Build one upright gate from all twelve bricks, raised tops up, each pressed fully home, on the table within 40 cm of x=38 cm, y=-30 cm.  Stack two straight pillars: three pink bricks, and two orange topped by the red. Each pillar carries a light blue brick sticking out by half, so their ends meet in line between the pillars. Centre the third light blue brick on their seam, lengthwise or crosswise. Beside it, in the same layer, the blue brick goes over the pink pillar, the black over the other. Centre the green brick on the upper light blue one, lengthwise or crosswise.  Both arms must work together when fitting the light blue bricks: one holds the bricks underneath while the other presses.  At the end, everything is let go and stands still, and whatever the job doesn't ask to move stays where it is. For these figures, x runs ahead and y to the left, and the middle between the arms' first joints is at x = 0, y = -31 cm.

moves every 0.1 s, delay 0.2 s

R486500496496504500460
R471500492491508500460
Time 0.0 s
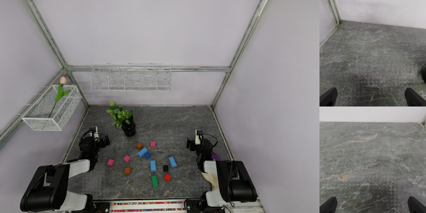C548 R565701362496543590600501504094 L403693362486541590599499516094

R466498491490510500476
R470493493490515501495
R477494493488519501500
R480497491488519501500
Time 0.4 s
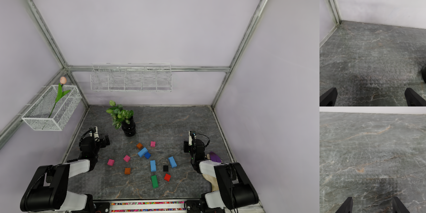C548 R553702359496551586600501504052 L403693362486541590599499516094

R478498488487520501500
R478500486486521501500
R479501486487520500500
R478504485486520500500
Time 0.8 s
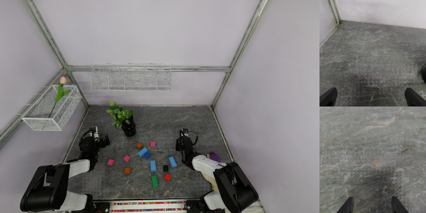C548 R541700357504560580600502493051 L403693362486541590599499516094

R478506482485520500500
R479505483486518500500
R477503482486518500500
R477503481486519500500
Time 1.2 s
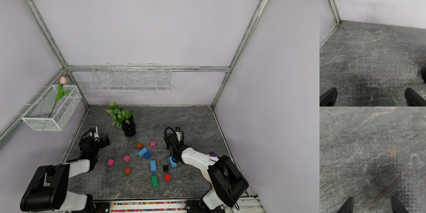C548 R528700354512571570598503480051 L403693362486541590599499516094

R479502482487518500500
R477501481487517500500
R477501479486518500500
R477502481487516501500
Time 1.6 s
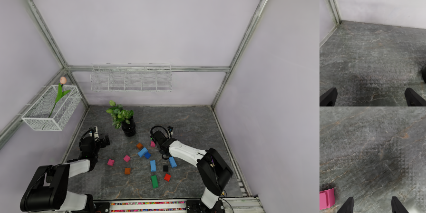C548 R516700351517579558594504467051 L403693362486541590599499516094

R474503478486515502500
R473503476485515502500
R474503478485514502500
R471503477485514503500
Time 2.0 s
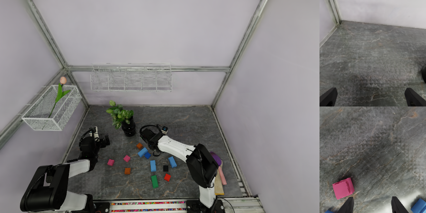C548 R505700349520586547589504455051 L403693362486541590599499516094

R472503475484515503500
R475502476485514502500
R474502475485513502500
R478503475486513502500
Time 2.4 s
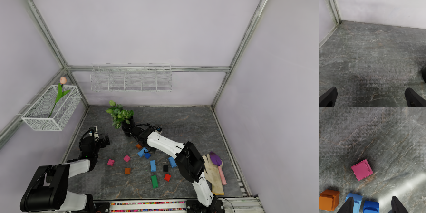C548 R491700346518592535583506444051 L403693362486541590599499516094

R481503477487512501500
R486503478488510500500
R491504480489508499500
R494505482490507498500
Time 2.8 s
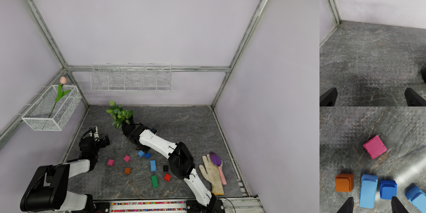C548 R480700342513596524576506435051 L403693362486541590599499516094

R497506484492506497500
R498506486493505497500
R499506486494504497500
R499505487494503497500
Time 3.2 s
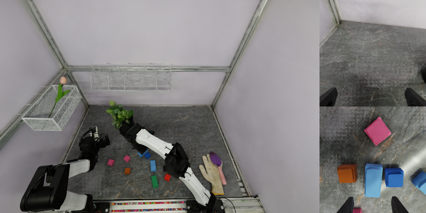C548 R475700340511598518572504430051 L403693362486541590599499516094

R498505488495503497500
R498505489495503497500
R501504490495502496500
R504503490496502496500
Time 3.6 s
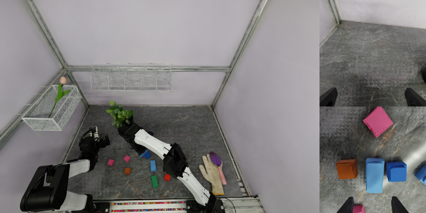C548 R473701339510598515570504428051 L403693362486541590599499516094

R507503491496501495500
R508503491497501495500
R508502491497500495500
R508503492497500495500
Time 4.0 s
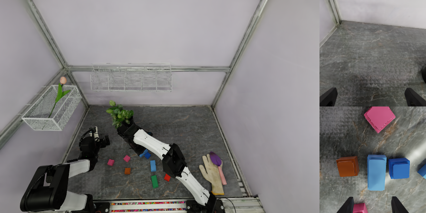C548 R471702339509599513569504427051 L403693362486541590599499516094

R507502492497500495500
R505502495498500496500
R503502497
hold
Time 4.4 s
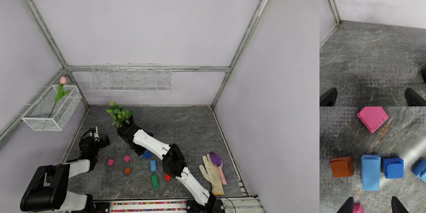C548 R473702337512599511569500427051 L403693362486541590599499516094

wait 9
R496509502
R492517502
R491519503
R492523502
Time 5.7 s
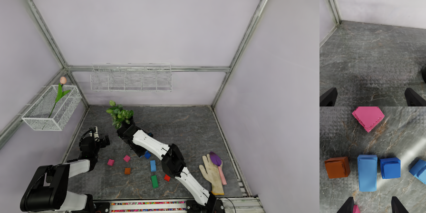C548 R473703336514599510569498427051 L403693362486541590599499516094

R494521503
R495518503
R497515502
R498514502
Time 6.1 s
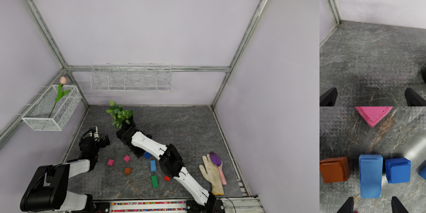C548 R471708336514599510569498427051 L403693362486541590599499516094

R498514501
R499515501
R499515501
R498515501
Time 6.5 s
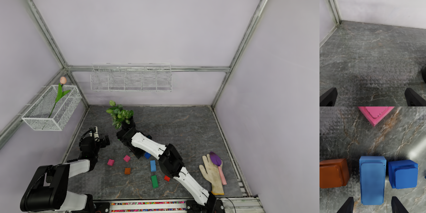C548 R471711337514599510569498427051 L403693362486541590599499516094

R499512501
R499510501
R499508500
R500507500
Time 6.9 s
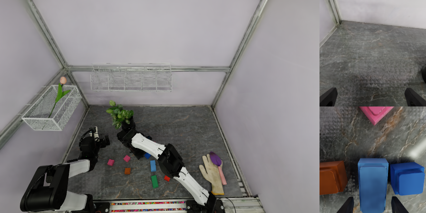C548 R471713337513599511569498427051 L403693362486541590599499516094

R500507500
R500507500
R500505500
R501505499
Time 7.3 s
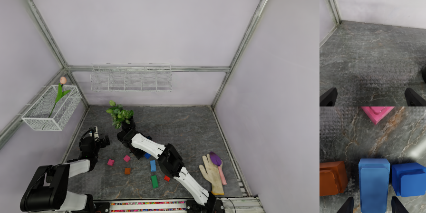C548 R471714337513599511569499427051 L403693362486541590599499516094

R501503499
hold
hold
hold
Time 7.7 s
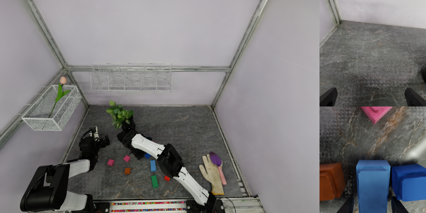C548 R471715337514598510569498427051 L403693362486541590599499516094

R499500500501500501468
R499499500501500501468
R500499500501500500483
R500498500500500501488
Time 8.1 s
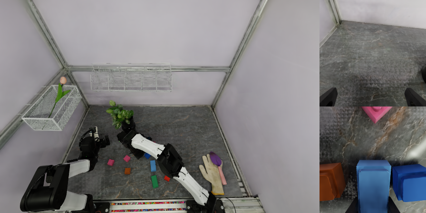C548 R471715337514599511569498427035 L403693362486541590599499516094

R500498500500500501488
R500498500500500501488
R500488500 L512500491499501500460
R500478500 L524500482499502500460
R500468500 L533500474499502500474
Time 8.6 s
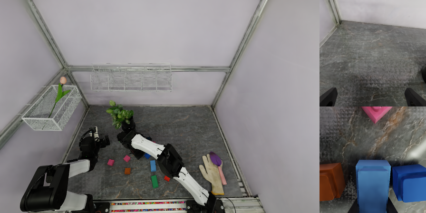C548 R471716337514598511569499427031 L403693361486541590599500516085

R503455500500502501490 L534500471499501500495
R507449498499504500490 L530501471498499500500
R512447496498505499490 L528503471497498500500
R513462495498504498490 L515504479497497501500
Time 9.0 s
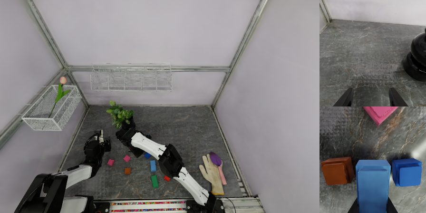C548 R470708337512598513568501427031 L415692355492541591600499509050

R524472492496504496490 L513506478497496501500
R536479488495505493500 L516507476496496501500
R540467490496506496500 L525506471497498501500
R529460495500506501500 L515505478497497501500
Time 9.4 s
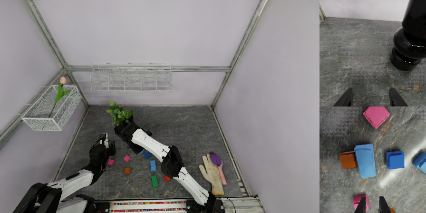C548 R471697336512599512566501425019 L424692348494542591600499507050

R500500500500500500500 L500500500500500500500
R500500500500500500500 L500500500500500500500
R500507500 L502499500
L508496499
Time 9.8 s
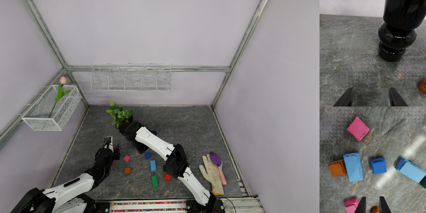C548 R478694335515598510563498423019 L431692344496543590600499505050

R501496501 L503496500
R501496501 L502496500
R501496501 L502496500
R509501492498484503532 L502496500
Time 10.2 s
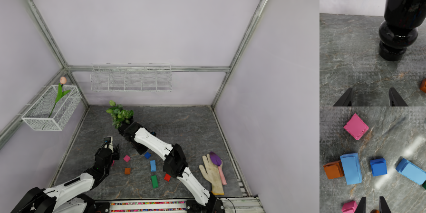C548 R478696335517598509563496423019 L432693344497544590600499504050

R518506483496468505532 L501497500
R523507475495455507517 L500498500
R511498480496448515500 L499498501
R504498484495444518500
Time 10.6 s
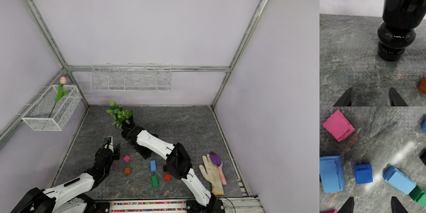C548 R486700329521598505574487434050 L432692344498543590600498503050

R505503483493442515500
R505510484493447512500
R505513485493451510500
R498507491496466509500
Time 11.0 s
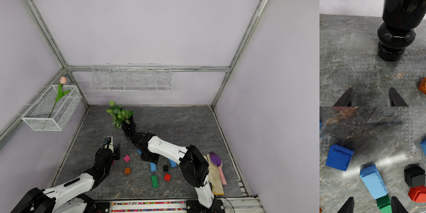C548 R494702321509600502597491479050 L432692344498543590600498503050

R493500498498479509500
R490493503500489508500
R492492503501494507500
R494492502501496506500
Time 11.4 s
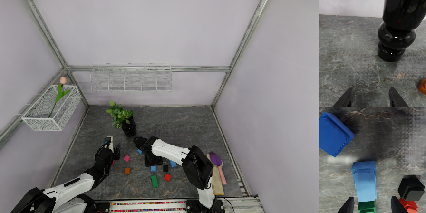C548 R497707317507600498599494509050 L432692344498543590600498503050

R494492501501497506500
R496493501500498505500
R498496500
hold
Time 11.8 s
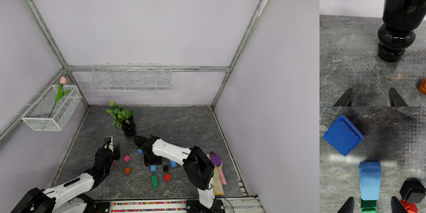C548 R495706318503600499599497514050 L432692344498542591600498503050

hold
hold
hold
hold
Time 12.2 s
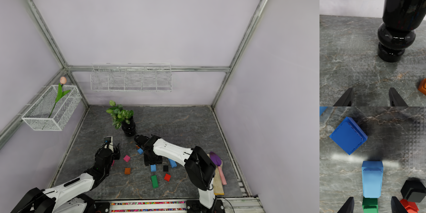C548 R494704318500600498599501515050 L432692344498542591600498503050

hold
R500509500500501499500
R500516500
R500521500
R499521501500502498500
R498520502
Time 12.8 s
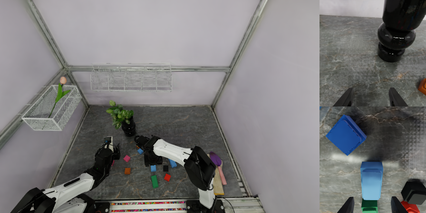C548 R495706318500600498599500515050 L432692344498542591600498503050

R498520502
R500521501500502497500
R501521500499502497500
R501521501500502497500
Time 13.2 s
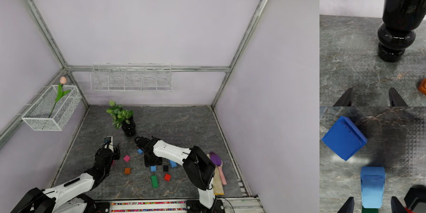C548 R494709318499600499599501515050 L432692344498542591600498503050

R501520501500502497500
R501517501499502497500
R501514501499502497500
R502512501499502497500
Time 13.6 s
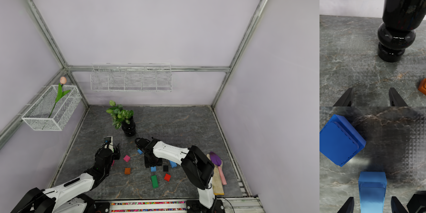C548 R494712318499600499599501515050 L432692344498542591600498503050

R501511500499502497500
R502511500499502497500
R502511499499502497500
R502510500499501497500
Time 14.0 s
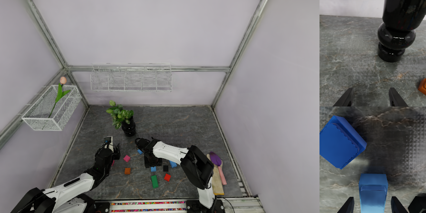C548 R494713318499600499599501515050 L432692344498542591600498503050

R501506500
R501502501
hold
R500499502
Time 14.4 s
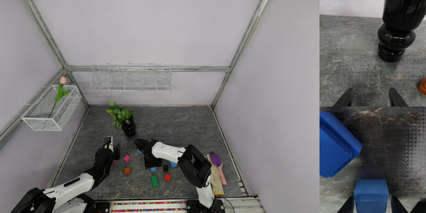C548 R495716318501600498599499514050 L432692344498542591600498503050

hold
hold
hold
hold
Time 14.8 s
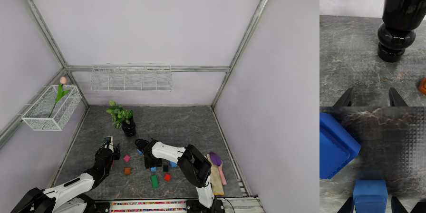C548 R495716318501600498599499514050 L432692344498542591600498503050

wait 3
R499499500500500501468
R499499500500500501468
R499499500500500501483
R499499500500500500488
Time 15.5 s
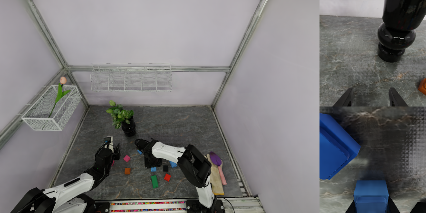C548 R495716318502600498599499514033 L432692344498542591600498503050

R499499500500500500488
R499499500500500500488
R500485500500501500490
R501471500500503500490
R509461502500511500490
R519456503501518500490
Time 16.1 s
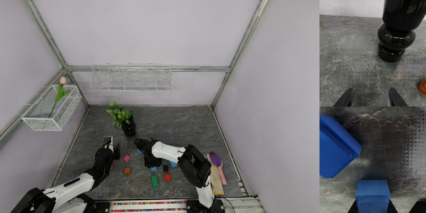C548 R494714318502600498599499513031 L432692344498542591600498503050

R531461503500523500490
R537467505501526500490
R541479506500526500490 L515501496494501500500
R544490503499525499490 L530501492488501500500
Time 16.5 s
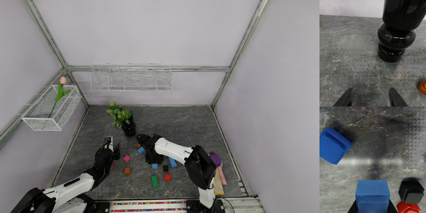C548 R498704321500600499600500498031 L432692344498542591600498503050

R538496499499519498490 L533501492486501499500
R536497500499519499490 L530506489482499500500
R537496502500519499490 L527518485477498503500
R533495502501517500490 L522521484477497504500
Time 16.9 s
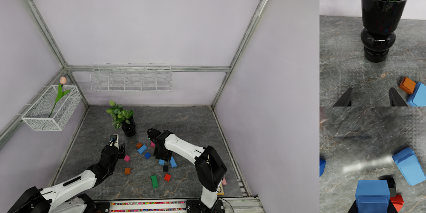C548 R510702324501600498596499474031 L443687344504546588600496498050

R536495504501519500490 L525520485476498504500
R537496505501520500490 L525519485475497505500
R529497503501516500490 L519518487479498505500
R532498504502517500490 L522517489478499504500
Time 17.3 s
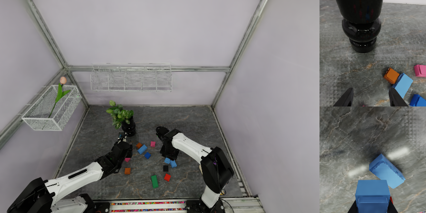C548 R520701326501600498590498456031 L454688343505562579600495497050

R533498504502519500490 L523519490475500504500
R528498503502515500490 L522517491478500504500
R528498504502516500490 L525516494479501504500
R527499504502516500490 L524517496478501505500
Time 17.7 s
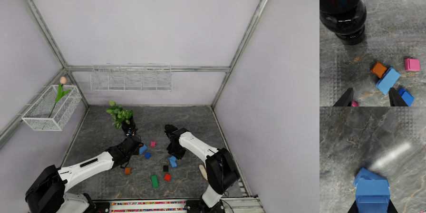C548 R529701329501600497580497440031 L464689344504574567600496498050

R528499502502516500490 L526517501478501505500
R528500503502517500490 L527517505477502505500
R526501502502517500490 L524517506476502505500
R523502502502516500490 L521518507476502506500
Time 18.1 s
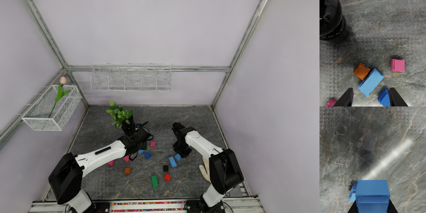C548 R538702331501600497569498427031 L475690349505583555600496497050

R523512501501518500490 L519521507475502506500
R521519502502518500490 L514524505474502507500
R517521501502516500490 L509525501475502507500
R510520501502511500490 L501529492478502508500
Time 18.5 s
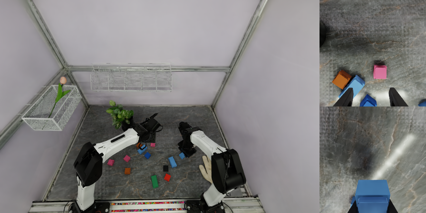C548 R545704333500600498555498416031 L488691357507591542600495494050

R504518501501506500490 L495532484480502508500
R502517499500503500490 L493532483483502508500
R503516497 L494529486486501506500
R503514496 L494525489488501505500
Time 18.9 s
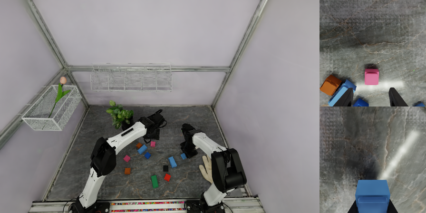C548 R548709334500600500546500411031 L492696360505596528600497493050

R503512496 L494521490490500505500
R502512495 L495520492490500505500
R502510495 L494518492491500504500
R503511494 L492516491492500504500
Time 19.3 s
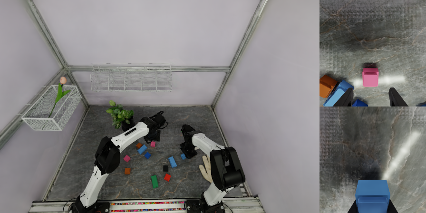C548 R548712335500600501545500411031 L493700360504597523600498492050

R503513494 L490514490492500505500
R503512493 L490513491493500505500
R502510493 L490513491493500505500
R502507494 L491513492493500504500
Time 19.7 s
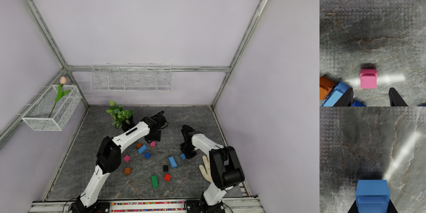C548 R548714335500600501545501411031 L494701360504598521600497491050

R502506494 L492512493494499504500
R502506493 L494507495496499502500
R502506492 L498502497
R502505493
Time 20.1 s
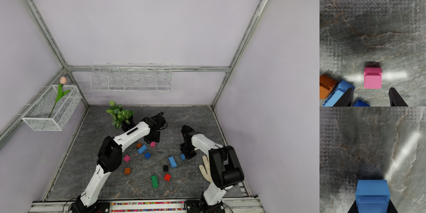C548 R548714335500600501545501411031 L492704358501599516600500492050

R501503496
R501501498
R501501498
R500501498
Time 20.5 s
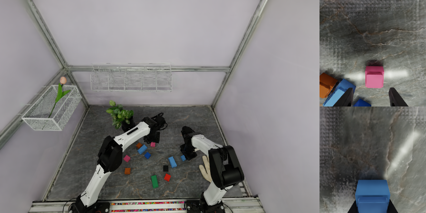C548 R549715334500600500545499410031 L492704357500599515600501492050

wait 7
R500500499500500500518 L503508500501501500500
R500499499500500500518 L505516499501502500500
R500498500500500500514 L504523499
R499495504 L502525499
R499491504 L502525499
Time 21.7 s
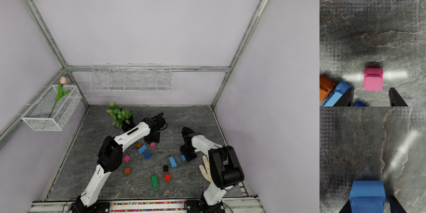C548 R549716332500600498544498410047 L492706358501599515600500492050

R499486504 L502527500
R499479504 L502522499
R499472504 L502517499
R499459505503496499500 L501513499
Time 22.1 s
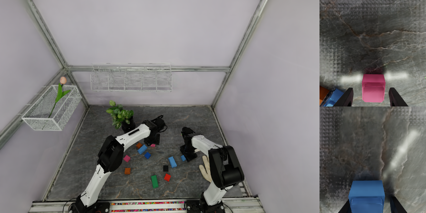C548 R549716332501600498544498410048 L492711358501599516600500492050

R498449506506493498500 L500512497
R499455506506493498500 L499512496499502502500
R501463503506486495500 L499512496498502503500
R501471500506480493500 L499510496498502502500
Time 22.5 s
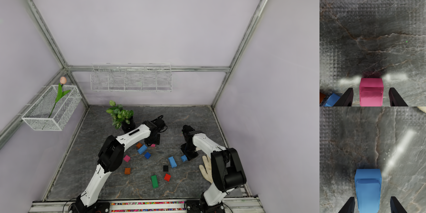C548 R549710332501600496544496410048 L493712359503599517600499492050

R501471500508476491500 L500506498
R501468503510474491500
R503468502511474491500
R504471501509476492500
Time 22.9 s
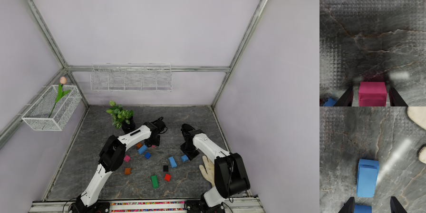C548 R549703330507600501558497418048 L492715358501599515600500491050

R504475500508479493500
R503478501507482494500
R502480501507484494500
R501480501507485495500
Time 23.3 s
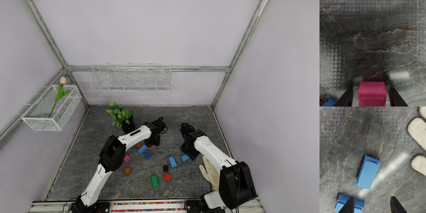C548 R550697330511599510573499431048 L492715358501599515600501490050

R501479502507486496500
R501479502507487496500
R501482503506490497500
R500486503505492498500
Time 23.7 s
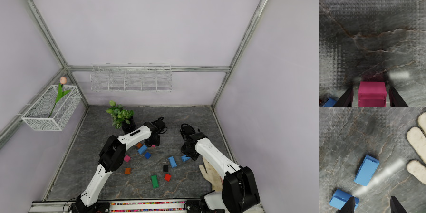C548 R550694329513598515580498440048 L492715358501599515600501490050

R500488503504494498500
R500489503504495499500
R499488504504496499500
R499488504504497499500
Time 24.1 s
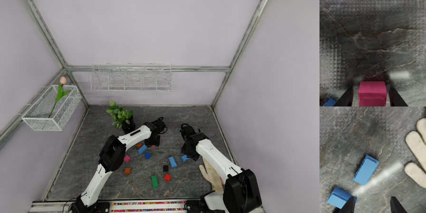C548 R551693329514598517583498444048 L492715357501599515600501490050

R499489504504497500500
R499491504503498500500
R499493505
R499495505
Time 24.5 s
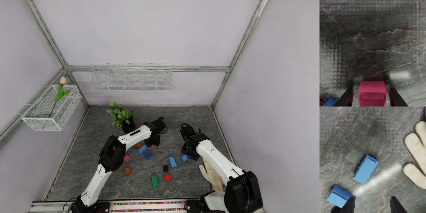C548 R551692329514597519584498446048 L492715358501599515600501490050

R499497504
R499499502
hold
hold
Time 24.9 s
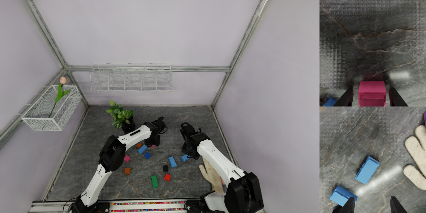C548 R551690330514597521585499447048 L492715358501599515600501490050

L500500500501499500468
L500500500501499500468
L500500500500500500482
L500500500501500500488
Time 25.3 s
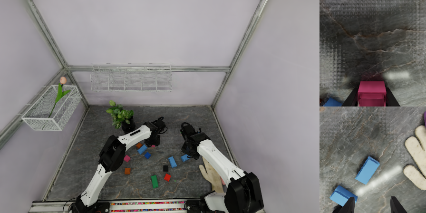C548 R551690330514597521585499447048 L492715358501599515600501490033

L500500500501500500488
L499500500500500500488
L498484499
L496467498
L487454483
L480445469501502499490
L476455458
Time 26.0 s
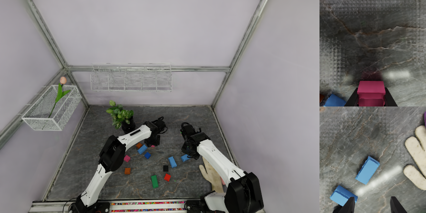C548 R551690330514597521585499447048 L492713357500599514599501490031

L478471455
L481490457500501501490
L488499471
L489498474502500499490
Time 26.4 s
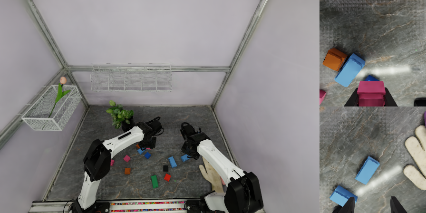C548 R551690330514597520585499447048 L485699344501599515599501487031

L488494474503500498490
L483492467503500498490
L489491477504500498490
L483493481504500498490
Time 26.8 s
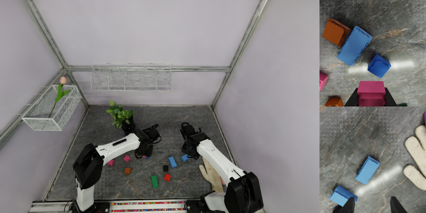C548 R551690330514597520585499447048 L480701332500599512599502486031

L476497482503500499490
L467498477
L476496485
L473496495503501499490
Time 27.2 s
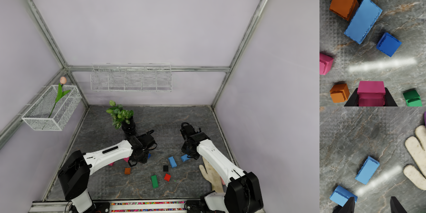C548 R551690330514597520585499447048 L474700322501599513599501484031

L467499501503501499490
L455501501
L466499502502502500490
L469498506501504499490
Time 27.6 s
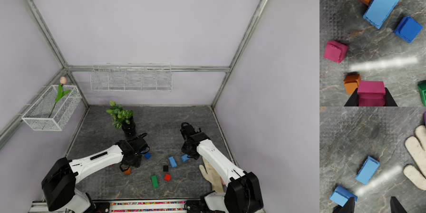C548 R551690330514597520585499447048 L464699318501599514599501485031

L468500510501505499490
L459503511500504500490
L469501508500505499490
L471501507500506499490
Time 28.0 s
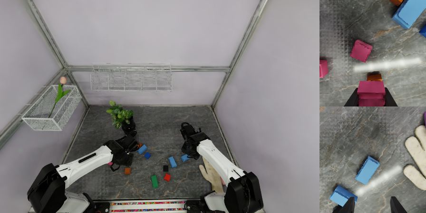C548 R551690330514597520585499447048 L452699320501599515599501485031

L469501508500507498490
L462502509500505499490
L470501508501505499490
L478504506501507498490
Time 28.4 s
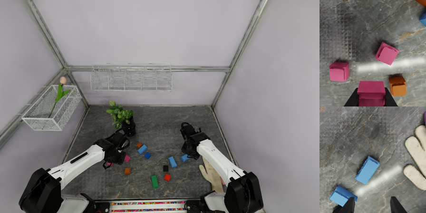C548 R551690330514597520585499447048 L440700323501599515599501485031

L482507504501506498490
L482508504501505498490
L486507504501504498490
L489505505501504498490
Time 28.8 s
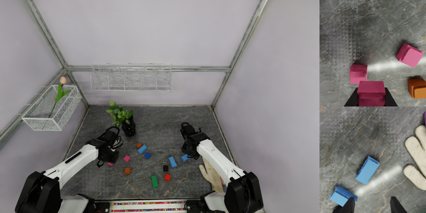C548 R551690330514597520585499447048 L432702324501599514598502483031

L494503504501504498490
L496504502501503498490
L498507500
L497509499
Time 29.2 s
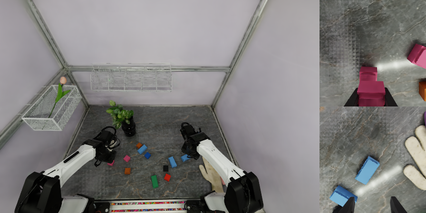C548 R551690330514597520585499447048 L428703325501599515598502480031

L497507500
L497506501
L496506501
L497505501
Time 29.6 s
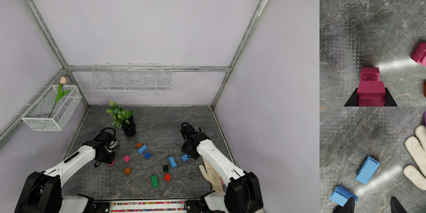C548 R551690330514597520585499447048 L427705325501599515598502479031

L499504500
L500502501
L501502501
L501502500
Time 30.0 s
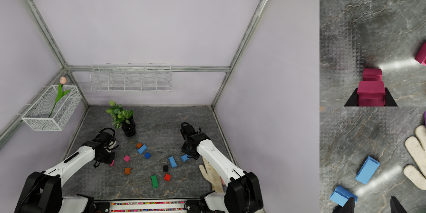C548 R551690330514597520585499447048 L426706325501599515598502479031

L501502500
hold
hold
hold
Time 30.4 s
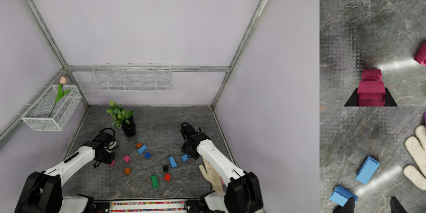C548 R551690330514597520585499447048 L426706325502599515598501479031

hold
hold
hold
L499503499
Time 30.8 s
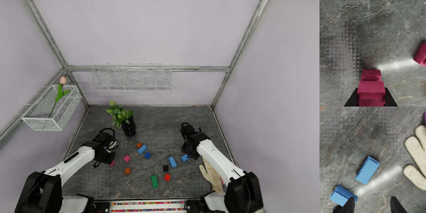C548 R551690330514597520585499447048 L426706325503599515598500479031

L499505499500501500490
L499507499500502500490
L500507500
L500505501
L500503501
L500502501
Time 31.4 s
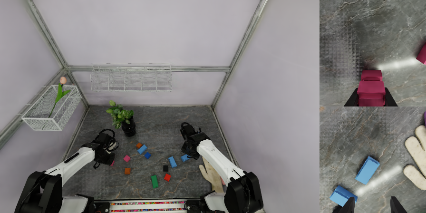C548 R551690330514597520585499447048 L426708324503599515597500478031

hold
hold
hold
hold
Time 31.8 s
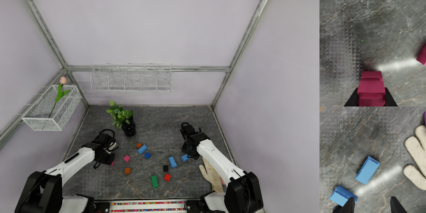C548 R551690330514597520585499447048 L426708325503599516597500477031

hold
hold
hold
L500502499499501500490
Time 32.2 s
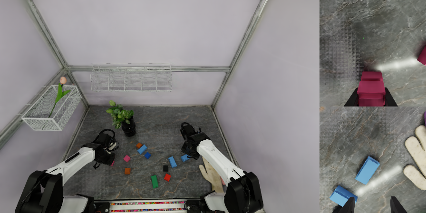C548 R551690330514597520585499447048 L426709325503599515597500477031

L500503498
L499505496498497501490
L499505494498492501490
L498508491496500501490
L498510489495509502490
L497513486494504502490
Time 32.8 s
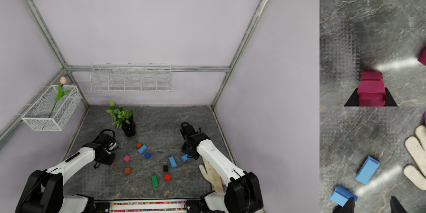C548 R551690330514597520585499447048 L426709325503599515598500479031

L496515483492496502490
L495521477489498503490
L494523472487503504490
L492526467484500504490
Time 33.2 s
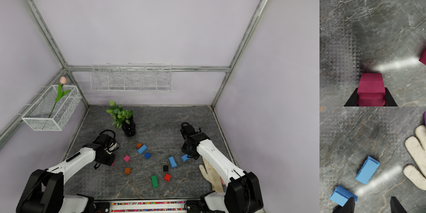C548 R551690330514597520585499447048 L426710325504599515597500476031

L491530462482496504490
L492527464483498504490
L492526466484500504490
L494518475489500503490
L497510485493500502490
L499503494498500501490
L500498500501500500490
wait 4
L500485500
L501471500
L517461493500506500490
L534456488500511500490
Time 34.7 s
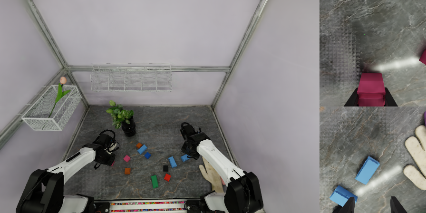C548 R551690330514597520585499447048 L426710324503599514597500476031

L544466485499515501490
L543477486497514502490
L532485493497509502490
L522490511497508502490
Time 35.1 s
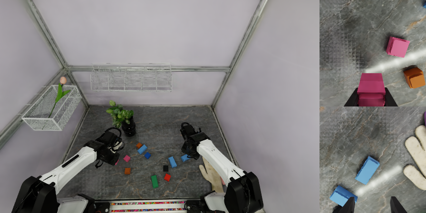C548 R551690330514597520585499447048 L437699322507599515592500462031

L514493525498508502490
L511494531499509501490
L509494528500509501490
L508499520500508501490
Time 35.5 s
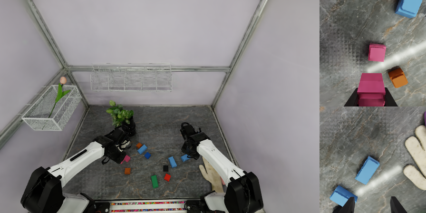C548 R551690330514597520585499447048 L445697325507599512588500453031

L508503514500507500490
L507505510500505500490
L508504511501504499490
L508501511502503499490
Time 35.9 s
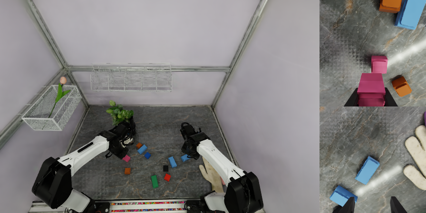C548 R551690330514597520585499447048 L447698330506599510584500446031

L508500508502502499490
L508500506
L507501504
L507503502
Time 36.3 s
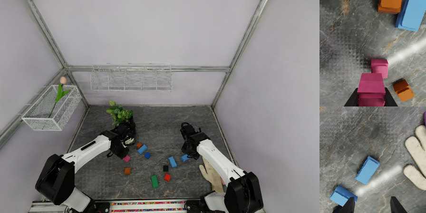C548 R551690330514597520585499447048 L447700331506599509583500445031

L507505500
L506504499
L505503499
L504502500
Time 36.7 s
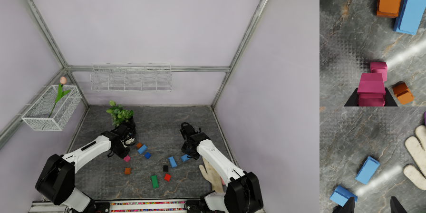C548 R551690330514597520585499447048 L448701332507599511583500444031

L503502500
L503502500
L503502499
L502501500
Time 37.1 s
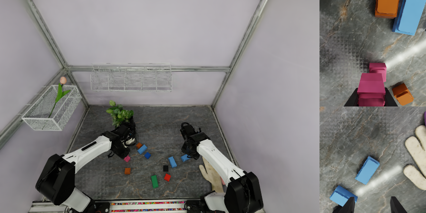C548 R551690330514597520585499447048 L449701332507599511583501444031

hold
hold
hold
L502501500
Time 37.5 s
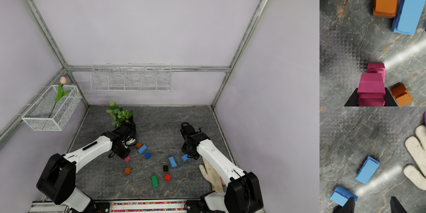C548 R551690330514597520585499447048 L449702332507599510583500444031

L505502499500499500490
L505503498
L505505498500498500490
L503506498
L502506498
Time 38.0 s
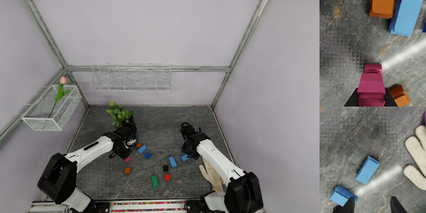C548 R551690330514597520585499447048 L451702332507599510583500444031

L500505498
L500502499
L499502499
L499502499
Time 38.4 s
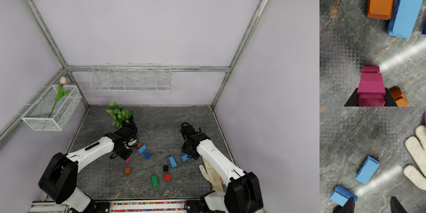C548 R551690330514597520585499447048 L452703331507599511584500446031

L499502499
L499501499
hold
hold
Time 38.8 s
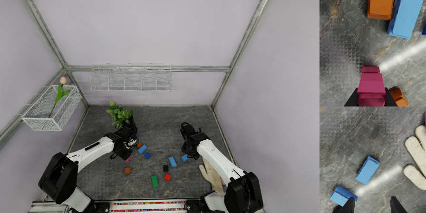C548 R551690330514597520585499447048 L452704331507599511584500446031

L498501500
L496500500500501500490
L496500501
L497499501
L498499501
L498499501
L498499501
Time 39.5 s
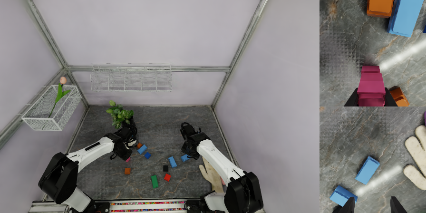C548 R551690330514597520585499447048 L451704331507599510584500445031

L498499501
L498499501
L499499501
hold
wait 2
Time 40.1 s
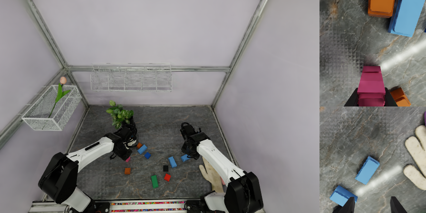C548 R551690330514597520585499447048 L451704331507599510583500445031

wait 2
L499500499
L499502499
L498504498499496501490
L498506496498492501490
L497508494497500502490
L496510493496509503490
L495513491495504503490
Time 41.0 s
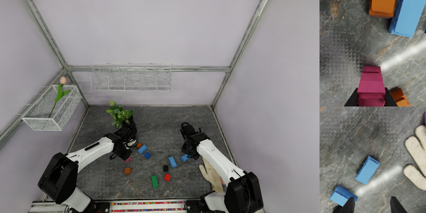C548 R551690330514597520585499447048 L451704331507599511584500446031

L494515489494495503490
L493516488494498504490
L493517488493503504490
L491520484491501505490
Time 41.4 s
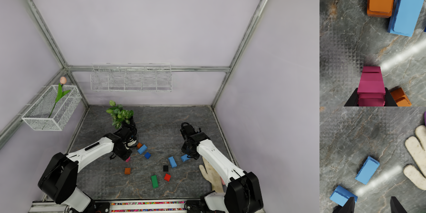C548 R551690330514597520585499447048 L451705331507599511583500444031

L489524481489496506490
L487528478487499507490
L486532475486503509490
L486532475486502508490
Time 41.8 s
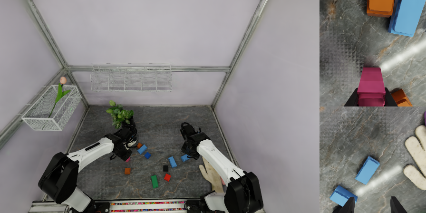C548 R551690330514597520585499447048 L451705331507599511583500444031

L486532475486499508490
L490523482490499506490
L494515488493499504490
L497507495497499502490
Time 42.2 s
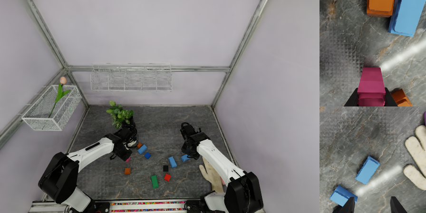C548 R551690330514597520585499447048 L451705331507599511583500444031

L501499501500499500490
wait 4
L501485500
L501471500500500500490
L515458503500508500490
L529451506501515499490
L539463505500519499490
L543483501498519501490
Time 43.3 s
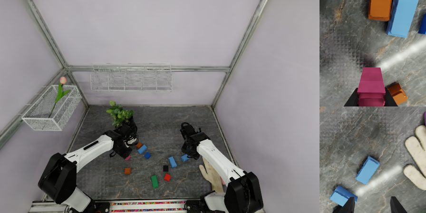C548 R551690330514597520585499447048 L453698333508599511582500442031

L538500497495517503490
L540504499496516503490
L543500503498516501490
L544498505499516500490
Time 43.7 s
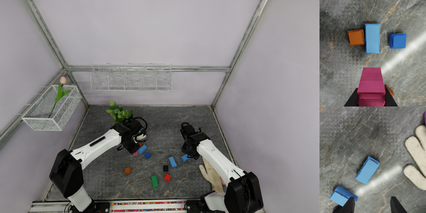C548 R551690330514597520585499447048 L466691336509599510570501429031

L544500505499517500490
L544502504498517500490
L544503503498517500490
L544504503498518500490
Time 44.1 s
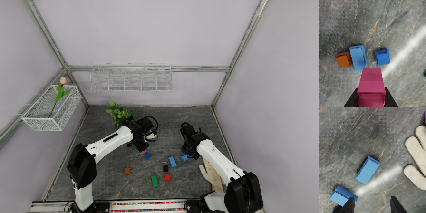C548 R551690330514597520585499447048 L478691338510599509561501420031

L544505502498519500490
L539505501498518501490
L532513498498517501490
L524520496497515501490
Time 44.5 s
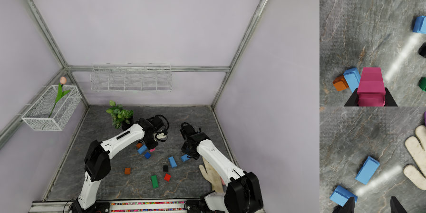C548 R551690330514597520585499447048 L492691342511599508547501412031

L519523495497513501490
L518521497498511500490
L515517498499508499490
L513513498500506498490
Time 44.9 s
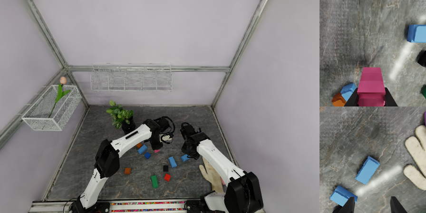C548 R551690330514597520585499447048 L500696343511599505535501406031

L512512499500504498490
L510513498500503498490
L508516497499503499490
L507516496499503499490
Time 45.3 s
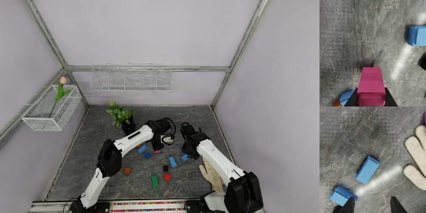C548 R551690330514597520585499447048 L502700343511599504531501405031

L507515496499503499490
L507516496499503499490
L507514496499503499490
L507511496
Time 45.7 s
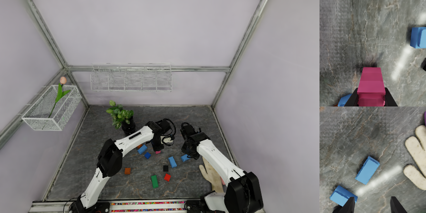C548 R551690330514597520585499447048 L502703343511599504531501405031

L507509496
L507509496
L506509495
L506509495
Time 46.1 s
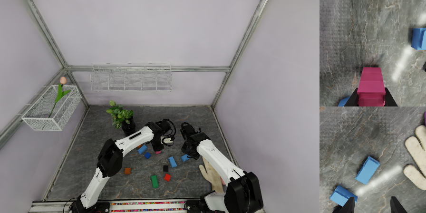C548 R551690330514597520585499447048 L502703344511599504530501405031

L505508495
L503505497
L501502499
hold
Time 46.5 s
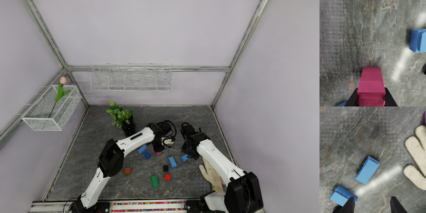C548 R551690330514597520585499447048 L504705343511599503529500404031

hold
L501500499500500500517
L500500499500500500517
L500499500500499500513
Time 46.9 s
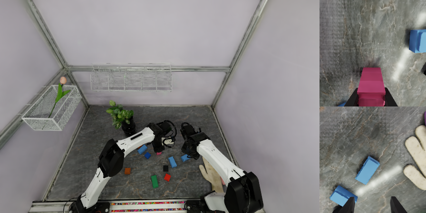C548 R551690330514597520585499447048 L504705343512599503528500404032

hold
L499493501
L499489501
L499482501
L499474501
L498468501501499496500
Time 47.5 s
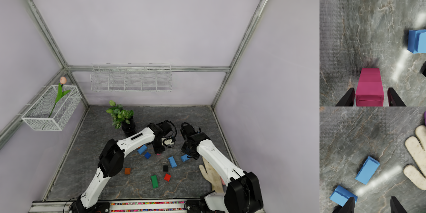C548 R551690330514597520585499447048 L504705342512599503528499404046

L496467499502499493500
L490471497504499487500
L488468498507499479500
L492467505511499473507
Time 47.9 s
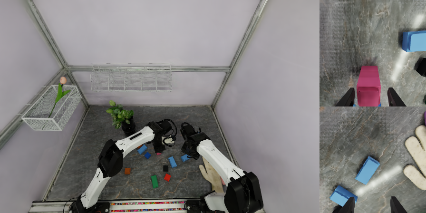C548 R551690330514597520585499447048 L504702341514599501527497404046

L500469513514499469507
R486507495494486503495 L506474516515499468500
R473514491488472506495 L507477515515499468500
R461520487482459507500 L506477515515499467500
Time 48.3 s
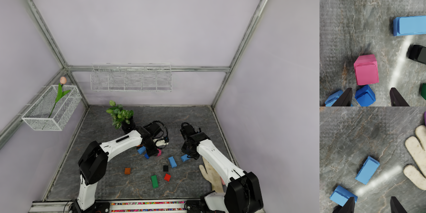C548 R550691330514597520585499448047 L497700337532595504528495404053

R456522485479453507500 L505474516515499466500
R455520485477451505500 L504473516516500466500
R455518484477450504500 L504472516517500466500
R461520484479454501500 L503471515517500466500
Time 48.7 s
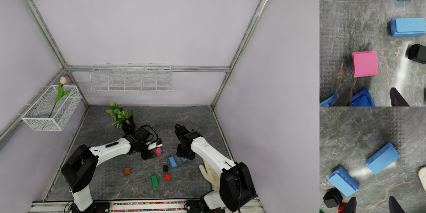C548 R540697326504600506598497480044 L493704335553584511529494404053

R468522482480458500500 L503470515517500466500
R483515485486472500500 L502468515518500465500
R493507490491484500500 L502467515518499465500
R500499493495492501500 L504467515518499465500
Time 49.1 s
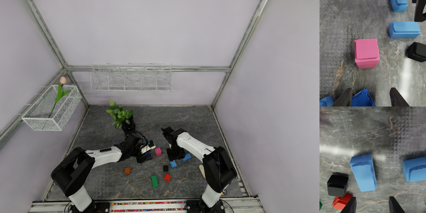C548 R528704323506599488597497525044 L490707334572567517528493404053

R501498495497496501500 L506469516518499465500
R500498496497497501500 L514480517515500474500
R501498496497498500500 L520486518513500481500
R501498497 L518481517511499487500
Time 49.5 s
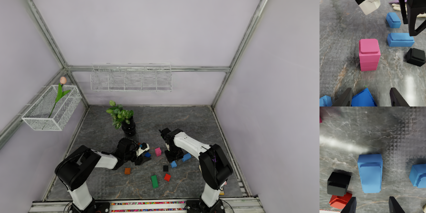C548 R527705322507599485594498533044 L488708334587544523528494404053

R500499498 L512482514507499491500
L506484510504498494500
L505485509504499496500
L504485509504499496500
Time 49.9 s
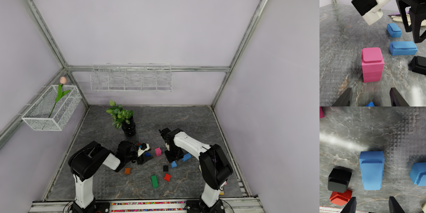C548 R527704321507598483594499535044 L491708337591534525528498404053

L504486509504499496500
L504487508503499497500
L503490506503499498500
L501494503
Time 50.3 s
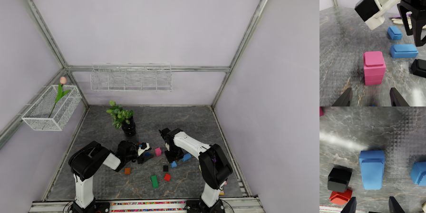C548 R527704321507598482594499535044 L492706338591531526528499404053

L500496501
L500497501
L500497501
L500497501
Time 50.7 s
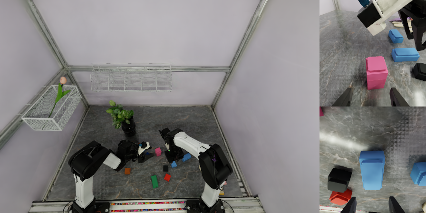C548 R527704321507598482594499535044 L493705339592530527528500404053

L500497501
L500498501
hold
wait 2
R500511501 L504502497499494500500
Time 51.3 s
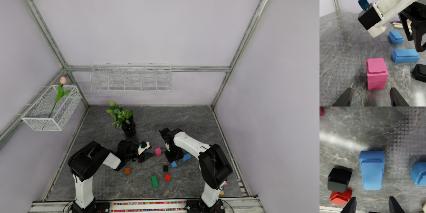C548 R527704321507598482594499535044 L493704339592529527529500404053

R500520502500499501500 L508503495499490500500
R500524502 L509503493499489500500
R501525499 L507503499500490500500
R501522499 L504502506500492500500
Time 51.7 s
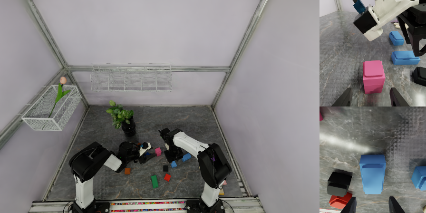C548 R527707322507598483594499535044 L495704337590530531532500405053

R501519500 L504503508500494499500
R501517499 L504504506499496500500
R501512499 L507505506
R501508498 L507508505
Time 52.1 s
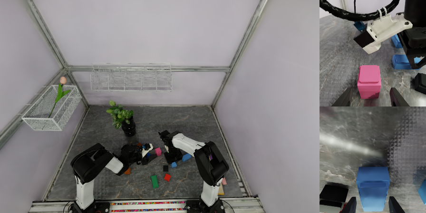C548 R527712322507598483594499535044 L498704337588530536538501407053

R502506497 L507511505
R502505496 L507513504
R503505496 L505514503498499502500
R503504496 L503514501497499502500
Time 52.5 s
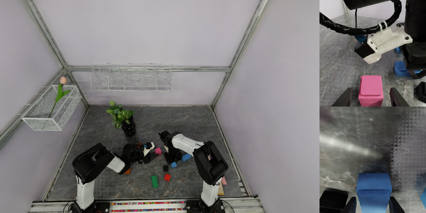C548 R526714323507598483594499535044 L500702339588528538539502408053

R501502498 L500515500497499502500
L499514500497500502500
L499514500497500502500
L499513500497500502500
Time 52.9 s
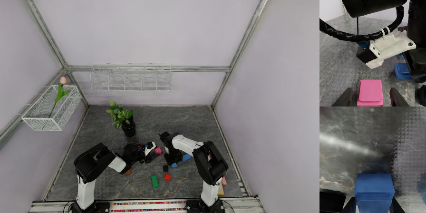C548 R527715321507598482593500536044 L502702339588528538539502408053

L498511500
L498506500
L499502501
L499502501
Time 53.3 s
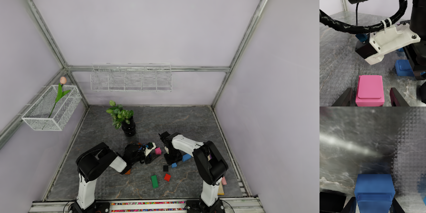C548 R527715321507598482593500536044 L502705339588530537539501408053

hold
hold
hold
hold
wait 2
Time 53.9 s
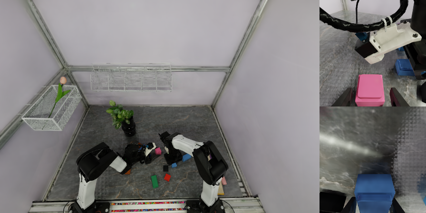C548 R527715321507598482593500536044 L502706339588530537539500408053

hold
R501500500500500500474 L500499499500500499465
R501500500500500500474 L500499499500500499465
R500500500500500500487 L500499499501500499480
R500500500500500500488 L500500499501500500488
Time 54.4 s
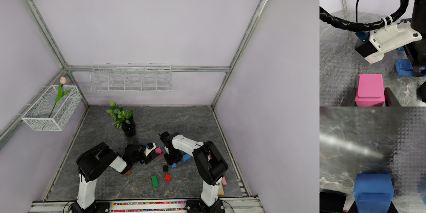C548 R527715321507598482593500536031 L502706339588530537539500408034

R500500500500500500488 L500500499501500500488
R500500500500500500488 L500500499501500500488
R500485500500502500490
R500470501500505500490
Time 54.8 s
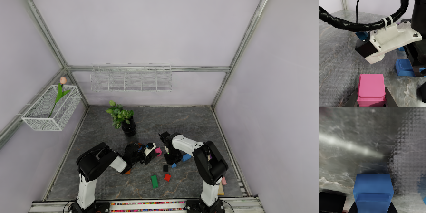C548 R527715321507598482593500536031 L502706339588530537539500408031

R494453506501521500490
R488440513503536501490
R481438520503548501490
R479443521500554500490
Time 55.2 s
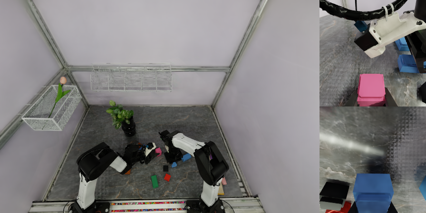C548 R526709322506598481596499529031 L502706339588530537539500408031

R477456521498557499490
R476470521495559498490
R478488518494559498490
R480496518494560498490
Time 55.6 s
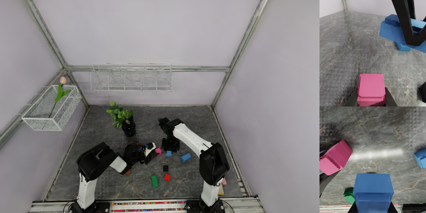C548 R517691332494599487598503481031 L501706339588530538539500408031

R480499518496560499490
R477500523498560500490
R477507520500551500490
R478514517501542500490
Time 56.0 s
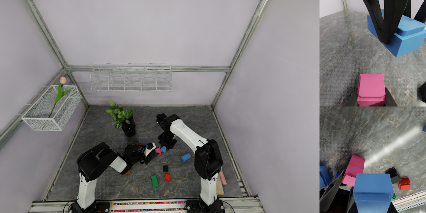C548 R511690336489598486574499433031 L501706339588530538540500408031

R482515509501528500490
R486516503501517500490
R491514500500510500490
R493512500501506500490
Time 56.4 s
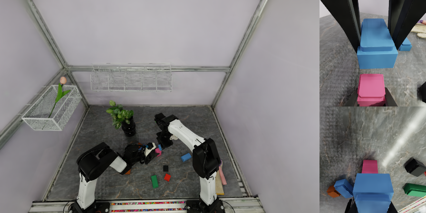C548 R506693340485599491544499410031 L501706339588530538539500408031

R494507501501504500490
R494504502
R495501502
R496501502
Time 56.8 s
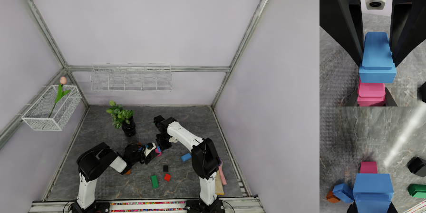C548 R505696339485598491539498408031 L501706339588530538539501408031

R496501502
R496501502
R497501502
R498501502
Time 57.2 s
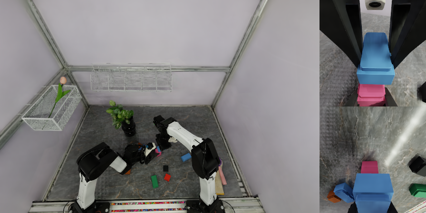C548 R504696339485598492538498408031 L501706339588530538539501408031

R499501502
R500501502
hold
hold
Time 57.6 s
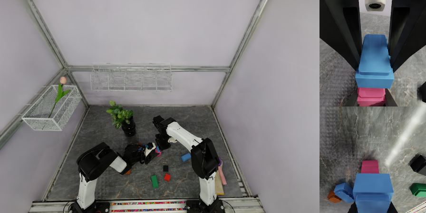C548 R504697339485598492538498407031 L501706339588530538539501408031

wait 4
R498501501501498500490
R496503500
R495504500500497500490
R495506500
R496506500
R497504500
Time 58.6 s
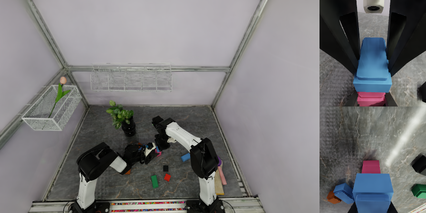C548 R503698339485599492538498408031 L501706339588530538539501408031

R498502500
hold
hold
hold
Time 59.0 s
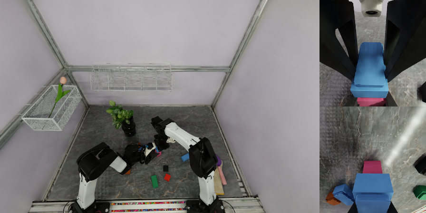C548 R502699340485599492539498408031 L501706339588530538539501408031

hold
hold
hold
hold
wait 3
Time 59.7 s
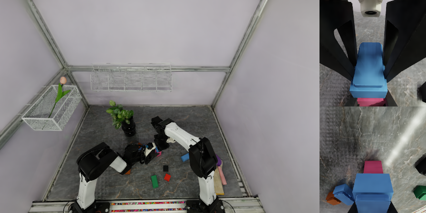C548 R502699340485599492540499408031 L501706339588530538539501408031

hold
R500501498
R500501497
R500501497
R501501498
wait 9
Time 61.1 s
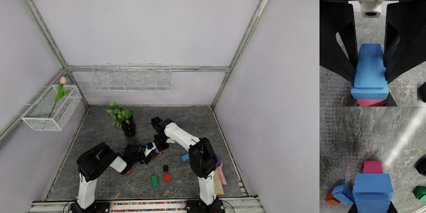C548 R502699339485599492540499408031 L501706339588530538539501408031

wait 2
R501501498
R501502497
R502504497499495499490
R503505496498491498490
R504508495497499497490
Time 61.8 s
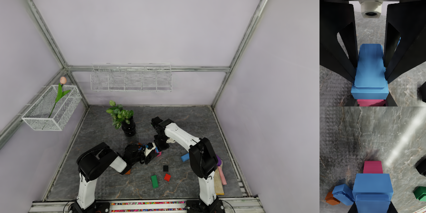C548 R502699339485599493540500408031 L501706339588530538539501408031

R505510494496508497490
R506513494496503496490
R507515493496496495490
R507515494495498495490
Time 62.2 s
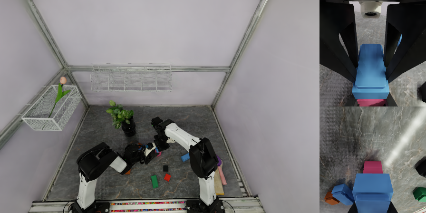C548 R502700339484599493540500409031 L501706339588530538539501408031

R507516493495504495490
R507516493495500494490
R507516493495495494490
R510523492493499492490
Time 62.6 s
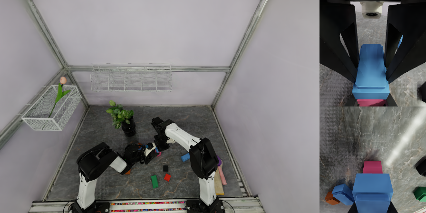C548 R502700339484598493540500408031 L501706339588530538539501408031

R513530490492503490490
R515535488491500489490
R517540487490495487490
R517539487490497487490
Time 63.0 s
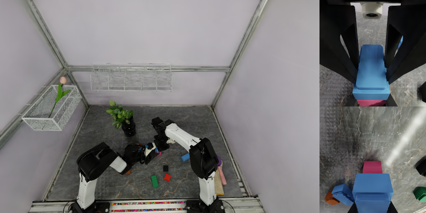C548 R502700339484598493540500408031 L501706339588530538539501408031

R517538487489500487490
R509519493495500494490
R500500499500500500490
hold
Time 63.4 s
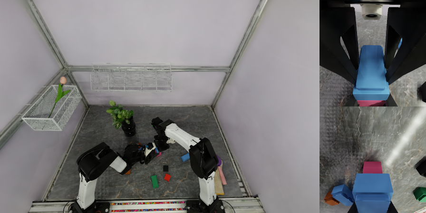C548 R502700339484598493540500408031 L501706339588530538539501408031

hold
R500502499
R501502499
R500502499
R500502499
hold
hold
R501502499
R501502499
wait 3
R501500498
R501500498499500499490
R502501497498496498490
R503503496498491498490
R504505495497499497490
R504508494497507496490
R506510493496502495490
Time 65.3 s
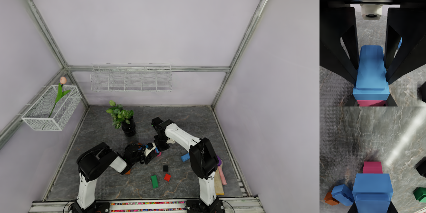C548 R502700339484598493541500409031 L501706339588530538539501408031

R507513492496495495490
R507513493496498495490
R507514493495503494490
R507514493495500494490
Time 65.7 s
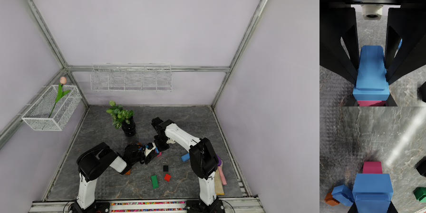C548 R502700339484598493540500408031 L501706339588530538539501408031

R507514493495495494490
R507514493495499494490
R507514493495504494490
R507514493495500494490
R507514493495495494490
R510521491494499492490
R513528489492504490490
R515533487491500489490
R517538486490495487490
R517537486490497487490
R517537486490499488490
R508518493495500494490
R499498500501499500490
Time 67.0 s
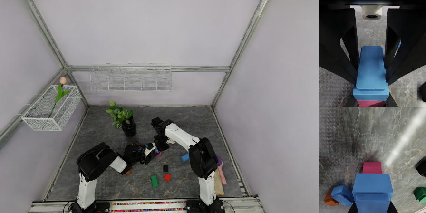C548 R502700339484598492540499408031 L501706339588530538539501408031

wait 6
L500500501500500500517
L500500500500500500517
L500500500500500500514
L500499500
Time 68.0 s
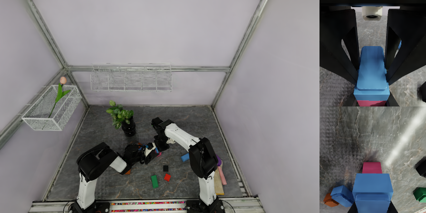C548 R502701339485599492540499408031 L501706339588530538539501408040

L487496496499500502500
L475493490498500504500
R506492502500494500490 L464485485497500506500
R512485504500488500490 L461476484498501506500
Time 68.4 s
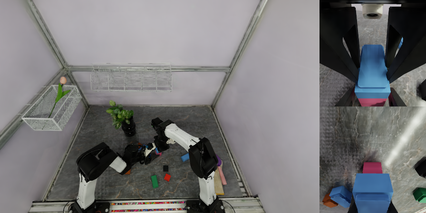C548 R502701339485599492540499408031 L500706338587532538540500408047

R518485506500469500490 L461474482498503508500
R522486509500453501490 L460479478496504509500
R522486516502441503490 L473493481495504508500
R523487516503434504490 L485507483494504507500
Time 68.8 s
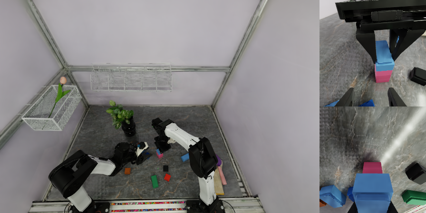C548 R505700337489598486556495417031 L487696335584535540543502409047

R523487515503429504490 L495517486494504506500
R523487515503427504490 L497514490496504504500
R524487517502427504490 L499507493498503502500
R525487518502427504490 L500504494499503501500
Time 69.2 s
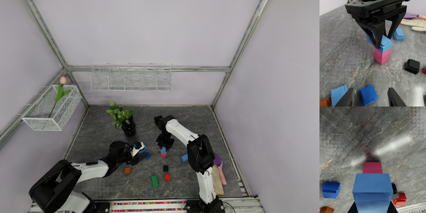C548 R511700339496598480590495456031 L482694333583541538542501409047

R525488518502427504490 L500503496
R524488518502427504490 L500502497
R523488519502427504490
R523489519502428504490
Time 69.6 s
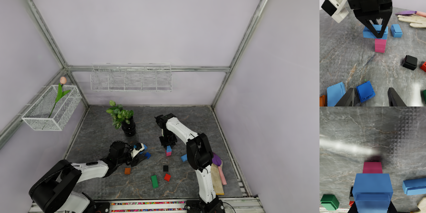C548 R520700341509597479594499534031 L482696331583543536540500408047

R524488518502428504490
R523486520504428506490
R522487523505428506490
R520487526506427506490
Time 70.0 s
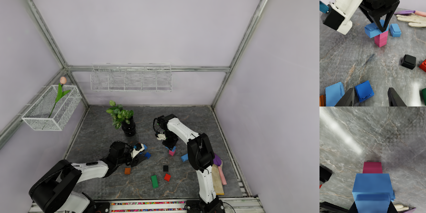C548 R526700342519597484550505587031 L482696330583543535539500408047

R516489526506443506490
R512492526507458505490
R507494524507475505490
R504497521508486504490
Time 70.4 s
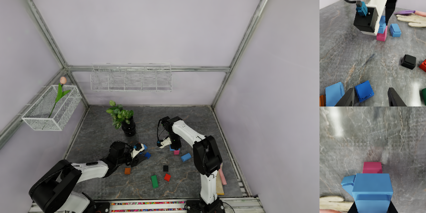C548 R533700344522597493488509599031 L482696330583543535539500408047

R502500520508494504490
R501503519508498504490
R501503519507500504490
R501502518507501504490
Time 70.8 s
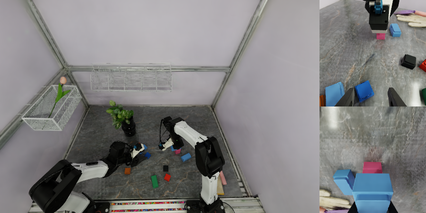C548 R534700345521598497472509596031 L482696330583543535539500408047

R501502518506501504490
R501502518506501504490
R501502518506501504490
R501502518506502504490
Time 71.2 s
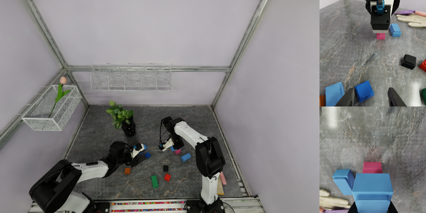C548 R534700345521598498471509595031 L482696330583543535539500408047

R501502518506502504490
R500502518506502504490
R500502518506502504490
R501502518506502504490
R501502518506502504490
R501502518506502504490
R501502518506502504490
R501502507506502504490
R502501495506502504490
R502501496506502504490
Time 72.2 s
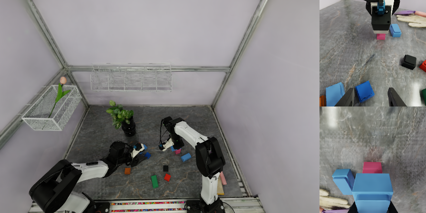C548 R535700345521598498470508595031 L482696330583543535539500408047

R501501499504502503490
R502501502501502502490
R502501502
R502500502500503502518
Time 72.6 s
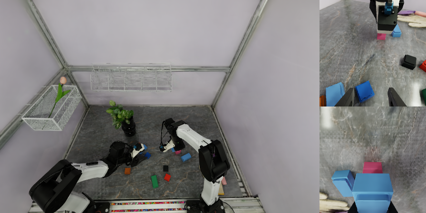C548 R535701344519598503469502595031 L482696330583543535539500408047

R501500502500503502518
R501499502501503502513
R498494506502502502500
R498489506503502502500
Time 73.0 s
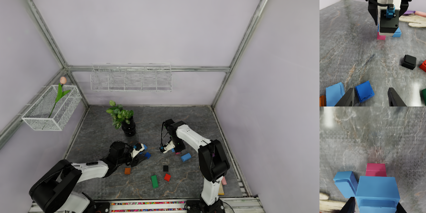C548 R536702343520598502469504595047 L482696330583543535539500408047

R498484506503502502500
R498477506503501502500
R498470507503501502500
R499459506503507505500 L514503489494491512500
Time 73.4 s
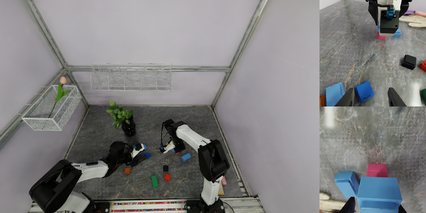C548 R536702343520598501470505595047 L482696330583543535539500408047

R501451504502514508500 L528506477488483525500
R510449500501525513500 L539506467481476534500
R517451496501533517500 L535505471478469538500
R529463490502539520500 L520516474473462542500
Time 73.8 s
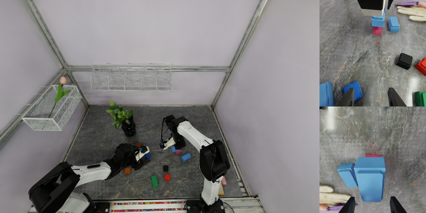C548 R536694345517598500477504597047 L491697324576555535542499409047

R535473488504541521500 L510531470468460546500
R535485488506541522500 L503535464464461546500
R532495492509540522500 L501528459463462544500
R519507501513539521500 L496524458464466539500
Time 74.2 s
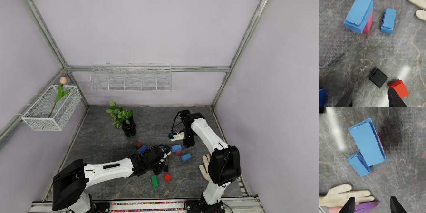C548 R549686342502600496516504599047 L512696317546583532564494424047

R510514508517539520500 L493522457466470534500
R500507514516528515500 L480516463474479526500
R494495521515516511500 L473508470483487520500
R492485525514508507500 L472499477490494514500
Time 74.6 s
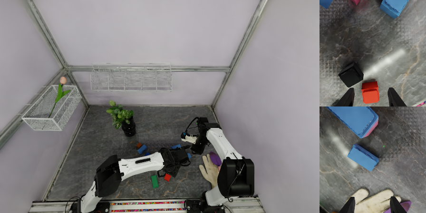C548 R559693335487599500554507584047 L522704310514598511585494448047

R493484520512504505500 L482495484494497509500
R495485514509502504500 L489494488496499506500
R496485512508501504500 L492494490498500505500
R496487510507501503500 L493496492498501504500
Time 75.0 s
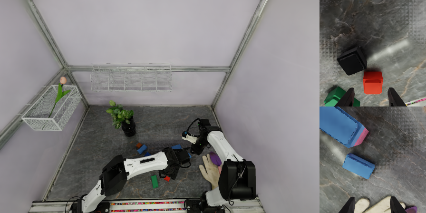C548 R558694338483598508561505579047 L518706306504600502590498456047

R498489508505500502500 L493499494499501504500
R499493506504500501500 L495499498
R500495505 L497499500
R501497503
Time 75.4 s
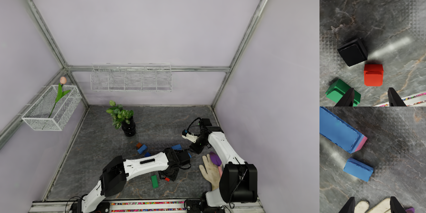C548 R557692339480597512562503579047 L516705303500600500590500456047

R501498501
hold
hold
L500502501
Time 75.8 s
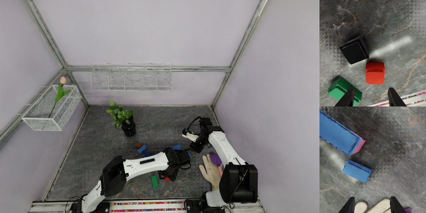C548 R557691340479597514562502579047 L516704303500600500590500456047

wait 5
L502509499
L504516498
L504517497500501500500
L502519498
L501516499
L502514500
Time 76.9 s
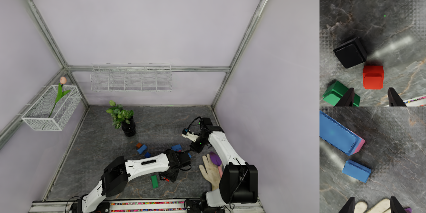C548 R557691340479597514562502579047 L516708302499600500589501455047

L502510501
L502510501
L500511500
L500512500
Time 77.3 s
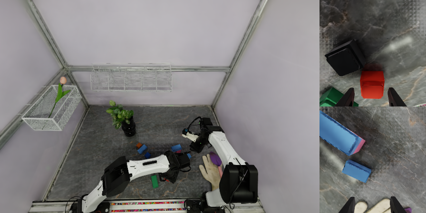C548 R557691340479597514562502579047 L517711302500600501589501455047

L499514500
L500511500
L500507500
L500504500
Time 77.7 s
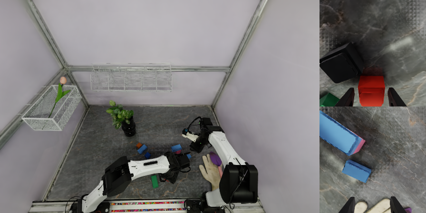C548 R557691340479597514562502579047 L517714302500600501589501455047

L499503500
L499503500
L499503500
L499503500
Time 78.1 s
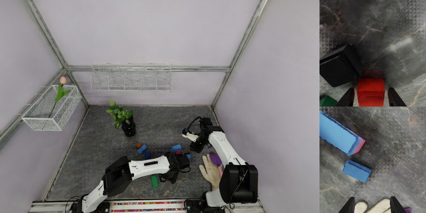C548 R557691340479597514562502579047 L517715302500600501589500455047

L499503500
L499502500
hold
hold
hold
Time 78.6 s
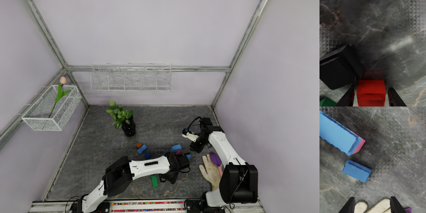C548 R557691340479597514562502579047 L517715302499600500589501455047

L500500500500500500470
L499500500500500500470
L499500500500500500484
L499500500500500500488
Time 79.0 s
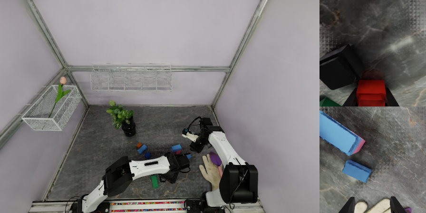C548 R557691340479597514562502579047 L517715302499600500589501455032

L499500500500500500488
L499500500500500500488
L498484500
L498469500500498500490
L483455503500493499490
L468442506500488498490
L457447508501486498490
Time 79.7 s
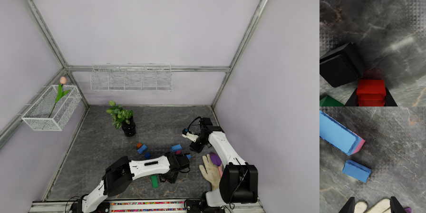C548 R557691340479597514562501579047 L516714302498600500589502455031

L452459510501486498490
L453476509500487499490
L469487505500491499490
L473488507501491497490
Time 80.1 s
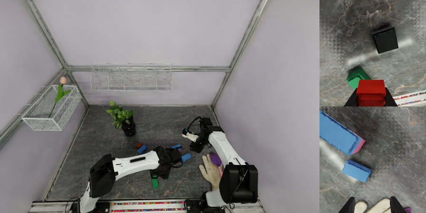C548 R557691340479597514562501579047 L505702304499600500593501464031

L473486508502491495490
L464485509502489495490
L476483510503491495490
L478485510503491495490
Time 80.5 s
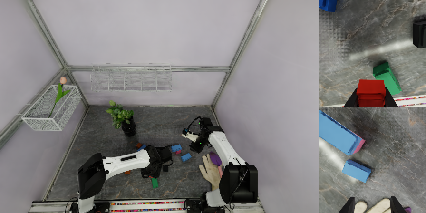C548 R557691340479597514562501579047 L490703304495600498596504474031

L474489509503490495490
L462492508502488496490
L473489509502490496490
L477489510503491495490
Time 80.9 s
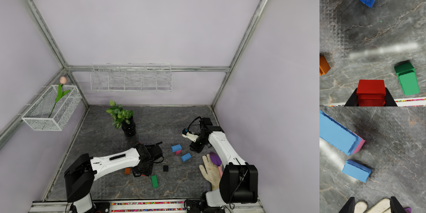C548 R557691340479597514562501579047 L479702306496600498598504483031

L475491509503491496490
L467493507502490497490
L473491509502491497490
L481495509503494496490
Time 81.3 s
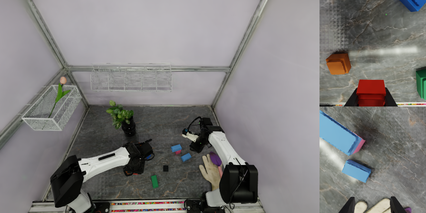C548 R557691340479597514562501579047 L470702307497600499600503492031

L486499507503496496490
L487501506502497497490
L491499507503498497490
L495497508503499496490
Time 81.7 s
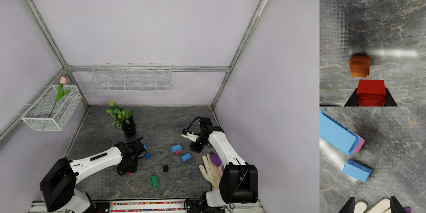C548 R557691340479597514562501579047 L460704308497600498600503502031

L498495507503500496490
L499495507503500496490
L500496506503500496490
L499498505503500497490
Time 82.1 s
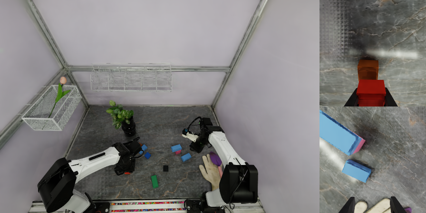C548 R557691340479597514562502579047 L457706309497600498600503504031

L499497505503500497490
L499497507503500497490
L500495507503500497490
L501494506503500497490
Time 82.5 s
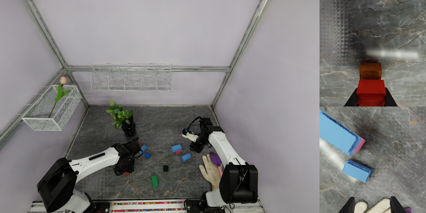C548 R557691340479597514562502579047 L455708309497600498600503504031

L502493505503500497490
L502492505503500497490
L502492504502500497490
L502491505502500497490
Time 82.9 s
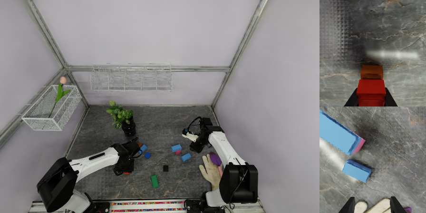C548 R557691340479597514562502579047 L455709310497600498600503504031

L502492504502500497490
L503494503
L503496501
L503498501
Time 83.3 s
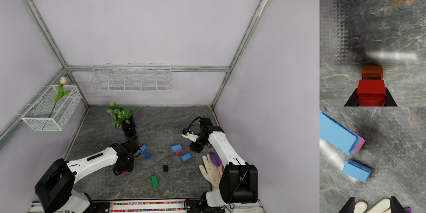C548 R557691340479597514562502579047 L455707311499600500600501504031

L502498501
L502498501
L502498501
hold
hold
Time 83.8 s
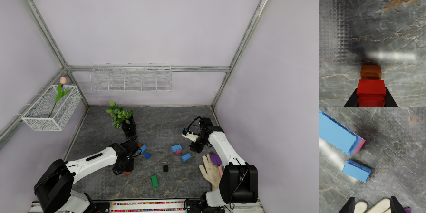C548 R557691340479597514562502579047 L455707311500600501600500504031

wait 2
L498503498500501501490
L497506498500502501490
L497507498
L497509497500503501490
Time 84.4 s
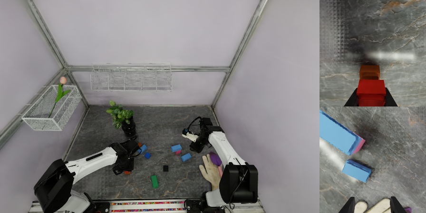C548 R557691340479597514562502579047 L456706311501600501600499504031

L496511497
L496511497
L497509498
L497508498
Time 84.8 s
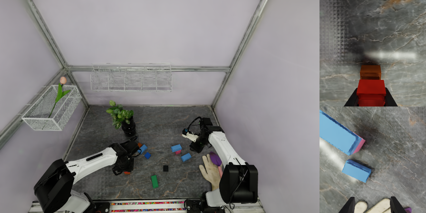C548 R557691340479597514562502579047 L455707311500600500600500501031

L497507498
L497507498
L498505498
L499504500
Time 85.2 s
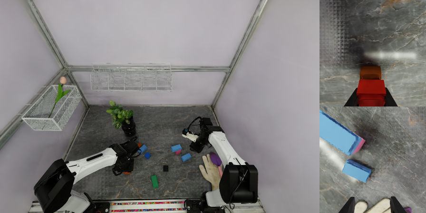C548 R557691340479597514562502579047 L455708311500600500600500501031

L499503500
L499502500
L499502500
L499502500
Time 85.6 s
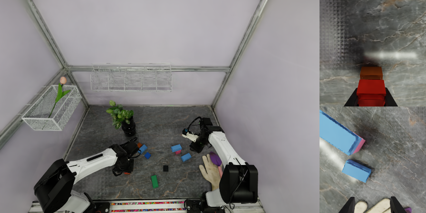C548 R557691340479597514562502579047 L455709310500600500600500501031

L499501500
hold
hold
hold
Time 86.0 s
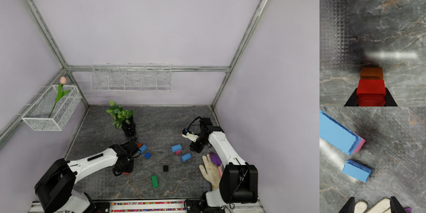C548 R557691340479597514562502579047 L455709310500600500600500501031

L499501500
L499503500
L498505499499496501490
L497506497498491502490
L496509496497499503490
L494511494496509503490
L493514492495504504490
L491516490494496505490
L487522486492498507490
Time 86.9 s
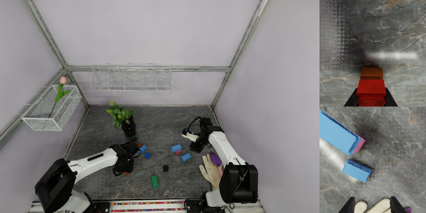C548 R557691340479597514562502579047 L455709310500600500600500500031

L483528481490503509490
L481531479489500510490
L479533477488495510490
L481531478489497510490
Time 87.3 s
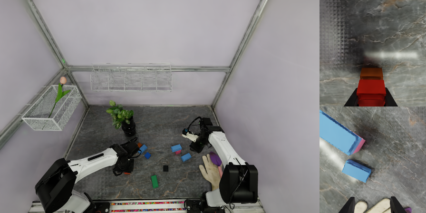C548 R557691340479597514562502579047 L455709311500600500600500500031

L481531478489499510490
L486523485492500507490
L491516491496499504490
L497508497499499501490
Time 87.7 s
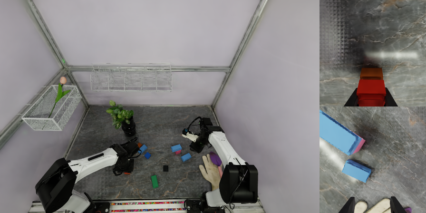C548 R557691340479597514562502579047 L455709311500600500600500500031

L502501502502499498490
L500505500
L499505500
L499505500
L499505500
L499505500
L499505499
L499504499
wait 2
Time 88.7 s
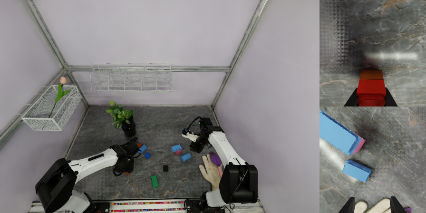C548 R557691340479597514562502579047 L455710311500600501600500500031

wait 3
L500485500499502501490
L501470502499503501490
L508464516499509500490
L515463530501516499490
L514473529500517499490
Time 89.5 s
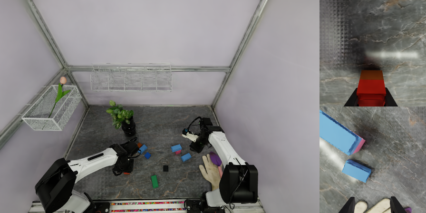C548 R557691340479597514562502579047 L455708311499600500600501500031

L513483528499519501490
L513486530498521501490
L516486533499521500490
L518485537501522499490
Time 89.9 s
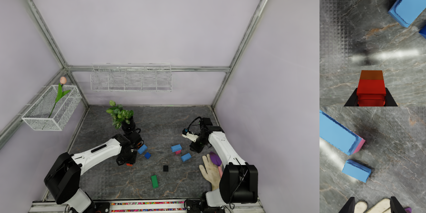C548 R557691340479597514562502579047 L459702321499600500599501487031

L518484537501522499490
L518485536500522499490
L517485538500522500490
L516486535500522500490
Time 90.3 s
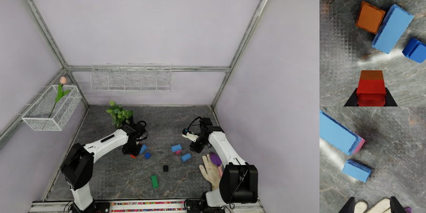C548 R557691340479597514562502579047 L464700334499600499595501469031

L515486532500521500490
L510487522500517500490
L506492517499514501490
L503495514499512501490
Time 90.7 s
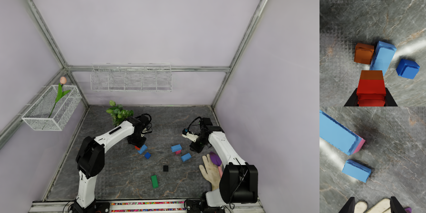C548 R557691340479597514562502579047 L469699347499600500588500452031

L503497514500511500490
L503497513500509500490
L503494510501507499490
L503494507502505499490
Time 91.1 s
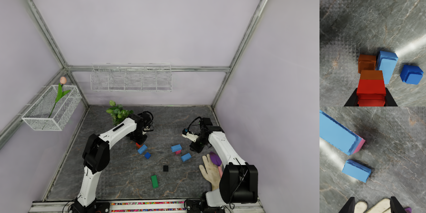C548 R557691340479597514562502579047 L470700351498600498583500444031

L501496504502504499490
L500498503502503499490
L500498503502503499490
L500498503502502498490
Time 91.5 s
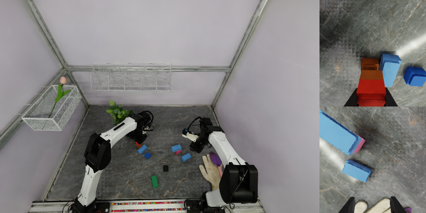C548 R557691340479597514562502579047 L469701352497600497581500441031

L501497505503502498490
L502496504503502498490
L503493505503502498490
L504491504503502498490
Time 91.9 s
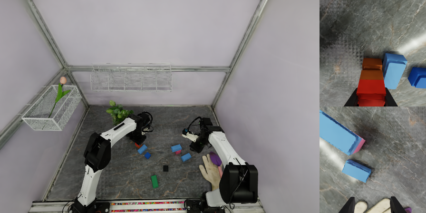C548 R557691340479597514562502579047 L468704352497600496581500441031

L504491504503502498490
L504491504503502498490
L504491504503502498490
L504491504503501498490
L504491503503501498490
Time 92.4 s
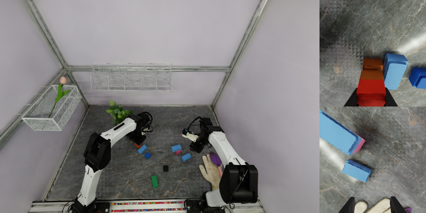C548 R557691340479597514562502579047 L468704352497600496580500440031

L504491503502501498490
L503492503502500498490
L503492502
L502493501
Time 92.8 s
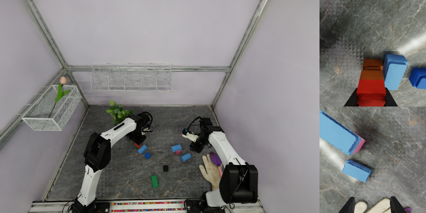C548 R557691340479597514562502579047 L468704353497600497580500439031

L502494501
L501497500
hold
L500501498
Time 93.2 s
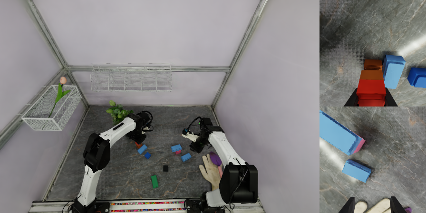C548 R557691340479597514562502579047 L468702354498600499580501439031

L500501498
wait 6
L500503498500501500490
L501505496500502500490
L501507496
L500508497
L501507500
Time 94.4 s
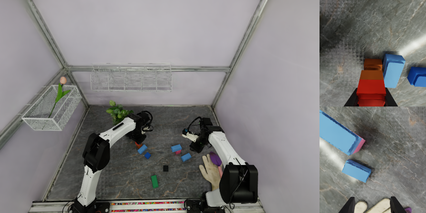C548 R557691340479597514562502579047 L468702353498600498580501439031

L502505500
L502503500
L502503500
L501503499
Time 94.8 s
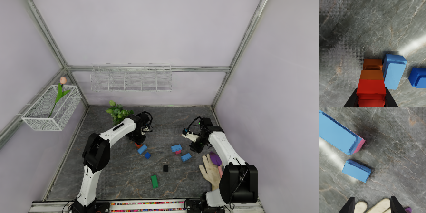C548 R557691340479597514562502579047 L468703353498600498580501439031

L501503499
L501502499
hold
hold
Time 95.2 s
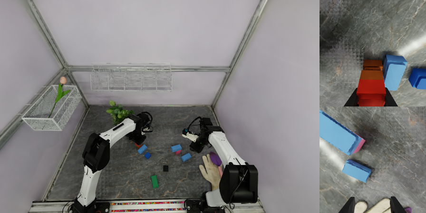C548 R557691340479597514562502579047 L468704353498600499580501439031

hold
hold
hold
hold
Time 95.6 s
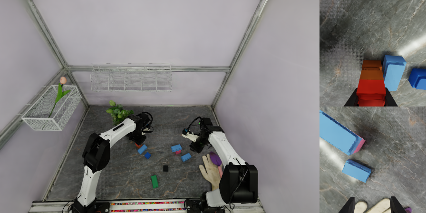C548 R557691340479597514562502579047 L468704353498600499579501439031

L500501501500502500490
hold
hold
hold
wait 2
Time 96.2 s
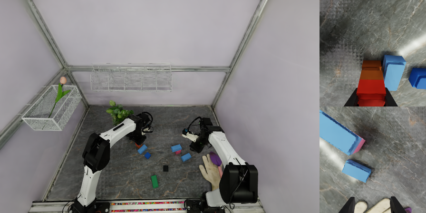C548 R557691340479597514562502579047 L468704353498600499578501437031

hold
L501502501
L501504501499500501490
L501505501499496501490
L500507500498492501490
L500509500498500501490
L500512499497509502490
L499514498496504503490
L498517497495495503490
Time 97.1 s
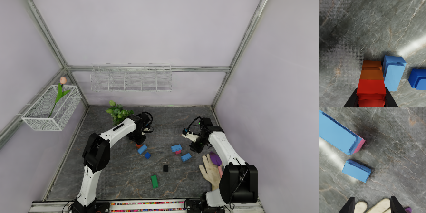C548 R557691340479597514562502579047 L468704353498600499578501438031

L498517497496498503490
L498517497496503503490
L498517497496500503490
L498517496495495503490
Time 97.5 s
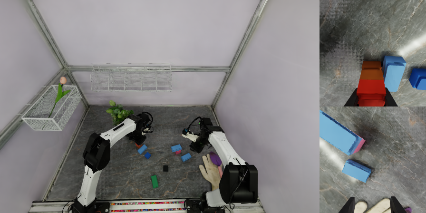C548 R557691340479597514562502579047 L468704353498600499577501437031

L496525493493499504490
L495532490491503506490
L493538489490500506490
L492543486488495507490
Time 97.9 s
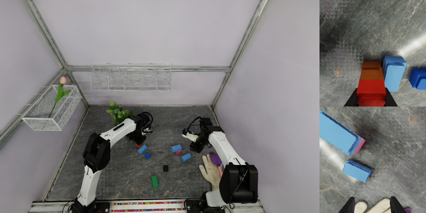C548 R557691340479597514562502579047 L469704353498600499577501436031

L492543486488497507490
L491543486489499508490
L496523494495500504490
L501502501501500500490
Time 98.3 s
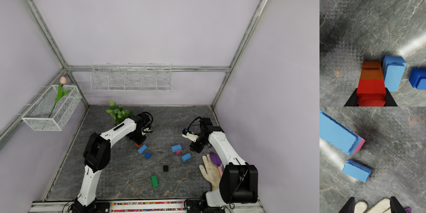C548 R557691340479597514562502579047 L469704353498600498577500437031

L501503501
L501504500
L500504499
L500504499
L500504499
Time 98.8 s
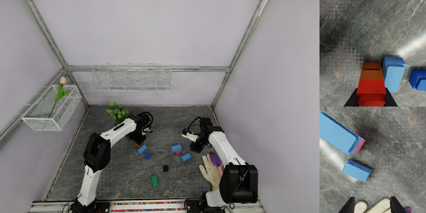C548 R557691340479597514562502579047 L469704353498600499577501437031

L500504499
L500504499
L500504499
L500504499
L500504499
L500504499
L500504500
L500503500
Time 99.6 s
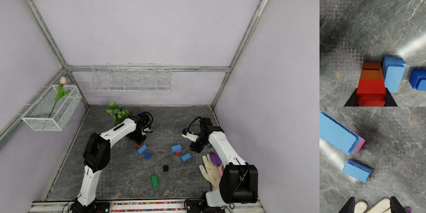C548 R557691340479597514562502579047 L469704353498600499577501437031

L500503500
L500503500
L500503500
L500503500
L500503500
L500503500
L500503500
L500503500
L500503500
L500502499
L500501499
L500503498498496501490
L499504497498491501490
L499507496497500501490
L498507495497509502490
L497508494497505502490
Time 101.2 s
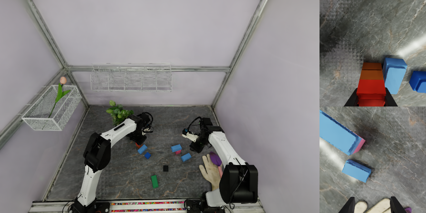C548 R557691340479597514562501579047 L469705353498600499579501438031

L496510492496497502490
L496511492496499503490
L496512492495504503490
L496512492495501503490
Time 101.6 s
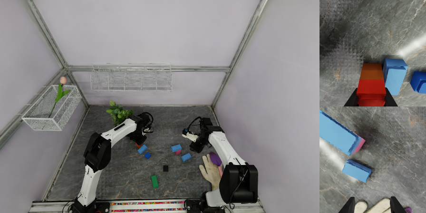C548 R557691340479597514562501579047 L469705353498600499578501437031

L496512492495497502490
L496512492495500503490
L496512492495505503490
L496512492495501503490
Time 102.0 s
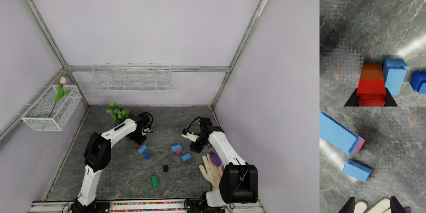C548 R557691340479597514562501579047 L469705353498600499578501437031

L496512492495496503490
L494519489493500504490
L492527486491504505490
L491532485490501506490
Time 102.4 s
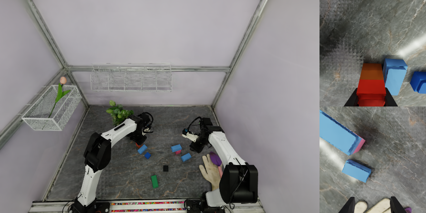C548 R557691340479597514562501579047 L469705353498600499578501437031

L490538483488496507490
L490538483488498507490
L490537483488501507490
L495517491495501503490
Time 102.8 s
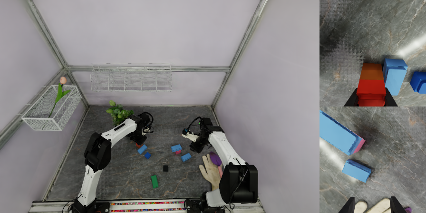C548 R557691340479597514562501579047 L469706353498600499578501437031

L500497499501501499490
L500498499
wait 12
L500484499
L500469498502502498490
L501446499506506495490
L503426499511509490490
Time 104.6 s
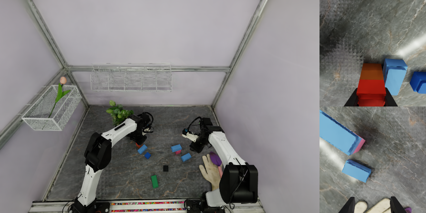C548 R557691340479597514562501579047 L469705354498600498578501437031

L504408498514512486490
L503418497513510488490
L504417497514511487490
L513430490513512486490
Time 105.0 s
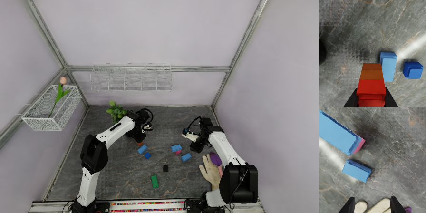C548 R557691340479597514562501579047 L470693354504600505573501432031

L523433483514514484490
L534444478514514483490
L541457476514513483490
L542471477512511484490
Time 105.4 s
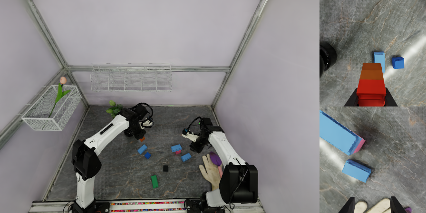C548 R557691340479597514562501579047 L475678352515598514566501425031

L541481480507510491490
L541482483503509497490
L539482486501508501490
L533496486498508506490
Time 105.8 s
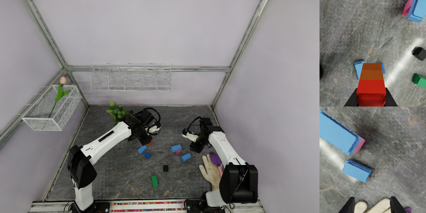C548 R557691340479597514562501579047 L488676343525595516554500416031

L522509483495508511490
L511509485495506512490
L503514489496506512490
L497517492496507513490
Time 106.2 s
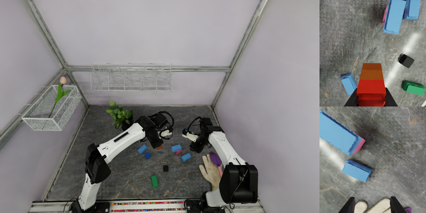C548 R557691340479597514562501579047 L503680339521597510545499411031

L494518495497508512490
L495521497498509512490
L494518497499509510490
L496513498500508508490
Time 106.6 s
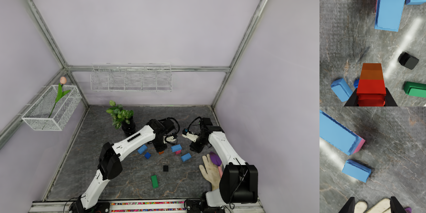C548 R557691340479597514562501579047 L505692337508600502539498408031

L497507500500507506490
L497496502501505504490
L497493503502504502490
L496492502502502500490
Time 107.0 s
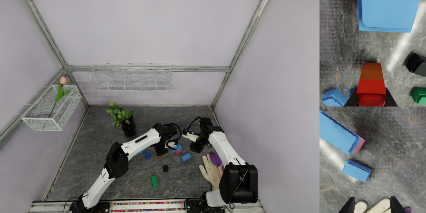C548 R557691340479597514562501579047 L505702335499600498533498406031

L496494501502502500490
L496496500
L497495502503501499490
L497496502
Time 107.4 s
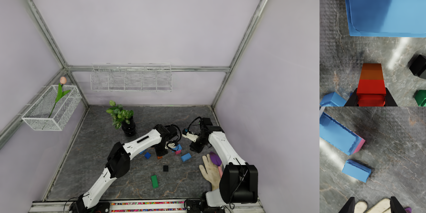C548 R557691340479597514562501579047 L505705335497600497531498405031

L497499502
L498501502
L498502502
L498502502
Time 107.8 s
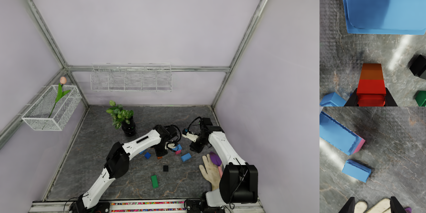C548 R557691340479597514562501579047 L504706335497600498531499405031

L498502502
L498502502
L498501502
L498501502
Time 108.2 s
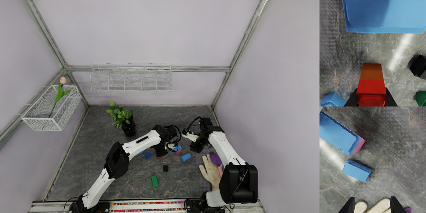C548 R557691340479597514562501579047 L504706335498600499531500405031

L498501502
L498501502
L498501502
L498501502
L498501502
L498501502
L498501502
L498501502
L498501502501501500517
L499501501501501500517
L499499501501501500513
L499492502
L500484502
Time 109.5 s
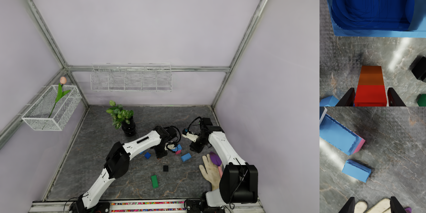C548 R557691340479597514562501579047 L504708335497600498531499405046

L499479501
L499472501
L499466501
L493454499502498497500
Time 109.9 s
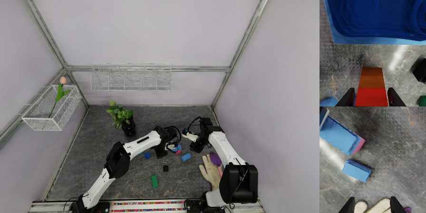C548 R557691340479597514562501579047 L505708335498600499530500405046

L485446496502495494500
L470445486504491489500
L461440479507488482500
R481492497497512498500 L455447475510485477500
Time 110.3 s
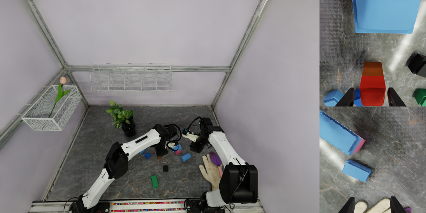C548 R557691340479597514562501579047 L504702335499600500531500405046

R462484493495524495500 L461458478513483473500
R445483487494534494500 L464471477515483472500
R440485484494541493500 L465478476515483472500
R444491482493547494500 L466477482516483472500
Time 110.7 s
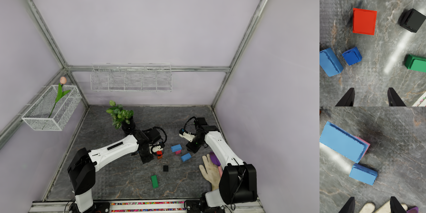C548 R553690339482598513566502575047 L486693323508600504541501409046

R446495483491550494500 L466475488517483472500
R445501490490551494500 L463476499516482476500
R443505494489552494500 L458479506513482481500
R442506501489550495500 L454482519506482490500
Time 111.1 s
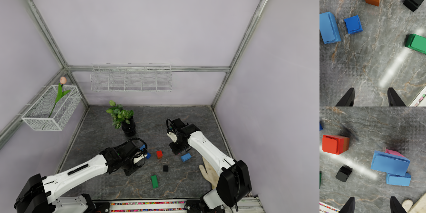C548 R527685332492599509588503547047 L467692311527594521556502417046

R442505505490548495500 L450486526500483497500
R443506512490545496500 L449491532496485502500
R443507515490543497500 L449491533494488504500
R443509517489541499500 L451488536494490503500
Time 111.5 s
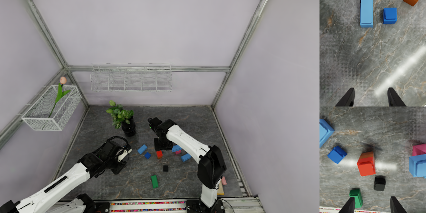C548 R505687333497600502600503505047 L449691317527591532575502433046

R445511516487539499500 L452487538495491503500
R452523509486539500500 L452488537494491503500
R460535500485540499500 L452489537494491503500
R474549491484536498500 L469487524497495502500
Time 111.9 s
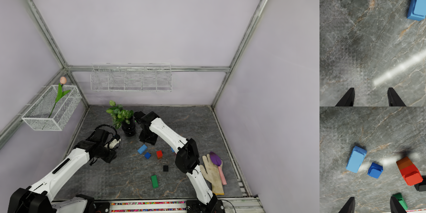C548 R483688344492600498594507468047 L431693329515595526585501448046

R478556493487531499500 L485486511
R486542494491521499500 L498485500
R489527499496513500500 L500484499
R491515501499507500500 L500484501503500499500
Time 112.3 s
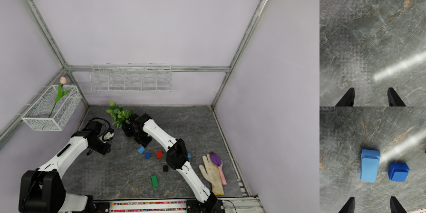C548 R475700344490599488579500439047 L420694337511597520589500454046

R495512499499503499500 L500484502503500499500
R497512497498502498500 L500485502504500499500
R498512496498501498500 L501488501503500499500
R498511496 L501493500
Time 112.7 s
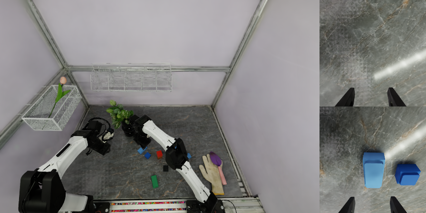C548 R473702345487598488574501432047 L420692336511597520589500454046

R499508497 L501497500
R500505498
R501503499
hold
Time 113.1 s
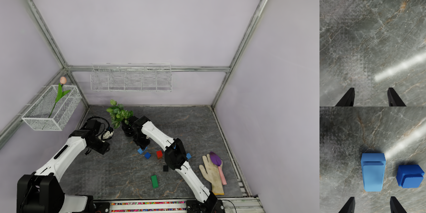C548 R472705344489598487573499432047 L421690336511597522589501453046

hold
hold
hold
hold
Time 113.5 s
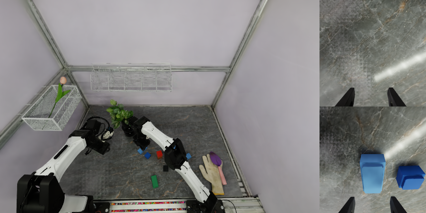C548 R472706343489598486573499432047 L421690336512597522588500453046

hold
R500498501
R500498501
R500506501
R500512500
R500516500
R498510502502499501500
R495502505503499503500
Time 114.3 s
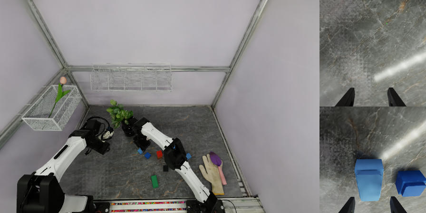C548 R473710342491598484573496432047 L421690336512597522588500453046

R495500505503499503500
R496501503502499503500
R498503502
R498502502
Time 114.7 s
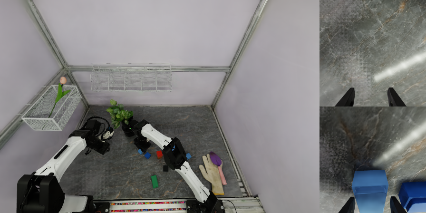C548 R473714343491598485573496432047 L421690336512597522588500453046

R497499503502499502500
R497498503502499502500
R497498503502499502500
R497498503502499502500
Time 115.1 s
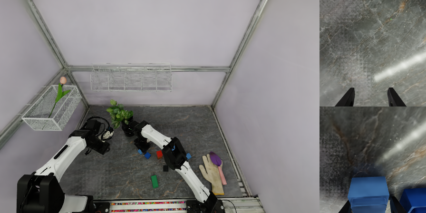C548 R473716343491598484573496432047 L421690336512597522588500453046

R497498503502499502500
R497498503502499502500
R498497502
R498497502
R498497502
R499497502
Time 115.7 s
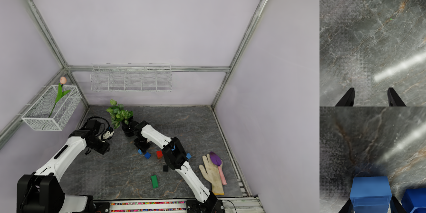C548 R473716343490598485573497432047 L421690336512597522589500453046

R500497500
R501497499
R501497499
R501497499
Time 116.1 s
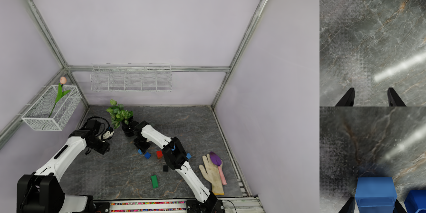C548 R472716343489598486574499432047 L421690337512597522589500453046

R501497499
R501497499
R501497499
R501498499500500500471
R501498499500500500471
R501498499500500500484
R501498500500500500488
R501498500500500500488
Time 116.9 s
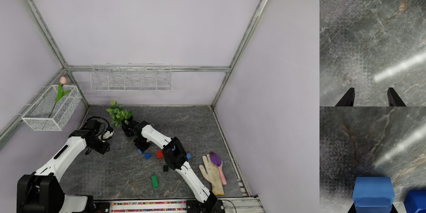C548 R472716343489598486574498433031 L421690337512597522589500453046

R500498500500500500488
R500484500 L502484501507503496500
R500470500501501500490 L504468501513507492500
R508453500501506501490 L507452501519510489500
R517442499502511501490 L510444500523512487500
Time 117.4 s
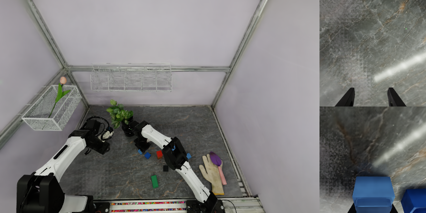C548 R473716343490598485574497433031 L421690337512597523589500453046

R533443494501516500490 L516447500522514486500
R544449492500519499490 L521451500522515485500
R550467493499520498490 L527461500520514485500
R548482497499518498490 L530468500519513485500
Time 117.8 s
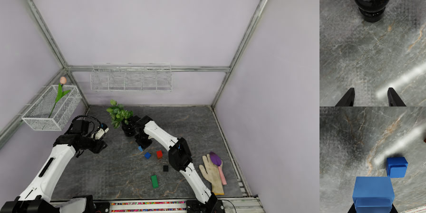C548 R477697340487598487570500428031 L421674336526587542585501447046

R539493499500515499490 L529476499517512487500
R535498501501517500490 L536485498516512486500
R535499502503520501490 L543488498518512485500
R526500505503518501490 L538489499515510487500
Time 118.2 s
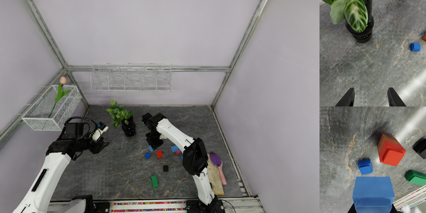C548 R494689336488598487557496418031 L428666336541575553579500439046

R527500506504518501490 L538487500516509486500
R529503507504519501490 L539486503517508485500
R531507503502518500490 L538489501515508486500
R520504508503514501490 L542488501517508484500
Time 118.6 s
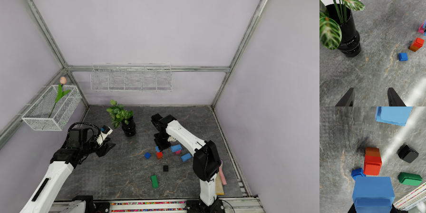C548 R504688334486598489544496410031 L438666334553563557573500432046

R505502511504508501490 L544485502519508482500
R498503511503505501490 L537486501516507484500
R498504509502504500490 L537484502513507488500
R499504508502503500490 L540482503512507491500
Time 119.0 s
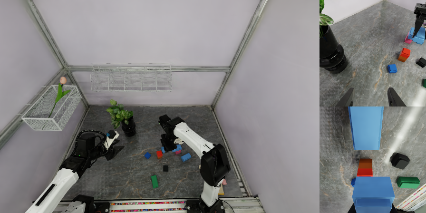C548 R511688334484598492533497406031 L451668333566549557567498425046

R499504507501503499490 L547489500509508493500
R499504506 L533496501506504495500
R500504504 L530498502505503496500
R500504504 L533499501506503496500
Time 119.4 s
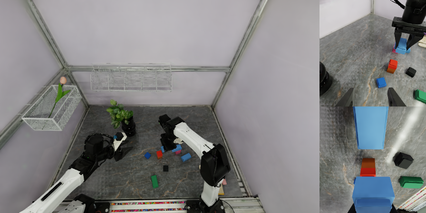C548 R511688335483598493531499405031 L464667332575540553558498419046

R500503503 L542502499505506497500
R500503502 L532501500505504497500
R499502502 L527507502505504496500
L526511502506505495500
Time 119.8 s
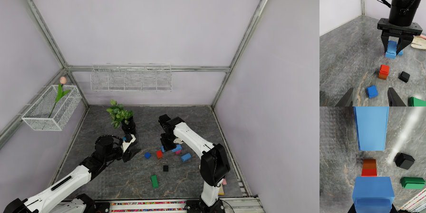C548 R511689335484598494530499405031 L475670330579539547552498414046

R499499501 L531521499506507495500
L524514498505506496500
L517512500507506495507
L512514501508507493507
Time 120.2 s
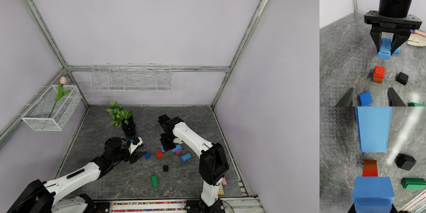C548 R511689336484599493530498405031 L483679330582539542546497412046

L511528498507509494500
L509522496506509495500
L510515499508509494500
L512508502510509492500
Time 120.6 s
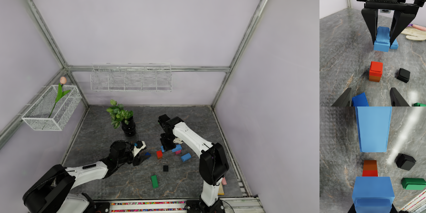C548 R511689336484599493530498405031 L486690330585539537542495409053

L511514500508509493500
L509514498507508494500
L507505498508507494500
L509499500508505495500
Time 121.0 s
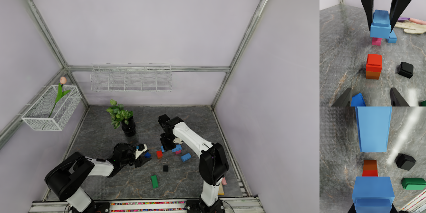C548 R511689336484599493530498405031 L488699330588536531535495407053

L510498501507503496500
L511498501506502497500
L511498502506502497500
L512497503506502497500
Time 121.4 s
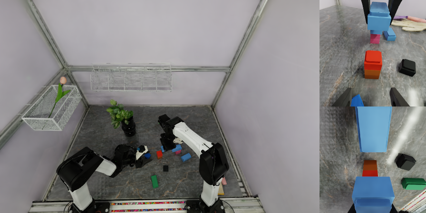C548 R511689336484599493530498405031 L490703330589534529532496405053

L512497504505501497500
L511498503505501497500
L510497502505501498500
L508495502504500498500
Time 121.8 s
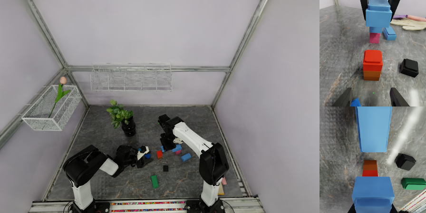C548 R511689336484599493530498405031 L492705331590533528531497405053

L506493503504500498500
L505493503504500498500
L505494502504500498500
L505495502504500498500
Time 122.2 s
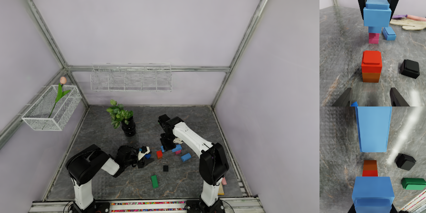C548 R511689336484599493530498405031 L493706331590532528531498405053

L504496501503500498500
L503497501
L501498501
hold
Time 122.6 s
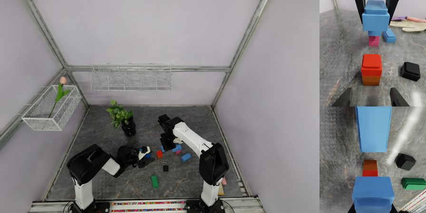C548 R511689336484599493530498405031 L494705331591530529531500405053

hold
hold
hold
L507503501
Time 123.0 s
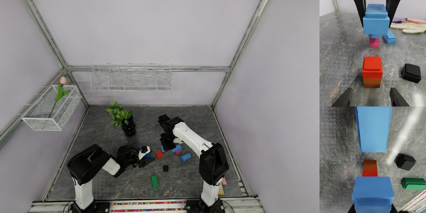C548 R511689336484599493530498405031 L494704332591529530531501405053

L514505503
L513504503
L512503504
L509501505
L510502505
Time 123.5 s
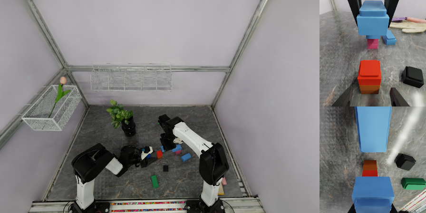C548 R511689336484599493530498405031 L498705332591530528530501404053

L506501503
L505502502
L505502502
L507502503
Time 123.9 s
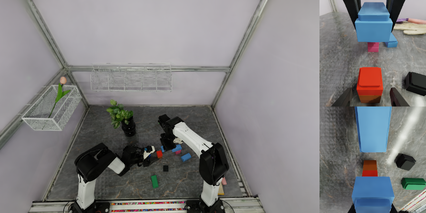C548 R511689336484599493530498405031 L501706333591529529530501405053

L508503503
L505503502
L502504501
L500503500
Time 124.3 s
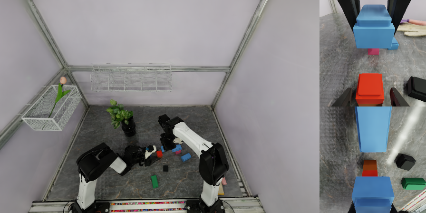C548 R511689336484599493530498405031 L503705334591528529530502405053

L499503500
L499503500
L499503500
L499503500
L499503500
L499503500
L500502500
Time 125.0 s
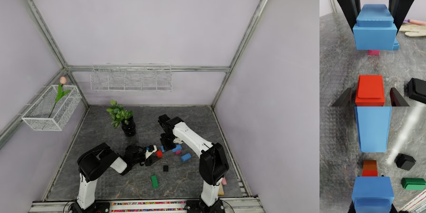C548 R511689336484599493530498405031 L504706334591529529530501405053

hold
hold
hold
hold
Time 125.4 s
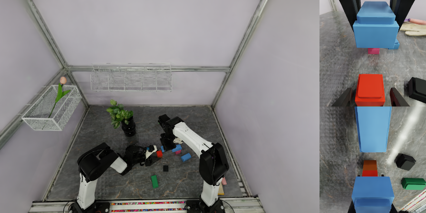C548 R511689336484599493530498405031 L504706334591530529531500405053

L500500500500500500464
L500500500500501500464
L500500500500501500481
L500500499500501500488
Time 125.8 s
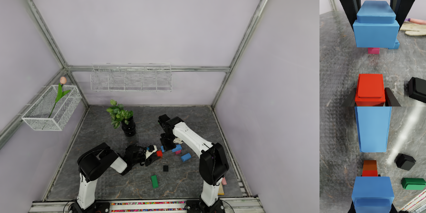C548 R511689336484599493530498405031 L504706334591530529531500405034

L500500499500501500488
L499500499500501500488
R495506501 L499501499
R491511501
R489515502 L500501498
R487519501
R488520502
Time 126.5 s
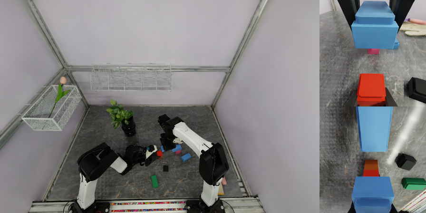C548 R510689336484599494530499405031 L504706334591530529530500405031

R491519502
R493519501
R495521498
R495522496
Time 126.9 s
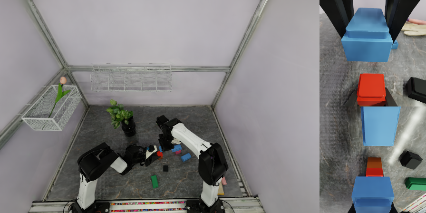C548 R508691336483598495530501405031 L504706334591530528529500404031

R494521496
R493519497
R494516499
R495514500
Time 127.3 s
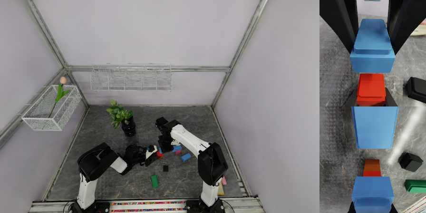C548 R507694335484598494530500405031 L504706334591530528529500404031

R496512501
R497512500
R497512500
R497512500
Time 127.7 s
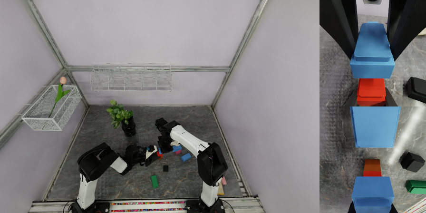C548 R507694335483598495530500405031 L504706334591529528529500404031

R497511500
R498509499
R500505499
hold
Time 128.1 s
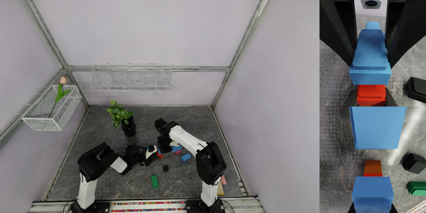C548 R506697335484599494530499405031 L504706334591529528529500404031

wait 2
R498501500
R496503500
R496504500
R496506500
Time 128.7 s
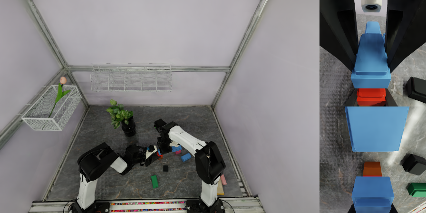C548 R506698334484599494530499405031 L504706334591529528529500404031

R497507500
R498506499
R499504499
hold
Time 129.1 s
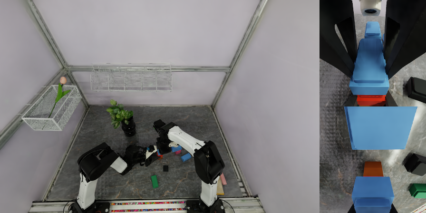C548 R505699334484599494530499405031 L504706334591529528529500404031

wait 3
R500502499
R500504498
R501505498499496499490
R501506498499492499490
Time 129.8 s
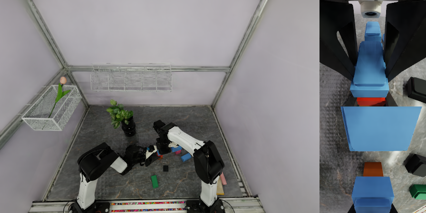C548 R505700334484599494530499405031 L504706334591529528529500404031

R502507498499500498490
R503509497498509497490
R505512496497504496490
R506514495497496496490
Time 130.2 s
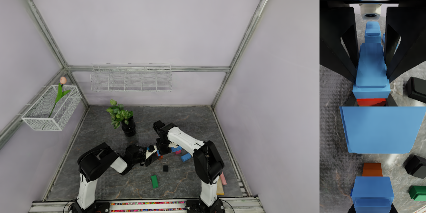C548 R505700334484599493531499405031 L504706334591529528529500404031

R507514495497498496490
R507514495496503495490
R510521493495500493490
R514527490493495491490
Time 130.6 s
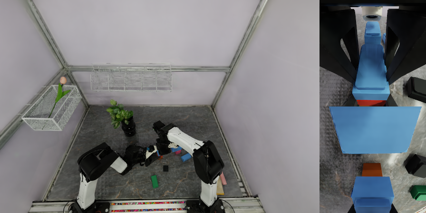C548 R505701334484599493529498404031 L504706334591529528529500404031

R516531489492499490490
R518535487491504488490
R518534487491502488490
R518534487491499489490
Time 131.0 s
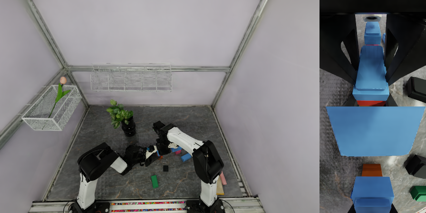C548 R505701334485599493529498404031 L504706334591529528529501404031

R508515494496499495490
R499497502502499501490
R499497501
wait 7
R500499501501499501518
R500499501501499501518
R500498501501499500514
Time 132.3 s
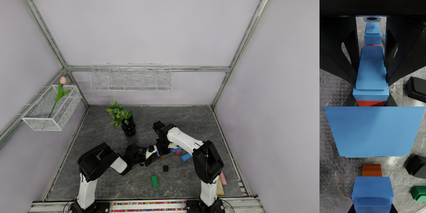C548 R505702334485599493529498404031 L504706334591529528529501404031

R500496502
R500496501
R500496501
R500495501
R500495501
R500491501
R500487501
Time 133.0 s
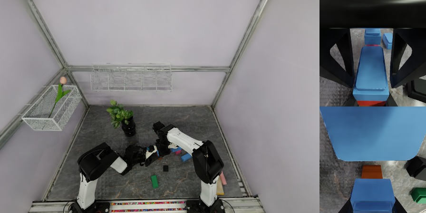C548 R504702334485599494530499405048 L504706334591529528529501404031

R500481501
R501477500
R505467500
R509459499500500498500
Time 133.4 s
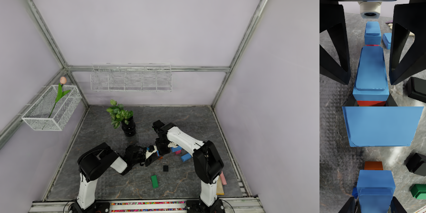C548 R504699335484599494530499405048 L504706334591529528529501404031

R510463498500500497500
R524472501499500495500 L500500500500500501514
R538482502498500493500 L500501500500500501514
R544488505498500492500 L501500500500500500511
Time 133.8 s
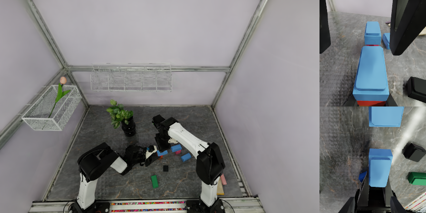C548 R504687336484599497531502405048 L504706334591530528529500404032

R548492508500500493500 L502494502
R546496509501499494500 L502495502
R546499510501498494500 L502495502
R546512508501498493500 L504492502
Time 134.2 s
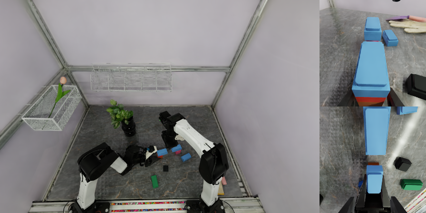C548 R516684339490599496530500405048 L503708334591532528529499404043

R544523506500497492500 L505488502
R538526505500497493500 L506487502
R524531507502498495508 L508483502502501499500
R513533508503498497508 L509479503
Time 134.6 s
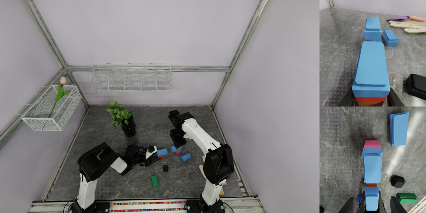C548 R529686341496600497530498405048 L503708334591532528529499404043

R506528506503499498505 L509478503502502498500
R503525507503500499500 L509479502503502497500
R502524507 L508482501503502497500
R502525504 L507483501503502497500
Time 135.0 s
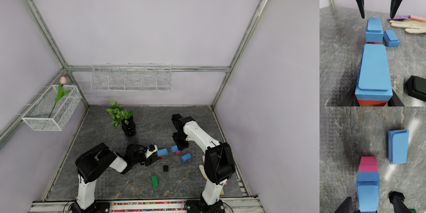C548 R534694342500600496532497405055 L504707334590533528530498405043

R503521503 L508482501504502496500
R503520502 L508481502505502496500
R503520502 L507482501504502496500
R503521500 L505487500503502497500
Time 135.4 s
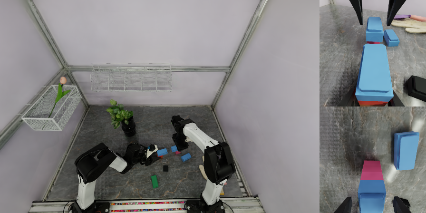C548 R534698343499600500532500405056 L504706334590534527530498405043

R503521500 L503493499502501498500
R503522499 L502498499
R504524499
R504522498497501499500
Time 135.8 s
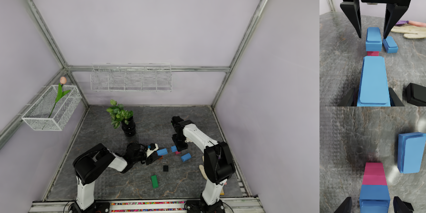C548 R534700344499600501532502405056 L505703335591531528529500404043

R504520498497501499500
R503516498497501499500
R503515498497500499500
R503515497497501498500
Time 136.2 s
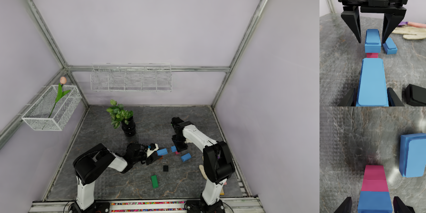C548 R534703344499600502532502405056 L506702335591530527529500404043

R503515497497501498500 L499503499
R503513497497501499500 L499503499
R503507499 L499503499
R501502500 L499503499
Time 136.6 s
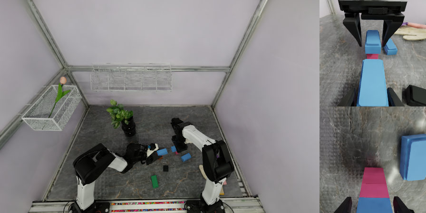C548 R534705343499600500533500405056 L506702335591529528529501404043

L499503499
L499503499
L499503499
L499503499
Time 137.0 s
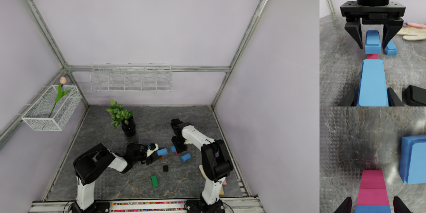C548 R534707343500600499532500405056 L506702335591529528529501404043

L499503499
L499503499
L499503499
R500500499500500500462 L499503499499500501474
R500500500500500500462 L499503499499500501474
R500499500500500500480 L499502500499500501486
R500499500500500500489 L499502500499500501487
R500499500500500500489 L500502500499500500487
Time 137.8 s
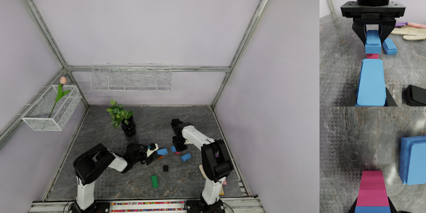C548 R534707343500600499532499405031 L506702335591530528529501404031

R500499500500500500489 L499502500499500500487
R497499499 L499502500
R493499499 L499502500
R490499498 L500502500
R489499498 L500502499
R486498498 L500502499
R483498497499501500490 L499502500
R487498499 L499502500
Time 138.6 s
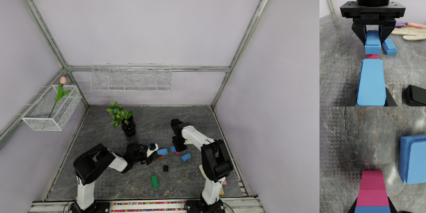C548 R533707343500600499531499405031 L506702335592529527529501404031

R488498499 L500502499
R488498499 L500502499
R488498499
R487498499 L499502500
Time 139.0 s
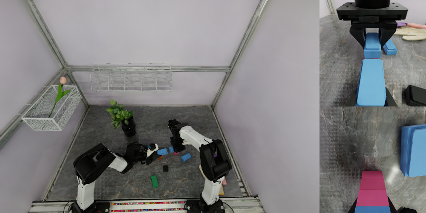C548 R531707342501600499531499405031 L506702335592529527528501404031

R486498500 L499502499
R487498500 L500502499
R489498500
R492498500
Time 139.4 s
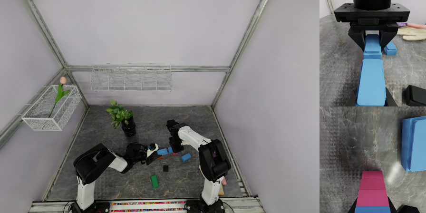C548 R529707341501600499530499405031 L506702335592529527528501404031

R493498500
R493498500
R494498501
R496498501
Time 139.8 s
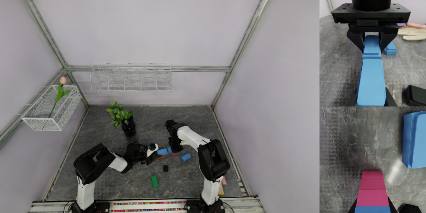C548 R528707341501600499530499405031 L506702335592529527528501404031

R498499500
hold
hold
hold
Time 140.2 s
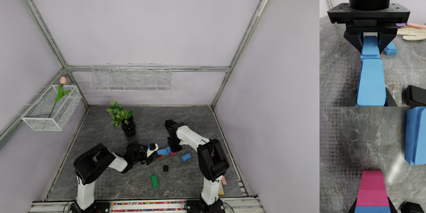C548 R526706342501600499530499405031 L506702335592529527528501404031

hold
R501500499501502500490
R501500497501503500490
R501500498501503500490
R502500498
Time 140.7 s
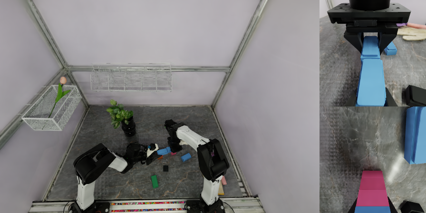C548 R526706341500600499530498405031 L506702335592529527528501404031

R502500498
R502500498
R502500498
hold
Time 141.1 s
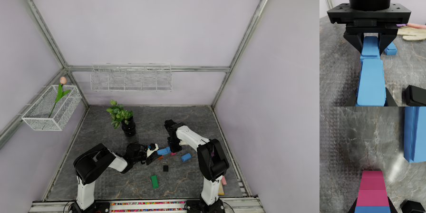C548 R526706341501600498528498404031 L506702335592529527528501404031

hold
hold
hold
hold
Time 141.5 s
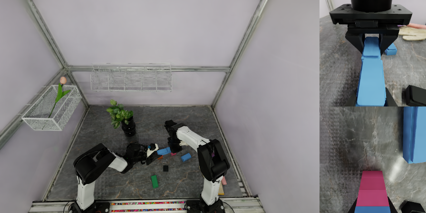C548 R526707341500600499528499404031 L506702335592529527528501404031

hold
R499499499
R498499499
R498499499
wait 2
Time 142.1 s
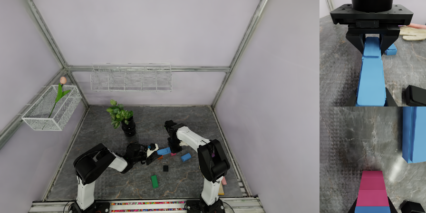C548 R526707341500600499528499404031 L506702335592529527528501404031

hold
hold
R500499500500500500514
R500499500500500500513
R500499500500500500509
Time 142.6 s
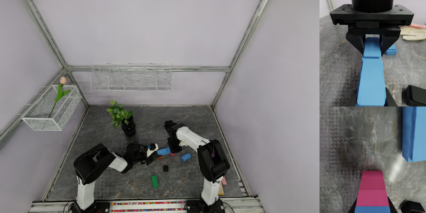C548 R526707340500600499528499404032 L506702335592529527528501404031

hold
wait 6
R500495501500500500508
R500490501500500500508
R500483501500500500505
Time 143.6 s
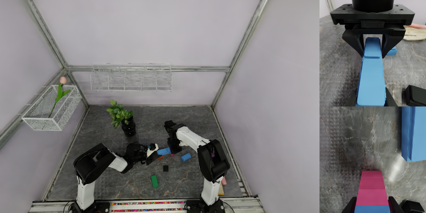C548 R526707340500600499528499404044 L506702335592529527528501404031

R499477503
R499477503
R500480501
R501481500
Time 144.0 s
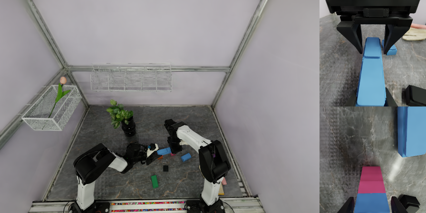C548 R526702340500600499528499404049 L506702335592529527528501404031

R501479499
R503466500500498500500
R506454499500497500500
R519458494500494500500
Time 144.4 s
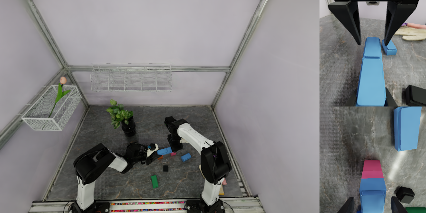C548 R526696340500600499528499404049 L506702335592529527528501404031

R533470489499493499500
R540484485497492498500
R543501485496492498500
R542514485496491498500
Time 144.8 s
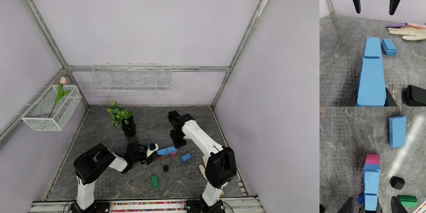C548 R530683340498600502530503405049 L506702335592529527528500404031

R540520486497491498500
R530528494500491500500
R519533501502491500500
R512536505503491501500
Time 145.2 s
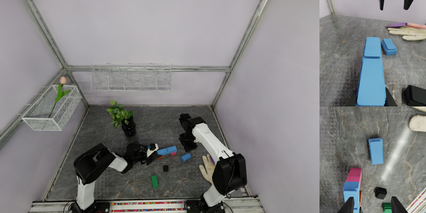C548 R544685333500600497534497406049 L506702335592529527528500404031

R508529509503493501500
R505524511504494501500
R503521512504495501500
R502522509503496501500
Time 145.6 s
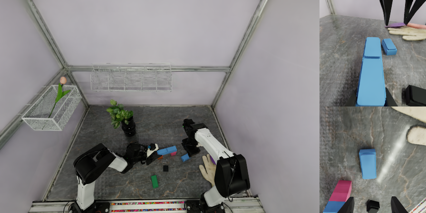C548 R548694331500600496539496408049 L506702335592529527528500404031

R502520508502497500500
R502518507
R502517506
R503518505
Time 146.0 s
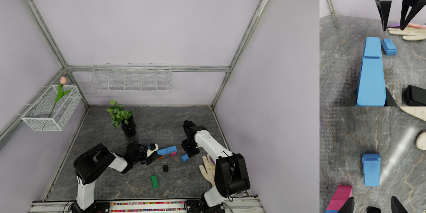C548 R548699332500600499542499409049 L506702335592529527528500404031

R503519504500498500500
R503519504
R503516504
R503513504
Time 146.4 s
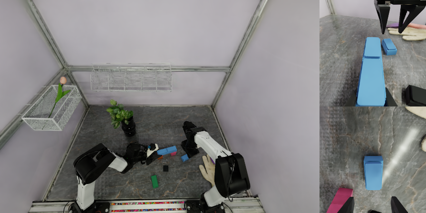C548 R548701333499600500542500409049 L506702335592529527528500404031

R503511504
R503511502
R503511502498498500500
R503511502497498500500
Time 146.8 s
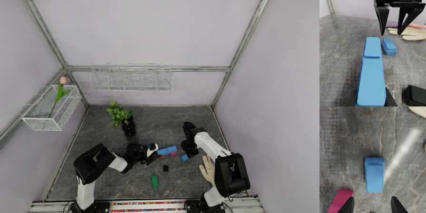C548 R548702333499600501543501410049 L506702335592529527528500404031

R502510501
R501506500
R499502500
hold
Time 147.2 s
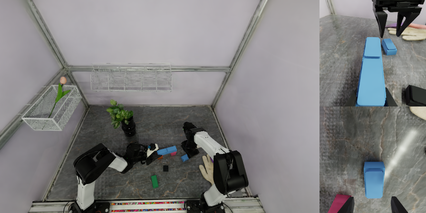C548 R549704334500600499544499410049 L506702335592529527528500404031

hold
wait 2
R500509498
R500515498
R501519498
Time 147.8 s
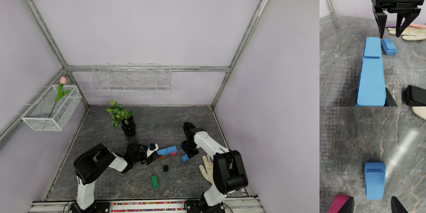C548 R549705334500600499544499410049 L506702335592529527528500404031

R500516500
R499513503
R499510504
R499510504
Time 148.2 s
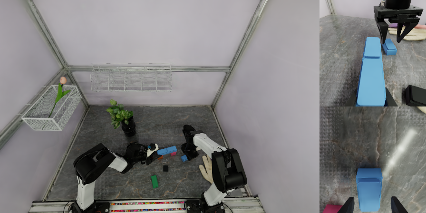C548 R549710332500600497544498410049 L506702335592529527528500404031

R499510503
R499509502
R499508503
R499505503
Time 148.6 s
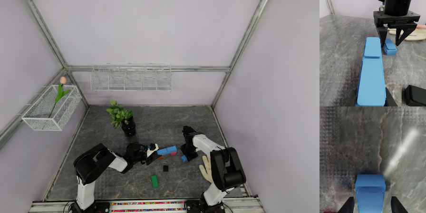C548 R549713332500600498544498410049 L506702335592529527528500404031

R499503502
hold
hold
hold
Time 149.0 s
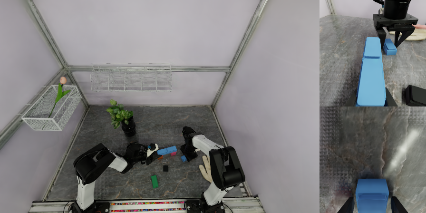C548 R549715333499600499544499410049 L506702335592529527528500404031

hold
R500500500500500500468
R500500500500500500468
R500500500500500500483
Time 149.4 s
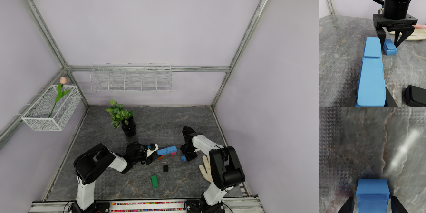C548 R549715333499600499544499410042 L506702335592529527528500404031

R500500500500500500488
R500500500500500500488
R500500500500500500488
R500485500
R500470500
R498449501500502500490
R496431504502503500490
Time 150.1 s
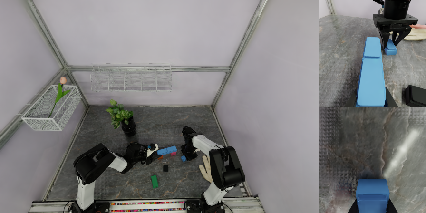C548 R549715332500600498544498410031 L506702335592529527528500404031

R491422503503505500490
R488423498501507500490
R474433494498507499490
R464442495497507498490
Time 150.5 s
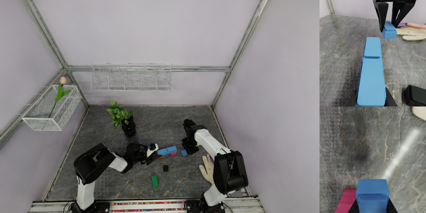C548 R547697337498600501542502409031 L506702335592529527528500404031

R459460496496508498490
R460478497494510497490
R465489497494511497490
R467501499496511497490
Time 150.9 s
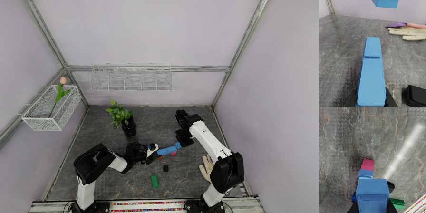C548 R536680339497600504541505409031 L506702335592529527528500404031

R470507502499511498490
R474512502500511498490
R481508505501509499490
R486508505503507500490
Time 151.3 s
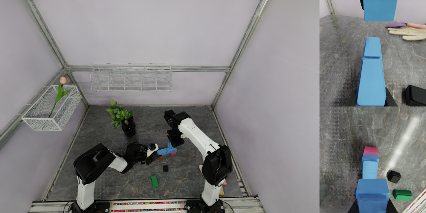C548 R523682338500600497534497406031 L506702335592529527528500404031

R491507504504506501490
R493509502504504500490
R494510499502503500490
R494506500502502500490
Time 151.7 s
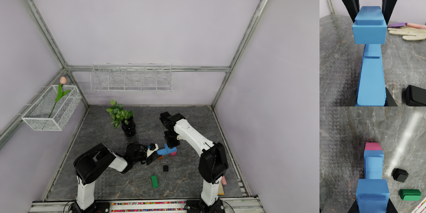C548 R519687339500600497528497404031 L506702335592529527528500404031

R495504499503502500490
R495505497
R496504496
R496501497
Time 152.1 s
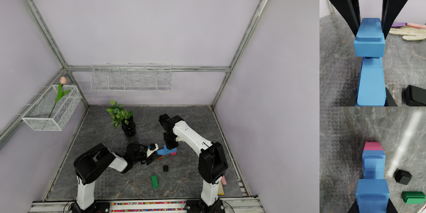C548 R518690338500600497527497404031 L506702335592529527528500404031

R496499498503502500490
R497497498
R497495499
R498494500
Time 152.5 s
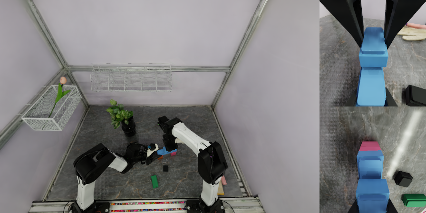C548 R518693337500600497527497404031 L506702335592529527528500404031

R499494500
R500493499
R500493499
R500494499
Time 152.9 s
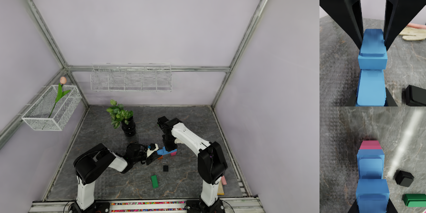C548 R517693337500600497527497404031 L506702335592529527528500404031

R501494500
R502494500
R502495500
R501498500
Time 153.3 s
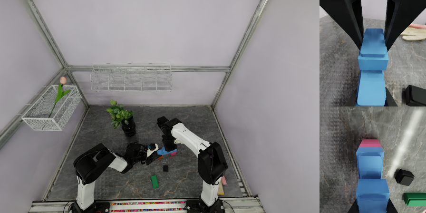C548 R517693337500600498526498403031 L506702335592529527528500404031

hold
hold
hold
R498503499499499500490
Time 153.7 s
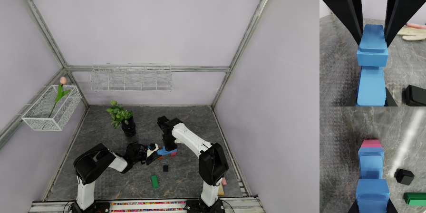C548 R517691337500600500526500403031 L506702335592529527528500404031

R496505500499498500490
R496506500
R496508500
R496511501
R497511501
R497510502
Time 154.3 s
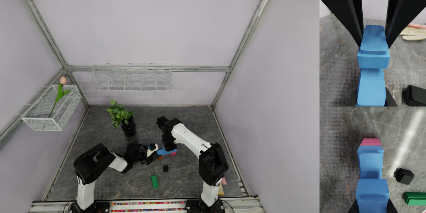C548 R516692337500600500526500404031 L506702335592529527528500404031

R497508503
R497507503
R497507503
R498507502
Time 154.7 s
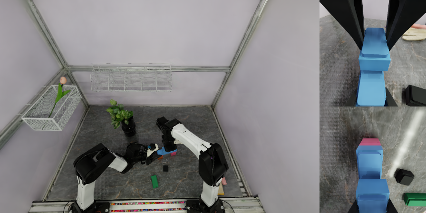C548 R516692337500600500527500404031 L506702335592529527528500404031

R498506501
R499505500
R500502500
hold
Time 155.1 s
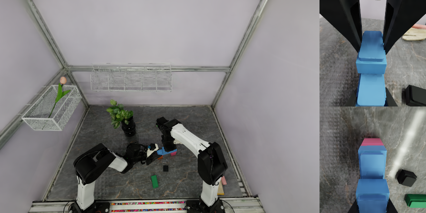C548 R516694337500600500527500404031 L506702335592529527528500404031

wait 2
R500501499
R500502499
R500503499
R499504499499499500490
R500505498499497500490
R500505498498495499490
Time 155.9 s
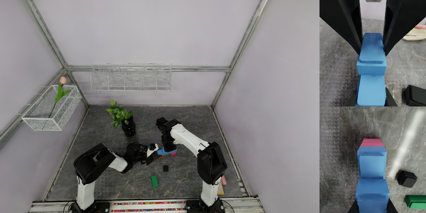C548 R516694337501600499527499404031 L506702335592529527528500404031

R501508497497499499490
R501510496497504498490
R502512495496502498490
R503514494495498497490
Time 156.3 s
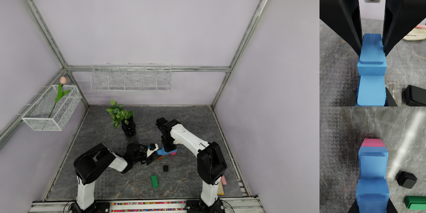C548 R516695337501600499529499404031 L506702335592529527528500404031

R504515494495500497490
R505516494495503496490
R505516493495501496490
R504516494495499496490
R507522491493501494490
R509529489491503493490
R511533487490501491490
R512538486489499490490
R507526489492501494490
R501514493495503498490
R502515493495501498490
R502516493494499498490
R502516493494501498490
R502516493494503498490
R503522490492501497490
R504528487490499495490
R505533486489500495490
R506537484487501494490
R502519492494501497490
R499501500501501500490
R499502500
R499503499
R499503499
R499503499
R499503499
R499503499
R499503499
R499503499
R499503499
R499503499
R499503499
R499503499
R499503499
R498502499
R498502498499502500490
R498503497499499500490
R497505496498497499490
R497507495498501499490
R497510494497505498490
R499512493496503498490
R499514492495499497490
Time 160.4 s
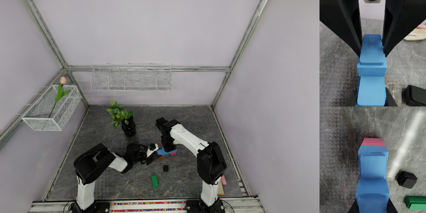C548 R515695337501600499529499404031 L506702335592529527528500404031

R501515492495500497490
R503516493495503496490
R503516493495501496490
R503516492495498496490
R503516492495500496490
R503516492495503496490
R503516492495501496490
R503516493495498496490
R505522490493500495490
R507528488491503493490
R509533486490501492490
R512537485489498490490
R506523489492500495490
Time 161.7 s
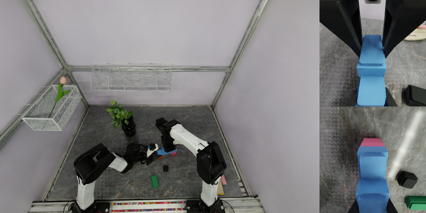C548 R515695337501600499527499404031 L506702335592529527528500404031

R501511492495503499490
R501511492495501499490
R501512492495498498490
R501512492495500498490
R501512492495503498490
R501512492495501498490
R501512492495498498490
R501512492495500498490
R501512492495503499490
R502518490493501497490
R504525487491498496490
R505529485489499495490
R505534483488501495490
R502516492494501498490
R500498500501501501490
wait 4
R499500499501501501518 L500500500500500500517
R499500499500501501518 L500500500500500500517
R499499499500500501514 L500499500501500500514
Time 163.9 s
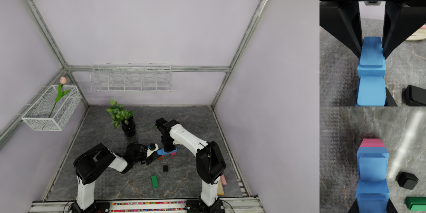C548 R515696337501600499528498404033 L506702335592529527528500404032

R498495502 L505482506506500495500
R498495503 L507476509508500494500
R499495503 L507476508507500494500
R499494503 L506476508507500494500
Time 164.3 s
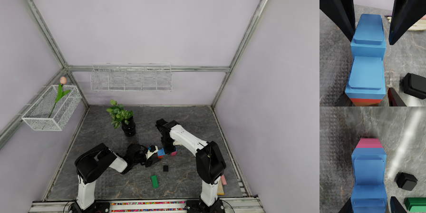C548 R516697336501600497527497404048 L504708333590537525529495404047

R499494503 L506476508507500494500
R499490502 L492474503506500495500
R500487501 L478475497505500496500
R501484499 L466475492502499501500
R502482497 L461477488499498506500
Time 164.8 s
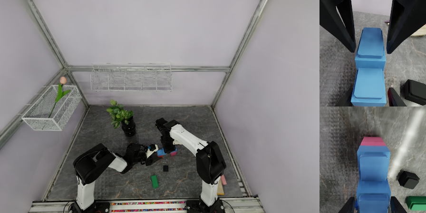C548 R515696337500600499527499404048 L504703334591532527529498404047

R503483496 L467482487497498509500
R502477495499497499500 L463494483494498512500
R500470495499494499500 L457510482491496516500
R498465495499492499500 L450519480488495518500
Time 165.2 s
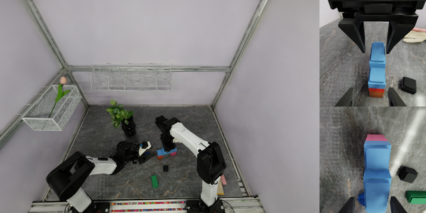C548 R514691338499600500527500404048 L494690333589530533534504406047

R490470493498487498500 L450518480488495519500
R483480490497484497500 L450518480488495518500
R478490489495481495500 L449519478487495518500
R486502490494486494500 L463522480488497515500
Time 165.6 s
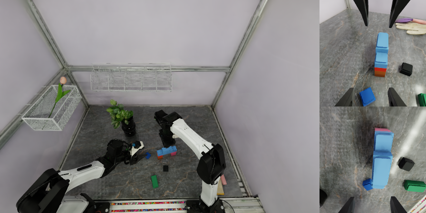C548 R511679339496600504533505406048 L481686330583541538540504408047

R482510492494486494500 L463521479487497515500
R476514492495486495500 L461519479487497515500
R465514495497484496500 L453510480489495515500
R474514495497487496500 L467505484492497511500
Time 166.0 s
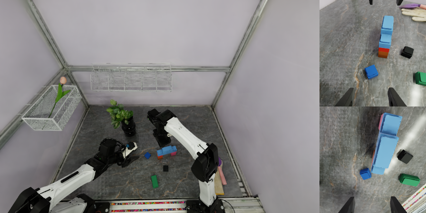C548 R503676337497600502546503411048 L469687327575554539545503411047

R476519496497488496500 L482507486493500507500
R476525496497488496500 L493511489493502505500
R470529498498487497500 L495510492494502503500
R474540497498485497500 L497506495496501502500
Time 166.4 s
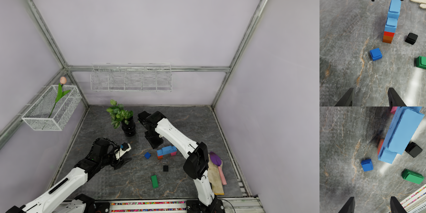C548 R493678336498600501557502418048 L460687324568562540549503413047

R481545499499485498500 L498504496497501501500
R489546502499487498500 L500502497
R492542503499489498500
R492538503500490499500
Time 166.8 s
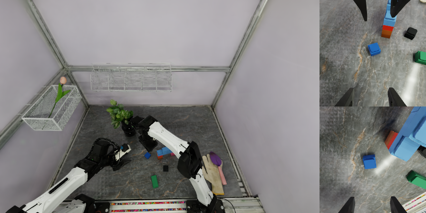C548 R486687334499600499566500425048 L458689322567565537548501412047

R494535501500491499500
R496533500499492498500
R497529501499494499500
R498526501499494499500
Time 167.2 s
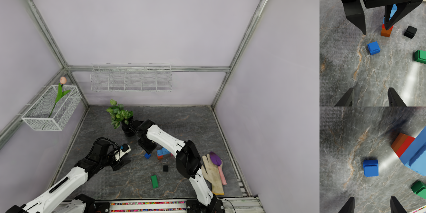C548 R484695334499600499572500430048 L458690322567565536548500412047

R499526499498495498500
R500525499498495498500
R500525498498495498500
R501527497498495497500
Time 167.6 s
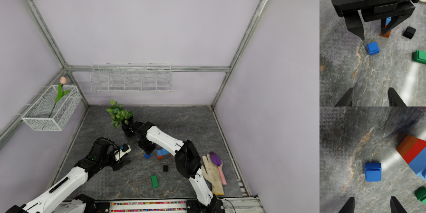C548 R484698335498600500574502432048 L459689322567565536547500412047

R501523497498496497500
R501519498498497497500
R501518497498497497500
R502517497497497497500
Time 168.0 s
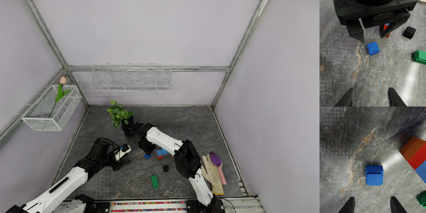C548 R483701335498600501575502434048 L459689322567565536547500412047

R502517497497497497500
R502517496497497497500
R502515497498498497500
R502509497
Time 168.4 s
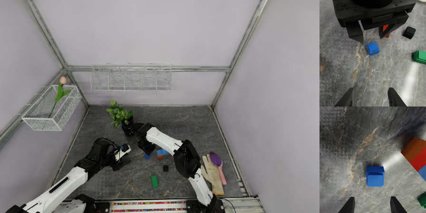C548 R483702335498600500575501434048 L459689322567565536547500412047

R500503499
hold
hold
hold
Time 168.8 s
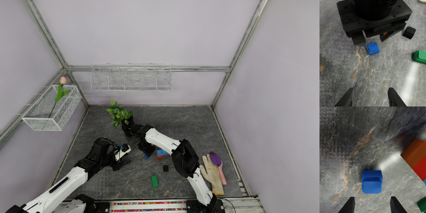C548 R484705334500600498577499436048 L459689322567565536547500412047

R500507500
R500513500
R500518500
R500517501
R499514502
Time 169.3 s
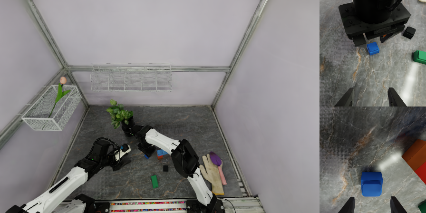C548 R484707334501600498577498436048 L459689322567565536547500412047

R498512502
R498511502
R499511501
R500511500
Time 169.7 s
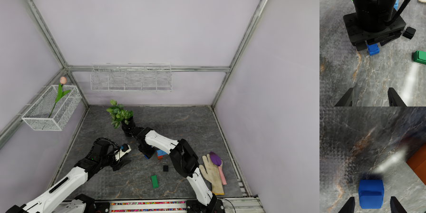C548 R484712334501600499577499436048 L459689322567565536547500412047

R500509500
R500506500
R500504501
R500503500
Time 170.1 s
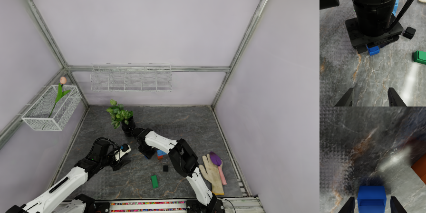C548 R484714334500600499577499436048 L459689322567565536547500412047

R501502500
R501502500
R501502499
R501502499
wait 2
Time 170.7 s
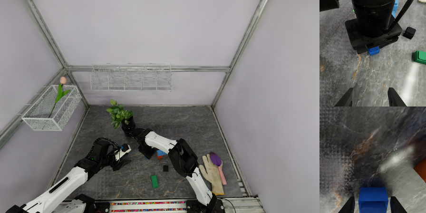C548 R484715335500600499577499436048 L459689322567565536547500412047

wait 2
R500500500500500500470
R500500500500500500470
R500500500500500500484
R500500500500500500488
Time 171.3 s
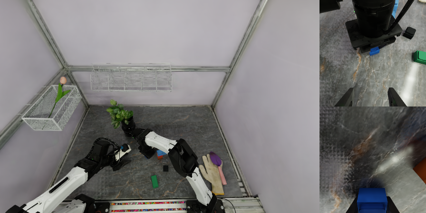C548 R484715334500600499577499436034 L459689322567565536547500412047

R500500500500500500489
R500500500500500500489
R500485500
R501469501
R502448501500504500490
R502430502501508501490
R506420501501511500490
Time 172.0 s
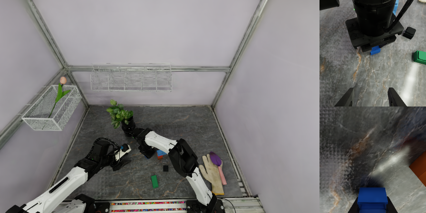C548 R484712334501600498577498436031 L459689322567565536547500412047

R512416498500513500490
R529420497499514499490
R546429495498516497490
R558448497497515496490
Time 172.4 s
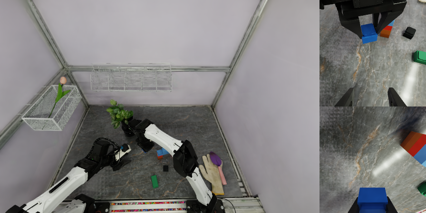C548 R481695337498600500572502431031 L459689322567565536547500412047

R560456503499514498490
R555462505501511500490
R553471503501511500490
R551479503501510500490
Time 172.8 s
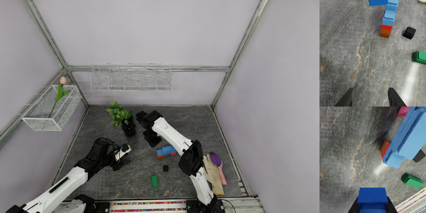C548 R494680338500600498561498421031 L459689322567565536547500412047

R550482504502510500490
R549485506503511501490
R547486509505511502490
R546489509505511502490
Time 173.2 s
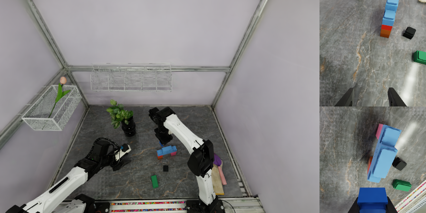C548 R510678340502600494551494414031 L459689322567565536547500412047

R540499510506512502490
R533508509506511502490
R526512508506510502490
R517505509507508502490
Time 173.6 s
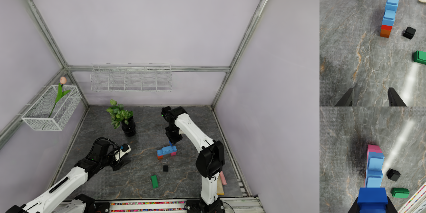C548 R524680342502600493539492408031 L459689322567565536547500412047

R508502509508507503490
R503500506509505503490
R502500503508505503490
R501499503507504502490
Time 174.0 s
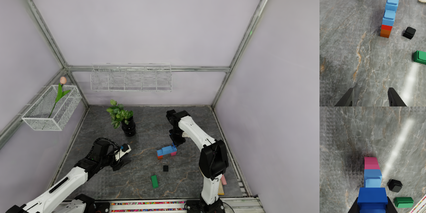C548 R528688342502600492533492406031 L459689322567565536547500412047

R500495505507504502490
R500494504507504502490
R500493502506503502490
R500492501506503502490
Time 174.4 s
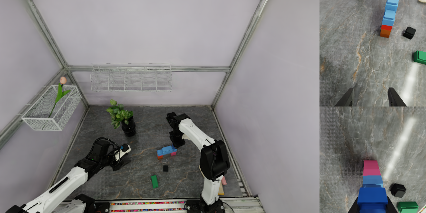C548 R529692342502600493530493405030 L459689322567565536547500412047

R498491501506502502490
R497490500506502502490
R498489500505501502490
R499488501505501502490
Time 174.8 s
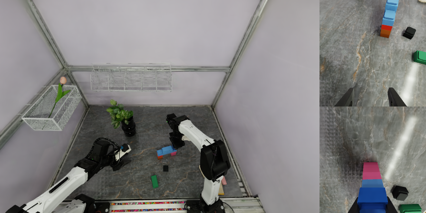C548 R528694341502600494529494404031 L459689322567565536547500412047

R500488502505502502490
R500488501504502502490
R500488501504501501490
R500488501504501501490
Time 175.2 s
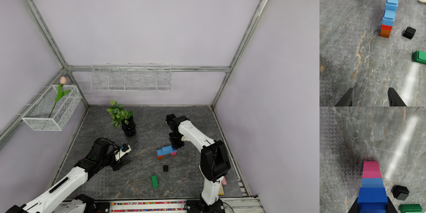C548 R528694341501600495529495404031 L459689322567565536547500412047

R500489501504501501490
R501491501503501501490
R501496501
hold
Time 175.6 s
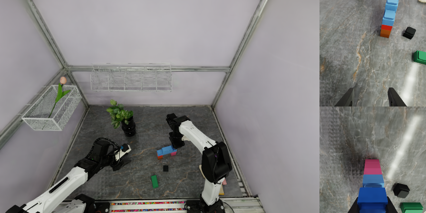C548 R528692341500600498528498404031 L459689322567565536547500412047

R501502500
R501501500
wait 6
R499504499
R497506498
R496507497
R496509498
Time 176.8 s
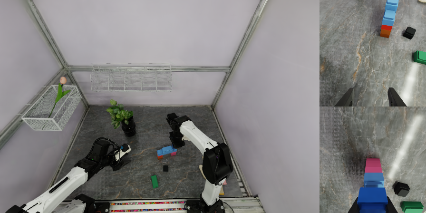C548 R528691341500600499528499404031 L459689322567565536547500412047

R496510499
R497508500
R497505501
R497502501
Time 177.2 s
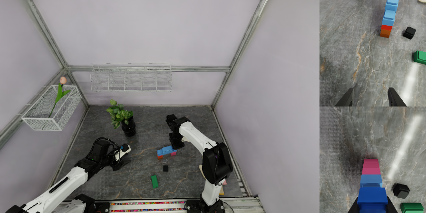C548 R527693340500600498528498404031 L459689322567565536547500412047

R497502501
R497502500
R497502500
R498502500
R499502500
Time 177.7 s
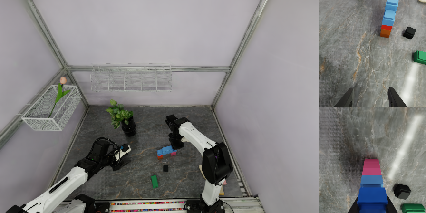C548 R527694340500600499528499404031 L459689322567565536547500412047

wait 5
R500502500
R500503499
R500505499
R500506499499498499490
R500506499498496499490
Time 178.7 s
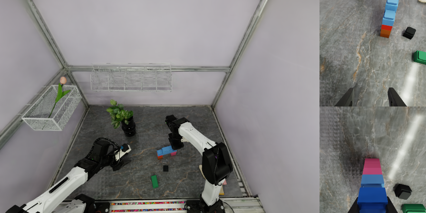C548 R527694341500600499528499404031 L459689322567565536547500412047

R501508497497500499490
R501510496496504499490
R502512495495501498490
R502515494495497498490
R502515493494498498490
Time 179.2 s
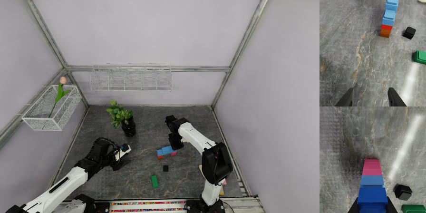C548 R527695340500600499527499404031 L459689322567565536547500412047

R502516493494501498490
R504522491492499497490
R505528488490497496490
R506532486488499495490
R506533484487501495490
R507533483487500495490
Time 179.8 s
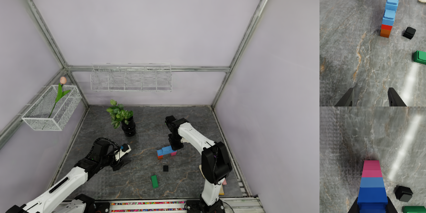C548 R527696341501600498527498404031 L459689322567565536547500412047

R507532483487499495490
R503515492494499498490
R499497500501499501490
R499498500
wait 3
R499499500500499501518
R499499500500499501518
R499499500500499501514
hold
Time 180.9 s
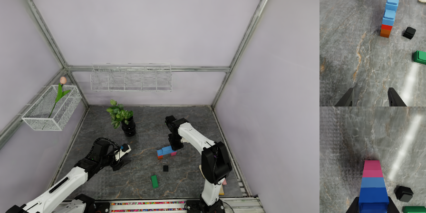C548 R527696341501600499527498404040 L459689322567565536547500412047

hold
hold
R499498500
R499497500
R500493500
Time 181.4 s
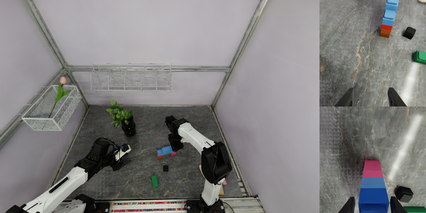C548 R527696341501600499527498404048 L459689322567565536547500412047

R500489500
R500481500
R500474501
R500467500501491500500
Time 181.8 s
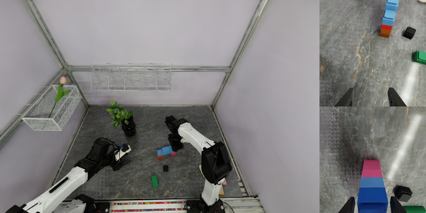C548 R527695340500600498528498404048 L459689322567565536547500412047

R500463498500482500500
R500465494500468500500
R499468490500458499500
R498474485499450499500
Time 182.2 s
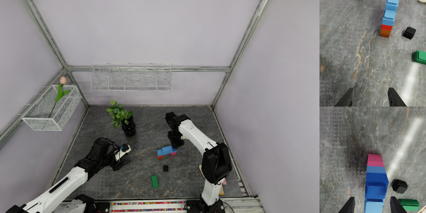C548 R526687342499600499537500407048 L459689322567565536547500412047

R497475483500446499500
R495476482501445500500
R493479480501444501500
R492484478502444501500
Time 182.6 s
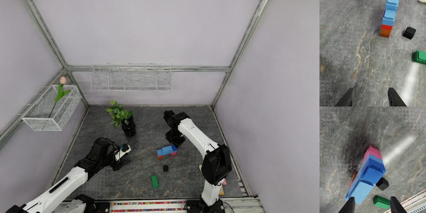C548 R525682338500600497575498434048 L459689322567565536547500412047

R491488477502444501500
R490494473501444501500
R489499471501444500500
R488505470501445500500
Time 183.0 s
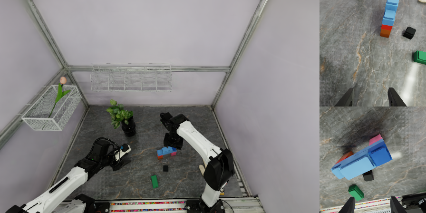C548 R521679331500600497598500483048 L459689322567565536547500412047

R486508470502445501500
R487514476503445503500
R488519482503445503500
R490525491503446504500
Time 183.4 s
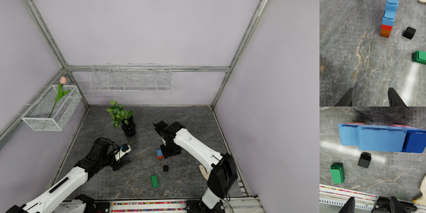C548 R518682319503600495593500538048 L459689322567565536547500412047

R490528497504446504500
R491531502504445505500
R491533504504444506500
R492534507504449506500
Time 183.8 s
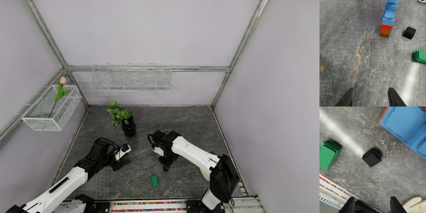C548 R517692314504600493561503580048 L459689322567565536547500412047

R491535507504454505500
R491523508504469505500
R491513508503481503500
R493505507503491502500
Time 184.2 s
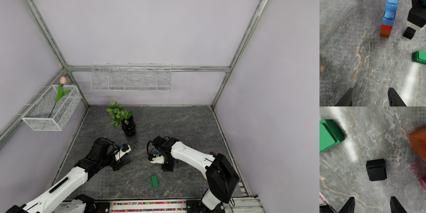C548 R517702313503600495517504598048 L459689322567565536547500412047

R495504505502495501500
R497503503
R498503502
R499503501
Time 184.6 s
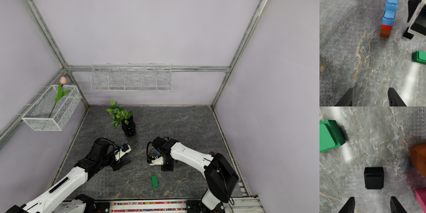C548 R516704315501600498506502600048 L459689322567565536547500412047

R500502500
hold
hold
hold
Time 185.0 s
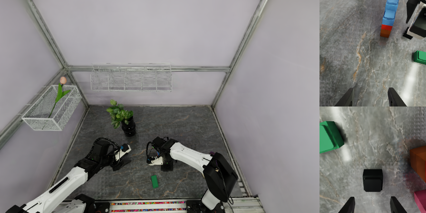C548 R515705315501600498505502600048 L459689322567565536547500412047

R500509499
R500516499499499500500
R500520500
R499518501
R498513502
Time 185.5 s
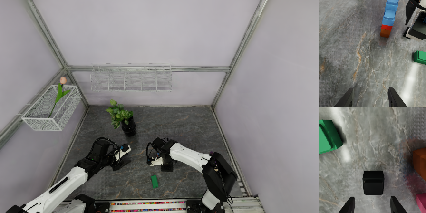C548 R516707315502600498504502600048 L459689322567565536547500412047

R498510503
R499510502
R499510502
R500510501500499501500
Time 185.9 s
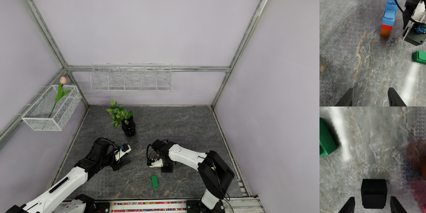C548 R516711315502600498504502600048 L459689322567565536547500412047

R499509501
R499506501
R499504501
hold
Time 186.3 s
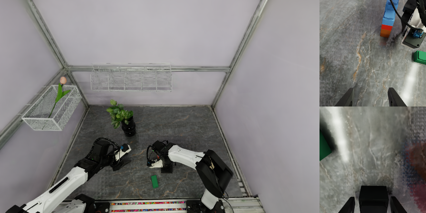C548 R515715315502600498503502600048 L459689322567565536547500412047

hold
hold
R501501499
hold
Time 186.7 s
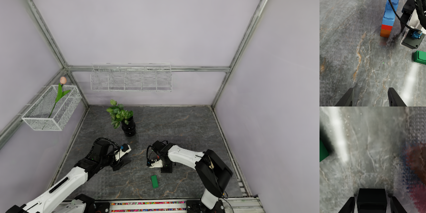C548 R515715315501600499502501600048 L459689322567565536547500412047

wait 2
R501500499500500500470
R500500499500500500470
R500500499500500500484
R500500500500501500488
R500500500500501500488
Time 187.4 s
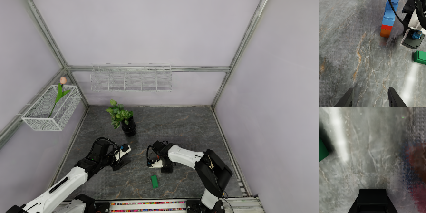C548 R515715315501600498502502600031 L459689322567565536547500412047

R500500500500501500488
R500485500
R500471500
R498451503500497500490
R494433508501494502490
R490424514502492502490
R490425514501490501490
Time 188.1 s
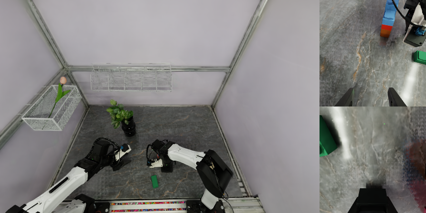C548 R515710315503600497501503600031 L459689322567565536547500412047

R488435518499489499490
R486446523497488497490
R485474525496486495490
R487495522496485494490
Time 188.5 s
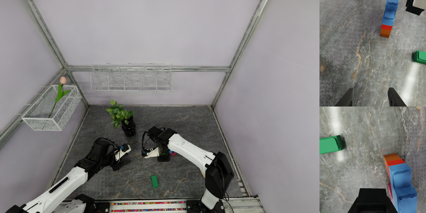C548 R507687324496600502492498600031 L459689322567565536547500412047

R491505516496486495490
R495503512498489497490
R500503510500492499490
R504504506500495500490
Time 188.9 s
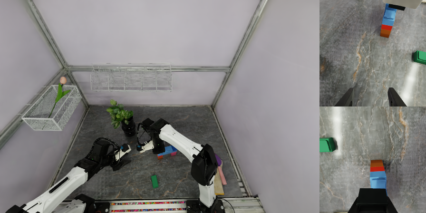C548 R501686332501600498479502598031 L459689322567565536547500412047

R505507505501496500490
R504510505500497500490
R503507504
R502504505
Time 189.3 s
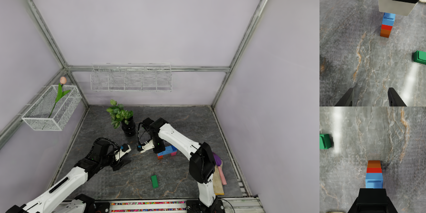C548 R501687333501600497475503597031 L459689322567565536547500412047

R503505504
R504505503
R503503504
R503501505
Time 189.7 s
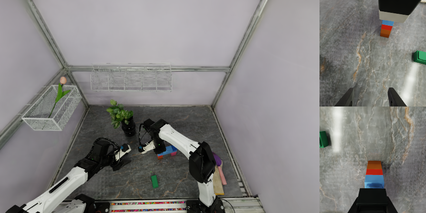C548 R502691333502600497474504596031 L459689322567565536547500412047

R502499504
R501497503
R500496502
R500495502
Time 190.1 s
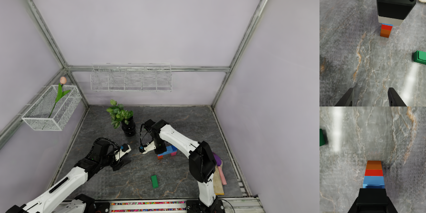C548 R503693334502600496474504596031 L459689322567565536547500412047

R500495502
R500495501
R500495501
R500495501
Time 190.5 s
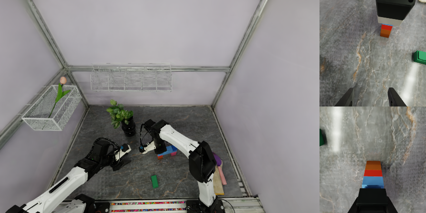C548 R503693334502600497473504596031 L459689322567565536547500412047

R500495501
R500495501
R500495501
R500495500
R499496500
R499497500
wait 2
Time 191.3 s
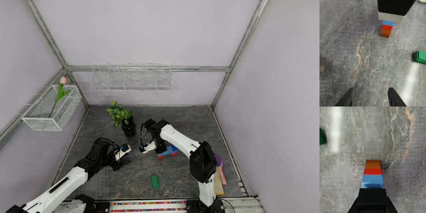C548 R504692335501600498473503596031 L459689322567565536547500412047

hold
R502502500
R504504501
R505506501
R505508501
R505511500
R503509500
R502506500
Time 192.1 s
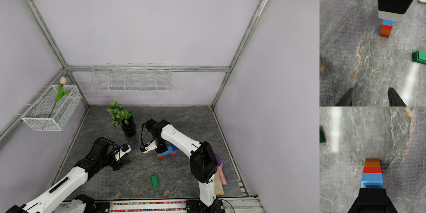C548 R505693335501600498473503596031 L459689322567565536547500412047

R501503500
R501503500
R501503499
R501503499
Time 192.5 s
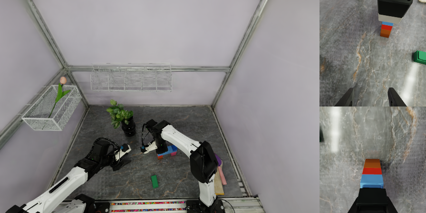C548 R505694335501600498473503596031 L459689322567565536547500412047

R501502499
hold
hold
hold
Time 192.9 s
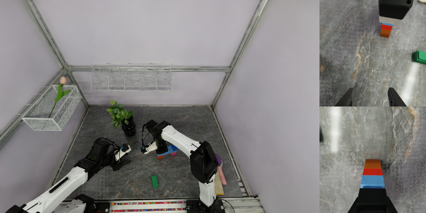C548 R505695335501600498473503596031 L459689322567565536547500412047

R501502500
R501503500
R502505500499498499490
R502506499499496498490
R502508498498500497490
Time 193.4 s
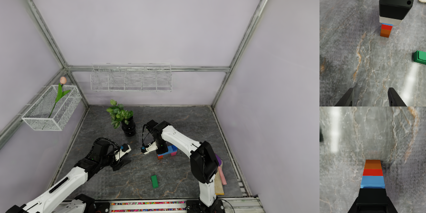C548 R505695335501600498473503596031 L459689322567565536547500412047

R503511498498505497490
R504513497497502496490
R505515496496499495490
R505516496496500495490
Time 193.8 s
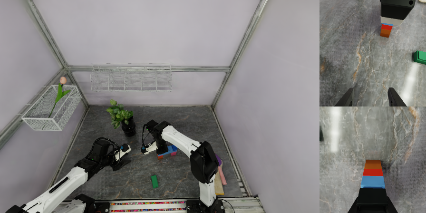C548 R505695335501600498472503596031 L459689322567565536547500412047

R505517496496503495490
R507523494494501494490
R509530492492499492490
R510534490491501491490
R512539489490503490490
R511537489490502490490
R511535489490501490490
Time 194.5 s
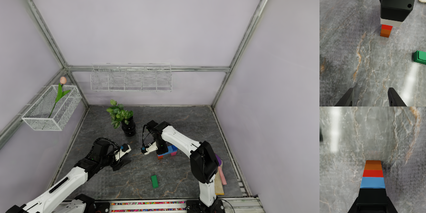C548 R505696335501600497472503596031 L459689322567565536547500412047

R506516495495501495490
R499498501501501500490
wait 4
R500500500500501499518
R500500500500501499518
R500500501500501499514
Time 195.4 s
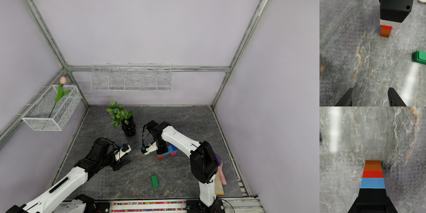C548 R505696335501600498472502596032 L459689322567565536547500412047

hold
hold
hold
R501499501
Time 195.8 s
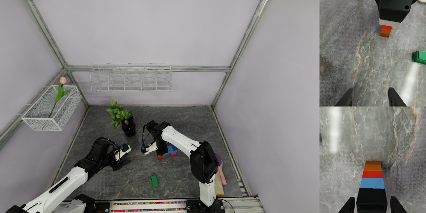C548 R505696335501600498473502596048 L459689322567565536547500412047

hold
R500495500
R500492500
R500486500
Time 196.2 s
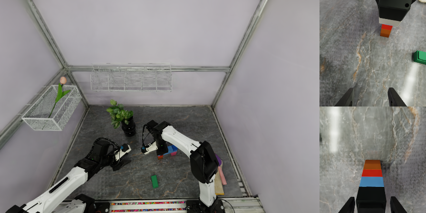C548 R506696335501600498473502596048 L459689322567565536547500412047

R501482499
R501472495499509499500
R501463492499518499500
R500465480498532499500
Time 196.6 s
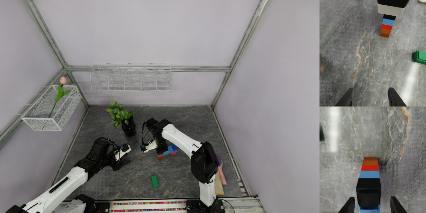C548 R505690336500600499474501597048 L459689322567565536547500412047

R499470468498542499500
R497482452497548498500
R494488445498553499500
R493498439499554499500
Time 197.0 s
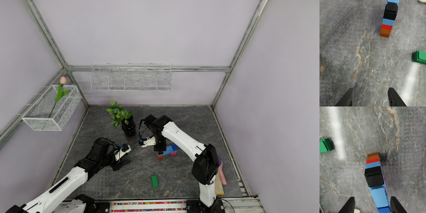C548 R504680332500600499503501600048 L459689322567565536547500412047

R493506438499555499500
R490518440500556500500
R488527445501557502500
R488542460502558503500
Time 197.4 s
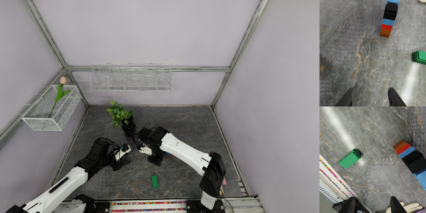C548 R501679311503600497548501588048 L459689322567565536547500412047

R488553475503558504500
R487558490504552505500
R486558497504545506500
R484539501504530507500
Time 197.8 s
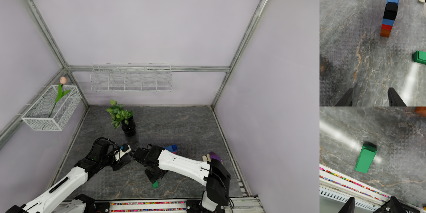C548 R502692296507600496585496553048 L459689322567565536547500412047

R485524502503518506500
R487512502502508505500
R492509500500504503500
R497509498
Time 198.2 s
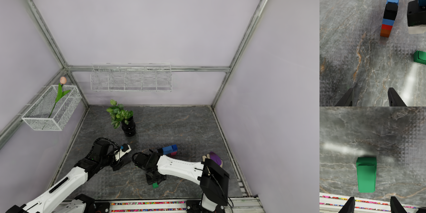C548 R499702296502600499597498525048 L459689322567565536548500412047

R499509497
R500508497
R501506498
R500503499
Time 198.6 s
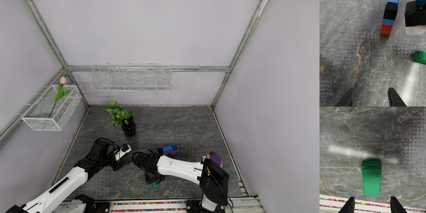C548 R498703296500600499598500522048 L459689322567565536548500412047

hold
hold
hold
hold
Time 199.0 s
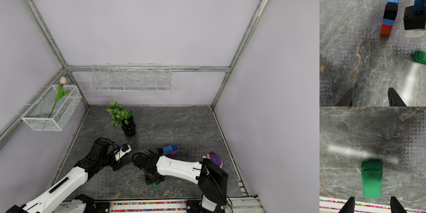C548 R498705296500600499598500522048 L459689322567565536548500412047

R501508500500499499500
R500515500
R500519500501498499500
R498517501
R496512502
R495509504502499502500
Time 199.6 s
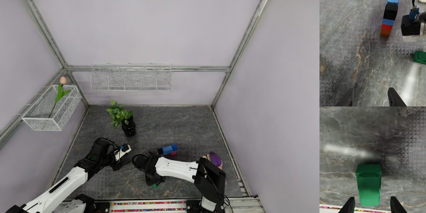C548 R499709295503600498597498522048 L459689322567565536548500412047

R496508504
R497509503
R498509503
R498508503
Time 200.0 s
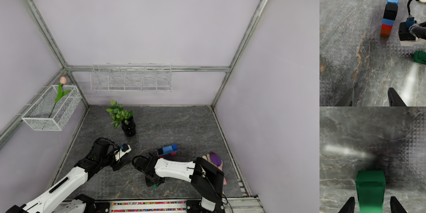C548 R498713295502600498597499523048 L459689322567565536548500412047

R498505503
R498502503
R499500502
hold
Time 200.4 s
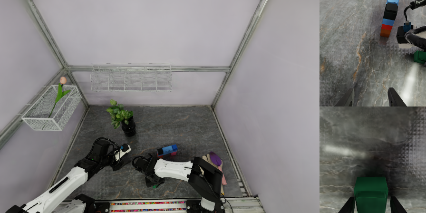C548 R498715295501600498597499523048 L459689322567565536548500412047

hold
hold
hold
hold
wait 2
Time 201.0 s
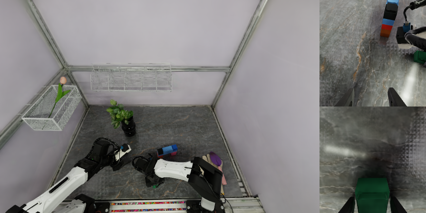C548 R498715295501600498597499523048 L459689322567565536548500412047

hold
hold
R500499501500500500470
R500499501500500500470
R500499501500500500484
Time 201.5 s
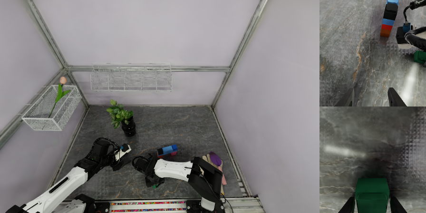C548 R498715295501600499597499523041 L459689322567565536548500412047

R500499501500500500489
R500499501500500500488
R500499501500500500488
R500484501
R500468501
R501447507
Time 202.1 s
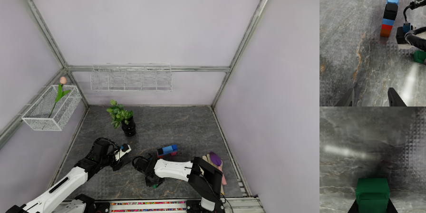C548 R498715295501600499597499524031 L459689322567565536548500412047

R501430513
R508425522501499502490
R518429529
R527440536499498497490
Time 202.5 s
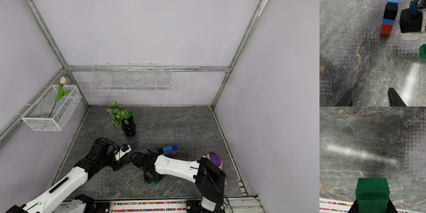C548 R496702298500600499597501524031 L459689322567565536548500412047

R530446539498497496490
R528460537498496496490
R525474535497495496490
R523487532496494495490
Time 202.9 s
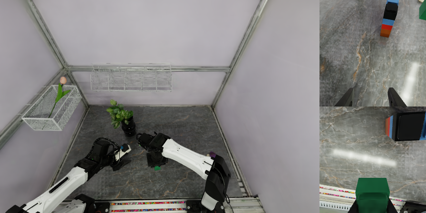C548 R500682313497600502597503522031 L459689322567565536548500412047

R516494520496495496490
R513497523497495498490
R513500527498496499490
R512502533499496500490
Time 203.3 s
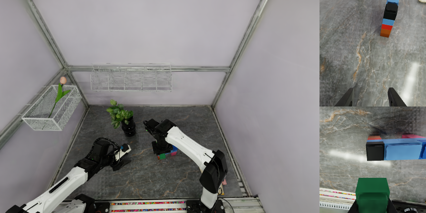C548 R507677324500600500597500524031 L459689322567565536548500412047

R511503528
R508508518499497501490
R505511512500497501490
R502514510
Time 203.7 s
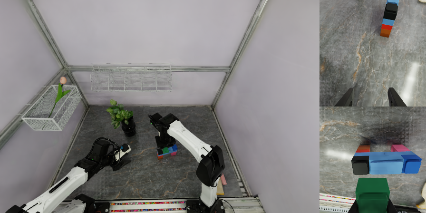C548 R512678333501600498597499525031 L459689322567565536548500412047

R502517508
R502516508
R501512507
R500510506
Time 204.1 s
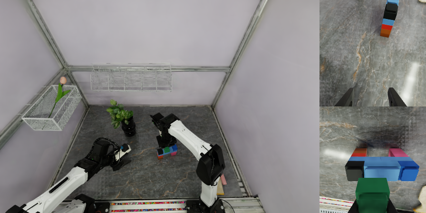C548 R513681334501600498596499528031 L459689322567565536548500412047

R501510505
R503510504
R504510504
R503508504
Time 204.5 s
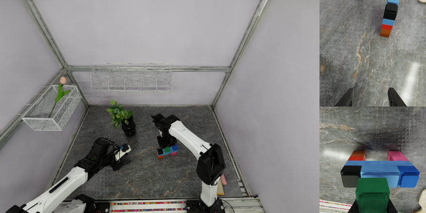C548 R514684335501600498596499528031 L459689322567565536548500412047

R501505504
R500502503
R499500502
hold
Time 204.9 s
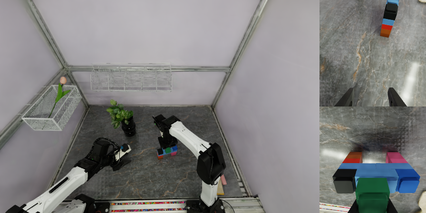C548 R515687336502600498596499528031 L459689322567565536548500412047

hold
hold
hold
hold
hold
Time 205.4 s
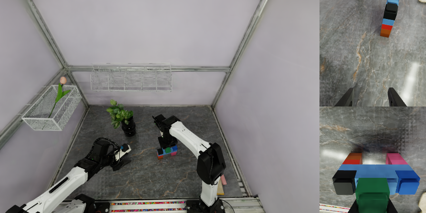C548 R515687336502600498596499528031 L459689322567565536548500412047

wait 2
R501501501
R503503502
R504504502
R503504502
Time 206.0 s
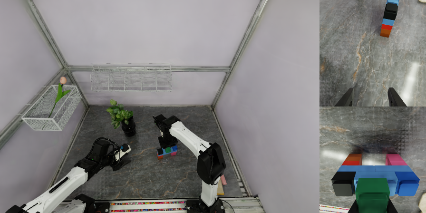C548 R516688337501600498596499528031 L459689322567565536548500412047

R501504502
R499502501
hold
R499498501
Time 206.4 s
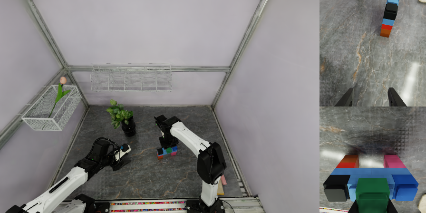C548 R517690337502600498596499528031 L459689322567565536548500412047

R499498501
R499498500
R499498500
R499498500
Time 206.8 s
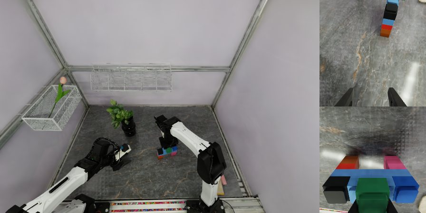C548 R517690337501600498596499528031 L459689322567565536548500412047

R500498500
R500498500
hold
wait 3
R499500499
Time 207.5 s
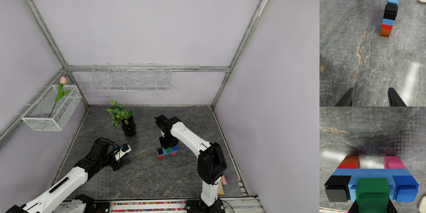C548 R517690337501600499596500528031 L459689322567565536548500412047

R498501498
R498501498
R498501498
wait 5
R499501499
R499502498499501500490
R500503498499497499490
R500504498498493499490
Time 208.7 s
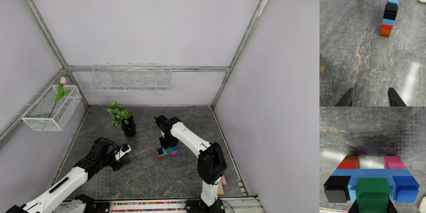C548 R517690337501600499596500528031 L459689322567565536548500412047

R500507497498500498490
R501509496497509498490
R501511495496503497490
R502514495496495497490
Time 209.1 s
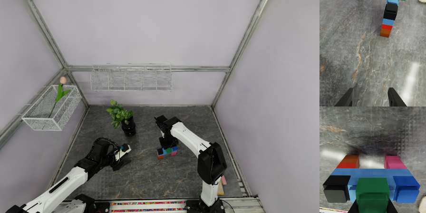C548 R517690337501600498596500528031 L459689322567565536548500412047

R502514495495498497490
R502515495495503497490
R504521493493500495490
R505527491491495493490
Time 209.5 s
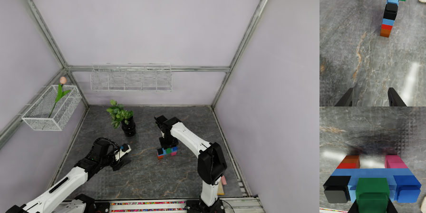C548 R517690337501600498596500526031 L459689322567565536548500412047

R506532489489499493490
R507536488488503492490
R507536488488502492490
R507532488489499492490
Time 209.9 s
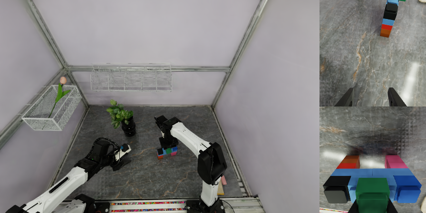C548 R517691337501600498596500526031 L459689322567565536548500412047

R503514495495499496490
R499496501502499500490
R499497501
R499498501
R499498501
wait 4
R501498501
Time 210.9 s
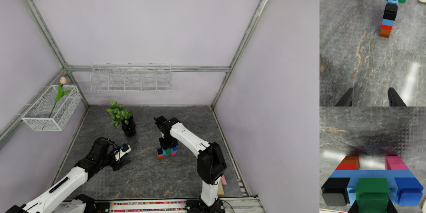C548 R516691337501600498596500526031 L459689322567565536548500412047

R501498501
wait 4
R500500501500500500518
R500500501500500500518
R500500501500500500514
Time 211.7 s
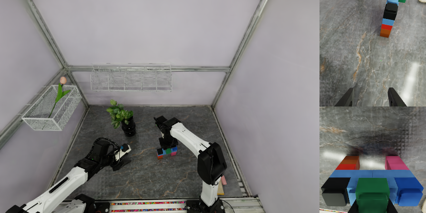C548 R516691337501600498596500526032 L459689322567565536548500412047

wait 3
R500499500
hold
R501495500
R501491500
R501484500
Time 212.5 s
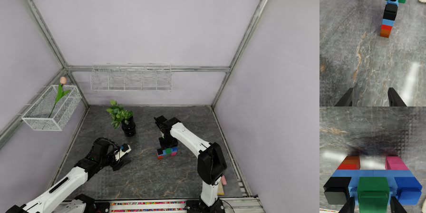C548 R516690337500600499596500526048 L459689322567565536548500412047

R501481498
R511475496501503500500
R521470493504506500500
R534479490508510501500
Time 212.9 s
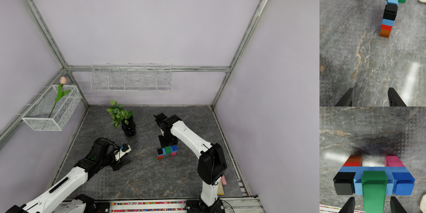C548 R515685338499600501596501526048 L459689322567565536548500412047

R542489490511513501500
R541504491509513500500
R532511498508512500500
R523512504508510501500
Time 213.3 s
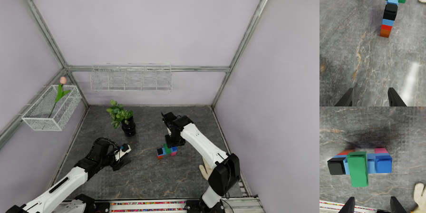C548 R523677335497600508598501521048 L459689322567565536548500412047

R519512505507508501500
R516509504506507501500
R513508504506506501500
R511509504504505500500
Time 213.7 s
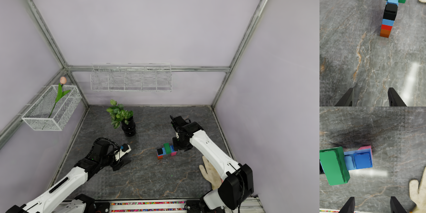C548 R534678332498599516599500511048 L459689322567565536548500412047

R510509503504505500500
R510509503503505500500
R510509502503505500500
R510508502503505500500
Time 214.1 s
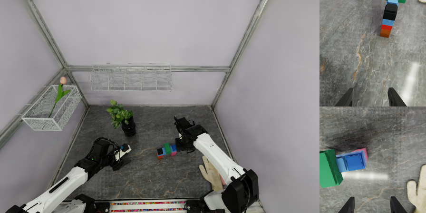C548 R537679332498598521600500508048 L459689322567565536548500412047

R507508502502504500500
R504508503501503500500
R502507503
R502508503
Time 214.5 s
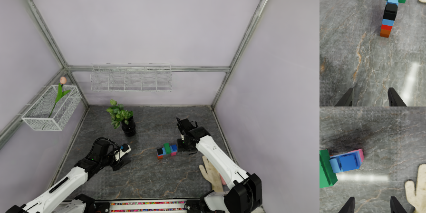C548 R539679332499597523600500506048 L459689322567565536548500412047

R502508502
R502508502
R502507502
R501504502
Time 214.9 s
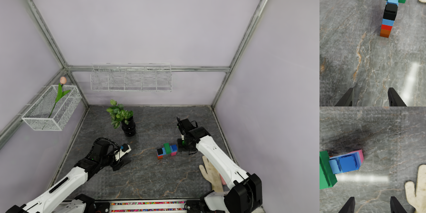C548 R540679332499597524600500505048 L459689322567565536548500412048

R500503501
R500502500
R500502499
hold
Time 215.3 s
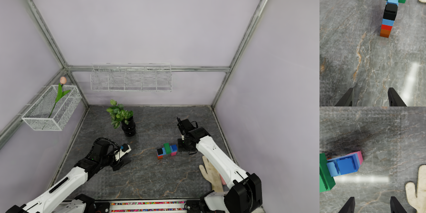C548 R540680333499597524600500504048 L459689322567565536548500412048

hold
hold
hold
hold
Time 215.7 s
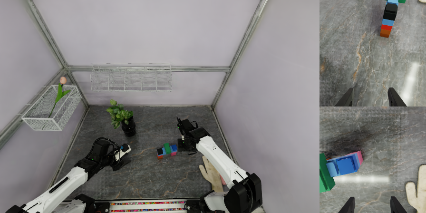C548 R540680333499597524600500503048 L459689322567565536548500412048

hold
hold
hold
hold
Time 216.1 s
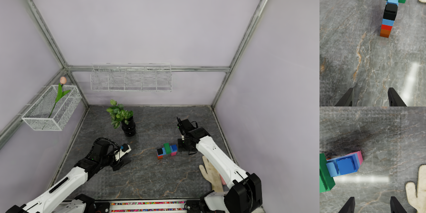C548 R540680333499597524600500503048 L459689322567565536548500412048

hold
hold
hold
hold
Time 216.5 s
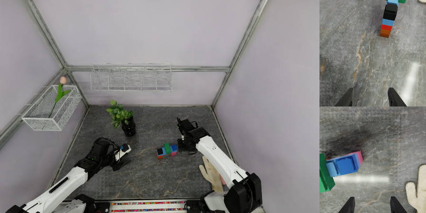C548 R540680333499597524600500503048 L459689322567565536548500412048

done
